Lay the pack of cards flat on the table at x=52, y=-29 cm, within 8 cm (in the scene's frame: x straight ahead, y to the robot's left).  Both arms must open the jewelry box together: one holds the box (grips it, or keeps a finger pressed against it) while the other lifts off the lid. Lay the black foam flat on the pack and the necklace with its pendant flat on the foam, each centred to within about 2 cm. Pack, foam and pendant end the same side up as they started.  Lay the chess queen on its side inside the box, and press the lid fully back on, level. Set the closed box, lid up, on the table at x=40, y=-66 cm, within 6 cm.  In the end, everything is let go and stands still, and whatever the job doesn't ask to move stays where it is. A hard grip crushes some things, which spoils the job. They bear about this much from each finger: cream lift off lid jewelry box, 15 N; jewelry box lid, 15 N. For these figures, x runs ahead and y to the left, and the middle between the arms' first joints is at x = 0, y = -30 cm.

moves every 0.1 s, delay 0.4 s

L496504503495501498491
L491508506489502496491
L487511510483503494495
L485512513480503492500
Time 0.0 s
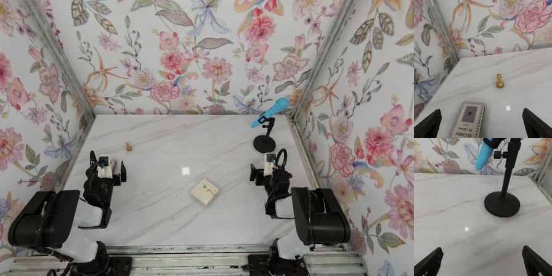C550 R567697378496533594600499505095 L405687374484513598597521513095

L487521512475505491500
L489530509471506490500
L489531506471506489500
L490529505472506490500
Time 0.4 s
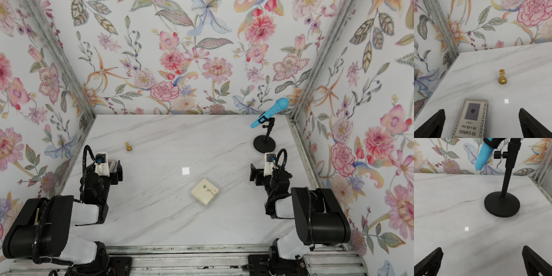C550 R567697378496533594600499505095 L402688376484522596597520511086

L495526501478506492500
L497525499479506493500
L498521498482505494500
L495514502484504494500
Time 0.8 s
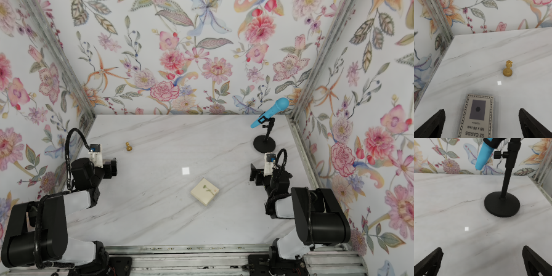C550 R567697378496533594600499505095 L395692381489544589599513506086

L495510502487504495500
L496509502489504496500
L496509501490503496500
L496508502490503496500
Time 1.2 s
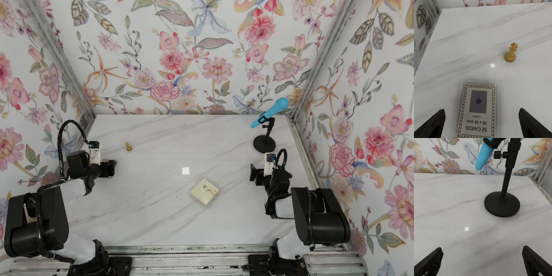C550 R567697378496533594600499505095 L393698382496562579600507500086

L495506503490503496500
L496503503493503497500
L498502501495502498500
L500501499497502498500
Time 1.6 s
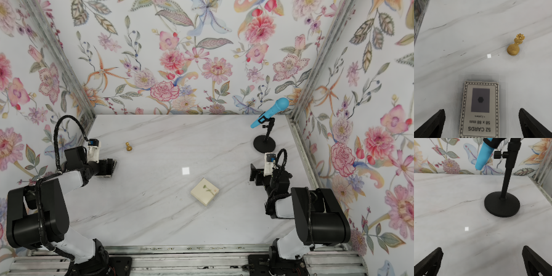C550 R567697378496533594600499505095 L391701383500570571600502498086

hold
L499497502
L498497503
L498497503
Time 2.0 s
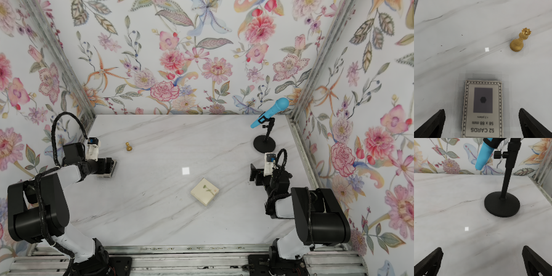C550 R567697378496533594600499505095 L390703383502575566600500497086

L499499502
hold
hold
hold
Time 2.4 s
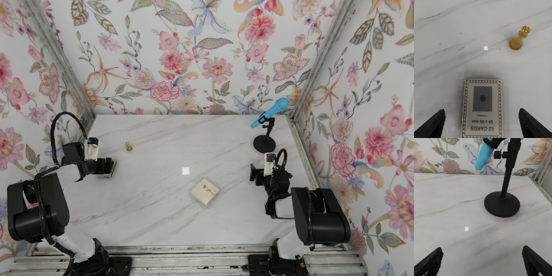C550 R567697378496533594600499505095 L390703383503575566600499496086

hold
L500509502
L501516503500501501500
L501519503
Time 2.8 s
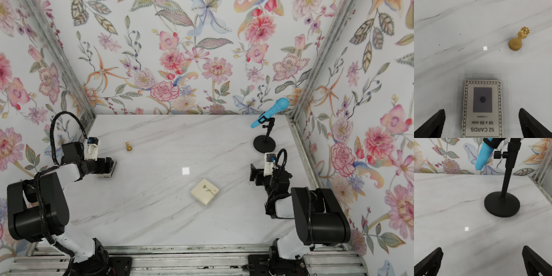C550 R567697378496533594600499505095 L390703383504575566600499495086

L501518502
L502516501
L503515500
L503512499
L503511498
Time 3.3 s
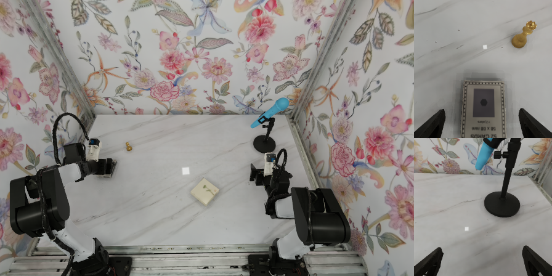C550 R567697378496533594600499505095 L390707384505576565600498495086

L503511498
L503513498
L504514497
L504513497
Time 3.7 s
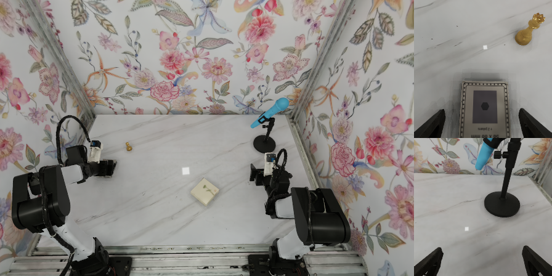C550 R567697378496533594600499505095 L390710385504576565600499495086

L504509497
L503506497
L503505497
L504505496
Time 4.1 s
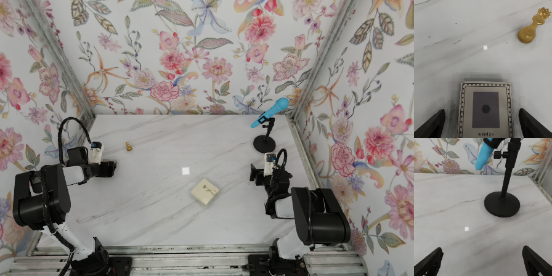C550 R567697378496533594600499505095 L390713385504576565600499495086

L504506496
L503505496
L501502498
hold
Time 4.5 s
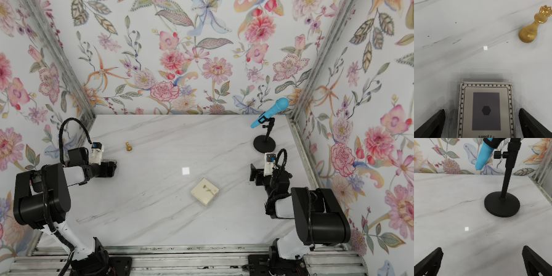C550 R567697378496533594600499505095 L389713385504575566600499494086

hold
hold
L500500500500500500470
L500500500500500500470
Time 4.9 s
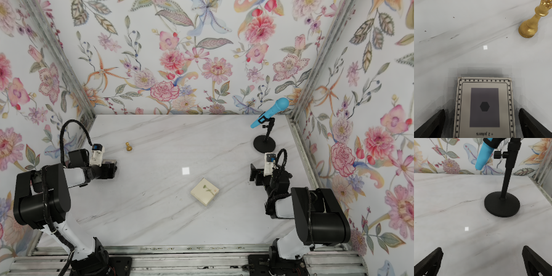C550 R567697378496533594600499505095 L390715384504575566600499494086

L500500500500500500485
L500500500500500500495
L500500500500500500495
L500500500500500500495
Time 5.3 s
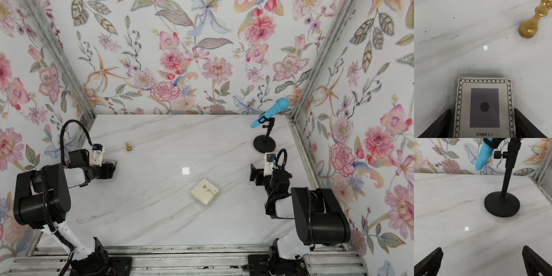C550 R567697378496533594600499505095 L390714384504575566600499494067

L501483500500500500505
L502466500
L516463503500502500500
L529462509502505500500
L537469512503506500500
L539480510502505499500
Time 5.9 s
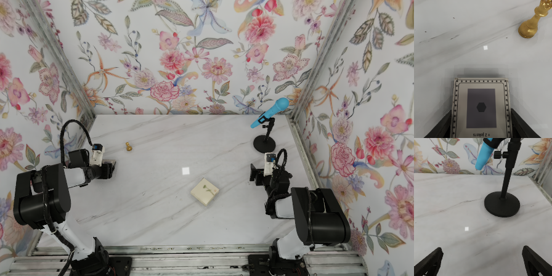C550 R567697378496533594600499505095 L390714384504576565600499495063

L538483511502504500500
L538482514503504500500
L525481513504501500500
L524480515505501500500
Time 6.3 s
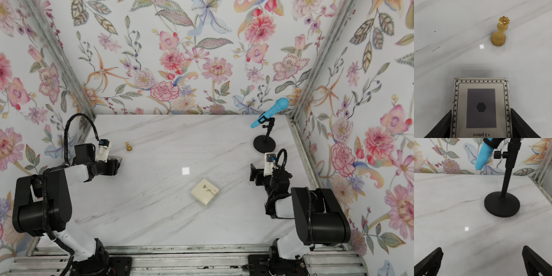C550 R567697378496533594600499505095 L400708385509577563599499487063

L528482516505501500500
L535482518505503500500
L528483516505502499500
L526486516504502499500
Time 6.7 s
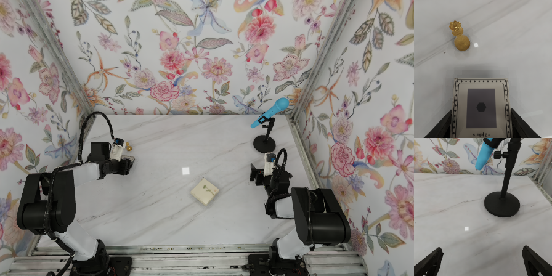C550 R567697378496533594600499505095 L414708386514578561598499480063

L529489516503502499500
L537489519503503499500
L530488516503503499500
L528489515503502499500
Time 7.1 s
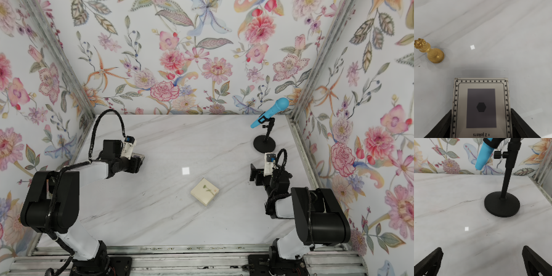C550 R567697378496533594600499505095 L425706387517577561597499474063

L530489515503502499500
L537490516503503499500
L531490513502502498500
L530490513502502498500
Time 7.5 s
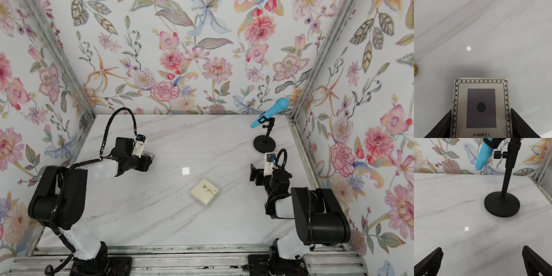C550 R567697378496533594600499505095 L436706390521577560595499468063

L531490515502502499500
L538490517502503499500
L530491513502503499500
L530491512502503499500
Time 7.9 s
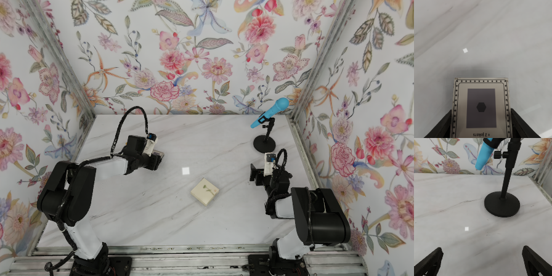C550 R567697378496533594600499505095 L447706392524577559593499463063

L532492512502502499500
L539491516502503499500
L531491512502503499500
L531491512501503499500
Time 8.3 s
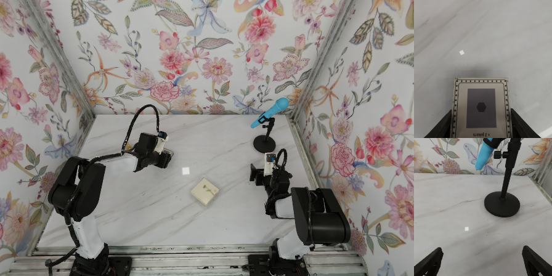C550 R567697378496533594600499505095 L458706394528576558591499458063

L532492512501502499500
L540492515501503499500
L531492511501503499500
L530494509501503499500
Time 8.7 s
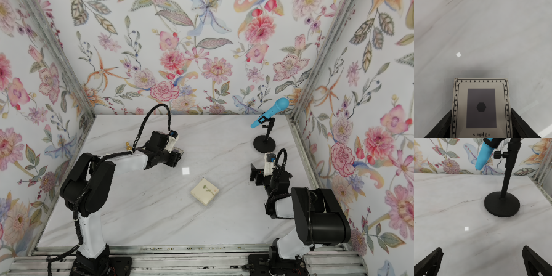C550 R567697378496533594600499505095 L469707396531576557588500453063

L526496510501502499500
L527497512501502499500
L521502509
L514505506
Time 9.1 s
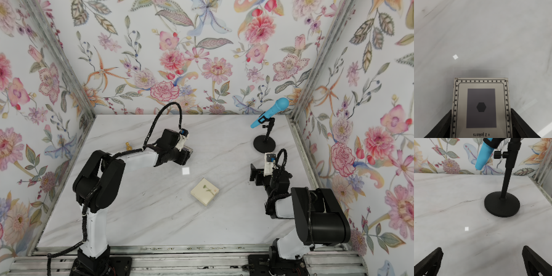C550 R567697378496533594600499505095 L480707398534576555585500448063

L507506507
L504501509502499498500
L504498510503499498500
L504496510504499497500
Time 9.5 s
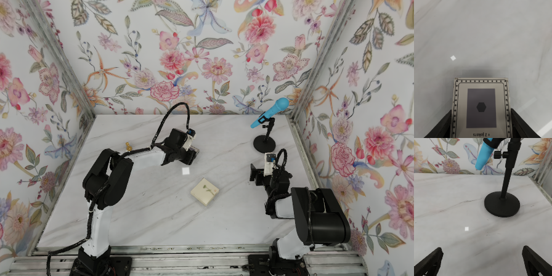C550 R567697378496533594600499505095 L487709400535577553584500445063

L504498510504499497500
L503501509503499498500
L502505507502499498500
L501505506
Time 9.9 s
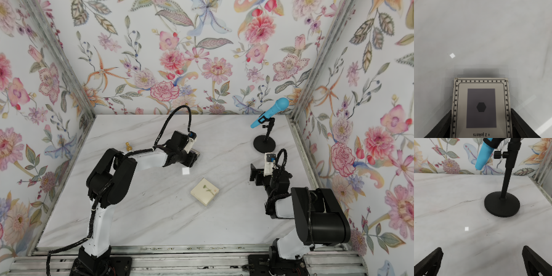C550 R567697378496533594600499505095 L488713399535578552584499445063

L501502505
L501499505
L500499504
L500499504
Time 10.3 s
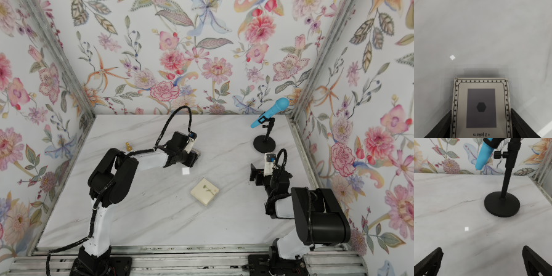C550 R567697378496533594600499505095 L488714400535577553584500445063

L500499504
L500499504
L501499503
L501499502
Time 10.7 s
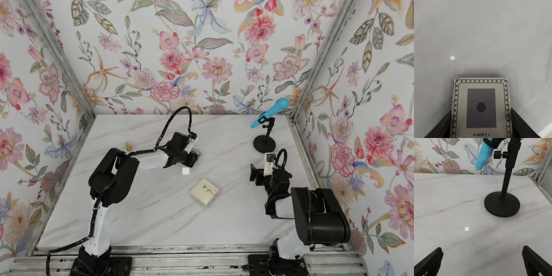C550 R567697378496533594600499505095 L488714401536576554584500445063

hold
hold
hold
R493500497495502502500 L501499501501500500522
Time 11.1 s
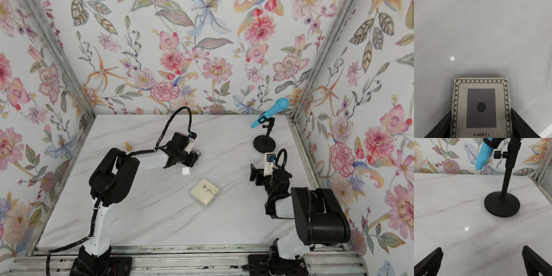C550 R567697378496533594600499505095 L489715401536576554584499445063

R485500494489503505500 L501499501501500500522
R477498491484505508500 L500499500500500500513
R475497491480508509500
R476504488475511510500 L498487499
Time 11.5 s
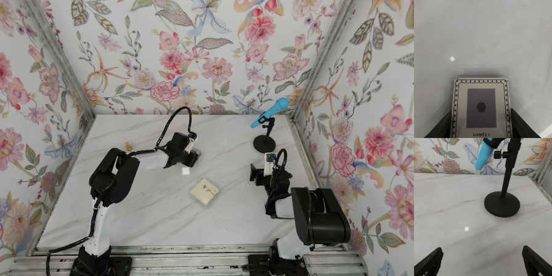C550 R567698378496534594600499505095 L489715401536576554584499446066

R478513483470512510500 L499472499
R480516479469513509500 L501461491500500500500
R481515477469513509500 L503450484502501499500
R483512477472512508500 L503453471504501498500
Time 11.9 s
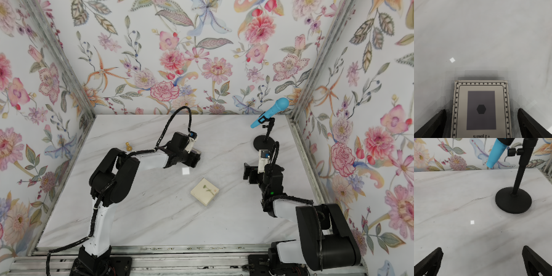C550 R558694376493543590600506504095 L489714402537575555584499446083

R486510479475512507500 L505463460505502497500
R487512480476511506500 L505479452504502498500
R487510481478509505500 L506485453504502497500
R486507483479509505500 L506482457506501496500
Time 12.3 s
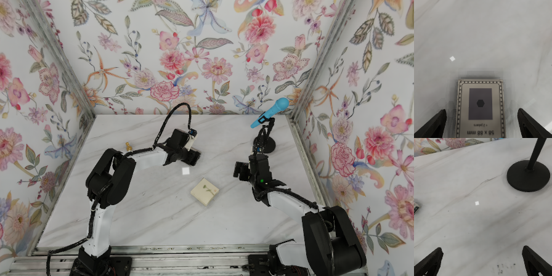C550 R548694373494564577598516494095 L489707400537575555584499446083

R484504483481508506500 L506477460508501495500
R481504483481507506500 L505476461509501494500
R480503483480507507500 L504479461509501494500
R480503483480506507500 L502483461508501494500
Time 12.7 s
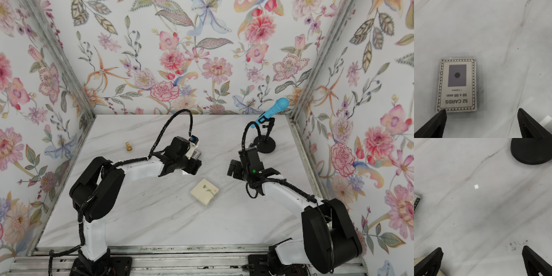C550 R543696369495578562596521482095 L491703384539574554582499442083

R480502483480506507500 L500487461508501494482
R480502481480506507500 L498490461508500493482
R479502481480506507500 L497491461508500493491
R479502481480506507500 L496493462509500493500
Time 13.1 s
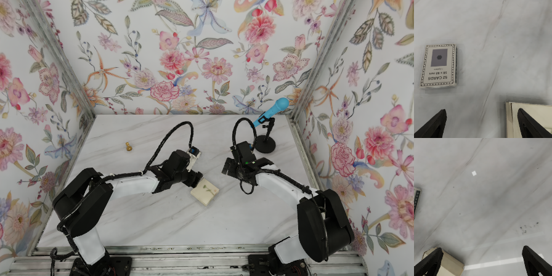C550 R537696367493587549593523473095 L493701369544570556579499439083

R479501481479506506500 L495494463509500493500
R479501481479506506500 L494496464509500493500
R478500480479506507500 L494498465509500492500
R478500478478506507500 L494500466509499492500
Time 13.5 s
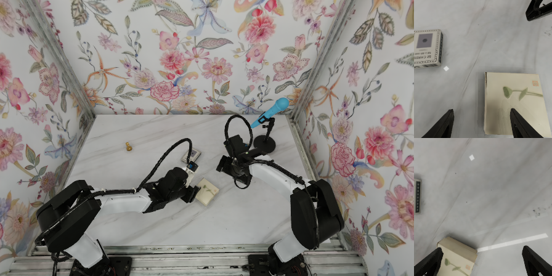C550 R530696364489593535590525464095 L493702354548567557577500436066

R479500478479505506500 L494499471508499492500
R475499478477506507500 L501505488507498493500
R473499476475506508500 L506509504506497493500
R480499479480505506500 L507508510504497494500
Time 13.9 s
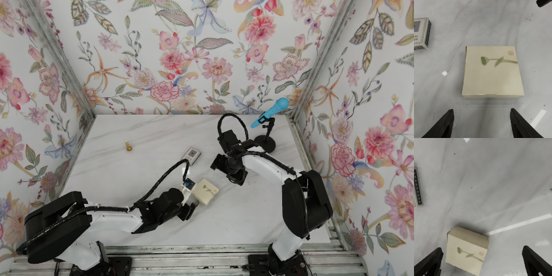C550 R524696362483597520586524455095 L491706340552562559574501433066

R480499477479505506500 L503503506503498496500
R481498477479505506500 L501492504503498495500
R480497480480505506500 L499492503503498496500
R486503482484504504500 L497495502502498498500
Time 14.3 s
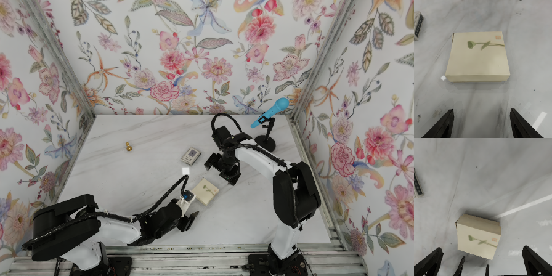C550 R516696360476597505581522446095 L492711334554558561574502432066

R492507483488502502500 L496497501
R495509486491501501500 L496499501
R496511488492500500500 L497498500
R497513489492500500500 L499498500
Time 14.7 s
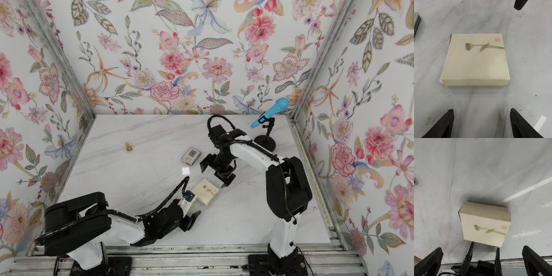C550 R510696357470595492577519439095 L493711335556555562574500433066

R497514489493500499500 L500497500
R498515489493500499500 L501497501
R498512489494500499500 L501498500
R498509490494500500500
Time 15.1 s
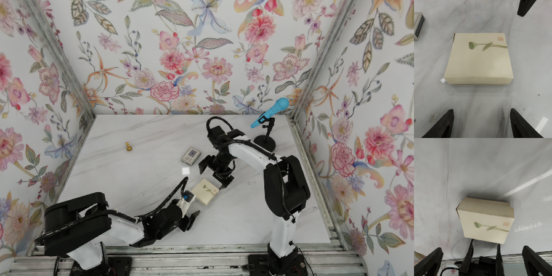C550 R509697355468594488576518437095 L492712335555555563575501434066

R499507490494500500500
R499505490494500499500
R500506490494500499500
R500506490494500499500
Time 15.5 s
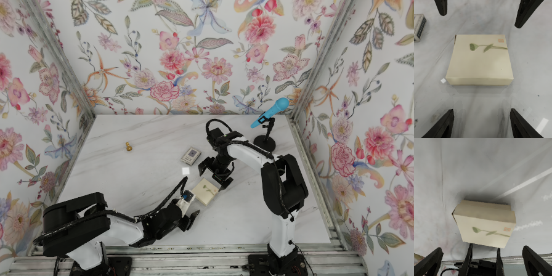C550 R508700355468594487575517437095 L492711336555554563575501434066

R501505490495499499500
R501502491496499499500
R502501493
R501500496
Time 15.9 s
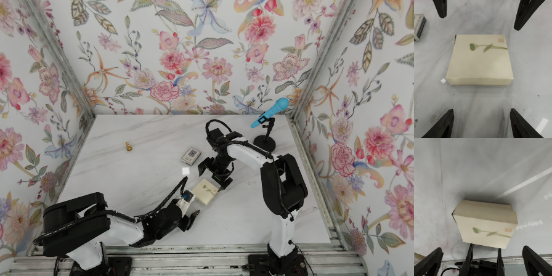C550 R508700355467593486575517436095 L492711336555554563575501434066

hold
hold
hold
hold
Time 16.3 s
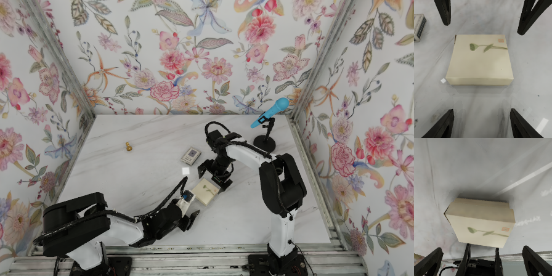C550 R508701353467593483575514436095 L492711336555554563575501434066

hold
R498502500 L501501503
R497504498500498500500 L503503505
R496504498 L504503505
R496506499 L505506506
R497506500 L506506508
R497506502 L507505507
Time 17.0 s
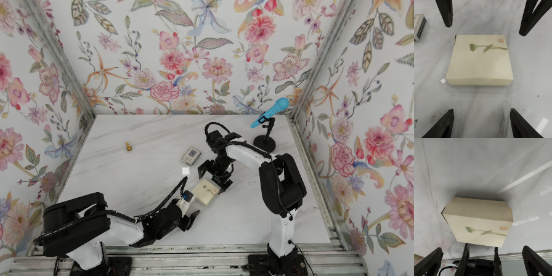C550 R508701352468593482576513436095 L492711336555554564575501434066

R497506504 L508504507
R497507505 L509504507
R497507505 L508505507
R497507505 L508506507
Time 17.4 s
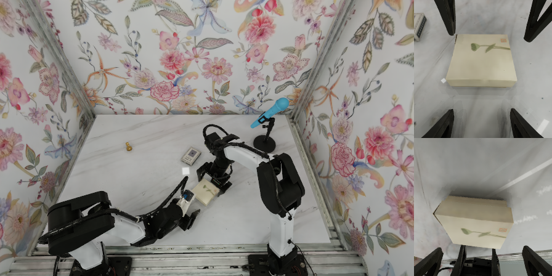C550 R507703350469593480577512437095 L492712337555554564576501435066

R496507506 L508506507
R496506506503499501500 L508505506
R494504507 L506504505
R492502509 L505503503
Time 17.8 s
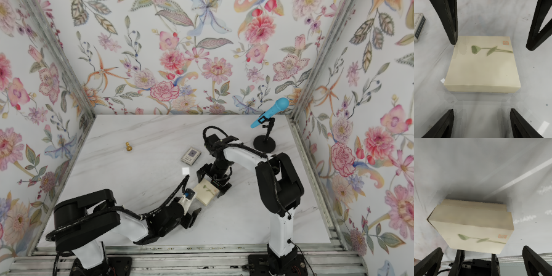C550 R507705350469593479577511437095 L494713339555554564576500435066

R493500509 L504503502
R492498512503500502500 L504503502
R490496515504501502500 L504503502
R491495514504501502500 L503503502
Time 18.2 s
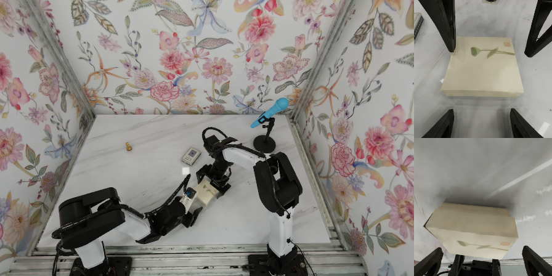C550 R507707350470593479577511437095 L495714340555554564576500435066

R493495511504500502500 L501502501
R495495509503500502500
R495495509503500502500
R495495509503500501500
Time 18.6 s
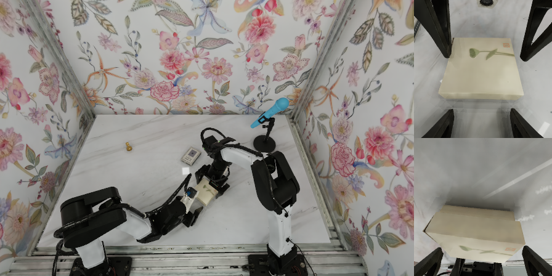C550 R506708351470593478578511438095 L496714340555554564576500434066

R495495509503501501500
R497496507503501501500
R499498504
R499499503
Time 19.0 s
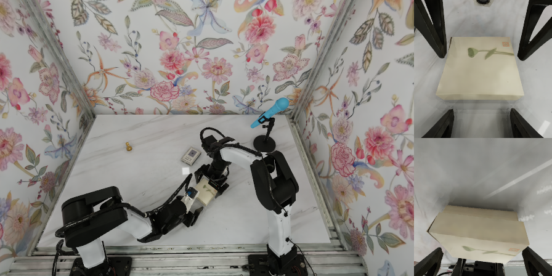C550 R505708351469593479577511438095 L496714340556554563575500434066

R500499503
R500499502
R500499502
hold
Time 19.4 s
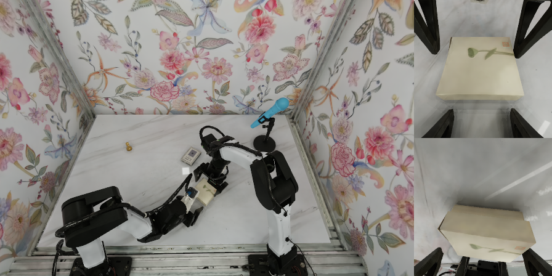C550 R504707353469593480577513438095 L496714340556554563575500434066

hold
hold
hold
R500502500 L502500502
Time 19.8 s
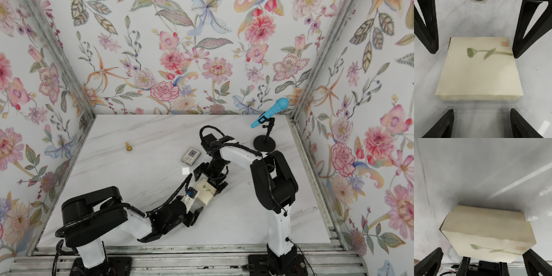C550 R504707353468593481577513437095 L496714341556554563575500434066

R500505500 L503500503
R500507500 L504501504
R500510499 L504502505
R502512497497499497500 L504502505
R503513495494499494500 L504502504
R505514493491500491500 L503501502
R506512492489500488500 L501502500
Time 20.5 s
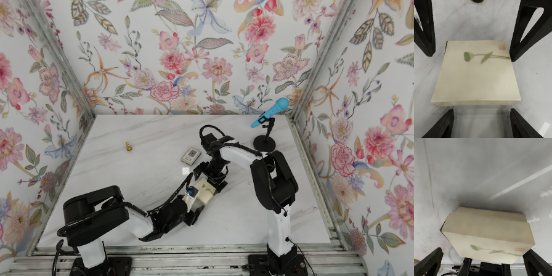C550 R503708354468593483577515438095 L497714342556554564575500434066

R507508491490500490500 L500502499
R507505491492500493500 L500503498
R507504490494500495500 L500503498
R506504491495500496500 L500503498
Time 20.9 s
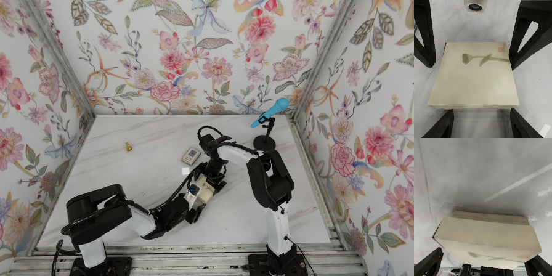C550 R503710355471594480577510438095 L498714343555553564576500435066

R505504493496500497500 L500502498
R504504493496500497500 L500502499
R503504494497500498500 L499502499
R502503496497500498500
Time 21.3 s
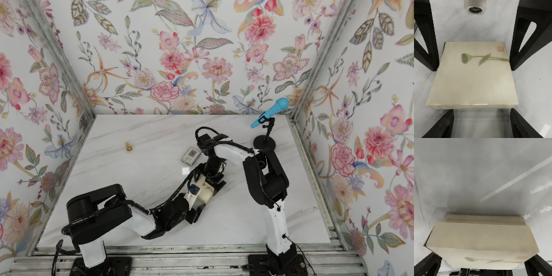C550 R503711354476594476578504437095 L498714344555553564576500434066

R501502498
R501501499
hold
hold
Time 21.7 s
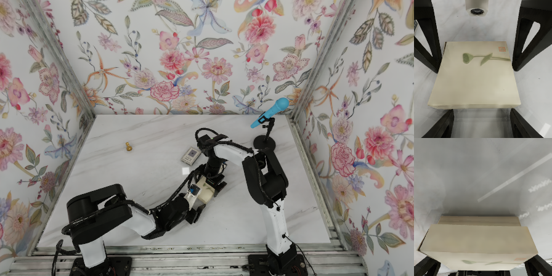C550 R504711353477594474578501437095 L498714343556554563575500434066

hold
R501499500500500500495
R500499500500500500495
R500499500500500500495
R500499500501500500495
hold
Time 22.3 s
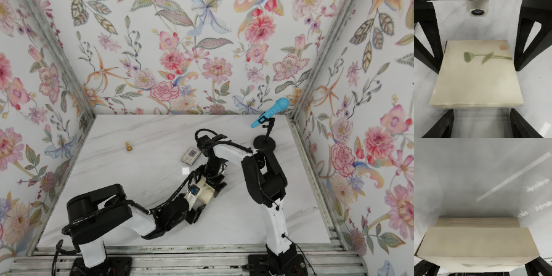C550 R504712353478594472578500437094 L498715343556554563575500434066

hold
hold
hold
R500497500 L500500500
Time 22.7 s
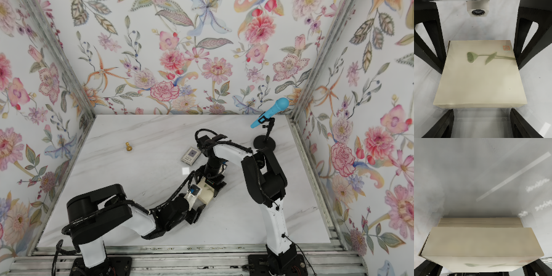C550 R505712353478594472578499437089 L498715343556554563575500434066

R500495500 L501500501
R500493500
R500491500 L502500502
R500489500 L502499502
R501487500 L503499503
R501485500 L504498503
R500484501 L504498504
R499484502 L503498503
R498485502502500502500 L503498502
R498486503502500503500 L503498502500500500526
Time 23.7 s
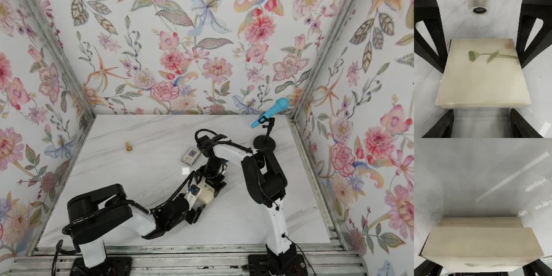C550 R505711352480594472578498437089 L498715343555554563575500434066

R497487503502500503500 L503498502500500500526
R497487503502500503500 L502498501500500500513
R497487503503500503500 L502498501
R498489503502500503500
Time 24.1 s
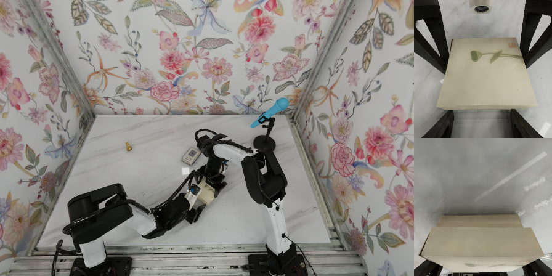C550 R505711352480594471578497437089 L498715344555555563575500434072

R498492502
R499497501 L501499501
L502499502
L503499504
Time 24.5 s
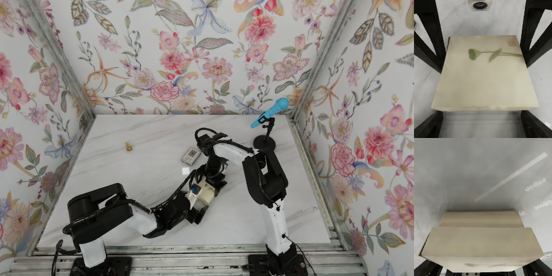C550 R505709352480594472578498437089 L499715344555555563575501434091

L503500505
L502501503
L500502501
hold
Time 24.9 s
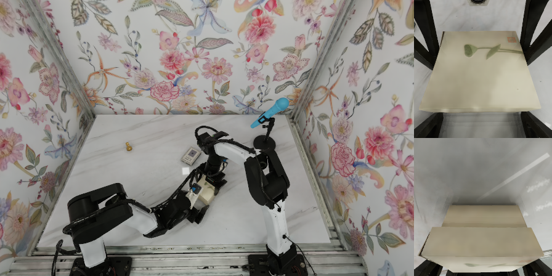C550 R505707353479594473578500437089 L499714345555554563575500434091

hold
L500501500500501500495
L500501500500500500495
L500501500500500500495
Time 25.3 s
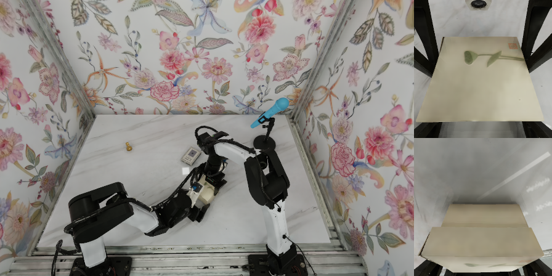C550 R505707352478594473578500437089 L500714346555554563575500434091

L500501499500500500495
L500501499500500500495
L500501499500500500495
L500501499500500500508
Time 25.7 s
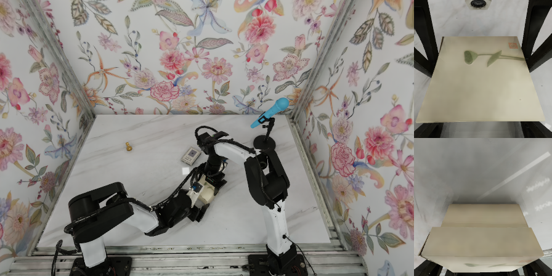C550 R505707352478594473578500437089 L500714346555554563575500434088

hold
hold
hold
hold
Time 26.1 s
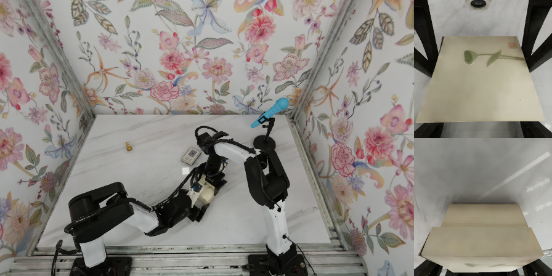C550 R505707352478594473578500437089 L500714346555554563575500434087

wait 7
L499501500500500500514
L499501500500500500505
hold
hold
hold
L500498500
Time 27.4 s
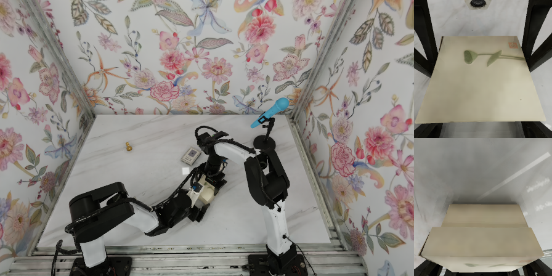C550 R505707352478594473578500438089 L500714346555554563575500434091

L499497499
L498497498
L499497498
L499497499
L499497499
L499497500
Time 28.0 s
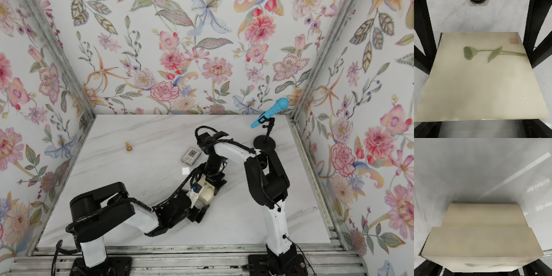C550 R504707352478594473579501438089 L500715345555555563575501434092

L499498499500500500495
L499498500500500500495
L499498500500500500495
L500497500500500500495
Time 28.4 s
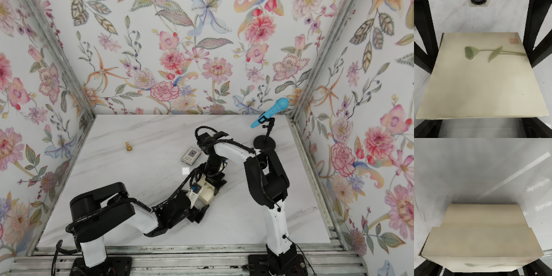C550 R505707352478594473578500438089 L499715345555554563575500434092

L501498499500500500495
L501498500500500500495
L501499501500500500495
L501499501500500499495
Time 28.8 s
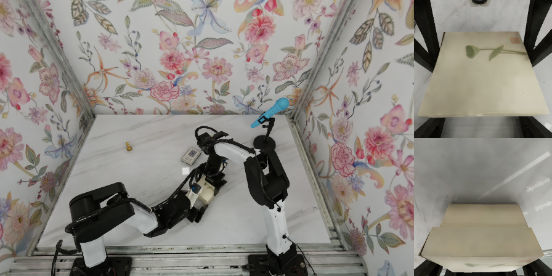C550 R505707352478594473578500438089 L499715345555555563575501434086

L501498501
hold
L502499500
L502499500
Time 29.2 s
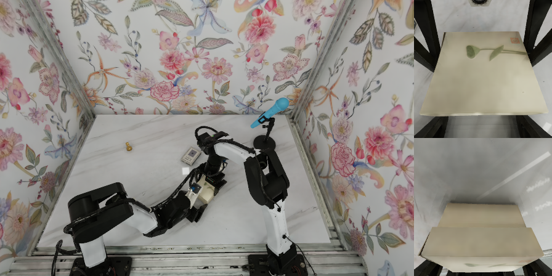C550 R505707352478594473578500438089 L499715345555555563575501434080

L502498500
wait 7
R500492500
R500484500
R500475500
R499468501
R513471506501499500500
R528476510501498500500
R530482509
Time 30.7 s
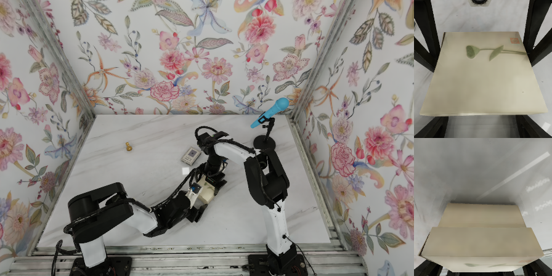C550 R505707352478594472578500438089 L499715345555555563575500434079

R535486505501495501500
R536490497502492501500
R541494492503490502500
R532491492503491502500
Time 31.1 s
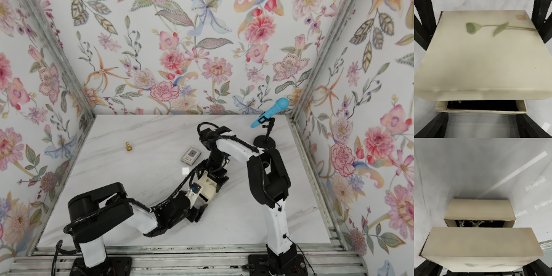C550 R508702354479593471577498437089 L499715345555555563575500434079

R533491497505491503500
R534493498506490503500
R540496495505489502500
R532494499506491502500
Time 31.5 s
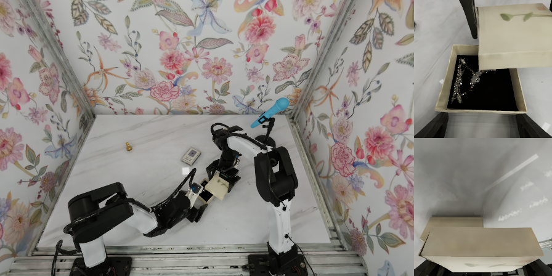C550 R520704354481593468579495439089 L499715345556555563575500434079

R530496501506491502500
R529498500506491503500
R529499499506491503500
R522496501506493502500
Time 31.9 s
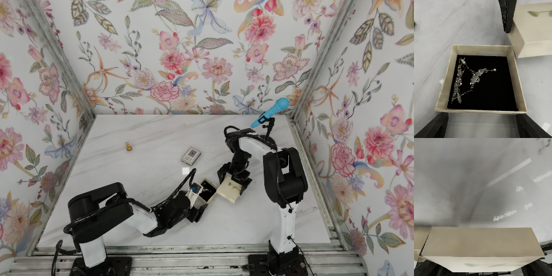C550 R532706351482592466583495444089 L499715345556555563575500434079

R512499504507493502500
R505502505507494502500
R504504504506496502500
R502500504505497501500
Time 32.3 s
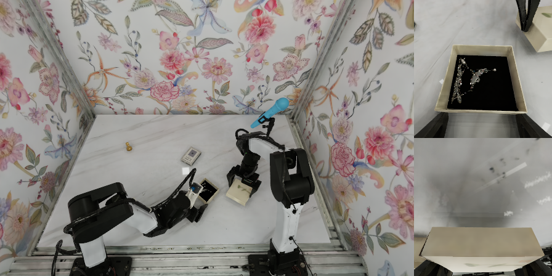C550 R542709350483592465585496448089 L499714345556555563575500434079

R501500505505498501500
R501501505504498501500
R501503504504498501500
R501504504503498501500
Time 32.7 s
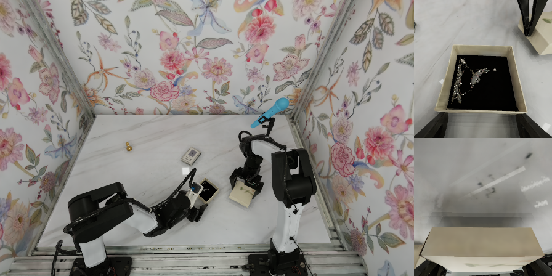C550 R544712349483592466587497451089 L499714345556554563575500434079

R501505503503498501500
R501505503
R501504502
R501501503
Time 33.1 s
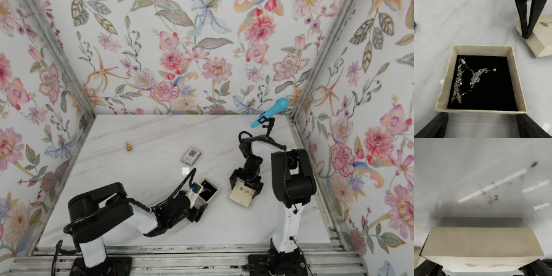C550 R544713350483593467587499452089 L499714345555554563575500434079

R501500502
R501500502
R502499501
R502499501
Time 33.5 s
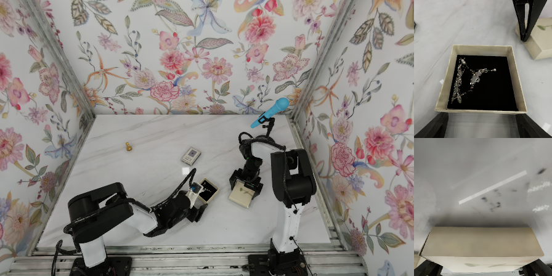C550 R544715350483594469588500452089 L499714345555554563575500434079

hold
hold
hold
hold
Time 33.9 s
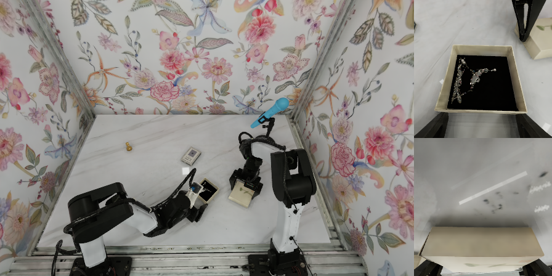C550 R544715350483594469588500452089 L499714345555554563575500434079

hold
hold
hold
R500499501500501500507 L500501500500500500516
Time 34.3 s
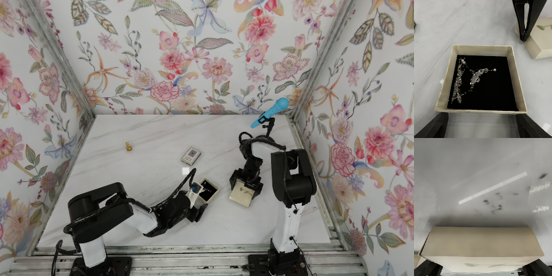C550 R544715350483594469588500453089 L499714345555554563575500434079

R500499501500500500507 L500500500500500500516
R499499501500500500505 L499501500500500501509
R498499500 L499502500
R498499500 L499502499
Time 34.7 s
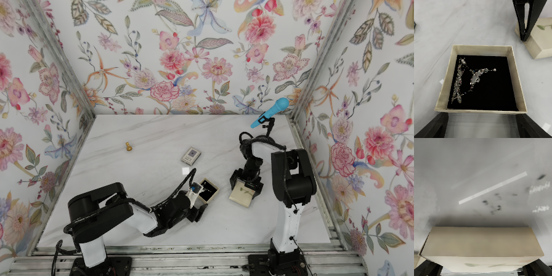C550 R544715350483594469588501453089 L499714345556554563575500434082

R498499500 L498503499
R498499500 L498503499
L498503499
R499487501 L493497493
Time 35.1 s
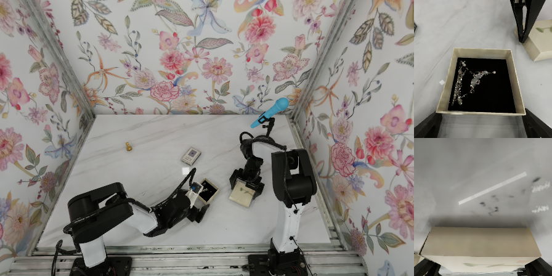C550 R545715351483594469588500453094 L499714345556554563575500434094

R499475501 L489491488
R500465500 L482486481502500499500
R500459497 L477489475503501498500
R491466495502505497495 L473496473505501497500
R480474495505509494495 L475494475507501494500
R467483495508513491495 L484494485506500494500
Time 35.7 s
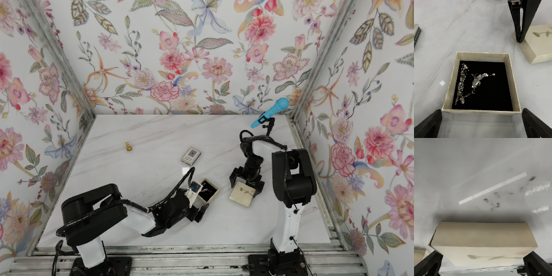C550 R545712352483594469588500453094 L499710344556552564575500434094

R460487497510517489495 L494492494505500495500
R459489502513521488495 L500492500503500496500
R460490506515523488495 L500496499502500498500
R460490509516525488495 L499499498
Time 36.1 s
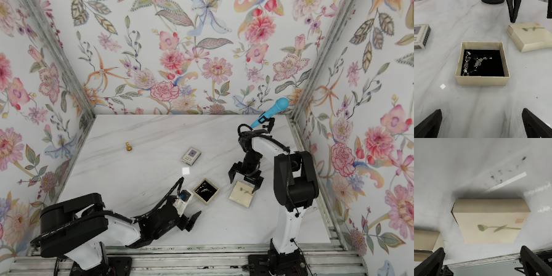C550 R541704352485595472587499450090 L490708335559548565574501433094

R459488513518525488495 L498501498
R458487515518525488495 L498502498
R462490513517525489495 L498503498
R476497510512521490495 L499502499
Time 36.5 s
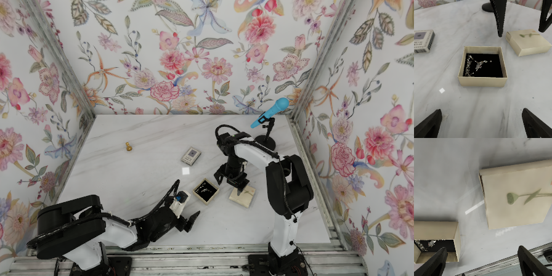C550 R527702349494598481580493440083 L490706335560544567574500433094

R484500506509519490495 L499502499
R486499506508517491495 L499502499
R486498506508515491495 L500502499
R488499502507511493495
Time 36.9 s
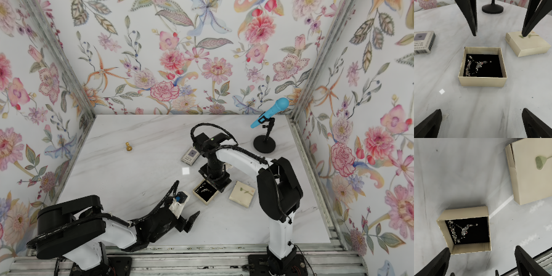C550 R512698351501600498567498426076 L490706335560543567574500433094

R496504501504509494495
R502508501503507495495
R503510502502505496495
R502511502502503497495
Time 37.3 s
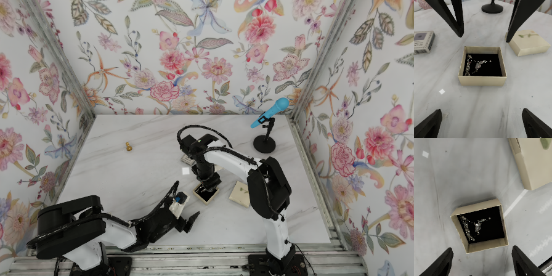C550 R505698353508600505557499418069 L490706335560543567574501433094

R500512501502502497495
R500515501502502497495
R500515500502501497495
R501512500502501497495
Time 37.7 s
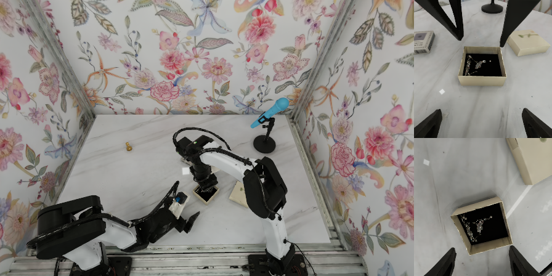C550 R504699353511599506552499415063 L490706335560543567574501433094

R501508501502501498495
R501507501502501498495
R501507501502501498495
R502507500501501498495
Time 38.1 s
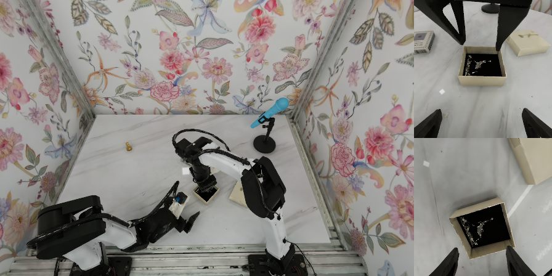C550 R504701353512599506551499414056 L490706335560543567574501433094

R501505500501501498495
R501504500501501499495
R501502500501500499495
R501501500500500500495
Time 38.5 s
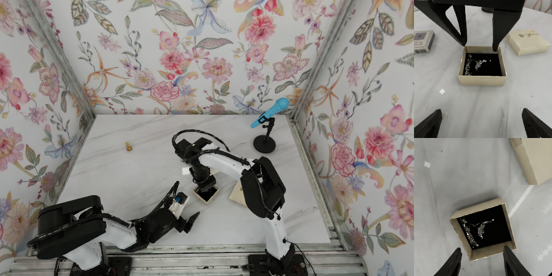C550 R504702353512599507551500414049 L490706335560543567574501433094

R500499501500500500495
R499498500500500500495
R500499500500500500495
R500499500500500500495
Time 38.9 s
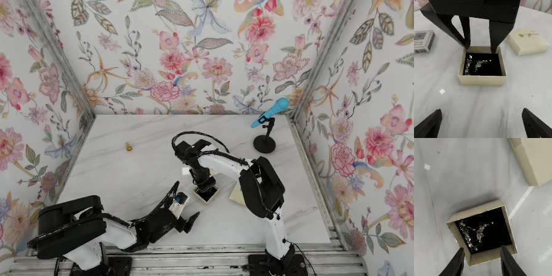C550 R504703353514599507551499414042 L490706335560544567574501433094

R500499500500500500495
R499499500500500500495
R500499500500500500495
R500499500500500500495
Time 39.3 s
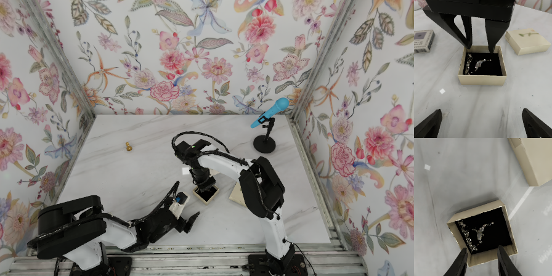C550 R504703353514599508551500414035 L490706335560544567574501433094

R500499500500500500495
hold
hold
hold
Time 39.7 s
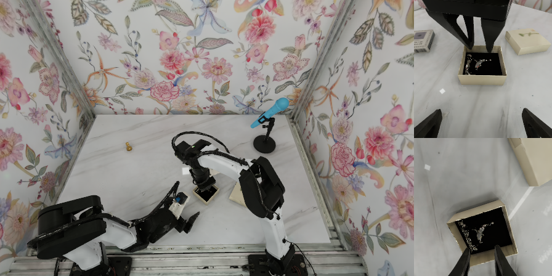C550 R504703353514599508551500414028 L490706335560544567574501433094

hold
R498505499
R496510499
R496511498
R496514499
R497514499
R498515499
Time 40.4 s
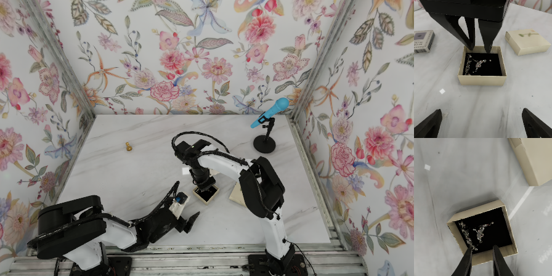C550 R504703353514599508551500414025 L490706335560544567574501433094

R499514499
R500514499
R500514499
R501514499
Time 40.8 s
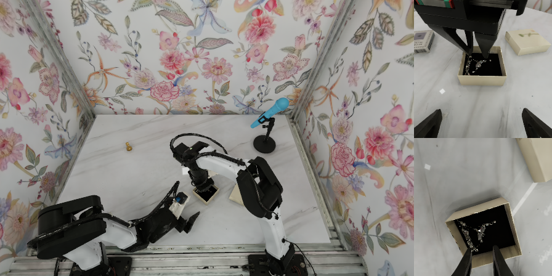C550 R503705353514599508551500414025 L490706335560544567574501433094

R500512499
R501509499
R501507499
R501507498
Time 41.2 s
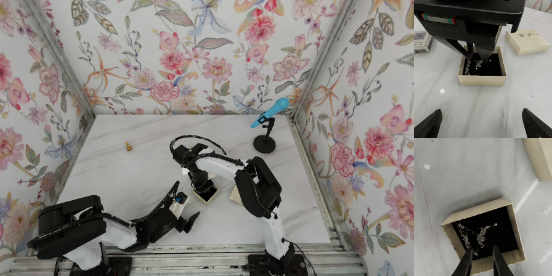C550 R502708353514599508551500414025 L490706335560544567574501433094

R501506498
R501506498
R501505499
R500503500
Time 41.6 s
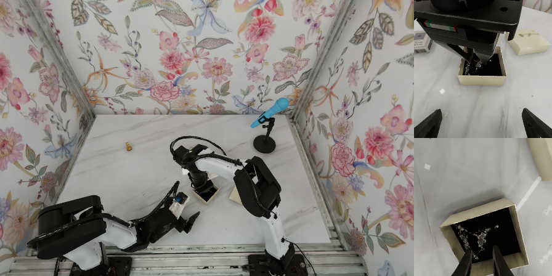C550 R502709353514599508551500414025 L490706335560544567574501433094

R500502500
hold
hold
hold
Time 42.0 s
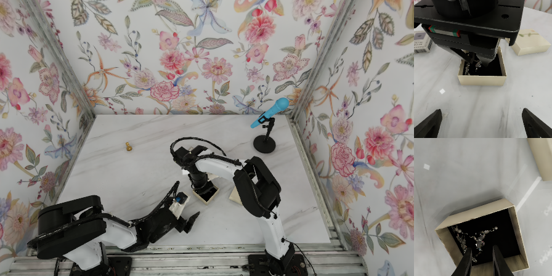C550 R503710352514599508551500414025 L490706335560544567574501433094

hold
R500503500
R500506500
R500508500
R500509500
R500509501
R499508501
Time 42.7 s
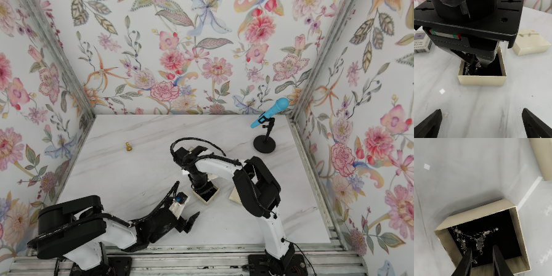C550 R503711352514599508551500414025 L490706335560544567574501433094

R499506501
R499504501
R499502501
R499502501
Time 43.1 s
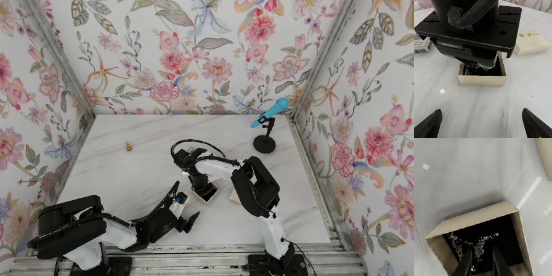C550 R503714352514599507551499414025 L490706335560544567574501433094

R499502501500500501495
R499501501500500501495
R500501500500500501494
R500501499499500500494
R501501499499500500494
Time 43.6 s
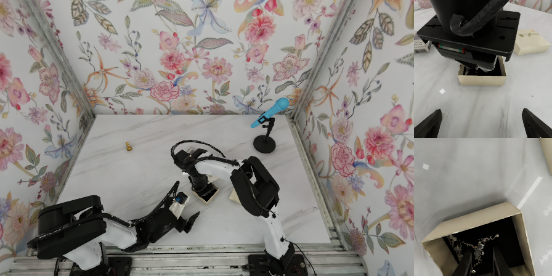C550 R503714352514599508551499414024 L490706335560544567574501433094

R501500499499500500494
R501500499499500500495
R501500499499500500495
R501500498499500500495
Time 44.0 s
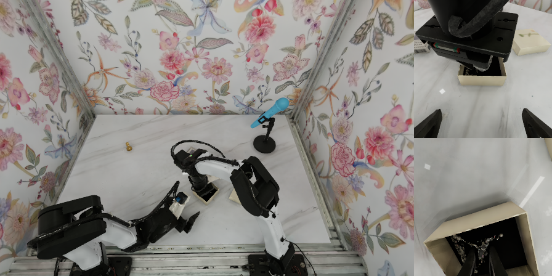C550 R502715353513599508551501414016 L490706335560544567574501433094

R501500498499500500495
R501500498499500500507
hold
hold
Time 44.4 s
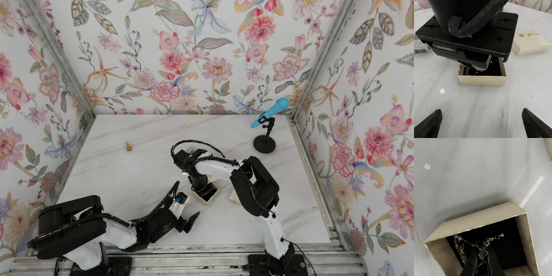C550 R502715353513599509551501414013 L490706335560544567574501433094

hold
hold
hold
hold
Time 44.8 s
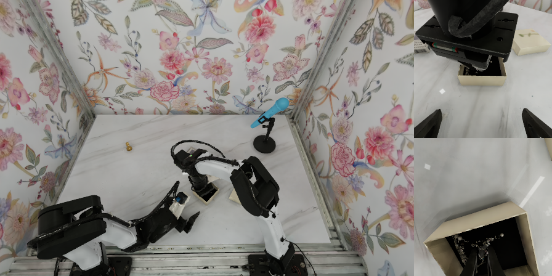C550 R502715353513599508551501414013 L490706335560544567574501433094

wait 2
R501490499
R501479499
R501468499500498500500
R500458500501496500500
R498447504504489502500 L505506506
R496437507506483504500 L510512513
R495442508507484505500 L510510513
R496441508507482505500 L511505514501499497500
R497442506507480504500 L512500515502499496500
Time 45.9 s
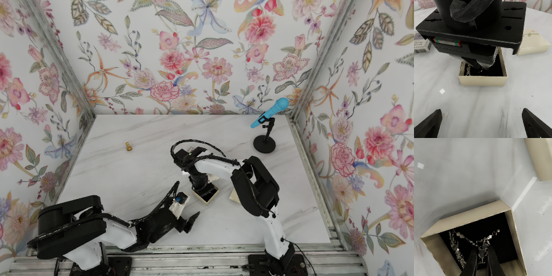C550 R504711351516599504552495415013 L490706335560544567574501433094

R497448506507482503500 L512500514502500496500
R496443506508480504500 L509499513502500497500
R497439506509478505500 L507496510501500497500
R497444506509481505500 L506495508
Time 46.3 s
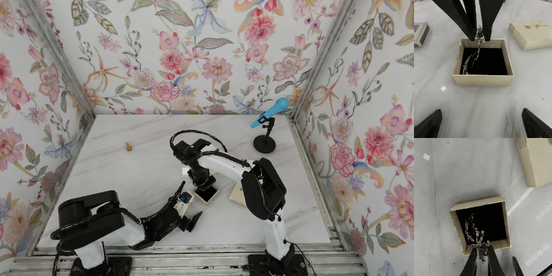C550 R503699351512599507564498423013 L493712337558546567575502433094

R497441505511480505500 L504495506
R497439505513480506500 L500499504
R497445505513482506500 L499500503
R497441505515481506500 L499500503
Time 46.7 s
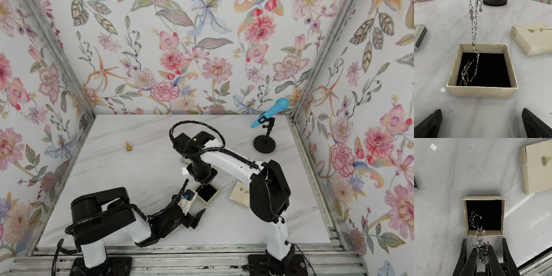C550 R503688352509599511576500435013 L496712341559545568575501434094

R498438506517480507500 L499500502
R497444507516483506500
R498440507517483507500
R498437507518482507500
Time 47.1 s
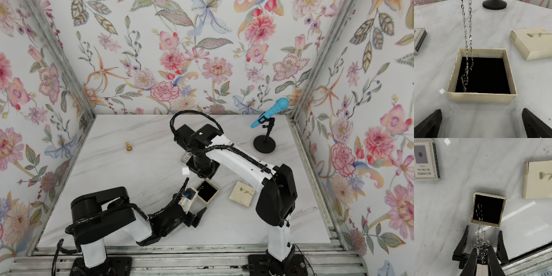C550 R503676352503599516586506449013 L496712341559544568575500434094

R498444507517484507500
R503441509518482507500
R506438511519480506500
R505447511517484506500
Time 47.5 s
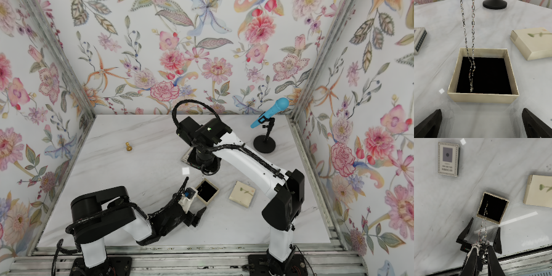C550 R502665352495597523592514464013 L496712342559544567575500434094

R515456519515486504500
R526467524513486500500
R533470532513485498500
R534469533514484498500
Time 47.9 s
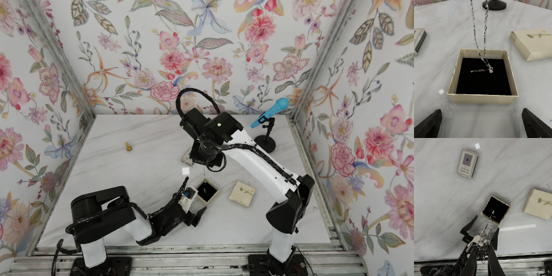C550 R503654353487594530597519482013 L496712342560544567575500434094

R532468532514482498500
R531467532515482498500
R519469523514485499500
R519471524514485498500
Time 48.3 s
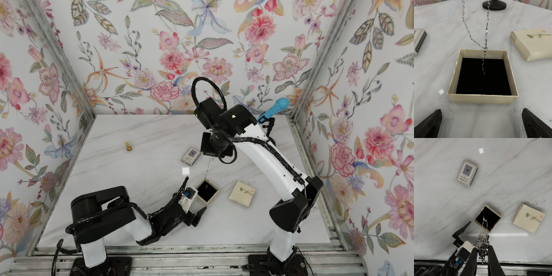C550 R512651359487594532599515493013 L496712342560544568575500434094

R520473526514485498500
R523473529514486498500
R522475529513488498500
R515476526513488498500
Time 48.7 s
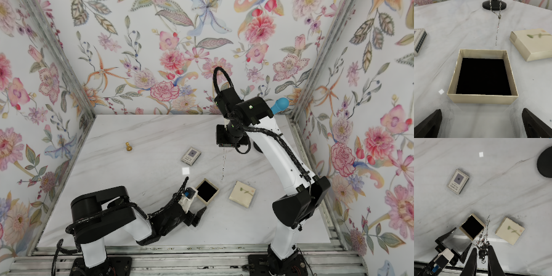C550 R522649367488593534599510506013 L496712342560544568575500434094

R510479523511489499500
R508481521511491499500
R507481520510493500500
R505481517510494500500
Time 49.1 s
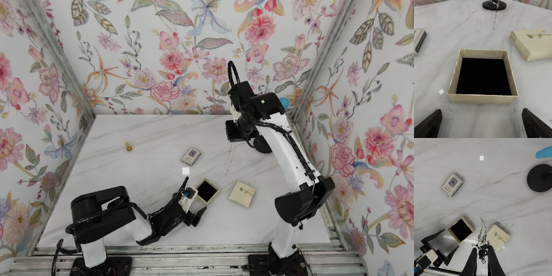C550 R531647373488592537598506517013 L496712342560544568575500434094

R505480517510495500500
R505481516510495500500
R506481516510496500500
R505481516510496501500
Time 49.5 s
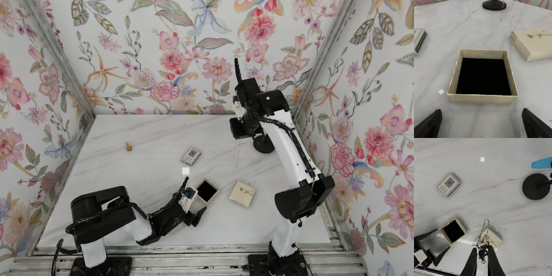C550 R534647376488592537597503524013 L496712342560544568575500434094

R502481514510497501500
R500481513510498502500
R498481512510498502500
R498481512509499502500
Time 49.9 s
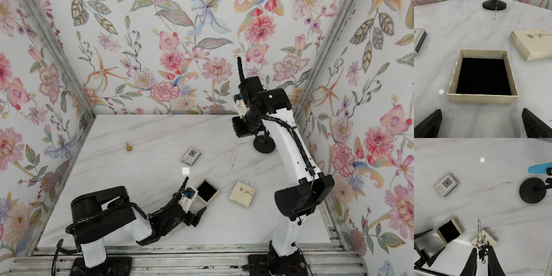C550 R536647378488592538596501528013 L496712342560544567575500434094

R498481512510499502500
R498481512510500502500
R499483510508500502500
R500485508507500502500
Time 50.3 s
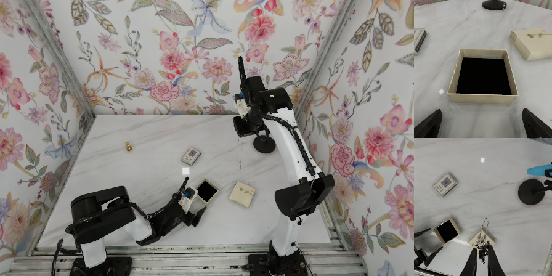C550 R537647378488592538595501530013 L496712342559544567575500434094

R500489505505500501500
R500497502
hold
hold
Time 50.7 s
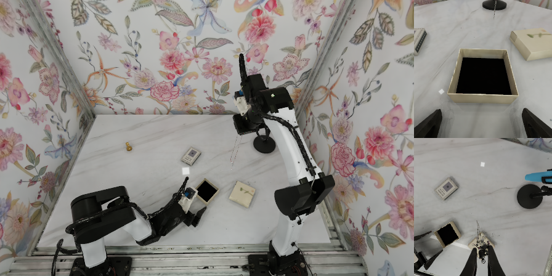C550 R537644380486590542595500530013 L496712342559544567575500434094

hold
hold
hold
hold
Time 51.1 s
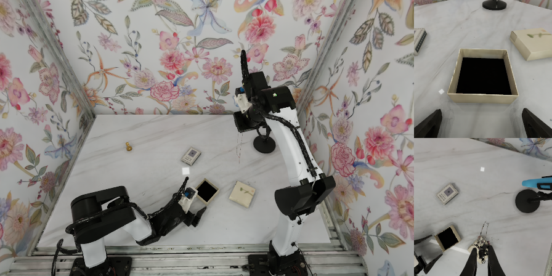C550 R537642382486588545595500530013 L496712342559544567575500434094

hold
hold
hold
hold
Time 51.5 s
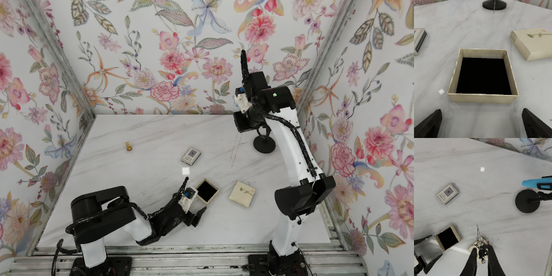C550 R537642382486588545595500530013 L496712342559544567575500434094

hold
hold
hold
hold
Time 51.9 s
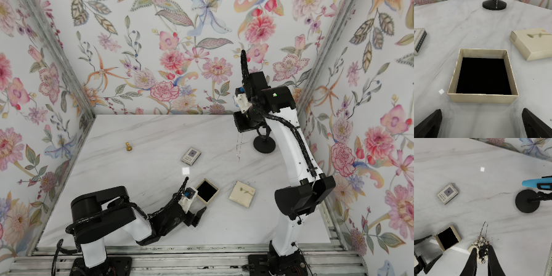C550 R537642382486588545595500530013 L496712342559544567575500434094

hold
hold
hold
hold
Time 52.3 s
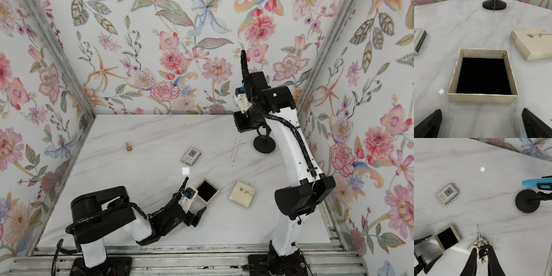C550 R537642382486588545595500530013 L496712342559544567575500434094

hold
hold
hold
hold
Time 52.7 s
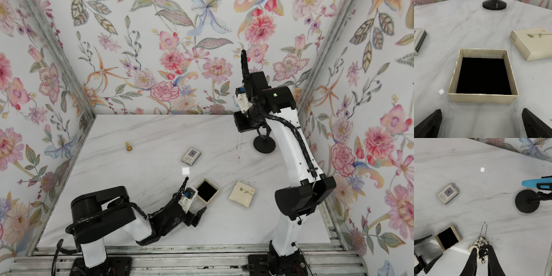C550 R537642381486588545595500530013 L496712342559544567575500434094

hold
hold
hold
hold
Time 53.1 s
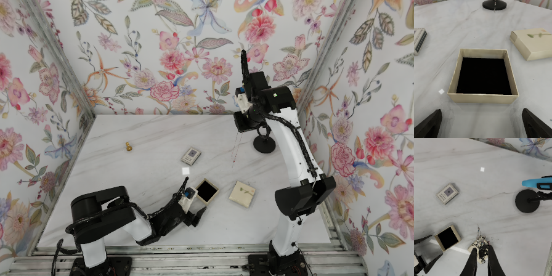C550 R537642381486588545595500530013 L496712342559544568575500434094

hold
hold
hold
hold
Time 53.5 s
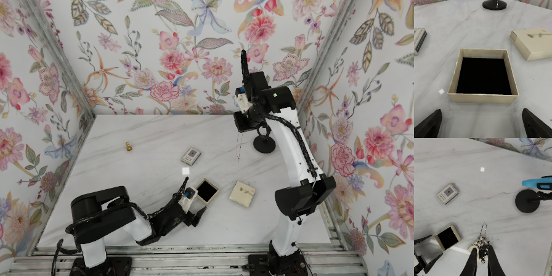C550 R537642381486588545595500530013 L496712342559544568575500434094

hold
hold
hold
hold
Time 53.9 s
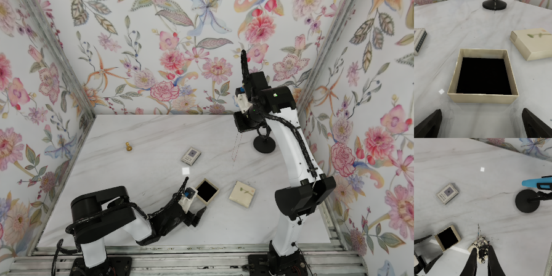C550 R537642381486588545595500530013 L496712342559544568575500434094

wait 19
L502501502
L504501503500501500500
L506501505
L508500506
L511498506
L513497506501503499500
L513498505501503499500
L512498505501503499500
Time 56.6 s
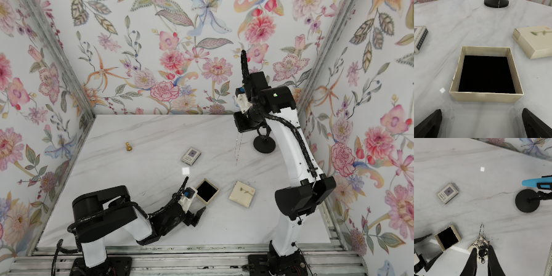C550 R537642381486588545595500530013 L496713343558545568576501435094

L514498507501503499500
L515497509501503499500
L516496510501503499500
L514497508
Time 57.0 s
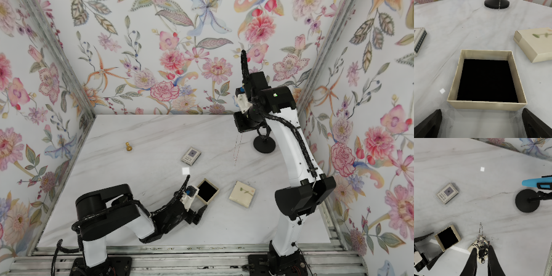C550 R537642381486588545595500530013 L497713344558544568576501435094

L512499507
L512500506
L512501507
L511500505
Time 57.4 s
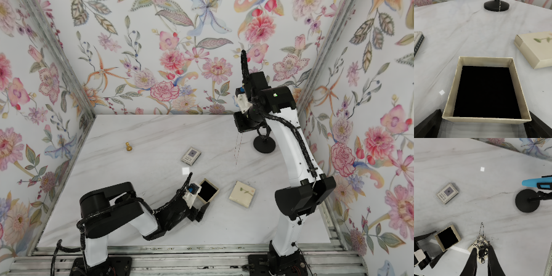C550 R537642381486588545595500530013 L500713347559543568575500434094

L509500503
L507500501
L507500500500502500495
L507499501500502500495
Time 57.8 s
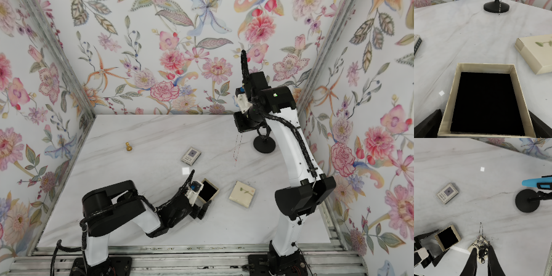C550 R537642381486588545595500530013 L502713350559543568575501434094

L507499501500502500495
L506498500500502500495
L503500499500502500495
L501501499500501500495
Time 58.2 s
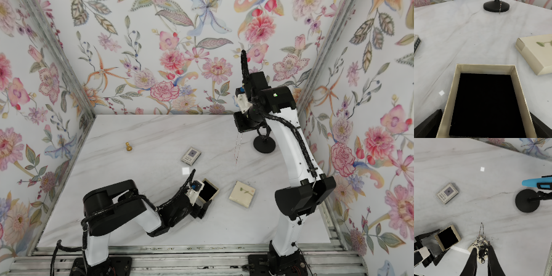C550 R537642381486588545595500530013 L502713350559544568575501434091

L500501500500500500495
L500500500500500500495
L500498501500500500495
hold
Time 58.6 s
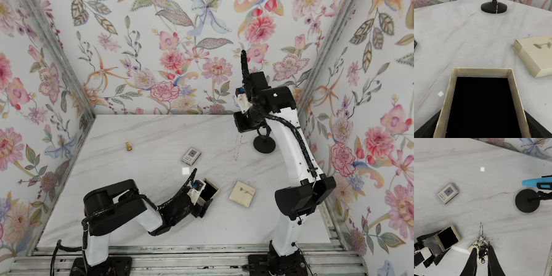C550 R537642381486588545595500530013 L504713350560543567574501433084

hold
hold
L500499500500500500508
hold
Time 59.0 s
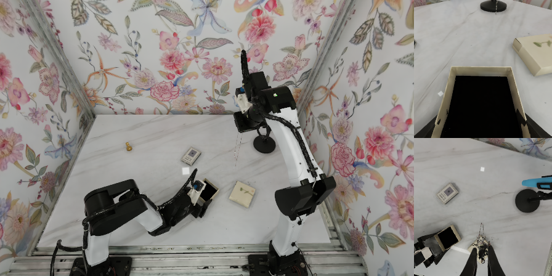C550 R537642381486588545595500530013 L504713350560544567574501433079

hold
hold
hold
hold
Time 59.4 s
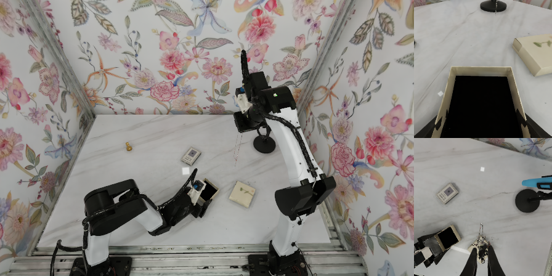C550 R537642381486588545595500530013 L504713350560544566574501432079

L497483500
L495467501
L481466502501501499500
L469474503502502498500
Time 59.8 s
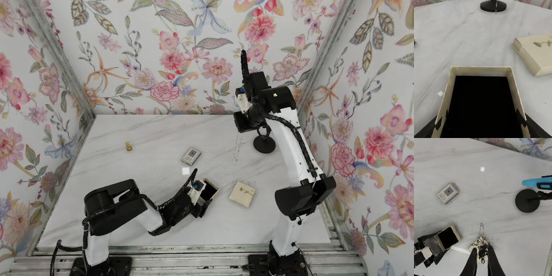C550 R537642381486588545595500530013 L504713350560544566574501432079

L458494501500503500500
L455505498499505501500
L459498497501507499500
L463491498503508497500
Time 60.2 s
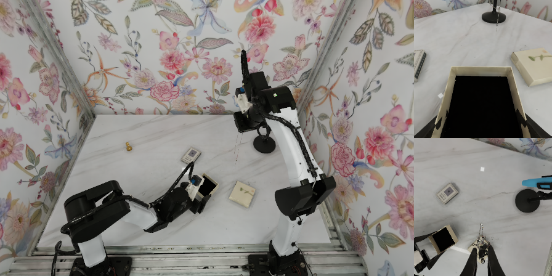C550 R537642381486588545595500530013 L501703352561541567574500433079

L466486498504509495500
L467486498505509495500
L467487497504509495500
L468488496504510496500
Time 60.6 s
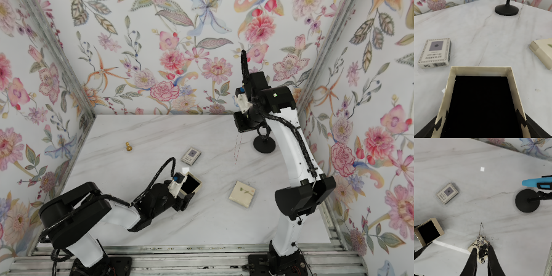C550 R537642381486588545595500530013 L484705353559545567575501433079

L468489495504511496500
L468493493503511497500
L468497491502512498500
L471498490502512498500
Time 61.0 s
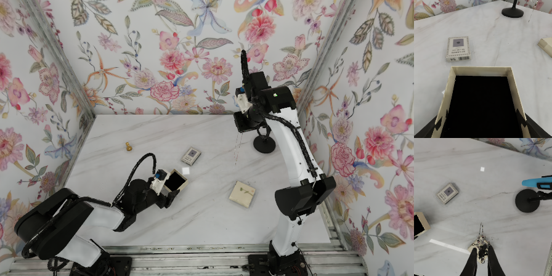C550 R537642381486588545595500530013 L469702356562542566574499432079

L476498489501512498500
L484499487501512498500
L489498488501512498500
L493496491502511498500
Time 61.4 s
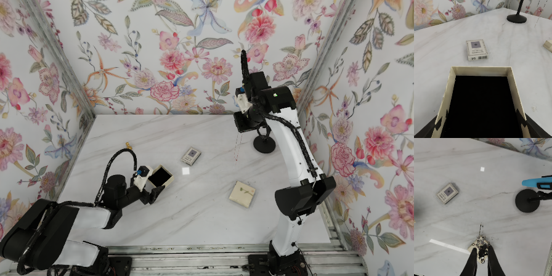C550 R537642381486588545595500530013 L454699359564538567572500431079

L495495494502509498500
L497494496503508498500
L497494496502507498500
L497495497502506499500
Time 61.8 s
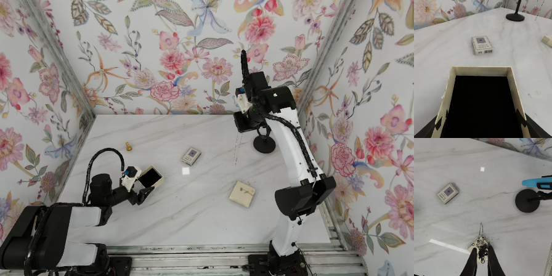C550 R537642381486588545595500530013 L445699357567538563569499428079

L497495497502505499500
L497496497502505499500
L498496498502504498500
L500495499494500491500
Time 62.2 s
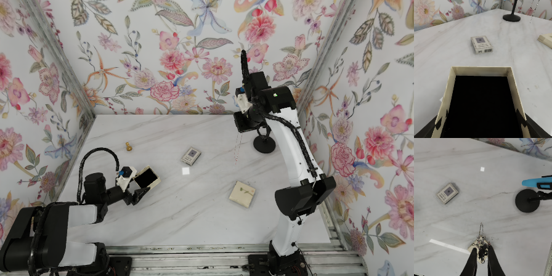C550 R537642381486588545595500530013 L442698357570537561566499425079

L503496498485496485500
L504497498475491477500
L504497499469488472500
L504496499464484467500
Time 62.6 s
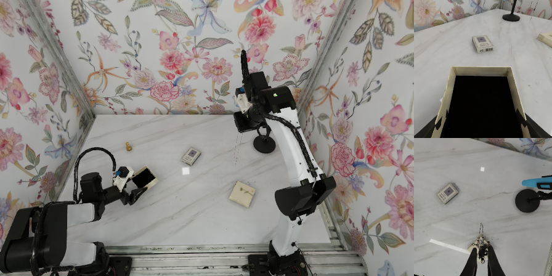C550 R537642381486588545595500530013 L439698357571536561565499424079

L503496499460482464500
L503496500456481461500
L504496500454479459500
L503495500452478458500
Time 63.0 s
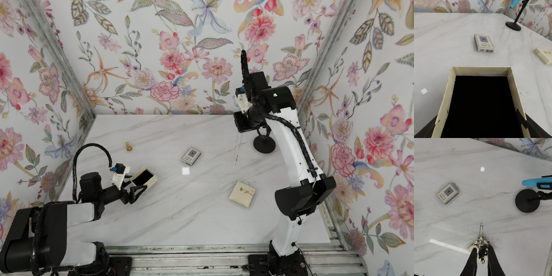C550 R537642381486588545595500530013 L439698357571536560570470435079

L503495500451477457500
L503495500451477457500
L503494500452477457500
L503494501453478458500
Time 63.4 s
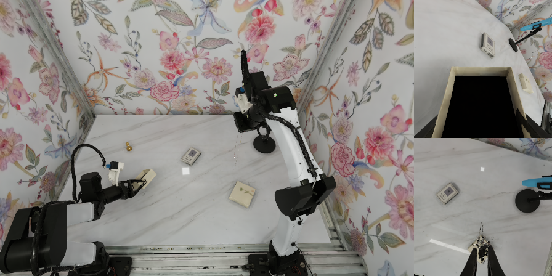C550 R537642381486588545595500530013 L439698357572536560561426471079

L503494501454478459500
L503494501457480461500
L503494501460481463500
L503494501464483467500
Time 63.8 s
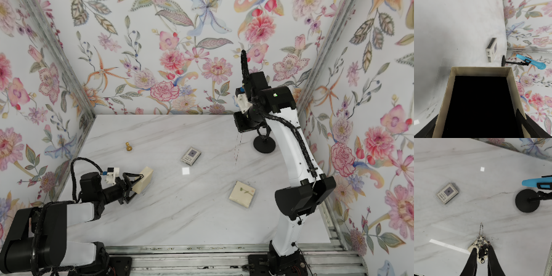C550 R537642381486588545595500530013 L439699357571536560527407524079

L503495501467485470500
L502495501478490479500
L502495501487494486500
L502495501494498492500
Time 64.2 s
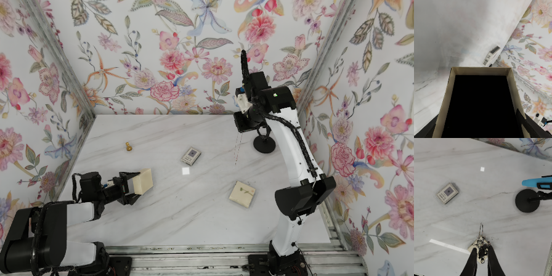C550 R537642381486588545595500530013 L439699357571536560486423562079

L503495501497499495500
L503495501499500496500
L502495501500501497500
L502495501
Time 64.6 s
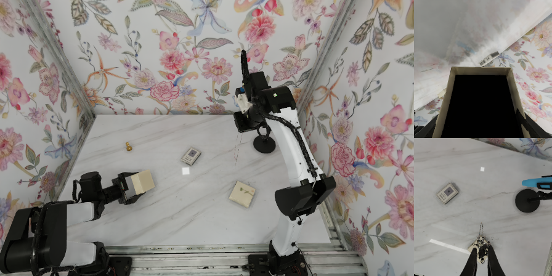C550 R537642381486588545595500530013 L438699357571536561466442574079

L502497501
L501498501
hold
hold
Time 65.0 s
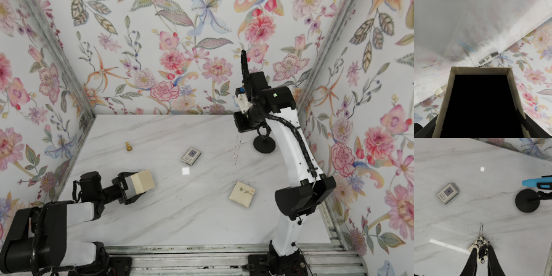C550 R537642381486588545595500530013 L439698357571536560463445575079

hold
hold
hold
hold
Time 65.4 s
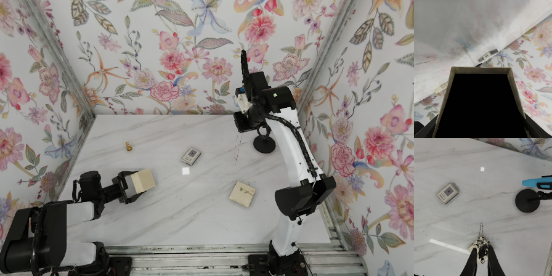C550 R537642381486588545595500530013 L439697357572534560464445575079

hold
hold
hold
hold
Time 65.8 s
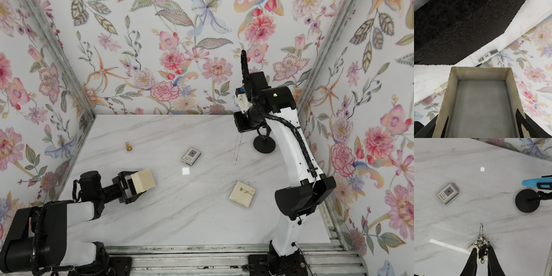C550 R537642381486588545595500530013 L439698357572534560464445575079

hold
hold
hold
hold
hold
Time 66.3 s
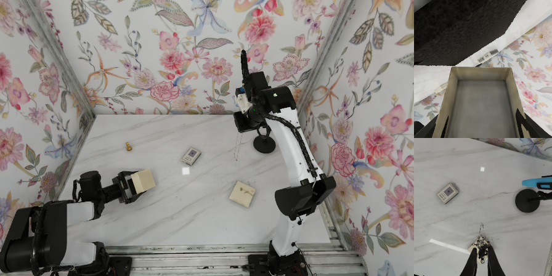C550 R537642381486588545595500530013 L439698357572534560464445575079

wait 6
L506498493503501503500
L511495486506502505500
L515492480508503507500
L517494475508503508500
L510501482513506513500
L503508488517508518500
L499511494525511525500
L499511494531514530500
L499509495538517534500
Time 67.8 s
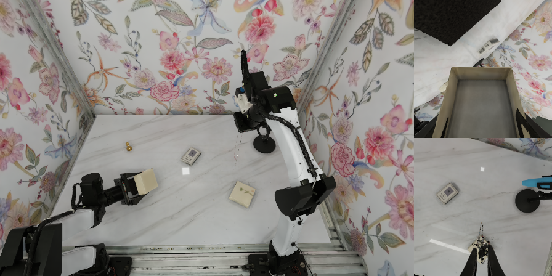C550 R537642381486588545595500530013 L444692353573531560471434569079

L499508495543519538500
L500507495548521541500
L500507495551523543500
L500506495552524544500
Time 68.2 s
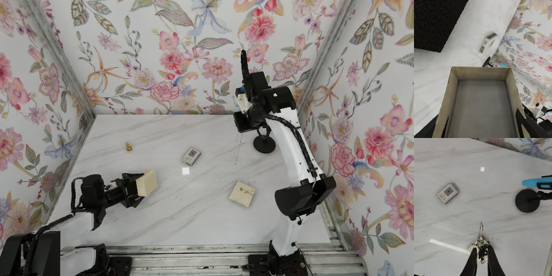C550 R537642381486588545595500530013 L445693352573533560496415552079

L500504496554525545500
L500504496553524544500
L500504496552524543500
L500505496549522541500
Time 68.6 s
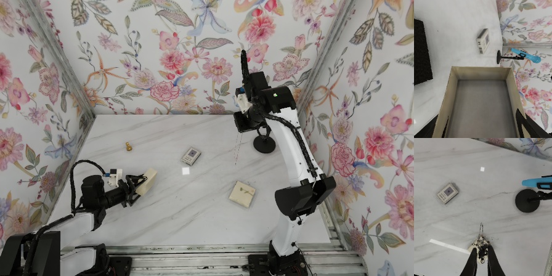C550 R537642381486588545595500530013 L445693351573533560536407507079

L500505496547521539500
L500505496542519535500
L500504496539518532500
L514509495526510524500
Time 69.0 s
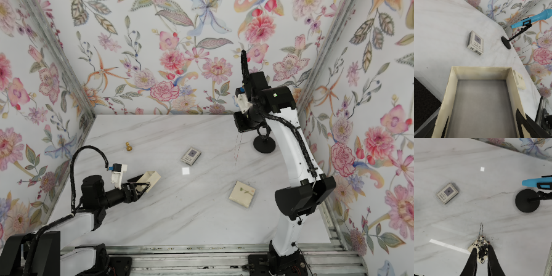C550 R537642381486588545595500530013 L445693351573534559565439455079

L528514493514503516500
L527514493506499509500
L523513500503492506500
L523511505502487504500
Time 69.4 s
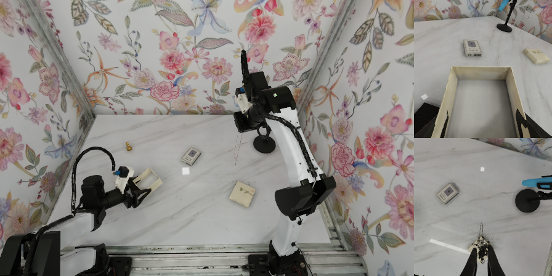C550 R537642381486588545595500530013 L446693351573534559566485426079

L531513502500487503500
L529512504500485502500
L523508508501483501500
L519504511503483500500
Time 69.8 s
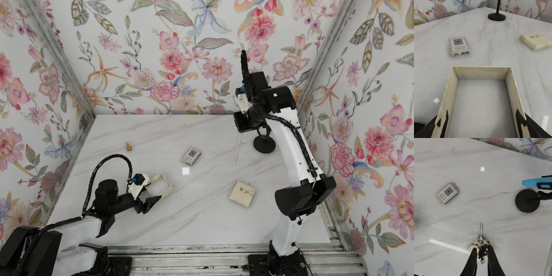C550 R537642381486588545595500530013 L457698347573539556562498421079

L512495514504485498500
L506494516505487496500
L502497513505490496500
L502503509504492496500
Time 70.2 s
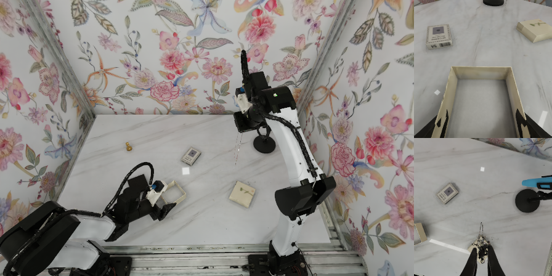C550 R537642381486588545595500530013 L470707343568548556564499424079

L503498506504495496500
L502494506505495495500
L501493506505496495500
L500499504503497496500
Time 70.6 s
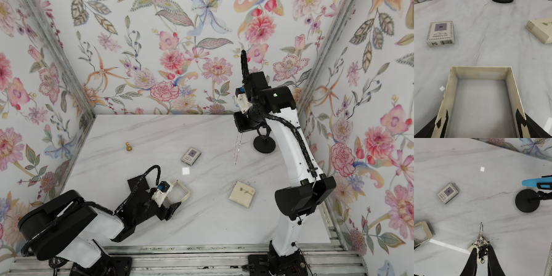C550 R537642381486588545595500530013 L473710345562548562570500429079

L499501502503497497500
L499501502503497497500
L499500501503497497500
L497499500502498498500
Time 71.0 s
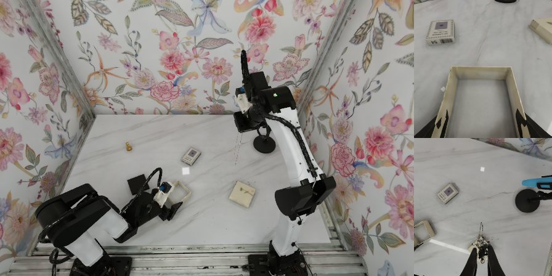C550 R537642381486588545595500530013 L474712346561547564572500431079

L496499499
L496499499
L496499498
L496499498
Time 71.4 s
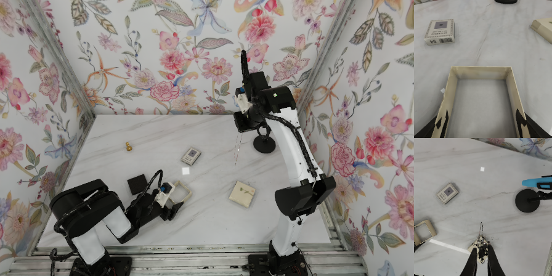C550 R537642381486588545595500530013 L474713347562545565572501431079

L496499498
L496499499
L497499500
hold
hold
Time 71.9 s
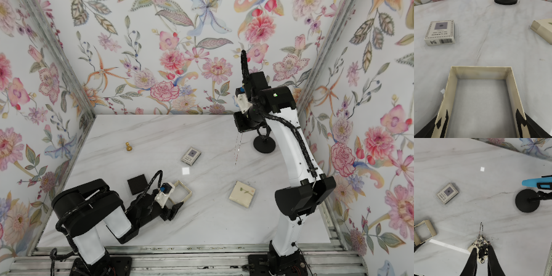C550 R537642381486588545595500530012 L474713347562544565572501431079

hold
hold
L500500500500500500515
L500500499500500500515
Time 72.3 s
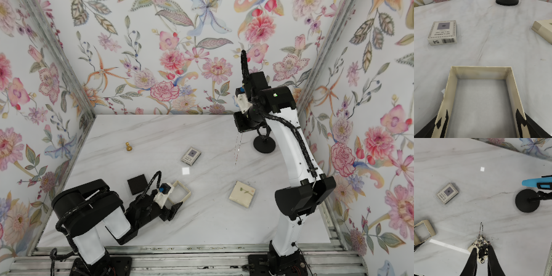C550 R537642381486588545595500530012 L473713347561544566573501432079

L500500499500500500509
hold
hold
hold
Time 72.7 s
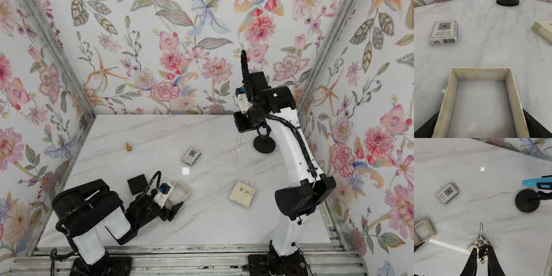C550 R537642381486588545595500530012 L473712347561543566573501432089

L496488494
L492475489
L488461486
L486459484
L480484487487499510500
L477506492478499518500
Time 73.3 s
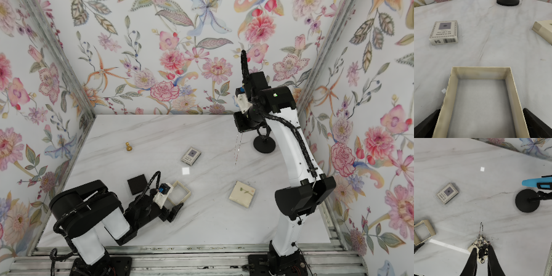C550 R537642381486588545595500530012 L473710346561543567574501432094

L476523498471499523500
L474531498468499525500
L474532495468500524500
L475527494470501522500
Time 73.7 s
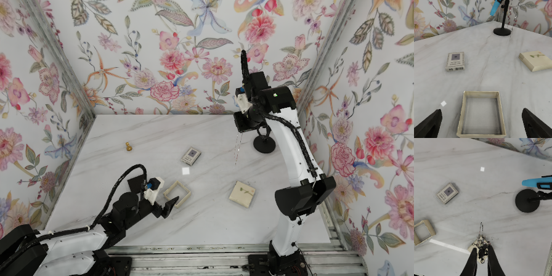C550 R537642381486588545595500530012 L470690344563533570574500433094

L475522494471501520500
L476517494473501519500
L477513494473501518500
L477512494474501518500
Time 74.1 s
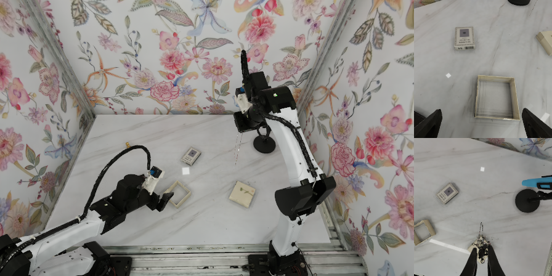C550 R537642381486588545595500530012 L463693348550561561578499437094

L475510494474501517500
L475509494474501517500
L474508494474500517500
L473507493474500517500
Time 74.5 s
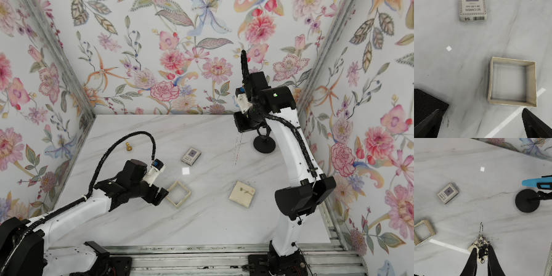C550 R537642381486588545595500530012 L457697351536582544580498440094

L472506492473499518500
L470505492473499518500
L471503492473499519500
L470503490473499518500
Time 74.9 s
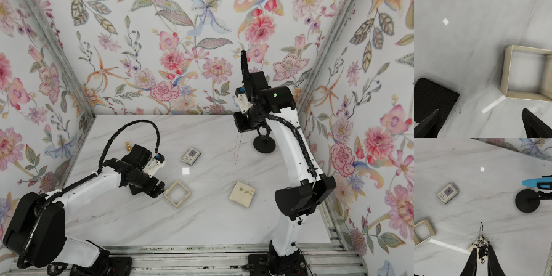C550 R537642381486588545595500530012 L452700354522594525581496442094

L475500486479499514500
L476499484480499513500
L478496484481499512500
L480496489482499511500
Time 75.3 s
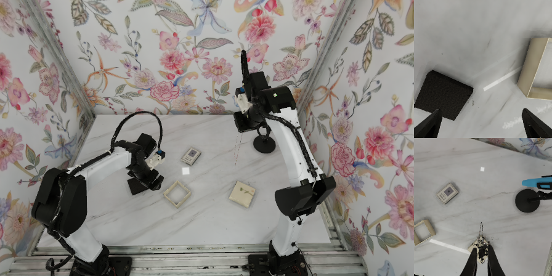C550 R537642381486588545595500530012 L447703358507600505583497444094

L481497488483499510500
L481496486483500509500
L482495487483500509500
L481495489483499509500
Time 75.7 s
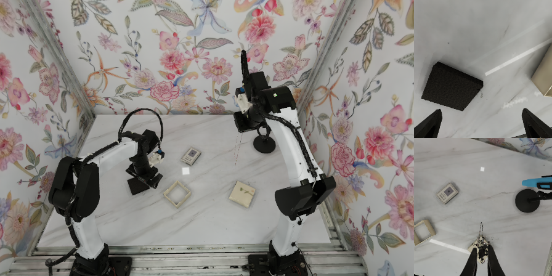C550 R537642381486588545595500530012 L443704358496600491584499446094

L482495488485499508500
L485494485487499507500
L488493484489500505500
L491492485491500504500
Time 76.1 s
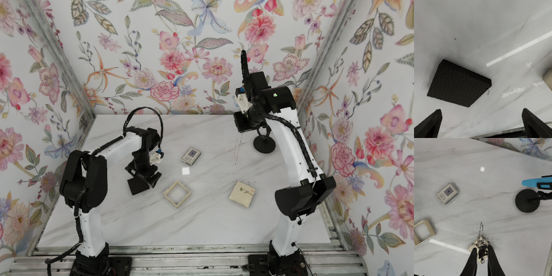C550 R537642381486588545595500530012 L440705359489598482585499447094

L492493486492500503500
L492494487492500502500
L493494488492500502500
L494496490494500502500
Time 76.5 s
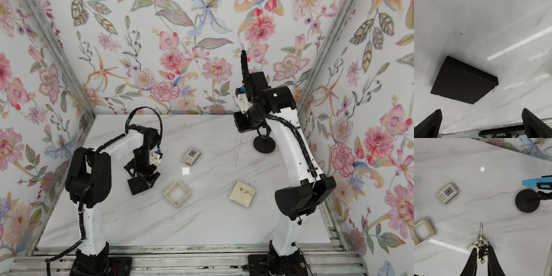C550 R537642381486588545595500530012 L438705359485596476585500447094

L496497492495500501500
L498498494497500501500
L499499496
hold
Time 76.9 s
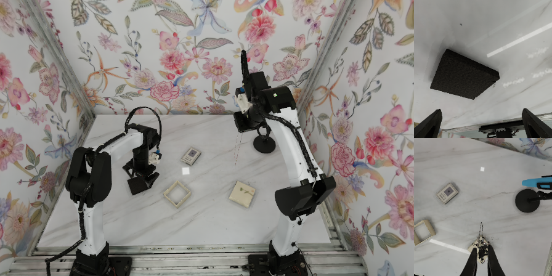C550 R537642381486588545595500530012 L436704358484595473585499448094

hold
hold
hold
L500501503500505500500
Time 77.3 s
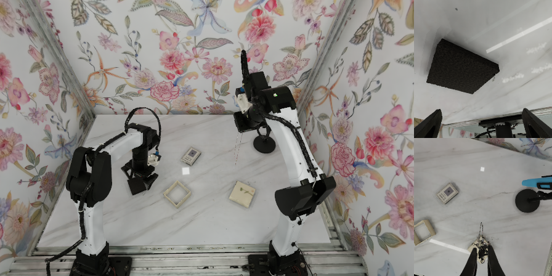C550 R537642381486588545595500530012 L436703356483594469585498448094

L499501506500511500500
L498500509501517500500
L498500512501522499500
L498500514501525499500
L498500516502526499500
L499501513502520500500
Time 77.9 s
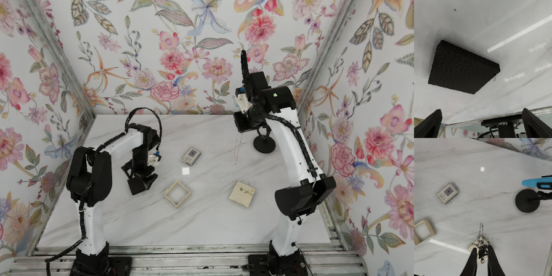C550 R537642381486588545595500530012 L435704356481593470583498444094

L500501513502519500500
L502501513502520499500
L503501513502518499500
L503501513502518499500
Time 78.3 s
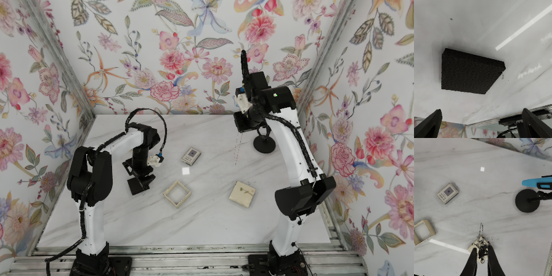C550 R537642381486588545595500530012 L433703359476593473569497428094

L502501514502519499500
L503501512503515499500
L504501510503510499500
L505501507503506499500
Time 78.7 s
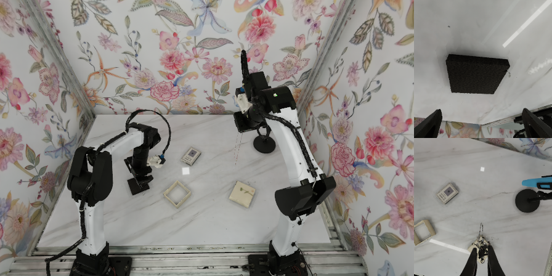C550 R537642381486588545595500530012 L432703360472593477557497418094

L505500505502504499500
L505500504502503499500
L505500504502502500500
L505500504
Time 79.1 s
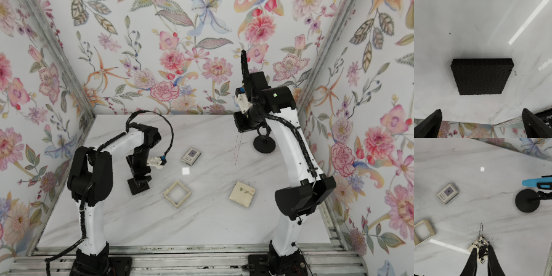C550 R537642381486588545595500530012 L431703362470593480547496412094

L503500503
L501500503
L500500502
hold
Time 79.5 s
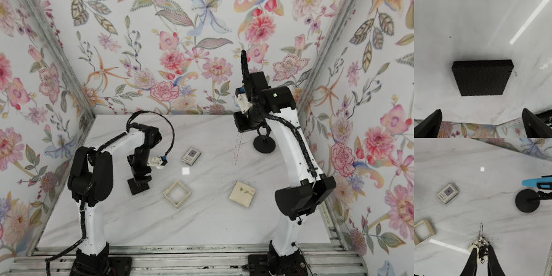C550 R537642381486588545595500530012 L432704363470594482544497410094

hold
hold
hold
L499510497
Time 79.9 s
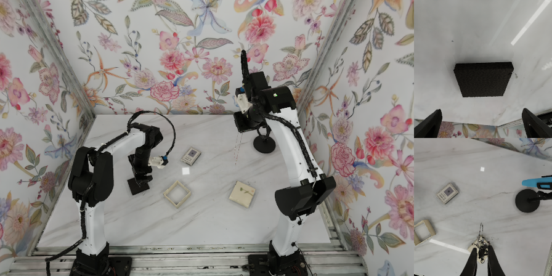C550 R537642381486588545595500530012 L433704364470594483544498410094

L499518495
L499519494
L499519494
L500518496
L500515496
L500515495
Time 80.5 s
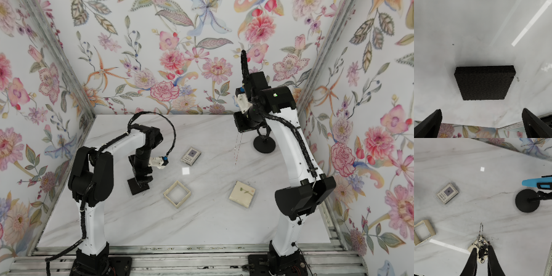C550 R537642381486588545595500530012 L432706364470594484544498410094

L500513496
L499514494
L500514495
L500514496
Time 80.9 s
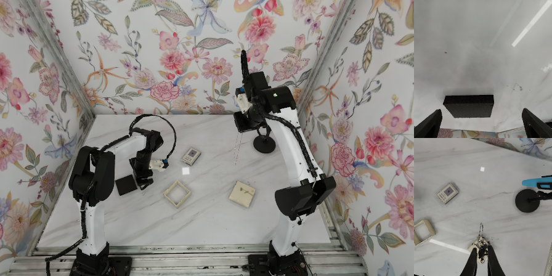C550 R537642381486588545595500530012 L432710363470594484544499410094

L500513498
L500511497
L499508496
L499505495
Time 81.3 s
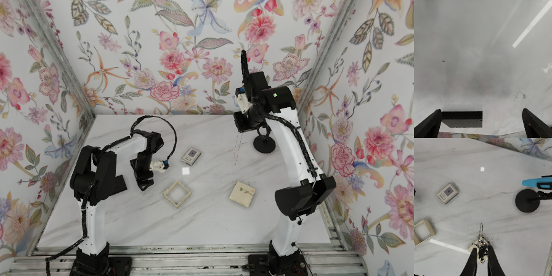C550 R537642381486588545595500530012 L433712364470594484544499410094

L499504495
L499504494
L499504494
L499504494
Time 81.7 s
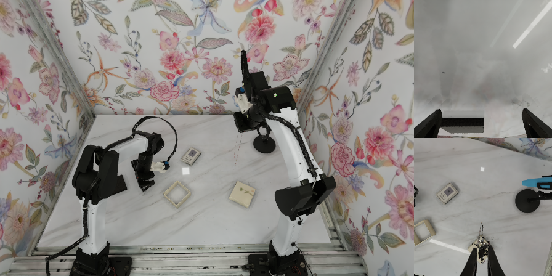C550 R537642381486588545595500530012 L433715365470594484544499410094

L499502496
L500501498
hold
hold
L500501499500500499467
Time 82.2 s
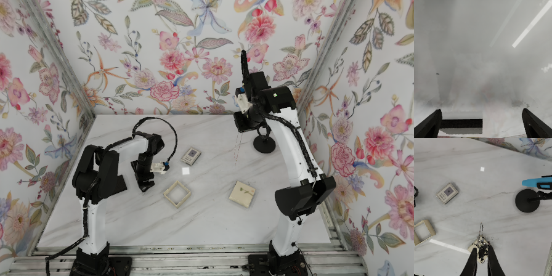C550 R537642381486588545595500530012 L432715364470594483544498410094

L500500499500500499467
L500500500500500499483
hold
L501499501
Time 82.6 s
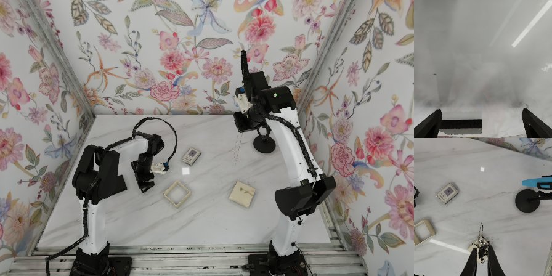C550 R537642381486588545595500530012 L432716363469594483544498410086

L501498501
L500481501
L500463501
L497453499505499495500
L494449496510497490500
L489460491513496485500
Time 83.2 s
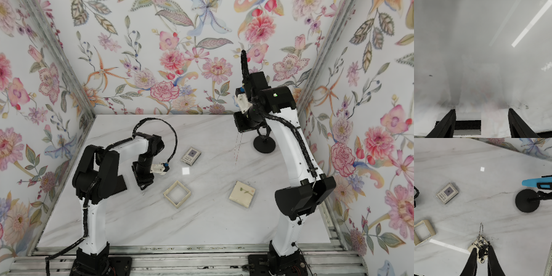C550 R537642381486588545595500530012 L432716363469594483544498410062

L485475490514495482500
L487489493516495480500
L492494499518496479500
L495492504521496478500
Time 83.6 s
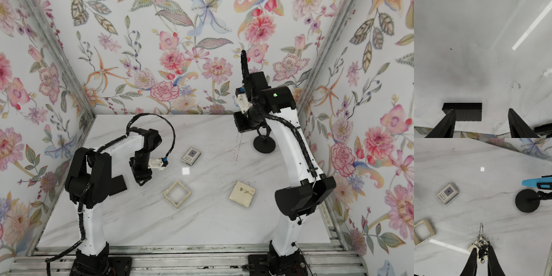C550 R537642381486588545595500530012 L432705363474596488545501411062

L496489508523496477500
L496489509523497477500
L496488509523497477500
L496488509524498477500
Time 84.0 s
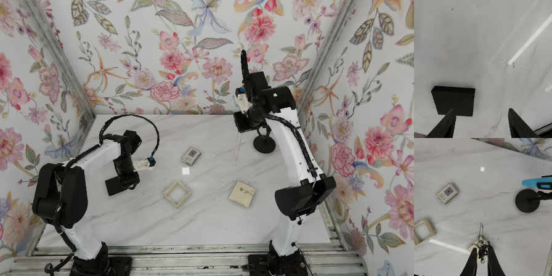C550 R537642381486588545595500530012 L425702356492600498553502415062

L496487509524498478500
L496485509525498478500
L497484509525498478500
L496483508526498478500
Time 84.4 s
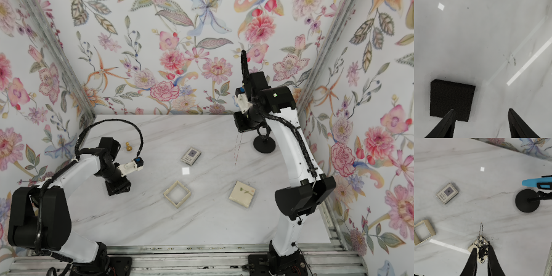C550 R537642381486588545595500530012 L421702354511598514561505421062

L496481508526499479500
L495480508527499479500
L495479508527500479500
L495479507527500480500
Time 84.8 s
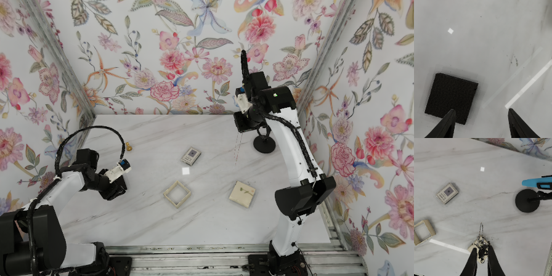C550 R537642381486588545595500530012 L417702351529590533569505427062

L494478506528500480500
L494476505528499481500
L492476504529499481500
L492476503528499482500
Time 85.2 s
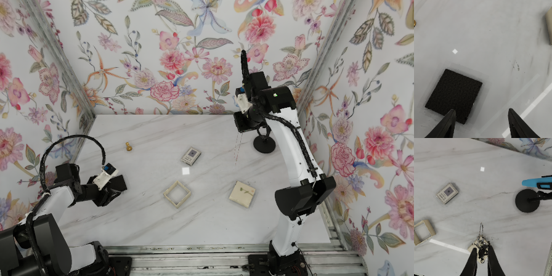C550 R537642381486588545595500530012 L413701350542575551575502434062

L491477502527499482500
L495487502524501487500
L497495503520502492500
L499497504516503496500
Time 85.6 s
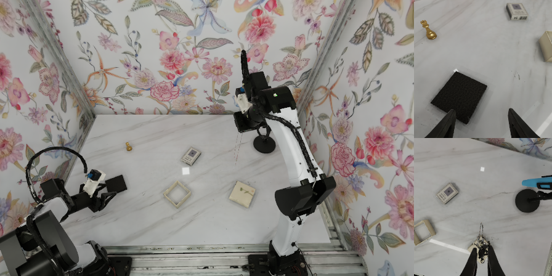C550 R537642381486588545595500530012 L409699349551554567581497441062

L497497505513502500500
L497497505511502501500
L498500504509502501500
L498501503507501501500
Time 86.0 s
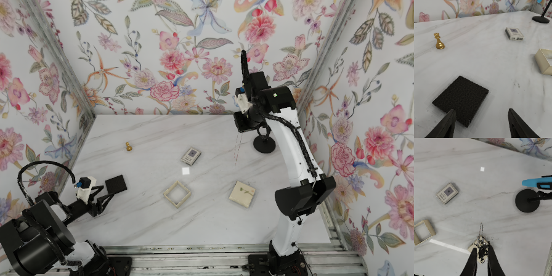C550 R537642381486588545595500530012 L407700348555536575582493443062

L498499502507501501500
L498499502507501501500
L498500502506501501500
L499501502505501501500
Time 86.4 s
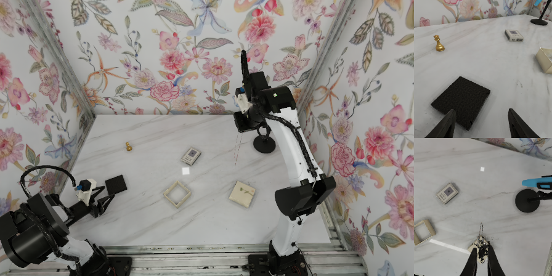C550 R537642381486588545595500530012 L407702348556532576581495442062

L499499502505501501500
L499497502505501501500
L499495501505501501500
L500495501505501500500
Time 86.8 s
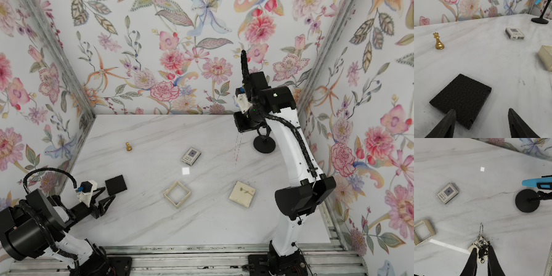C550 R537642381486588545595500530012 L407705348556531577581496442062

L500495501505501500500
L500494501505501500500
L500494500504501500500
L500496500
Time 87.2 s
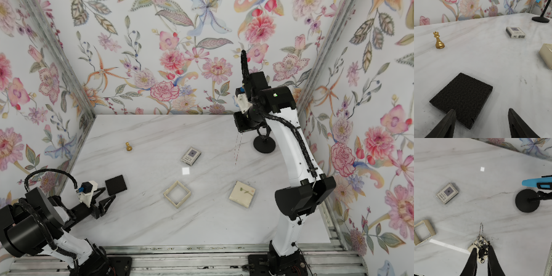C550 R537642381486588545595500530012 L407706349556531577581497442062

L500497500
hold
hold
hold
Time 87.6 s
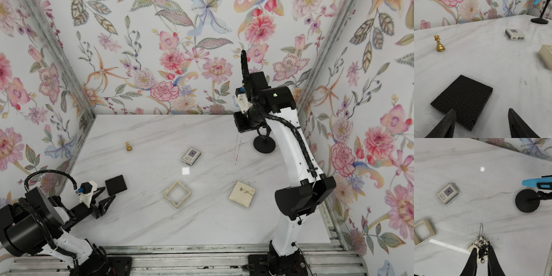C550 R537642381486588545595500530012 L407705349556529577581498441062

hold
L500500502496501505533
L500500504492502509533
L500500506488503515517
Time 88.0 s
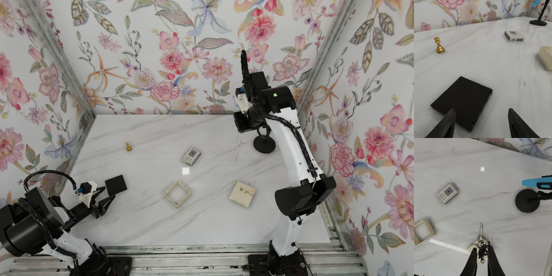C550 R537642381486588545595500530012 L407704349557528577581499441062

L499502508484504518500
L500506505480504519500
L500509503478504519500
L500510501477503520500
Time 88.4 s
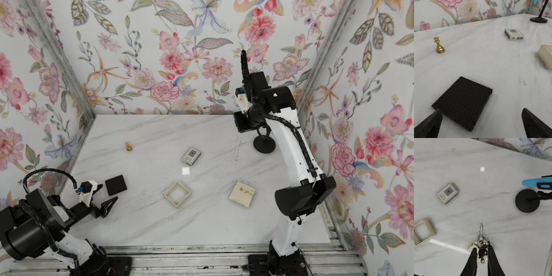C550 R537642381486588545595500530012 L407703349557531576580501440093

L499510501477503521500
L497509500478503522500
L495508501478503522500
L494506500478502523500
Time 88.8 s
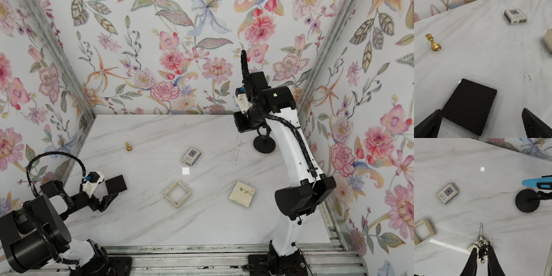C550 R537642381486588545595500530012 L407702353554551567575508434094

L494506500479502523500
L494507499478502523500
L493509498477501522500
L492507499477501523500
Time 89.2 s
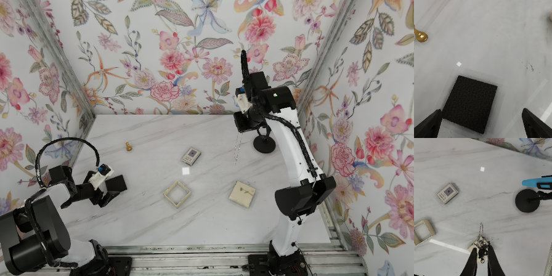C550 R537642381486588545595500530012 L409702355546571553569510428094

L491506499478501523500
L490504498479501524500
L490503498479501524500
L490502497479501524500
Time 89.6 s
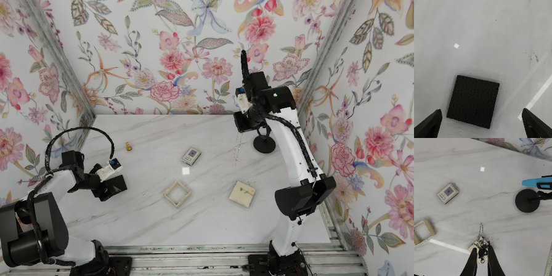C550 R537642381486588545595500530012 L410703358533587537561511422094

L490501498479501525500
L490500497480501525500
L490499496480502525500
L489498496480502526500
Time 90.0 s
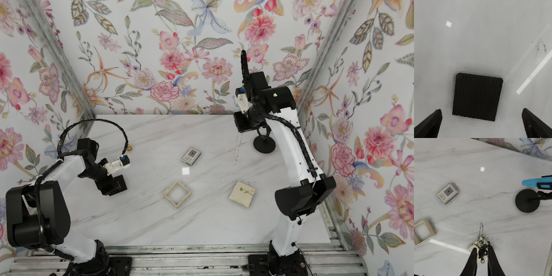C550 R537642381486588545595500530012 L410703360516597520554508416094

L489497496480502526500
L489496495481502525500
L489495494482502523500
L489495492487501518500
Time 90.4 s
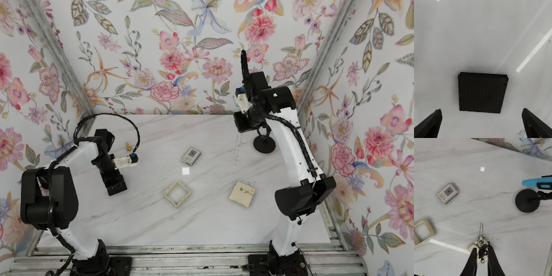C550 R537642381486588545595500530012 L410703363497600504548505413094

L489495491491500513500
L491495490494500510500
L493495493496500508500
L494496495497500507500
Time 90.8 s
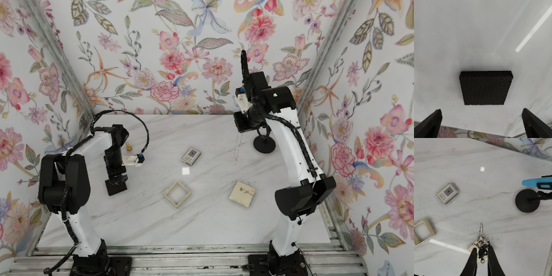C550 R537642381486588545595500530012 L410704364480597489544499410094

L495496496497500506500
L496497498498500505500
L497498499498500503500
L498500499
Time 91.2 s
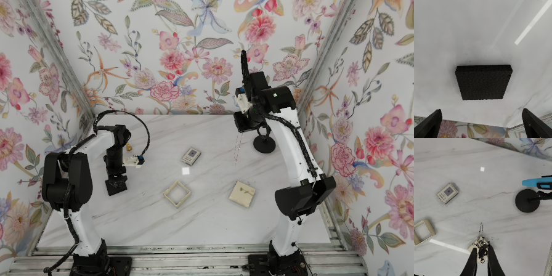C550 R537642381486588545595500530012 L408703363475596485544498410094

hold
hold
hold
hold
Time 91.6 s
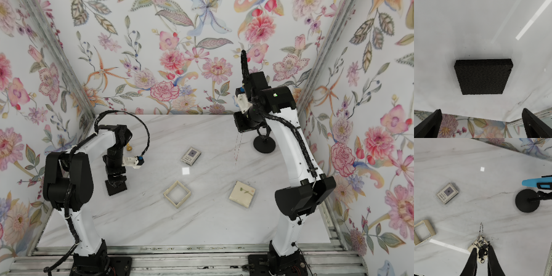C550 R537642381486588545595500530012 L407702362471594483544498410094

L502511499
L503520498500499500500
L503521498
L502524498
L501521500
L501517500
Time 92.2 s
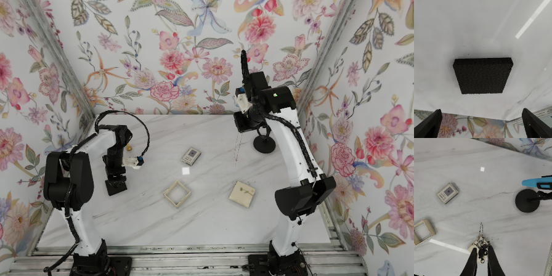C550 R537642381486588545595500530012 L407703362470594483545498410094

L501516500
L501515500
L501516499
L501515500
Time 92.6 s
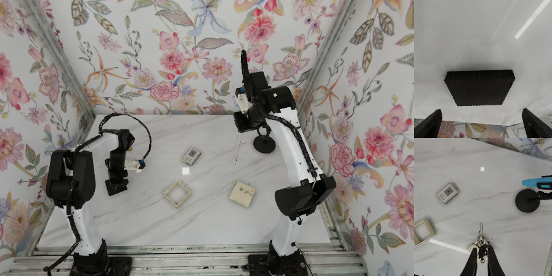C550 R537642381486588545595500530012 L408709361470594481545497411094

L501515501
L501514502
L500512501
L500510499
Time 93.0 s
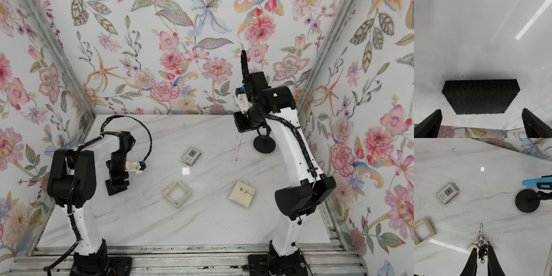C550 R537642381486588545595500530012 L408712362470594482545497411094

L500507499
L500506498
L500506497
L500506497
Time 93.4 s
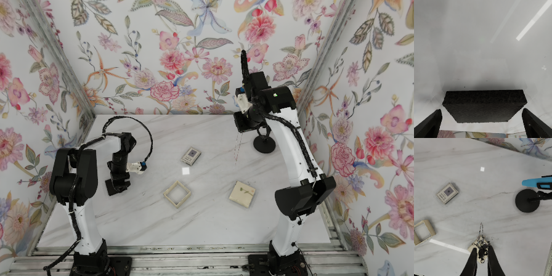C550 R537642381486588545595500530012 L408714363470594482545498411094

L500506497
L500504498
L500503499
hold
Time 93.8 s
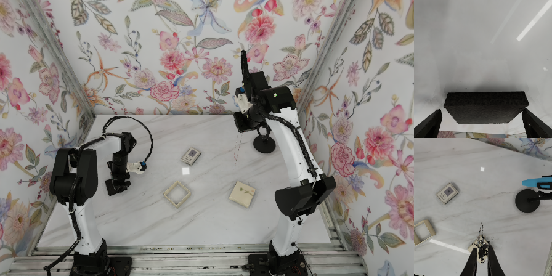C550 R537642381486588545595500530012 L408715363470594483545498411094

hold
hold
hold
hold
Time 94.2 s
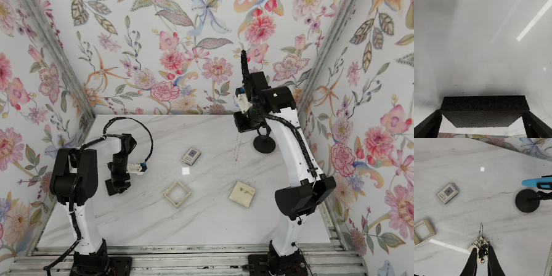C550 R537642381486588545595500530012 L408716362470594483545498411094

L501499499500500499467
L501499499500500499467
L500499500500500500483
L500499500
hold
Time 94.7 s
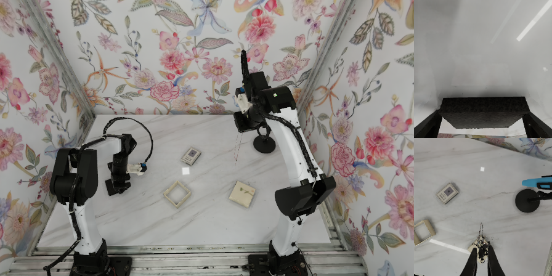C550 R537642381486588545595500530012 L408716362470594483545498411086

hold
L500487500
L500475500
L500463501
L500454503
L500461502
L500473499
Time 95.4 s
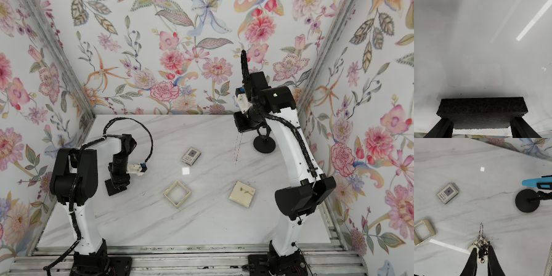C550 R537642381486588545595500530012 L408716362470594482545497411064

L500484497
L500488498
L500488501
L500489502
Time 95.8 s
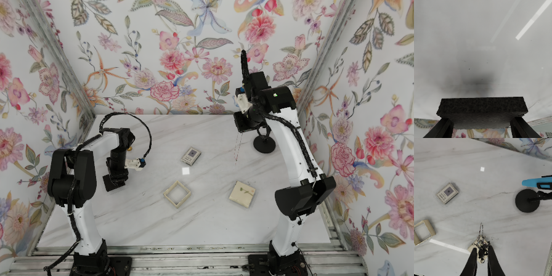C550 R537642381486588545595500530012 L408708363470594482545498411064

L500489503
L500491503
L500495502
hold
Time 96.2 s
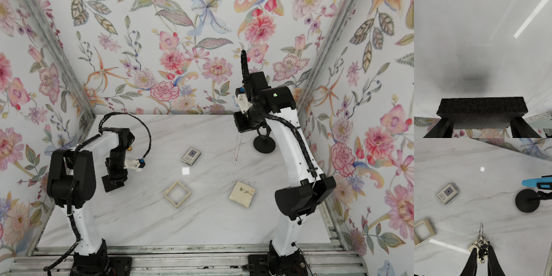C550 R537642381486588545595500530012 L408706361470593480545496411064

hold
hold
L500500499504499495500
L500499498508497491500
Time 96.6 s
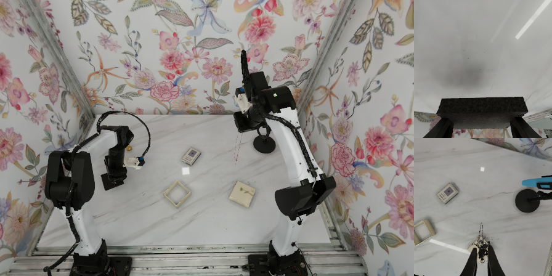C550 R537642381486588545595500530012 L408704362470594483545498411064

L500498497513496485500
L499499498515495482500
L501501501517495480500
L504503504518496479500
L506503505519496478500
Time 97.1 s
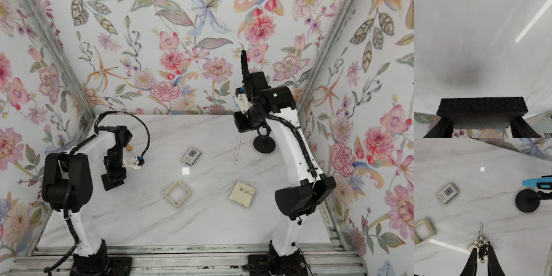C550 R537642381486588545595500530012 L408703361474596486547499411064

L506502506519497478500
L506500507520497478500
L507499508521497478500
L507498508521497478500
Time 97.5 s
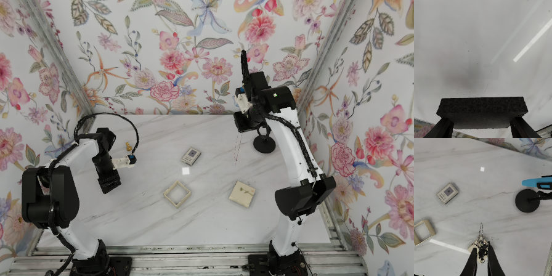C550 R537642381486588545595500530012 L407701358492600500554504416064

L507497509521497477500
L506496509522498477500
L506495509522498477500
L507494508523498478500
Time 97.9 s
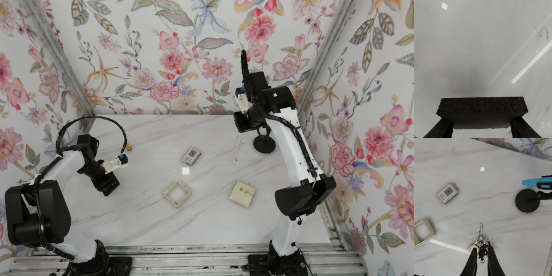C550 R537642381486588545595500530012 L406700356511598516561506421064

L507492509524498478500
L507491509524498478500
L506489509524498478500
L505488508524498479500
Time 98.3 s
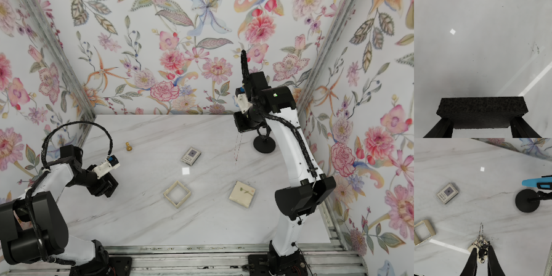C550 R537642381486588545595500530012 L406700355529590534568506427064

L505487507525498479500
L504485506525497479500
L503484506525497478500
L502483506525497479500
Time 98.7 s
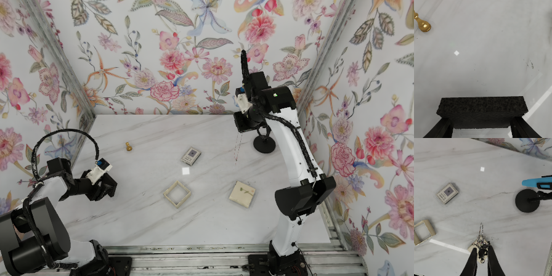C550 R537642381486588545595500530012 L406699355543575551573504432064

L502482505525497479500
L502493504521499483500
L501502504517500488500
L500503505513501493500
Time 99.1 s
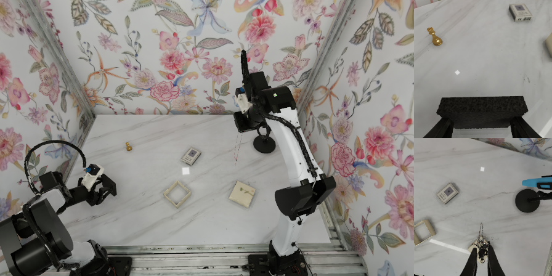C550 R537642381486588545595500530012 L406698354552554566579501438064

L500504504510501497500
L499503504509501499500
L500507502507501499500
L501509500505501499500
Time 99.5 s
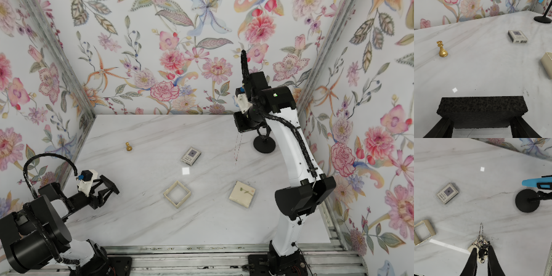C550 R537642381486588545595500530012 L407698354556536575581496442064

L501506499504502499500
L502505499504502499500
L502507498504502499500
L502508498504501500500
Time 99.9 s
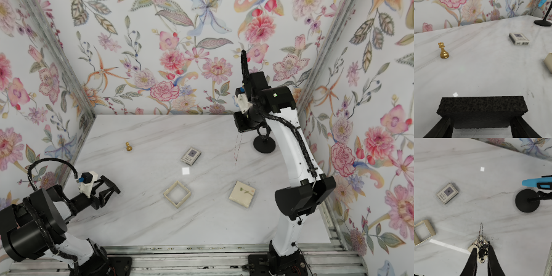C550 R537642381486588545595500530012 L406701356556531577581497442064

L502507498504501500500
L502504498504501500500
L502502498503501499500
L503501497503501499500
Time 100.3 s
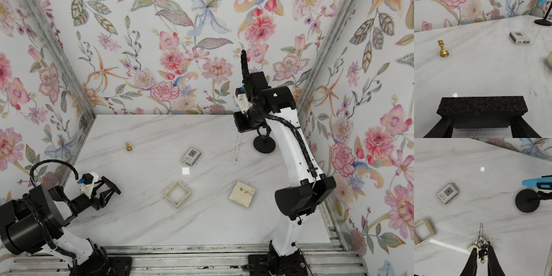C550 R537642381486588545595500530012 L406703356556531577581497442064

L503501497
L503502496
L502501497
L501500499
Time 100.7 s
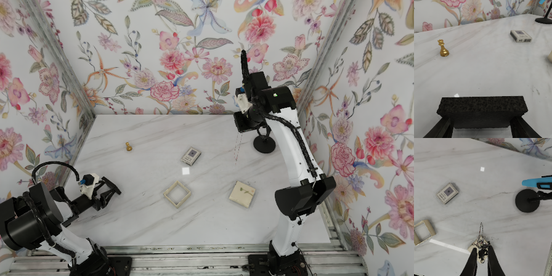C550 R537642381486588545595500530012 L406704356556530577581499441064

hold
hold
hold
hold
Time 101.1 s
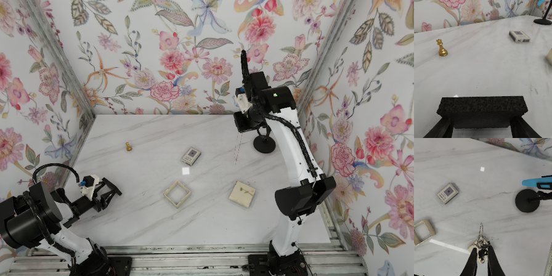C550 R537642381486588545595500530012 L407705355557529577581499441064

hold
L501501499499500500531
L501501499499500500531
L500501499499500500517
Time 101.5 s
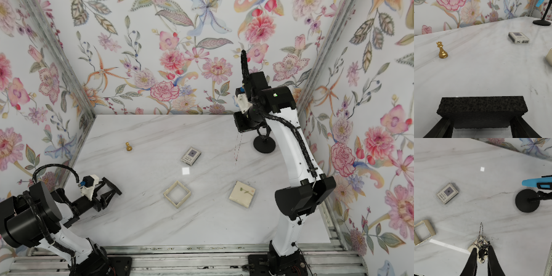C550 R537642381486588545595500530012 L407704356557528577580500441064

hold
hold
hold
L499481501
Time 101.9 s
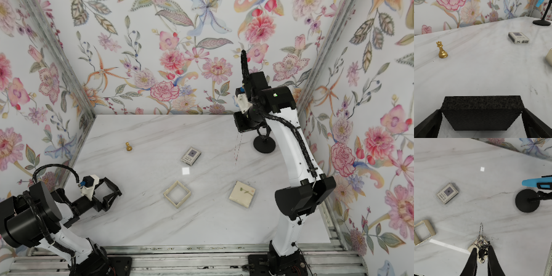C550 R537642381486588545595500530012 L407704355557528577580500441094

L499464501
L498461502495500506500
L498472503488500509500
L501494499478499510500
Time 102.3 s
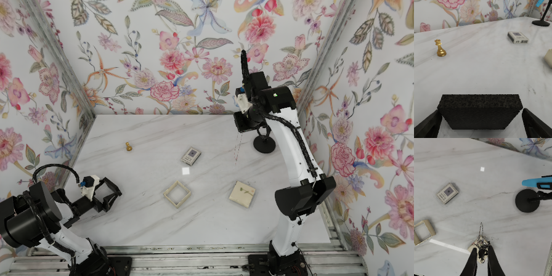C550 R537642381486588545595500530012 L407704355558528577580497441094

L505510495473499511500
L505514492471499513500
L502512493472498516500
L499509494474498518500
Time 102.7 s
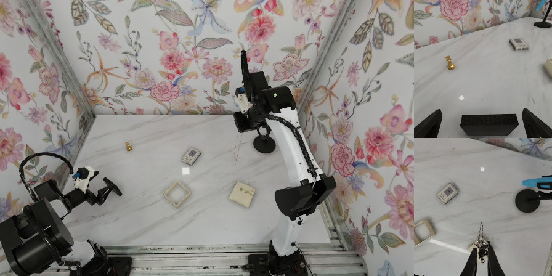C550 R537642381486588545595500530012 L405691357555532577580505441094

L497508494475498519500
L495507494475498519500
L494506494475497519500
L494507494474497518500
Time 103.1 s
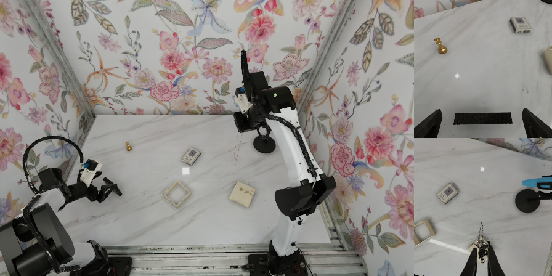C550 R537642381486588545595500530012 L408693357551556565580499440094

L493508493474496518500
L493507493474496518500
L492505493475496519500
L492504493475496519500
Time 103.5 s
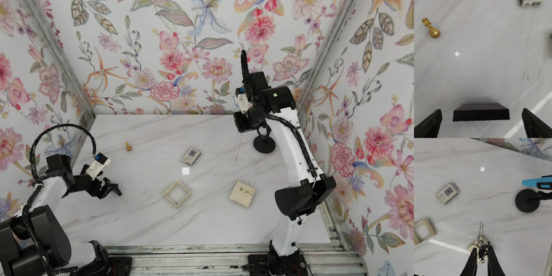C550 R537642381486588545595500530012 L408693357540577550579500438094

L492504492475496520500
L492503491475496520500
L492502491475496520500
L491500491476496520500
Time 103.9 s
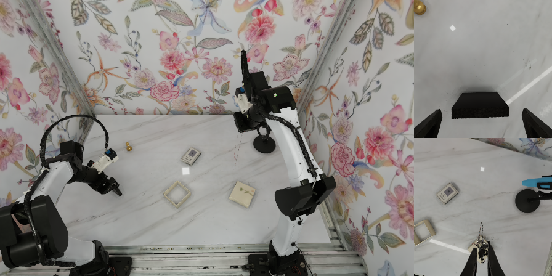C550 R537642381486588545595500530012 L408695357527592530578498438094

L491499490476496521500
L491498490476497521500
L492498489475497521500
L492497489477498520500
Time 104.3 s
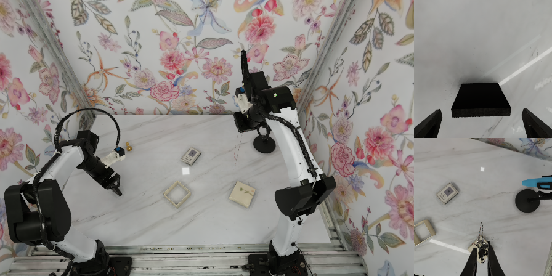C550 R537642381486588545595500530012 L408696357511599509579497439094

L492496487478498519500
L492495487485498515500
L492494489490498511500
L493493490494499508500
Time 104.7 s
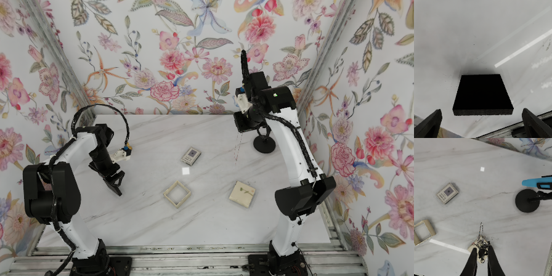C550 R537642381486588545595500530012 L408697358495599487580496440094

L495494494496500506500
L496495496497500505500
L497496497497500505500
L497497498498500504500
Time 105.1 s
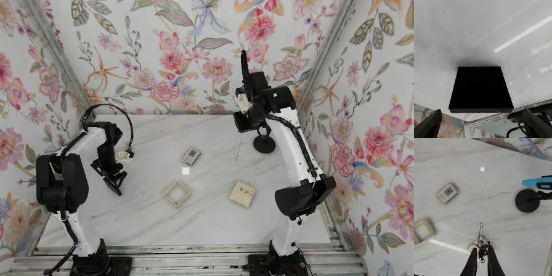C550 R537642381486588545595500530012 L407697356486596474581496441094

L498499498498500502500
L499500498
hold
hold
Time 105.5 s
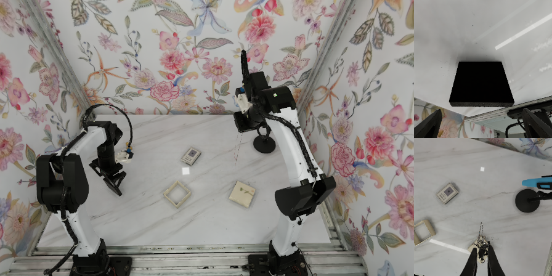C550 R537642381486588545595500530012 L407696355483595472581498442094

hold
hold
L500506500
L500512499
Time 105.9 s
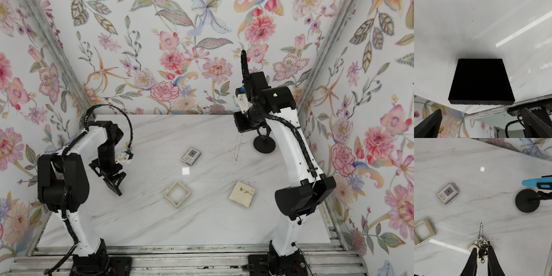C550 R537642381486588545595500530012 L406696354481594471581498442094

L500518499
L500523499
L500525501
L500526503
L500520503
L500513502
L501507502
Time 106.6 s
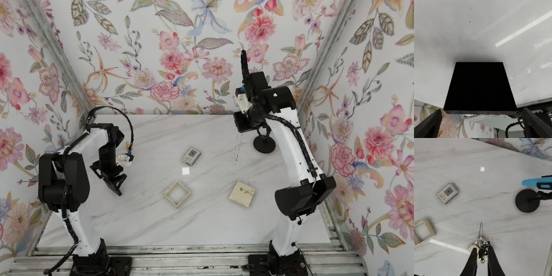C550 R537642381486588545595500530012 L406700354481594470581498442094

L500506500
L500505499501500500467
L501505498500500500467
L501504499500500500483
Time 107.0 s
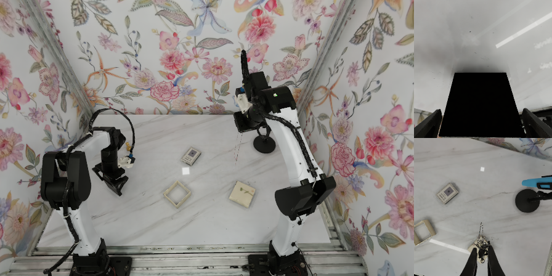C550 R537642381486588545595500530012 L406704355481594470581498442094

L501502499
hold
hold
L502483500501500499500
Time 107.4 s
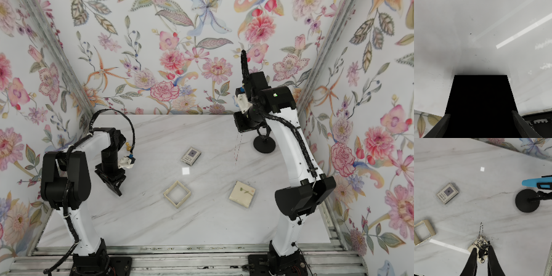C550 R537642381486588545595500530012 L406705355481594471581498442064

L504467501502500498500
L516467505508500494500
L528472510515500490500
L538481511520499487500
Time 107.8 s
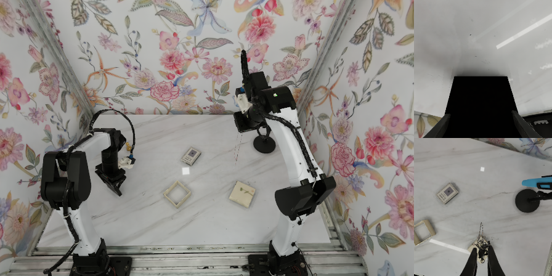C550 R537642381486588545595500530012 L406706355481594471581498442064

L542490513522499484500
L543495518523498483500
L543496523525497483500
L544495526527497482500
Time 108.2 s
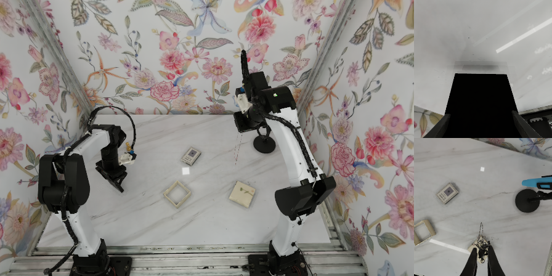C550 R537642381486588545595500530012 L410700356485596478581499441064

L544493528528497482500
L545491530528498481500
L545489533529498481500
L546488534529498481500
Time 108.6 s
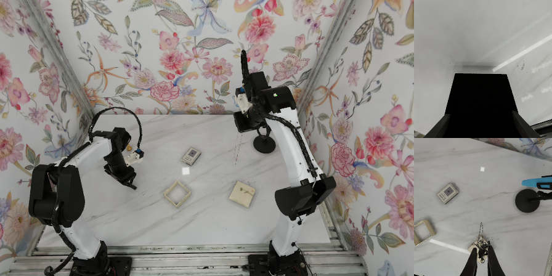C550 R537642381486588545595500530012 L422700357498600495581499441064

L546486534530497481500
L547483535531497480500
L547481536531497480500
L547478538532497479500
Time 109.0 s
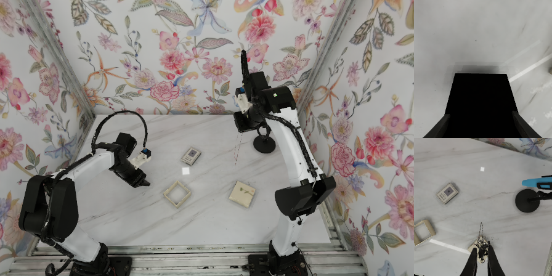C550 R537642381486588545595500530012 L434702360512598515582499442064

L547476539533498479500
L547473539533498479500
L546469539533498479500
L535468536528497483500
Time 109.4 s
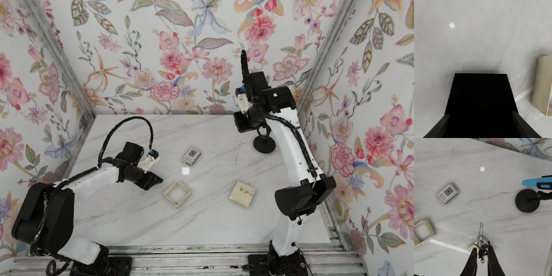C550 R537642381486588545595500530012 L447705363524590535582500443064

L530471533525497484500
L526474530523497486500
L526477526522498487500
L523477523520498489500
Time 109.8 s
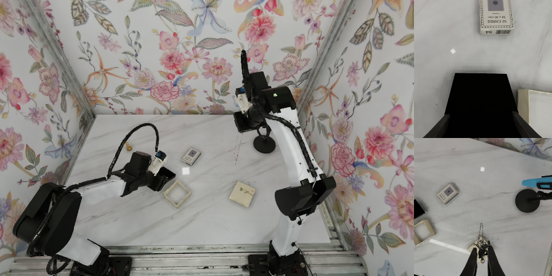C550 R537642381486588545595500530012 L459706368537576553582499443064

L519475523518498489500
L516474522517498490500
L514476519516498491500
L513478516514498492500
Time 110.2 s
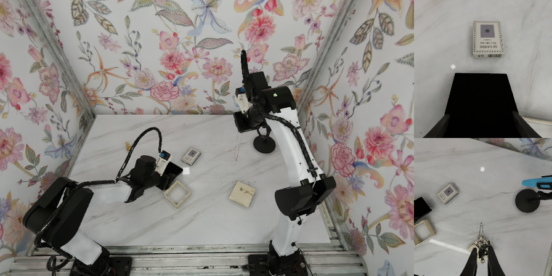C550 R537642381486588545595500530012 L466705372543565563583499444064

L513479515514498492500
L513479515514498492500
L510480513512499493500
L507480512510499495500
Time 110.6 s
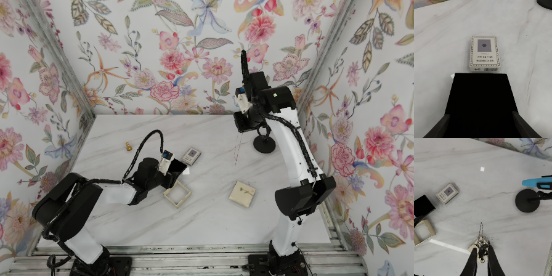C550 R537642381486588545595500530012 L470704375546556569583499445064

L504479511509499495500
L503481510508499496500
L503482510508499496500
L503483509507499497500
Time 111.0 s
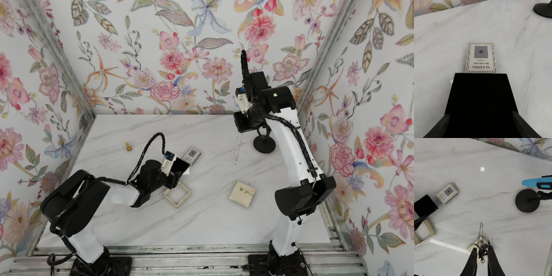C550 R537642381486588545595500530012 L473704376547551572584499445064

L503485508506499497500
L502489506505500498500
L502491504503500498500
L502494503
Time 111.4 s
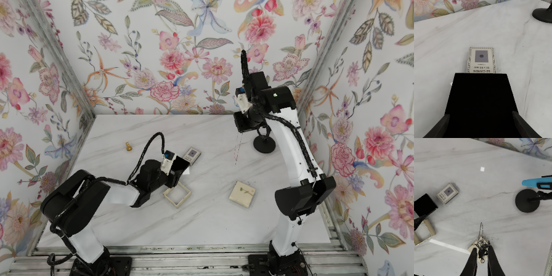C550 R537642381486588545595500530012 L473702377548548573584499446064

L501497502
L501498502
L501498501
L501498501
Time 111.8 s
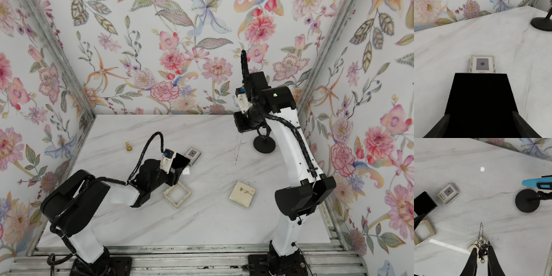C550 R537642381486588545595500530012 L474700378548544575584500446064

L501498501
hold
hold
hold
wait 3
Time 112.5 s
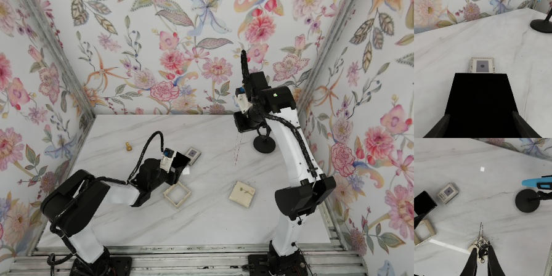C550 R537642381486588545595500530012 L474699379549543576584500446064

L507503512
L515506524
L522509534
L522514534
L516514525498501502500
L513514520
L511515517
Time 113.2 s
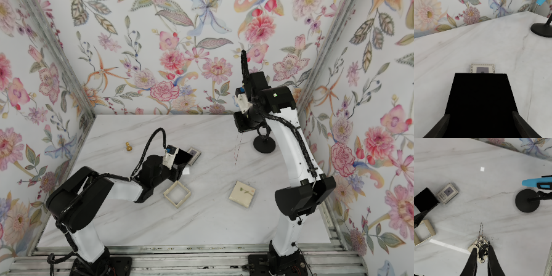C550 R537642381486588545595500530012 L477698384549542576584500446064

L511516516
L507515509
L504517504
L502518502
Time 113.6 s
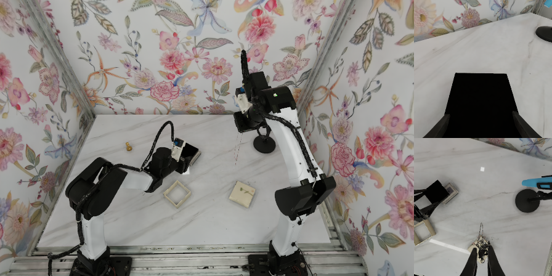C550 R537642381486588545595500530012 L483700394549542576584500446064

L502518502
L502514502
L502509502
L503507503
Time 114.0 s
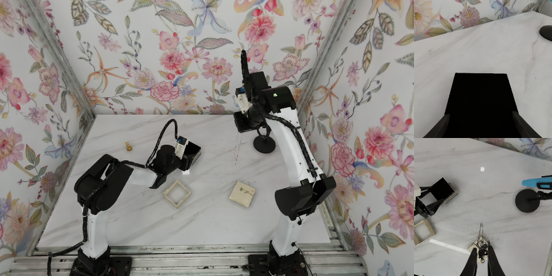C550 R537642381486588545595500530012 L486703398549543576584500446064

L503509503
L503511503
L502509502
L502505502
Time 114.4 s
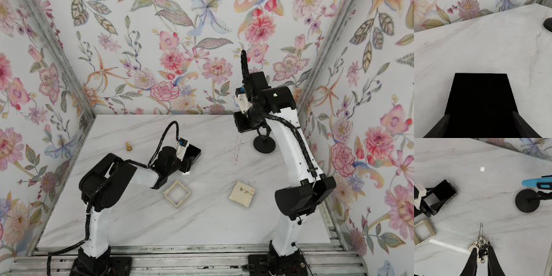C550 R537642381486588545595500530012 L486707398548545575584500446064

L501502502
L501502501
L501503501
L502503500
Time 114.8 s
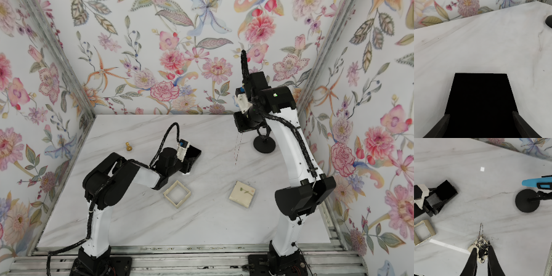C550 R537642381486588545595500530012 L486710398548545575584500446064

L501503500
hold
hold
hold
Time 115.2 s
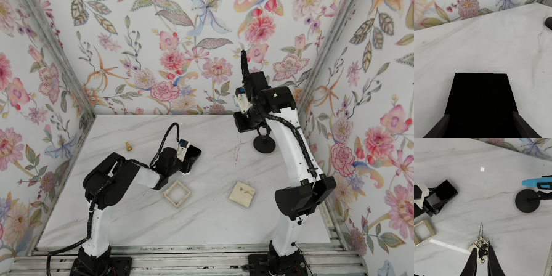C550 R537642381486588545595500530012 L486709399548544575584500446064

hold
R497500502501499501500 L500501500500500500531
R493500503502498501500 L500501500500500500531
R486500506503495502500 L500501500500500500517
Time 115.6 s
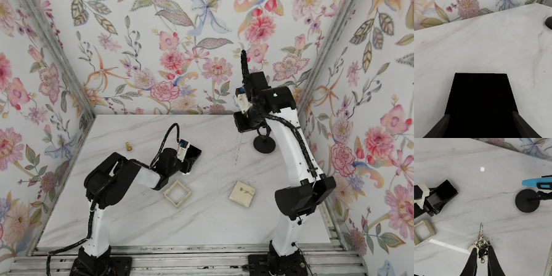C550 R537642381486588545595500530012 L486710399549544576584500446064

R479500509505493503500
R468500513507490505500 L497487495
R460500515508487506500 L494475490
R455498518510485507500 L487468479
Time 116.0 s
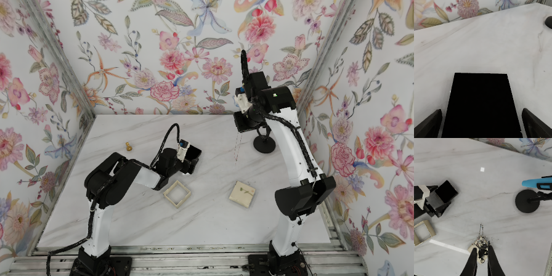C550 R536642382485588545595500530012 L486710399549544575584500446094

R452497521511484507500 L481463470
R458500520510486506500 L481470471
R458502520509486506500 L474480475500498500500
R457504520509486506500 L466489477499496501500
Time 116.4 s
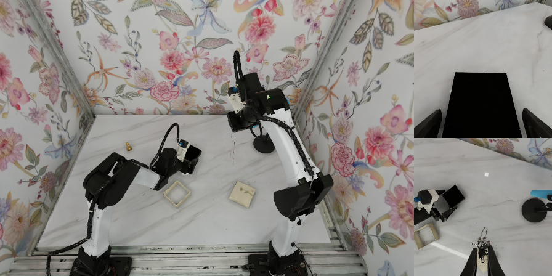C550 R529642384479585548593502538012 L486708398549544575584500446094

R454503521509485507500 L458491476499494501500
R464503516507488505500 L468489486500495500500
R466502516507488505500 L466489496502493500500
R466501515508488505500 L463494502502491500500
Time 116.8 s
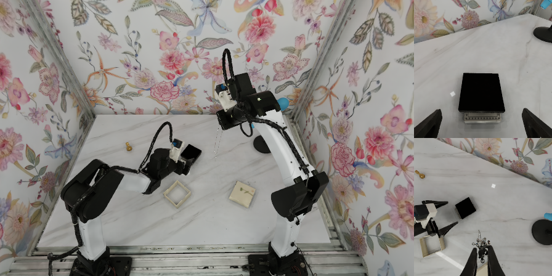C550 R518641389468579553587503549012 L481699390549542576584500446094

R460501516508486506500 L452498503502488500500
R465503513507488505500 L461494503503490499500
R467503513506489504500 L462489505505490498500
R469500512507489504500 L461488506506489498500
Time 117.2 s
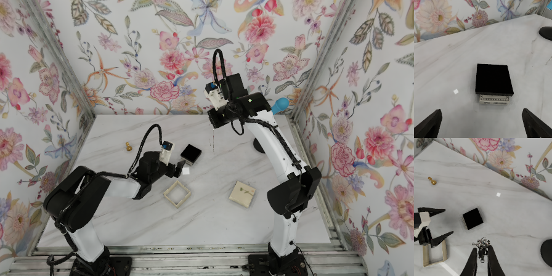C550 R509642393459574554582503557012 L471697386545542579587501450094

R467498513508489505500 L453488507506487498500
R472496511507490505500 L462489504506489499500
R474493510507491505500 L462488504506489499500
R476491509507492505500 L460487505506489499500
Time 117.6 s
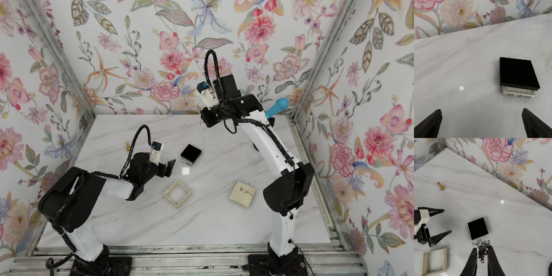C550 R501643396452570553576503565012 L459698388537542583591501459094

R475491509507492505500 L452488506506487499500
R478494507506492504500 L461489504505489499500
R480495506505493503500 L463490503505490499460
R482495505505494503500 L461491503505489499460
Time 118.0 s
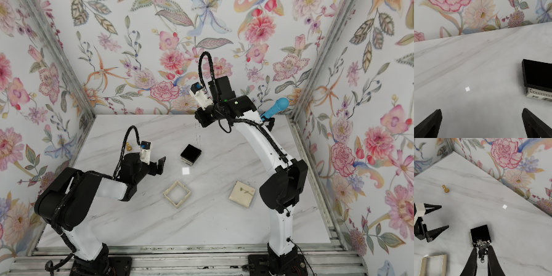C550 R495644399447567552572503570012 L447698391528539588595501469094

R482494505505494503500 L453493504505487499475
R484495504505494503500 L463496502504490499494
R487496504504495503500 L464499502503490499500
R489496503503496502500 L464503502502490499500
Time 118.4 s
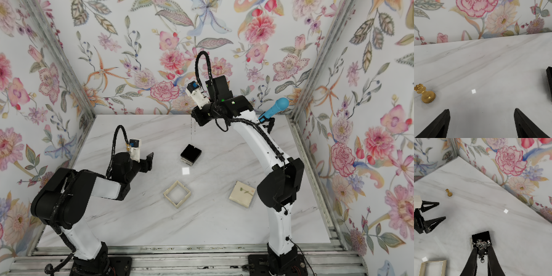C550 R491644400443564552569502572012 L435696394518535592598501480065

R490498503503497502500 L461503502502489499500
R490498503502497502500 L465502502502490499500
R491499502502497502500 L476499501502493499500
R492500502502497501500 L485503503502495499500
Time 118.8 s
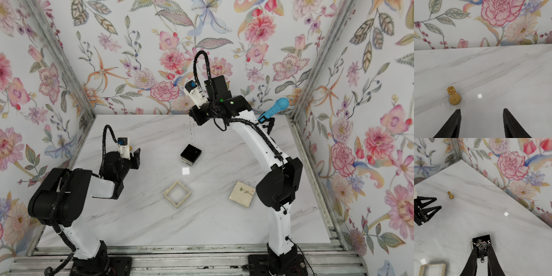C550 R489643401442562552567501574012 L423694396508530595600501491050

R494499501 L490506505502496499500
R497499501 L491508507501497499500
L490505507502496499500
L490501506503496499500
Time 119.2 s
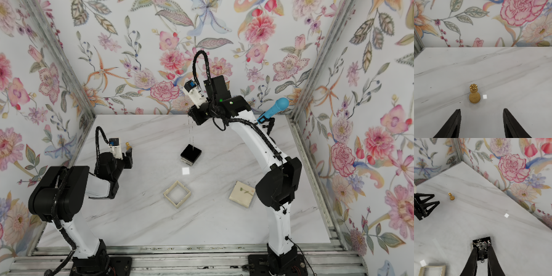C550 R488643401440561552566501575012 L413695397501529596600501499050

L491501506503497499500
L491502505502497499500
L491502505502496499500
L493500504502497499500
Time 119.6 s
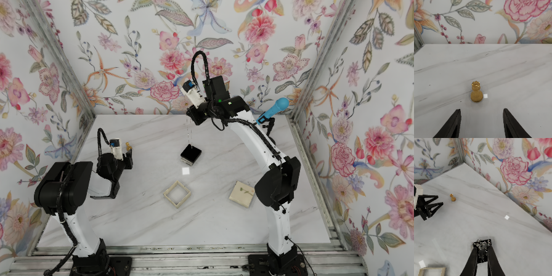C550 R487643401439560552565500576012 L412699399500529596600501500050

L493498502501497499500
L494497501501497499500
L494496500501497499500
L494497500501497499500
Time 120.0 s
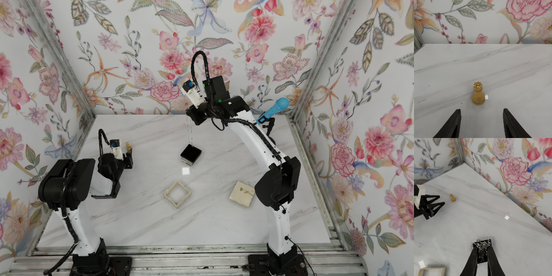C550 R487643401439560552565500576012 L411701401499529596600501500050

L494497500501497499500
L494497500
L495497500
L497497500
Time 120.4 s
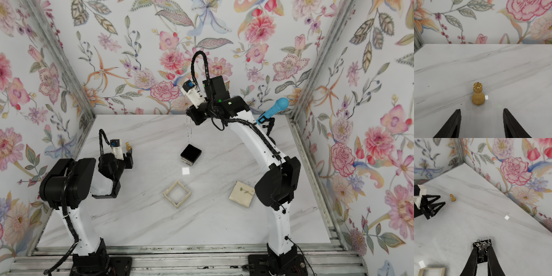C550 R487643401439560552565500576012 L411701401499528596600501500050

L499498500
L500498500
L501498500
hold
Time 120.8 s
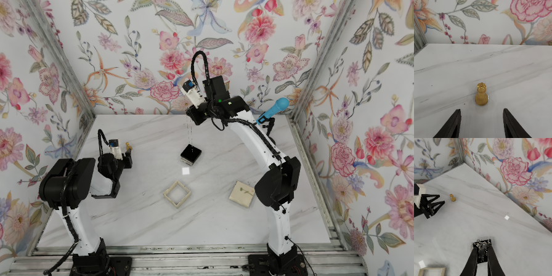C550 R487643401439560552565500576012 L410701401497528596600501503050

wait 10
R498511496498500498500 L500504509
R495523494497500497500 L499508518
R497534495495500495500 L498513527
R498540496494500494500 L499524529
R505532504496500494500 L499530527496500500500
R510531512495500493500 L499529527496500500500
R510537512494500491500 L499524517496500500500
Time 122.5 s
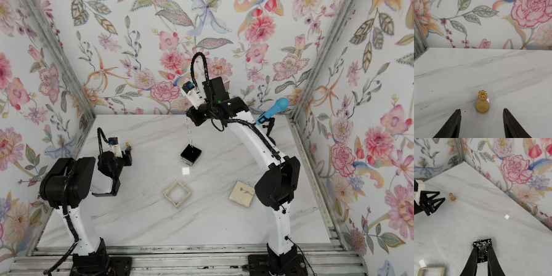C550 R486647401440562550565501576012 L409699405497525597600501503050

R509541508492500489500 L499521507495500500500
R503539495491500489500 L500520499494500500500
R495533485492500489500 L500520498494500500500
R497532487492500489500 L500519498495500500500
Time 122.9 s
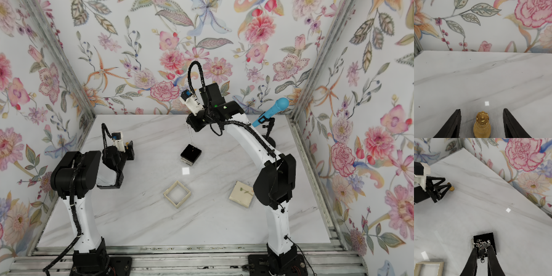C550 R486655402443567547564502577012 L409703415497523597600501503050

R497534489492500489500 L500519498495500500500
R507538500492500490500 L500518498495500500460
R517540508492501491500 L500512499496500500460
R513538504492500491500 L500505500499500500470
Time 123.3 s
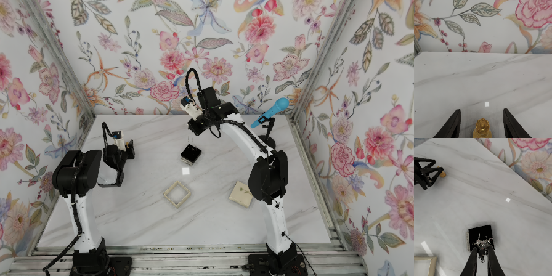C550 R487666402450576542565501576012 L409703416497523597600501503050

R509536499493500491500 L500502500499500500485
R500534489493500491500 L500502500500500500486
R494533482493500490500 L500502500500500500486
R497537486491500490500
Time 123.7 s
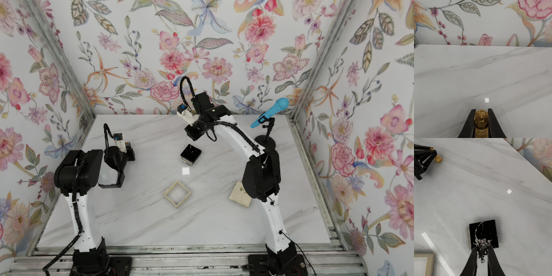C550 R487676402456582536564501576012 L409707415497527596600501503015

R503543491490500489500
R514545503491501491500
R520541508493501492500
R516534503494501493500 L500487496
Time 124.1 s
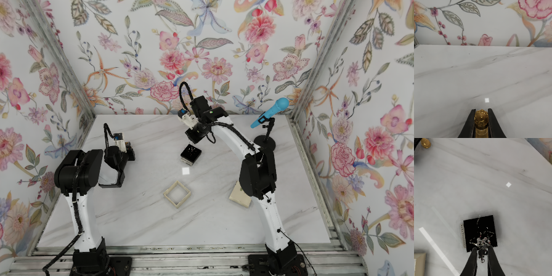C550 R487684402461586533565500576012 L409707415497527596600501503015

R508529497495501493500 L500472492
R501523491495500494500 L501467491
R499521490495500494500 L509461483496498498490
R498521490494499493500 L518462478492496496490
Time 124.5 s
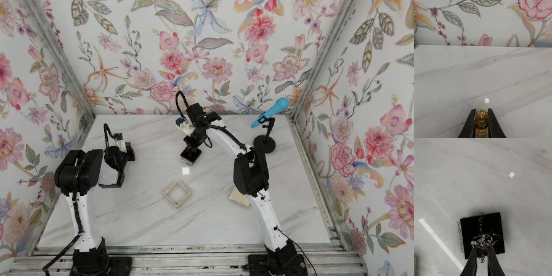C550 R487696403467591526565501576012 L409707415497527596600501503015

R499519491494500493500 L520471474490495496490
R501519491494500494500 L526483471486494495490
R504519489494500494500 L525499466482492494490
R504516490495500495500 L520507467482492494490
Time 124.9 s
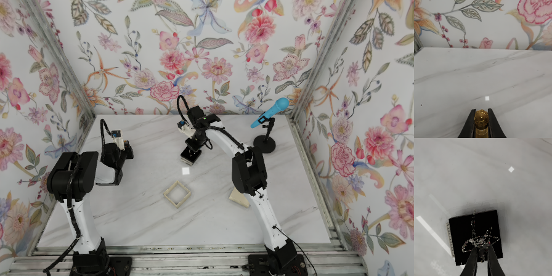C550 R489702403471593524565501576012 L409700413496530595600500505015

R503514492496500496500 L520506465481491494490
R503514492496500497500 L520503464481489494490
R502513492496500497500 L518497469484489494490
R502513492496500497500 L522491470485489494490
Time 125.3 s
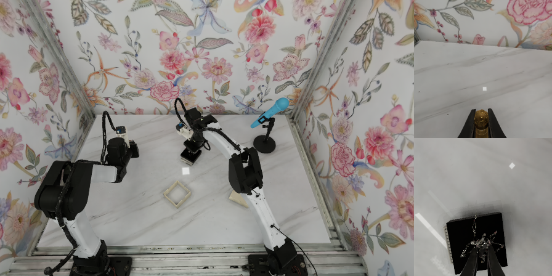C550 R488705403474594522565500576012 L420694406495542591600496508015

R502513492496500497500 L521490469484488494490
R502512492497500497500 L517491471486489495490
R502511492497500497500 L520492468485489494490
R502510493497500497500 L519494464483488494490
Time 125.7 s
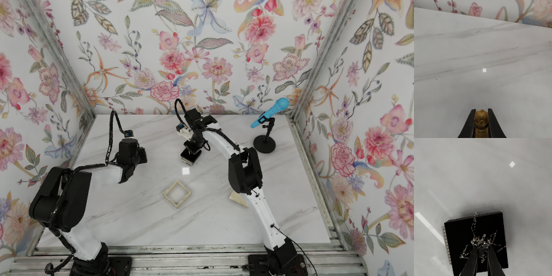C550 R488706403475594521565500576012 L428698397492559580599494515015

R502507494497500498500 L517492468486489495490
R502506495498500498514 L520492466485489495490
R502505496498501499514 L520495463483488495490
R502504497498501499509 L517495467484489495490
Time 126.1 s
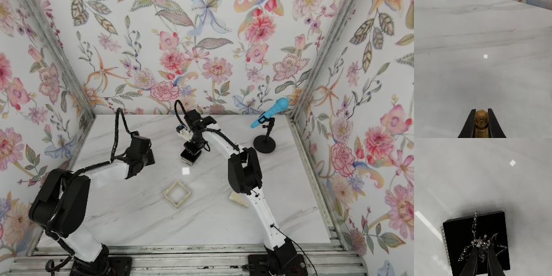C550 R488708402476595520565500576012 L437698389490572569597492523015

R501502498 L519499464482489495490
R501501498 L520504460479489495490
L519504463481491496490
L522502461480491495490
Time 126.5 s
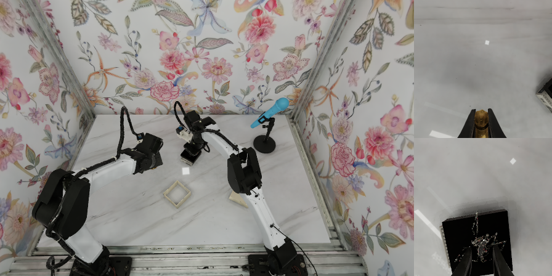C550 R488709402477595519565500576025 L446696382490582557594489532015

L522502458479490495490
L520500463481491495490
L520500461481491495490
L518500463482491496490
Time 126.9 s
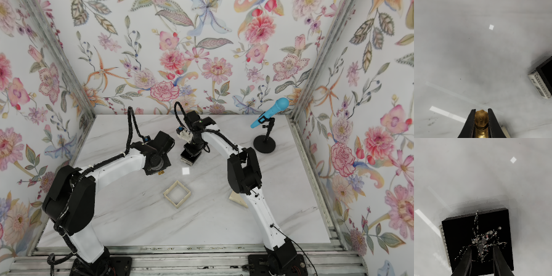C550 R489709401477596519565501576025 L455696374491590543591491540015

L517499465483492497490
L514499469485493497490
L509498472486494498490
L507497475488494498490
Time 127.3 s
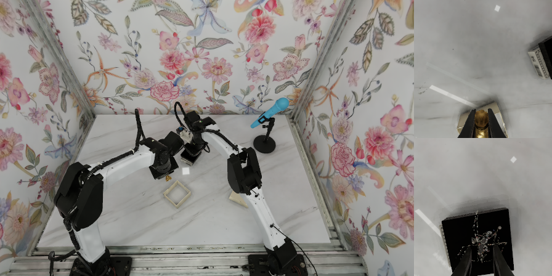C550 R489709401477596519565501576025 L463697366494596527587492548015

L506496478490495499490
L505496480491496499490
L504496481492497500490
L503496483492497500490
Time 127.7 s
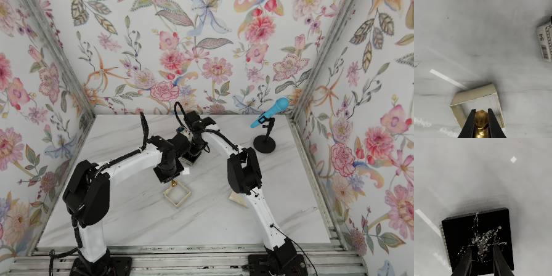C550 R489709401477596519565501576025 L469698360497599516584495554015

L503496483492498500490
L503496484492498500490
L500496485494498500490
L499496487495499501490
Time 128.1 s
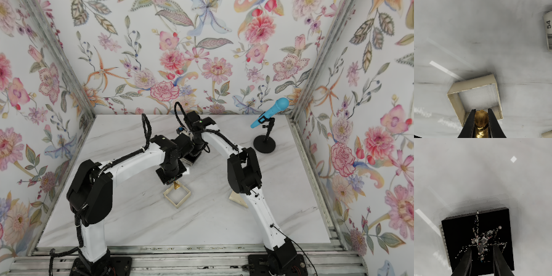C550 R489709401477596518565501576025 L472698357498600510582496556015

L497496488496499501490
L496496489496499502490
L496496490497499502490
L496496490497499502490
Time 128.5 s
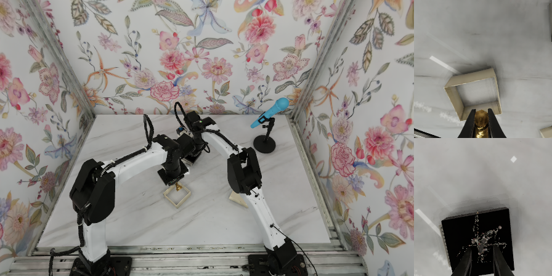C550 R489710401477596518565501576025 L473698356500600506582497558015

L497496492
L498496494
L499496497
L500496499
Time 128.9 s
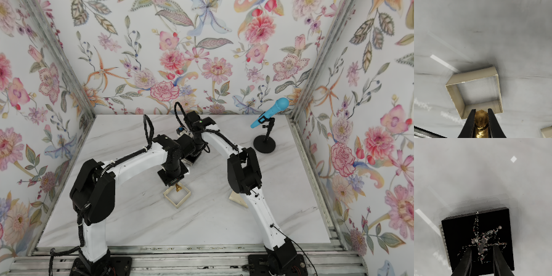C550 R489710401477596518565501576025 L473698355499600505581498558015

L500496501
L501496501
L501497501
L500497501
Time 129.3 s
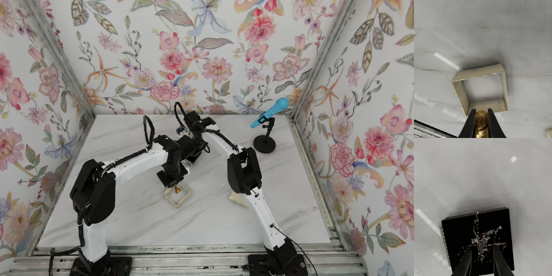C550 R489710401477596518565501576025 L472698353497600502581501559015

L500497501
L500497501
L500498501
hold
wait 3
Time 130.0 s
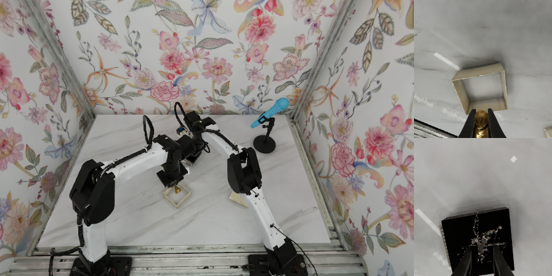C550 R489710401477596518565501576025 L473698353498600502581501559015

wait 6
L500511499
L501521498
L500521498
L501520499
L502520501
L501518499
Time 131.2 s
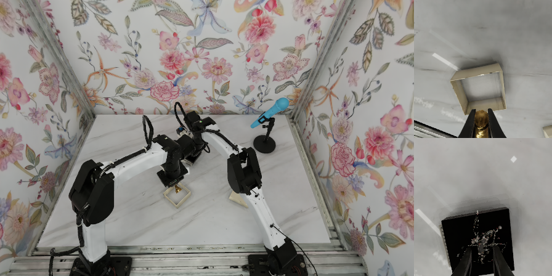C550 R489710401477596518565501576025 L473698353498600503581499559015

L500519498
L501520499
L500521498
L500519498
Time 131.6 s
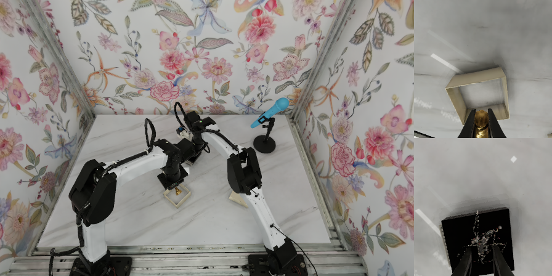C550 R489710401477596518565501576025 L473703353499600504581498559015

L499519497497500502490
L499521496497500502490
L498523496496500503490
L498524495496500503490
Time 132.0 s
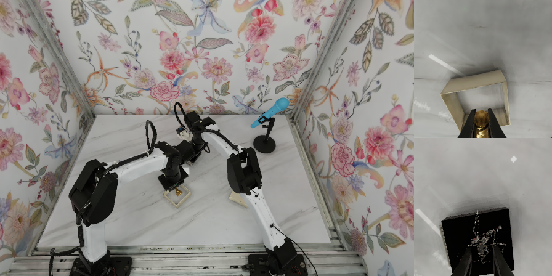C550 R489710401477596518565501576025 L473705353500600505581497559015

L498522496496500503490
L498519495496500502490
L498516496497500502490
L498515495497500502490
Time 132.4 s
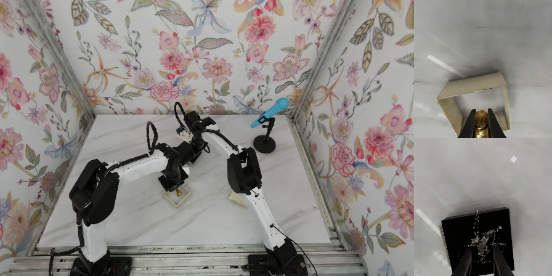C550 R489710401477596518565501576025 L473707354500600506581496559015

L497514495496500503490
L498513495496500503490
L498512496497500503490
L498507497
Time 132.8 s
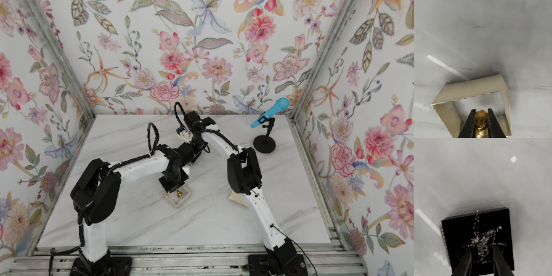C550 R489710401477596518565501576025 L473709354501600506581496559015

L499503498
hold
hold
R499493501502500501500 L499501499500500500519
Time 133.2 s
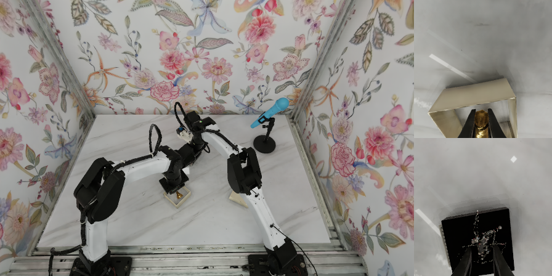C550 R489710401477596518565501576025 L473712353499600503581499559015

R499486501505500503500 L499501499500500500519
R499477501506499504500 L500500500500500500516
R499468501506500504500 L501499501
R506459496506499503500 L501484502
R515452488506498502500 L501470502
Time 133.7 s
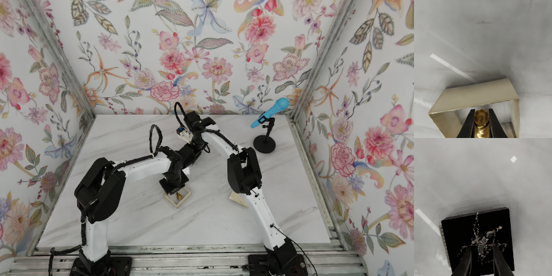C550 R489710401477596519565501576025 L473712352498600503581500558024

R524458479506497502500 L501462502
R528465479508496502500 L501458501
R529478479508495502500 L498459498
R520485494508497502500 L497466497
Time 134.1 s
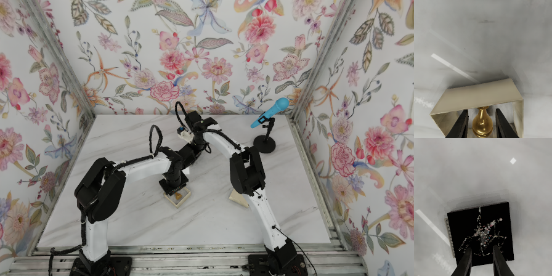C550 R490706398477595519565501576025 L472712352498600502581501558033

R520488496509497503500 L488473495503501500500
R521487494509496503500 L479479493505502502500
R528488484508495502500 L471481492507503503500
R519481495509496503500 L477484496507503503500
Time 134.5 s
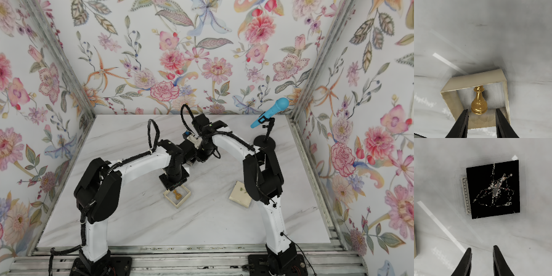C550 R499700386478596518562500578025 L473704353497600502581501558033

R518482495510496503500 L473485498509505503500
R520486491509496502500 L467486499511505504500
R528491482507496501500 L458486497512506505500
R520488491507497502500 L469484503511504503500
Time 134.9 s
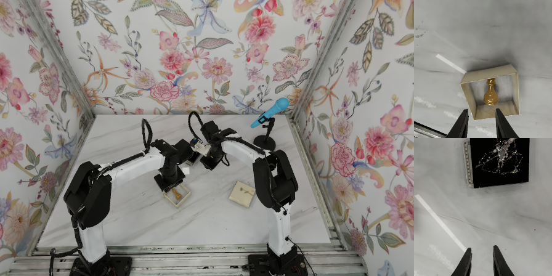C550 R508702378478596518560499580025 L469700349496600503582502557033

R520487493508496502540 L470485505512505503500
R521489490508495502540 L468487503512506504500
R528493481507495501540 L460488498513506505500
R520490489507496501531 L470486502512505504500
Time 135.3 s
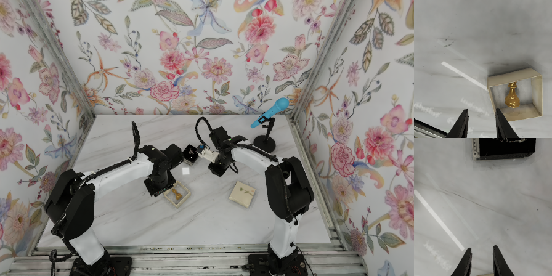C550 R516701371478596519557497582025 L459698346492599509584502554033

R519489490507496501521 L470485504512505504500
R521492488507495501506 L467487503512506505500
R530495479506495500500 L459488498513506506500
R522493487506496501500 L469488501511505505500
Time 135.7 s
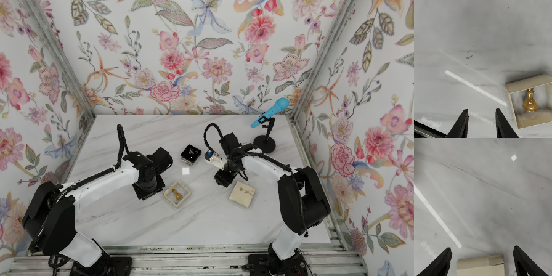C550 R524701363478595520555495584081 L450696343489598517586501550033

R518492489506495501500 L475487504511505504500
R517494489505495501500 L478490505509505505500
R520497485504496500500 L476492502508504505500
R518495488504496500500 L478490502509504504500
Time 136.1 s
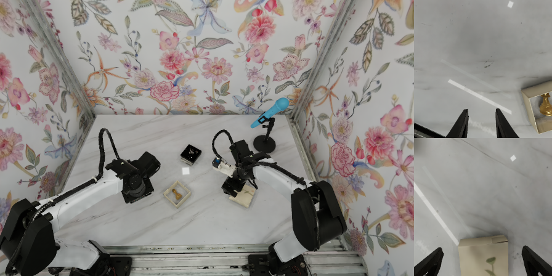C550 R532701356478595522552492585094 L440694341486596526588500547033

R514495491504496500500 L482490503508503503500
R510501494502497500500 L488491505506502502500
R507505496 L493492507505501502500
R504506498 L495494506504501502500
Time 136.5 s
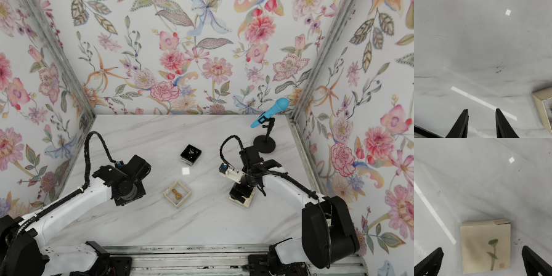C550 R538701351477594524550490586094 L433693340484594532590501543033

R504504501503499501500 L496494506504501501500
R503503504504499501500 L496494506504501501500
R503502505505499501500 L496494506504500501500
R502501506505499502500 L497495505504500501500
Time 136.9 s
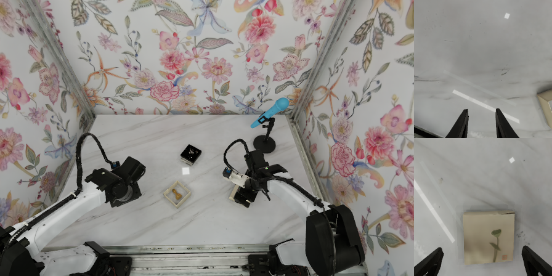C550 R541702347478595523547490587094 L431692339484593534591501542033

R501498507505499502500 L498495504504500500500
R501496508505499502500 L499497502
R500494508505499502500
R500494507504500501500
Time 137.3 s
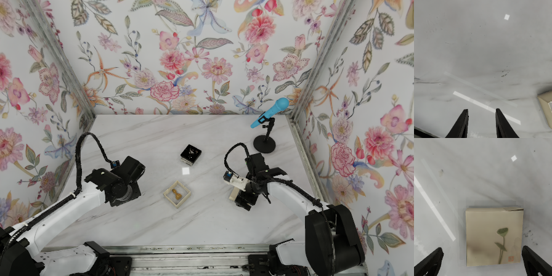C550 R542706346478595522547490588094 L430692340483592535591501541033

R500494506504500501500
R500494506504500501500
R500495506503500501500
R500497504
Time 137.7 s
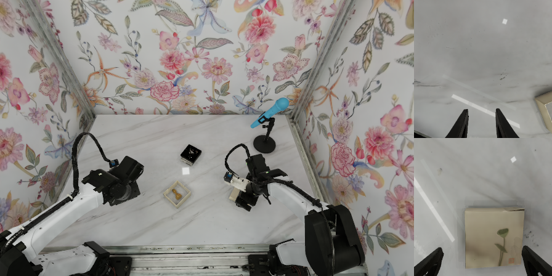C550 R542706346477595523546490588094 L430690341483591538591500541033

R500499502
R500499502
hold
R501501503
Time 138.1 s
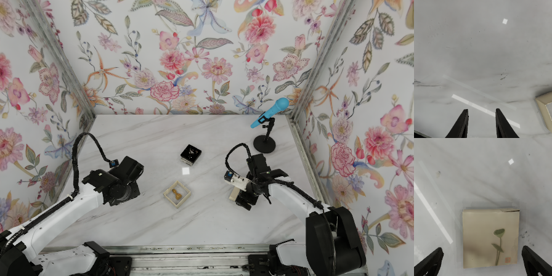C550 R542705347477594525546488588094 L430691341483591538591500541033

R502503505
R502504505
R502507504
R501509503
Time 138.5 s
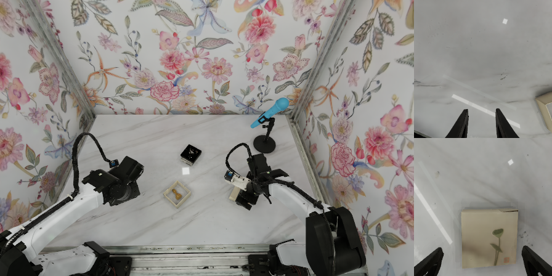C550 R542705347476594526546487588094 L430691341483591538591500541033

R501509502
R501511500
R501513498
R501514497
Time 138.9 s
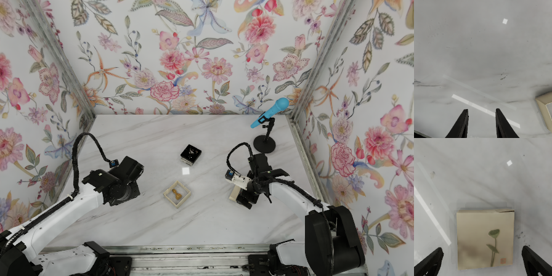C550 R543705349476593527547487587094 L430691341483591538591500541033

R501514497
R501514499
R501512499
R503510501
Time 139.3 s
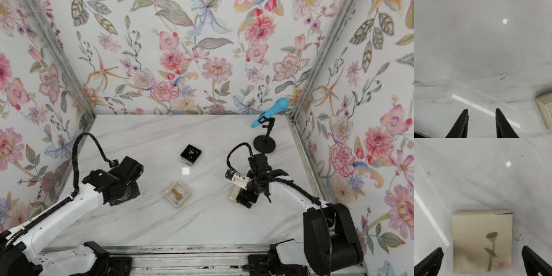C550 R543707350476593528546486587094 L430691341483591538591500541033

R504508503
R503507501
R503506503
R503504505
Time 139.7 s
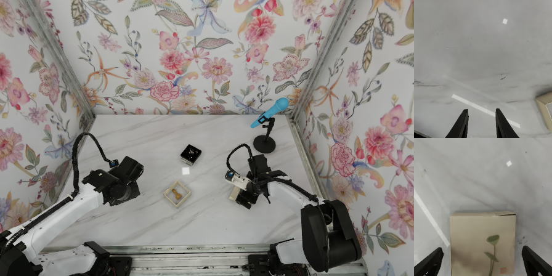C550 R543709350476593528546486587094 L430691341483591538591500541033

R503503505
R501501504
R499499504
R498499504
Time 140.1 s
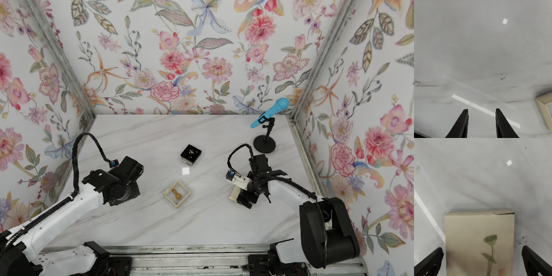C550 R545710351476593527547487587094 L430691341483591538591500541033

R499499504
R499499504
R499500503
hold
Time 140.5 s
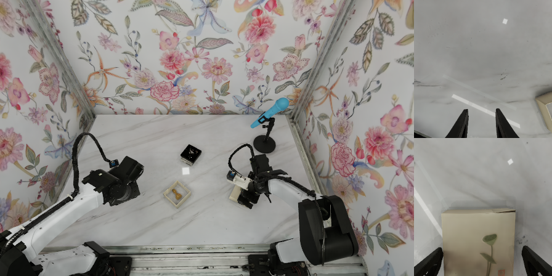C550 R545711351476594526547487588094 L430691341483591538591500541033

hold
hold
hold
R500502500
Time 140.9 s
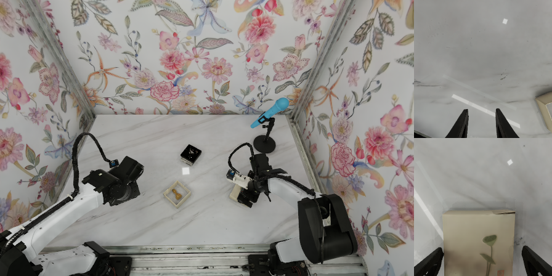C550 R545711352476594526546487588094 L430691341483591538591500541033

R500506500
R500508500
R500510500
R500511497497500502500
R500511495494500503500
R500511492490500505500
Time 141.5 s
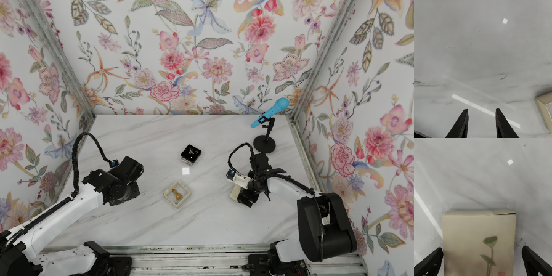C550 R545711352476594526546487588094 L430691341483591538591500541033

R499508492488500506500
R498504493491500505500
R498502492493499504500
R498502490495499502500
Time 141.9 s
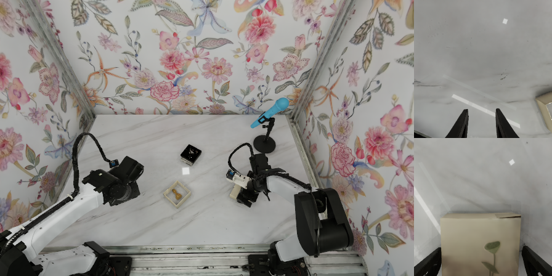C550 R545714353475594524547491588094 L430691341483591538591500541033

R500502491496499501500
R500502493497500500495
R500502493497500500495
R501502494497500500495
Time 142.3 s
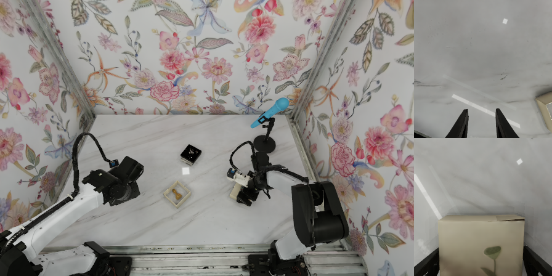C550 R544715353470594518548498588094 L430691341483591538591500541033

R500502495498500500495
R500501497
R500501498
hold
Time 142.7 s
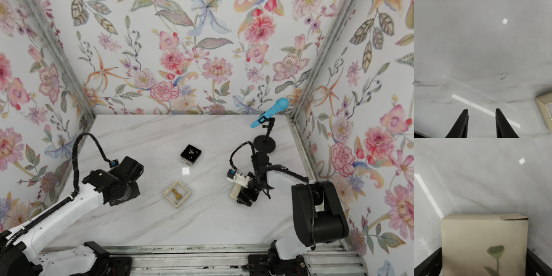C550 R544715352470594516547500588090 L430691341483591538591500541033

R500501498
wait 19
R501484499
R500468499
R487462498500501500500
R473459503503503500500
R468466504504504500500
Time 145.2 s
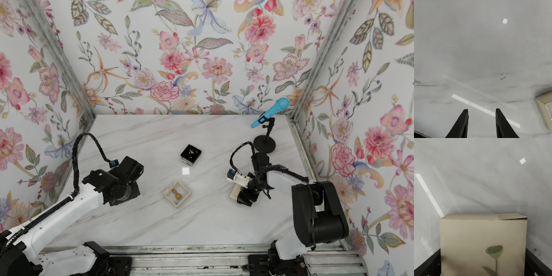C550 R544715351470594516547501588087 L430691341483591538591500541033

R465476503503506500500
R464483505504509499500
R460485508505510500500
R457484510507511500500
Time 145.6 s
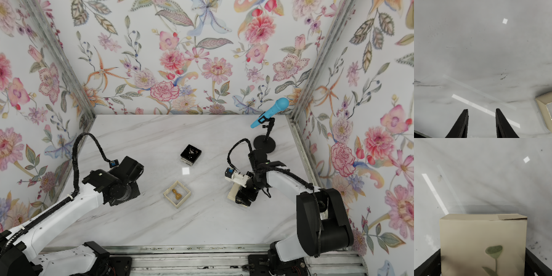C550 R540707348469594512546504589087 L430691341483591538591500541033

R456483515508512501500
R454484516508512501500
R453486517508512502500
R451487516508512502500
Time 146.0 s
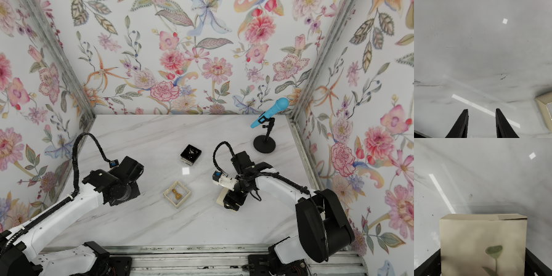C550 R528706342472596508548507588087 L430691341483591538591500541033

R451486516508512503500
R449485516509512503500
R450485515509511504500
R453486515508510504500
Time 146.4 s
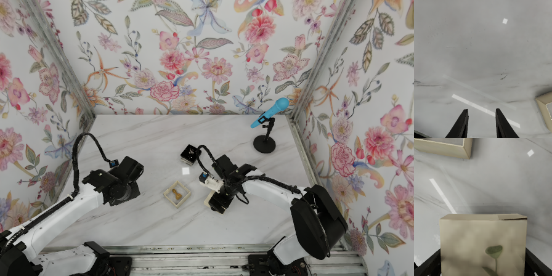C550 R516705339474596510553505585087 L430691341483591538591500541033

R460486516508510504500
R466487517508509504500
R470487515508507504500
R473487515507506504500
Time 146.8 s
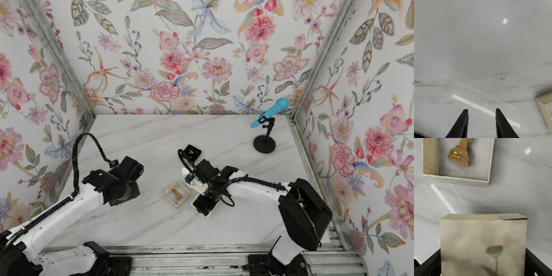C550 R503704337476596512558504582087 L430691341483591538591500541033

R474487515507505504500
R476488515507505504500
R478488513507504503500
R479489512507503503500
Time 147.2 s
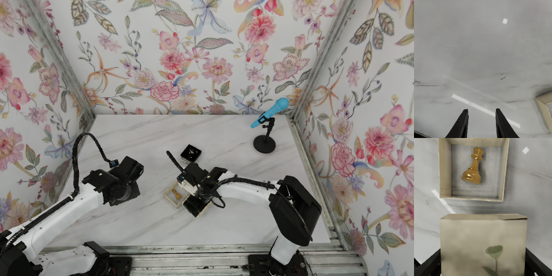C550 R495704336477596514562503578087 L430691341483591538591500541033

R478488513507503503500
R480489513506503503500
R483489514506503503500
R486489514506502503500
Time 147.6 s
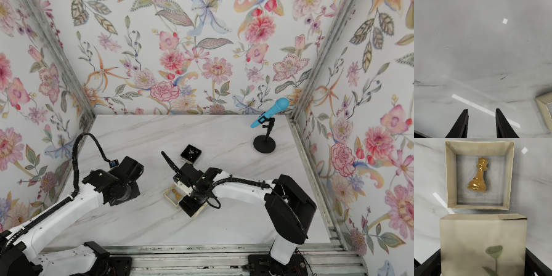C550 R492704336477596515564503577087 L430691341483591538591500541033

R487489514506502503500
R486489514507502503500
R486489514507501503500
R488491512506501503500
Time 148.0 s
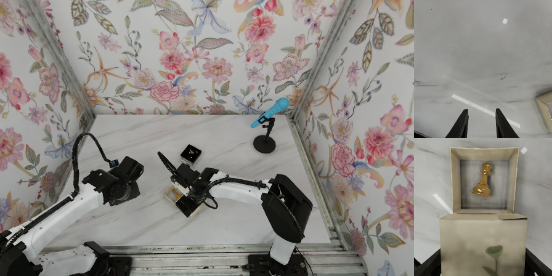C550 R490704336477596516565503576087 L430691341483591538591500541033

R492494508504501503500
R495497505503501502500
R496498503
R497499501
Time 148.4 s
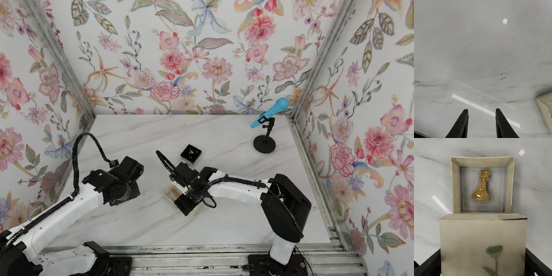C550 R488702338477595519566501575087 L430691341483591538591500541033

hold
hold
hold
hold
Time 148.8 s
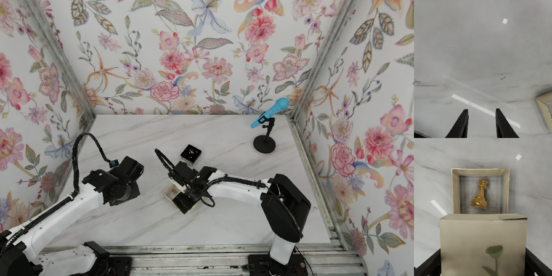C550 R486701339475594522566500575087 L430691341483591538591500541033

R494500508499499506500
R488500517499499512500
R482500525499498518500
R481501528498498519500
R485503518498497515500
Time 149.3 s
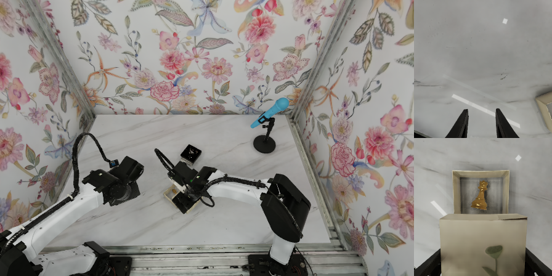C550 R486701339475594522566500575087 L430691341483591538591500541033

R488508508498496511500
R491511502498495508500
R496515499498496505500
R500519499498497503500
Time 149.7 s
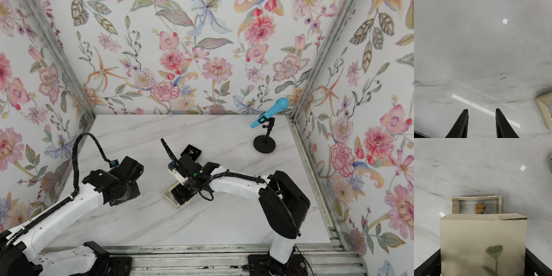C550 R481700348462589524567510573087 L430691341483591538591500541033

R499516498498497502500
R496512498499497501500
R494508498
R493505498
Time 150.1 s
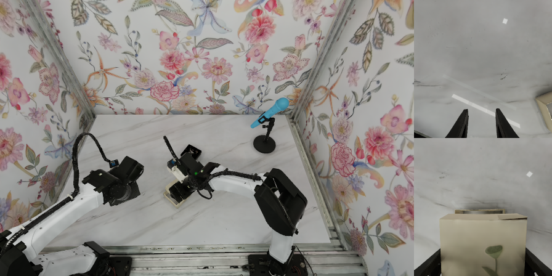C550 R478702349455586522565515574087 L430691341483591538591500541033

R493503499
R491500498
R489498498
R491498499
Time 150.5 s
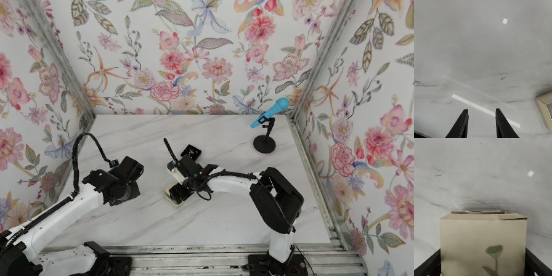C550 R477705350455586522565516574087 L430691341483591538591500541033

R493498500
R497499500
R498500500
hold
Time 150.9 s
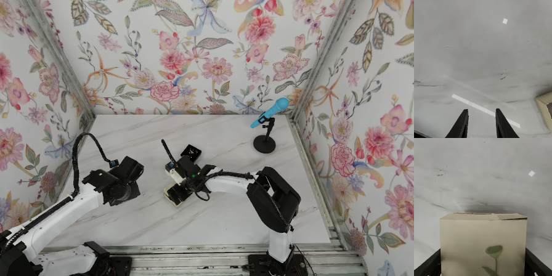C550 R475706349454586521564516575087 L430691341483591538591500541033

hold
R498502500
R498505500500500499500
R498507500500500493500
R497508499500500487500
R498507499501500482500
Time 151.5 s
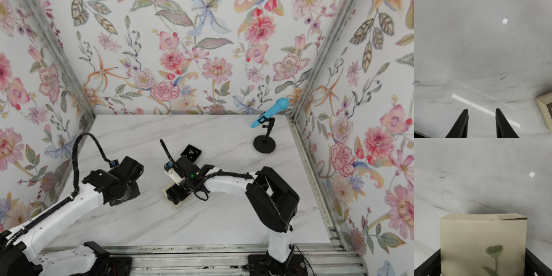C550 R474706349454586521564516575087 L430691341483591538591500541033

R504510497500500479500
R512513496499501482500
R517516496499502485500
R518515496498502489500
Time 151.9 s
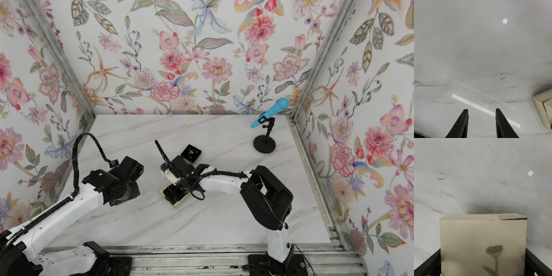C550 R471707350458588521564512576087 L430691341483591538591500541033

R513513497499501492500
R510512497499501495500
R508510497499500496500
R508512497499500496500
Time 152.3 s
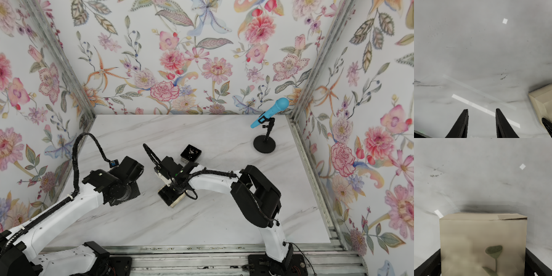C550 R470709350469593522565503576087 L430691341483591538591500541033

R508515497499500497500
R508516497499500497500
R508514497499500497500
R508513497499500496500
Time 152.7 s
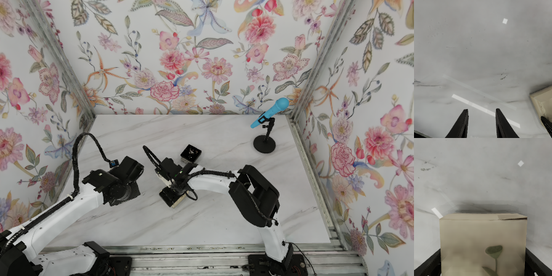C550 R471711350472593522565501576087 L430691341483591538591500541033

R509512496499500496500
R509512496499500496500
R509512496498500496500
R509512496498500496500
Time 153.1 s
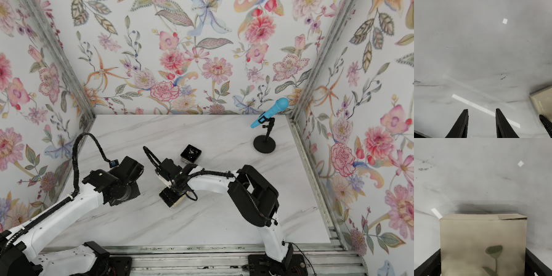C550 R471712350472593523565501576087 L430691341483591538591500541033

R509512496498500497500
R509511496498500497500
R500500500500500500500
hold
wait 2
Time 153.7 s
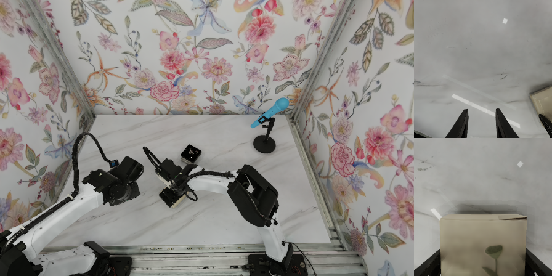C550 R471712350472593523565501576087 L430691341483591538591500541033

R515498504500504500500
R529496508500507500500
R528497507500507500500
R540496510499510498500
R547496512498512498500
R551497511498513497500
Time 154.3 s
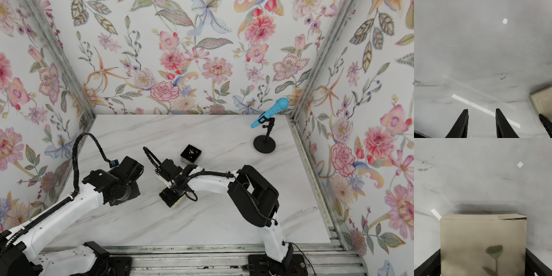C550 R471712350470593524565501576087 L430691341483591538591500541033

R554495512499514498500
R554495511499514498500
R551495510499513498500
R551494511500513498500
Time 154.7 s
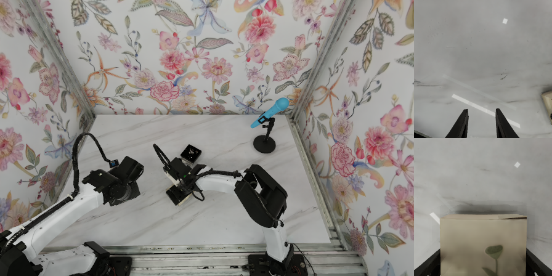C550 R479712353471592526570502571087 L430691341483591538591500541033

R550494512500513498500
R548493510500512498500
R549493511500512498500
R550493510500512499500
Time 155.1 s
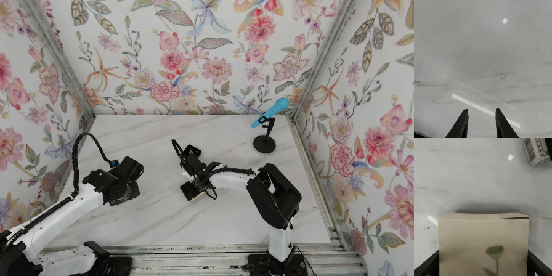C550 R493713357475593528579502562087 L430691341483591538591500541033

R547493509501511499500
R548493509501512499500
R546492510501511499500
R544492510501510499500
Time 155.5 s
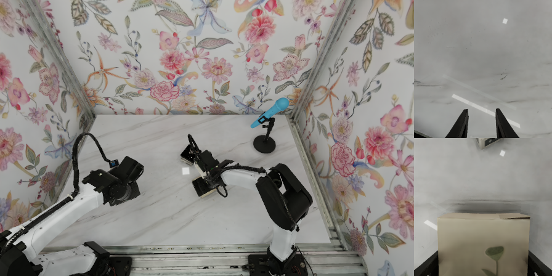C550 R506713361480593531586502552087 L430691341483591538591500541033

R546492510501510499500
R547492509501510499500
R545492508501509499500
R545492508501509499500
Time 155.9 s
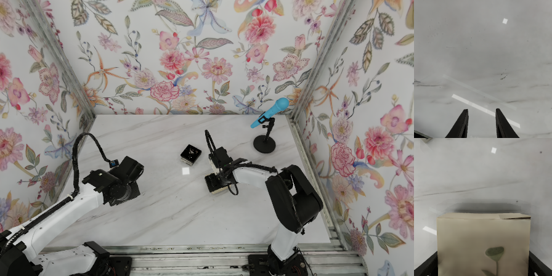C550 R520713364484593533592502540087 L430691341483591538591500541033

R545492508501509499500
R542492507501509499500
R543492507501509499500
R544492507501509499500
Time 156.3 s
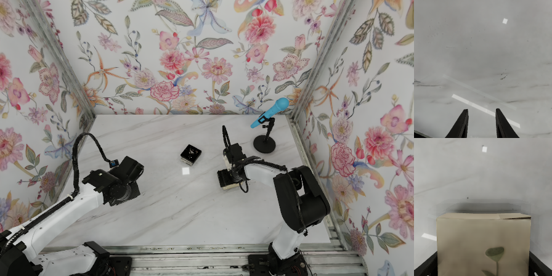C550 R533713369488593534596502528087 L430691341483591538591500541033

R542492507501509499500
R543492508501509499500
R541492509501508499500
R540492510501508499500
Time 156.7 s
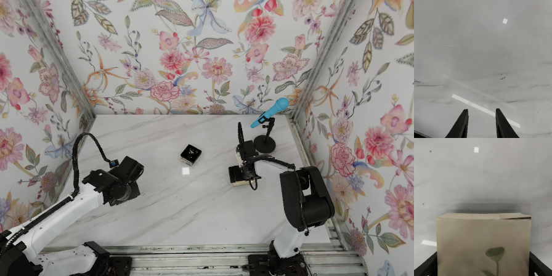C550 R546713372492593535599502517087 L430691341483591538591500541033

R526492508501505499500
R522492508501504500500
R520492508501503500500
R523492509501504500500
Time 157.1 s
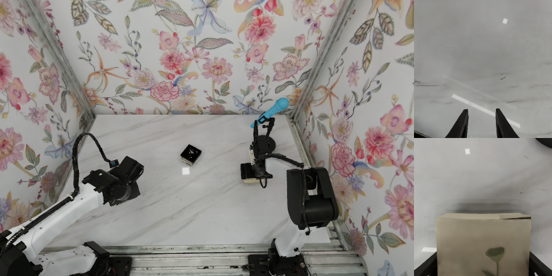C550 R559713375497593536600501505087 L430691341483591538591500541033

R521492508501504499500
R517492506
R514492505501502499500
R514492505
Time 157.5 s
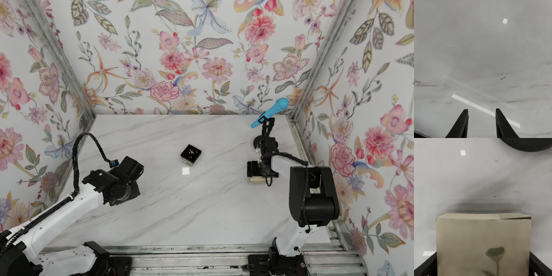C550 R566713377499593536600501499087 L430691341483591538591500541033

R512492505
R511493505501502499500
R512495505
R512496505
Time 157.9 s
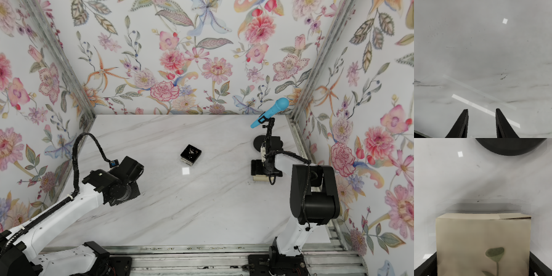C550 R570713378501593536600501496087 L430691341483591538591500541033

R511496504
R509496504
R508496503
R508496503
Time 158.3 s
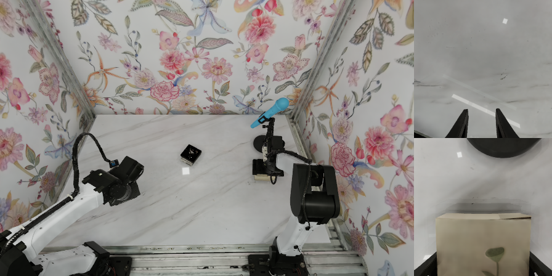C550 R572713378501593536600501494087 L430691341483591538591500541033

R508496503
R508496503
R507496502
R503496502
R501496501
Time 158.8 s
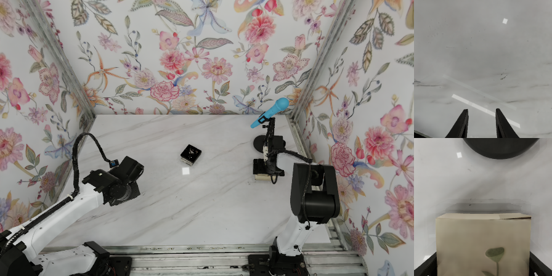C550 R573713379501593536600501494087 L430691341483591538591500541033

R499496501
R499496501
R498497501
R498497501
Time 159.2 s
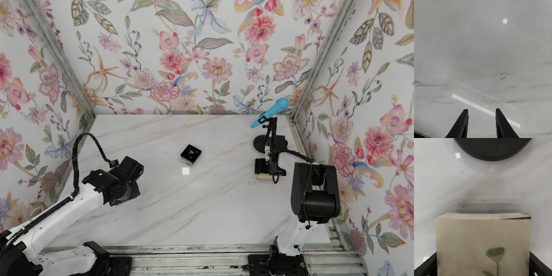C550 R575713379502593536600500493087 L430691341483591538591500541033

R498497501
R498497501
R498497501
R499497501
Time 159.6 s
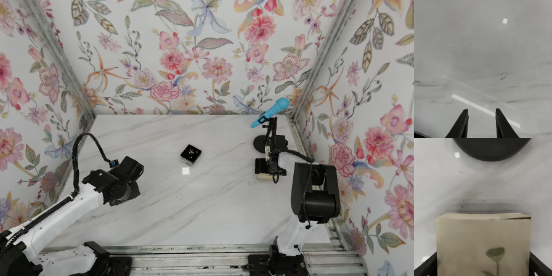C550 R575713379503593536600500493087 L430691341483591538591500541033

R499497501
R499498501
R499498501
R500498501
R500498501
R500498501
R500498501
R500498501
R500498501501501500508
R500499501500501500508
R500500501500501500506
R500500500
hold
R500502499
R500491499
R500480499
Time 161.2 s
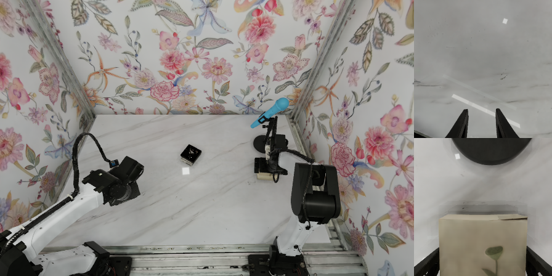C550 R575712380503593537600500493094 L430691341483591538591500541033

R500469499
R500465498
R499466488
R498470478497500501500
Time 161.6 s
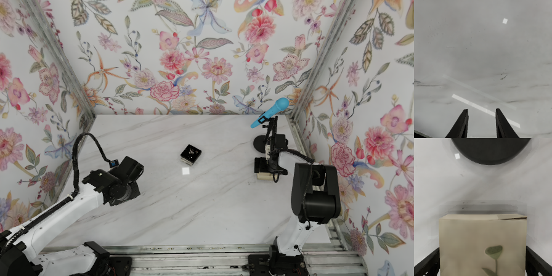C550 R575711380503593537600500493094 L430691341483591538591500541033

R497471470496500501500
R497469470496500501500
R498480478496500500500
R498492486496500500500
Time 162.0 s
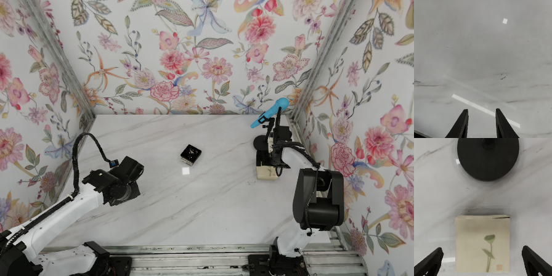C550 R575699381503592540600500493094 L430691341483591538591500541033

R499504491495500501500
R500507494496500501500
R500505497
R499505498
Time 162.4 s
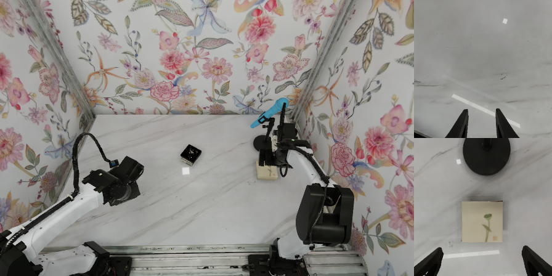C550 R575689374503591540600500492094 L430691341483591538591500541033

R499504498
R499504499
R499504499
R499504500
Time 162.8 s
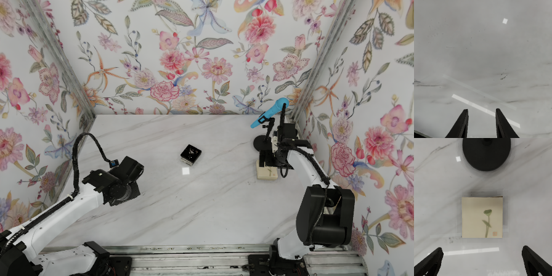C550 R575689373503592538600500492094 L430691341483591538591500541033

R500504500
R499503500
hold
hold
hold
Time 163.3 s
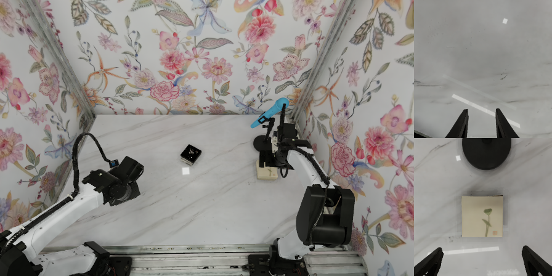C550 R575689372503593537600500492094 L430691341483591538591500541033

hold
hold
hold
hold
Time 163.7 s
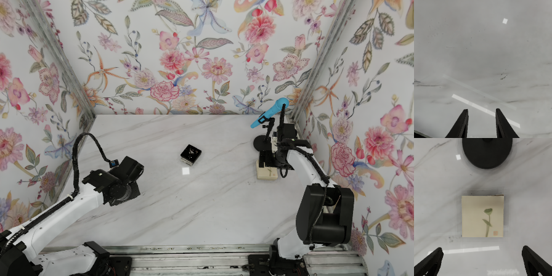C550 R575690372502593537600500492094 L430691341483591538591500541033

hold
hold
hold
hold
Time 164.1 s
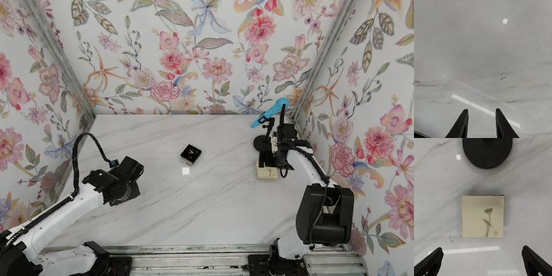C550 R575690372502593537600500492094 L430691341483591538591500541033

hold
hold
hold
hold
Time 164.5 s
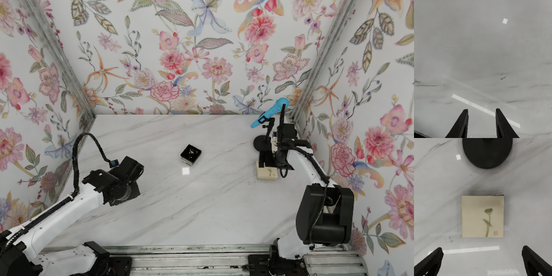C550 R575690372502593537600500492094 L430691341483591538591500541033

done
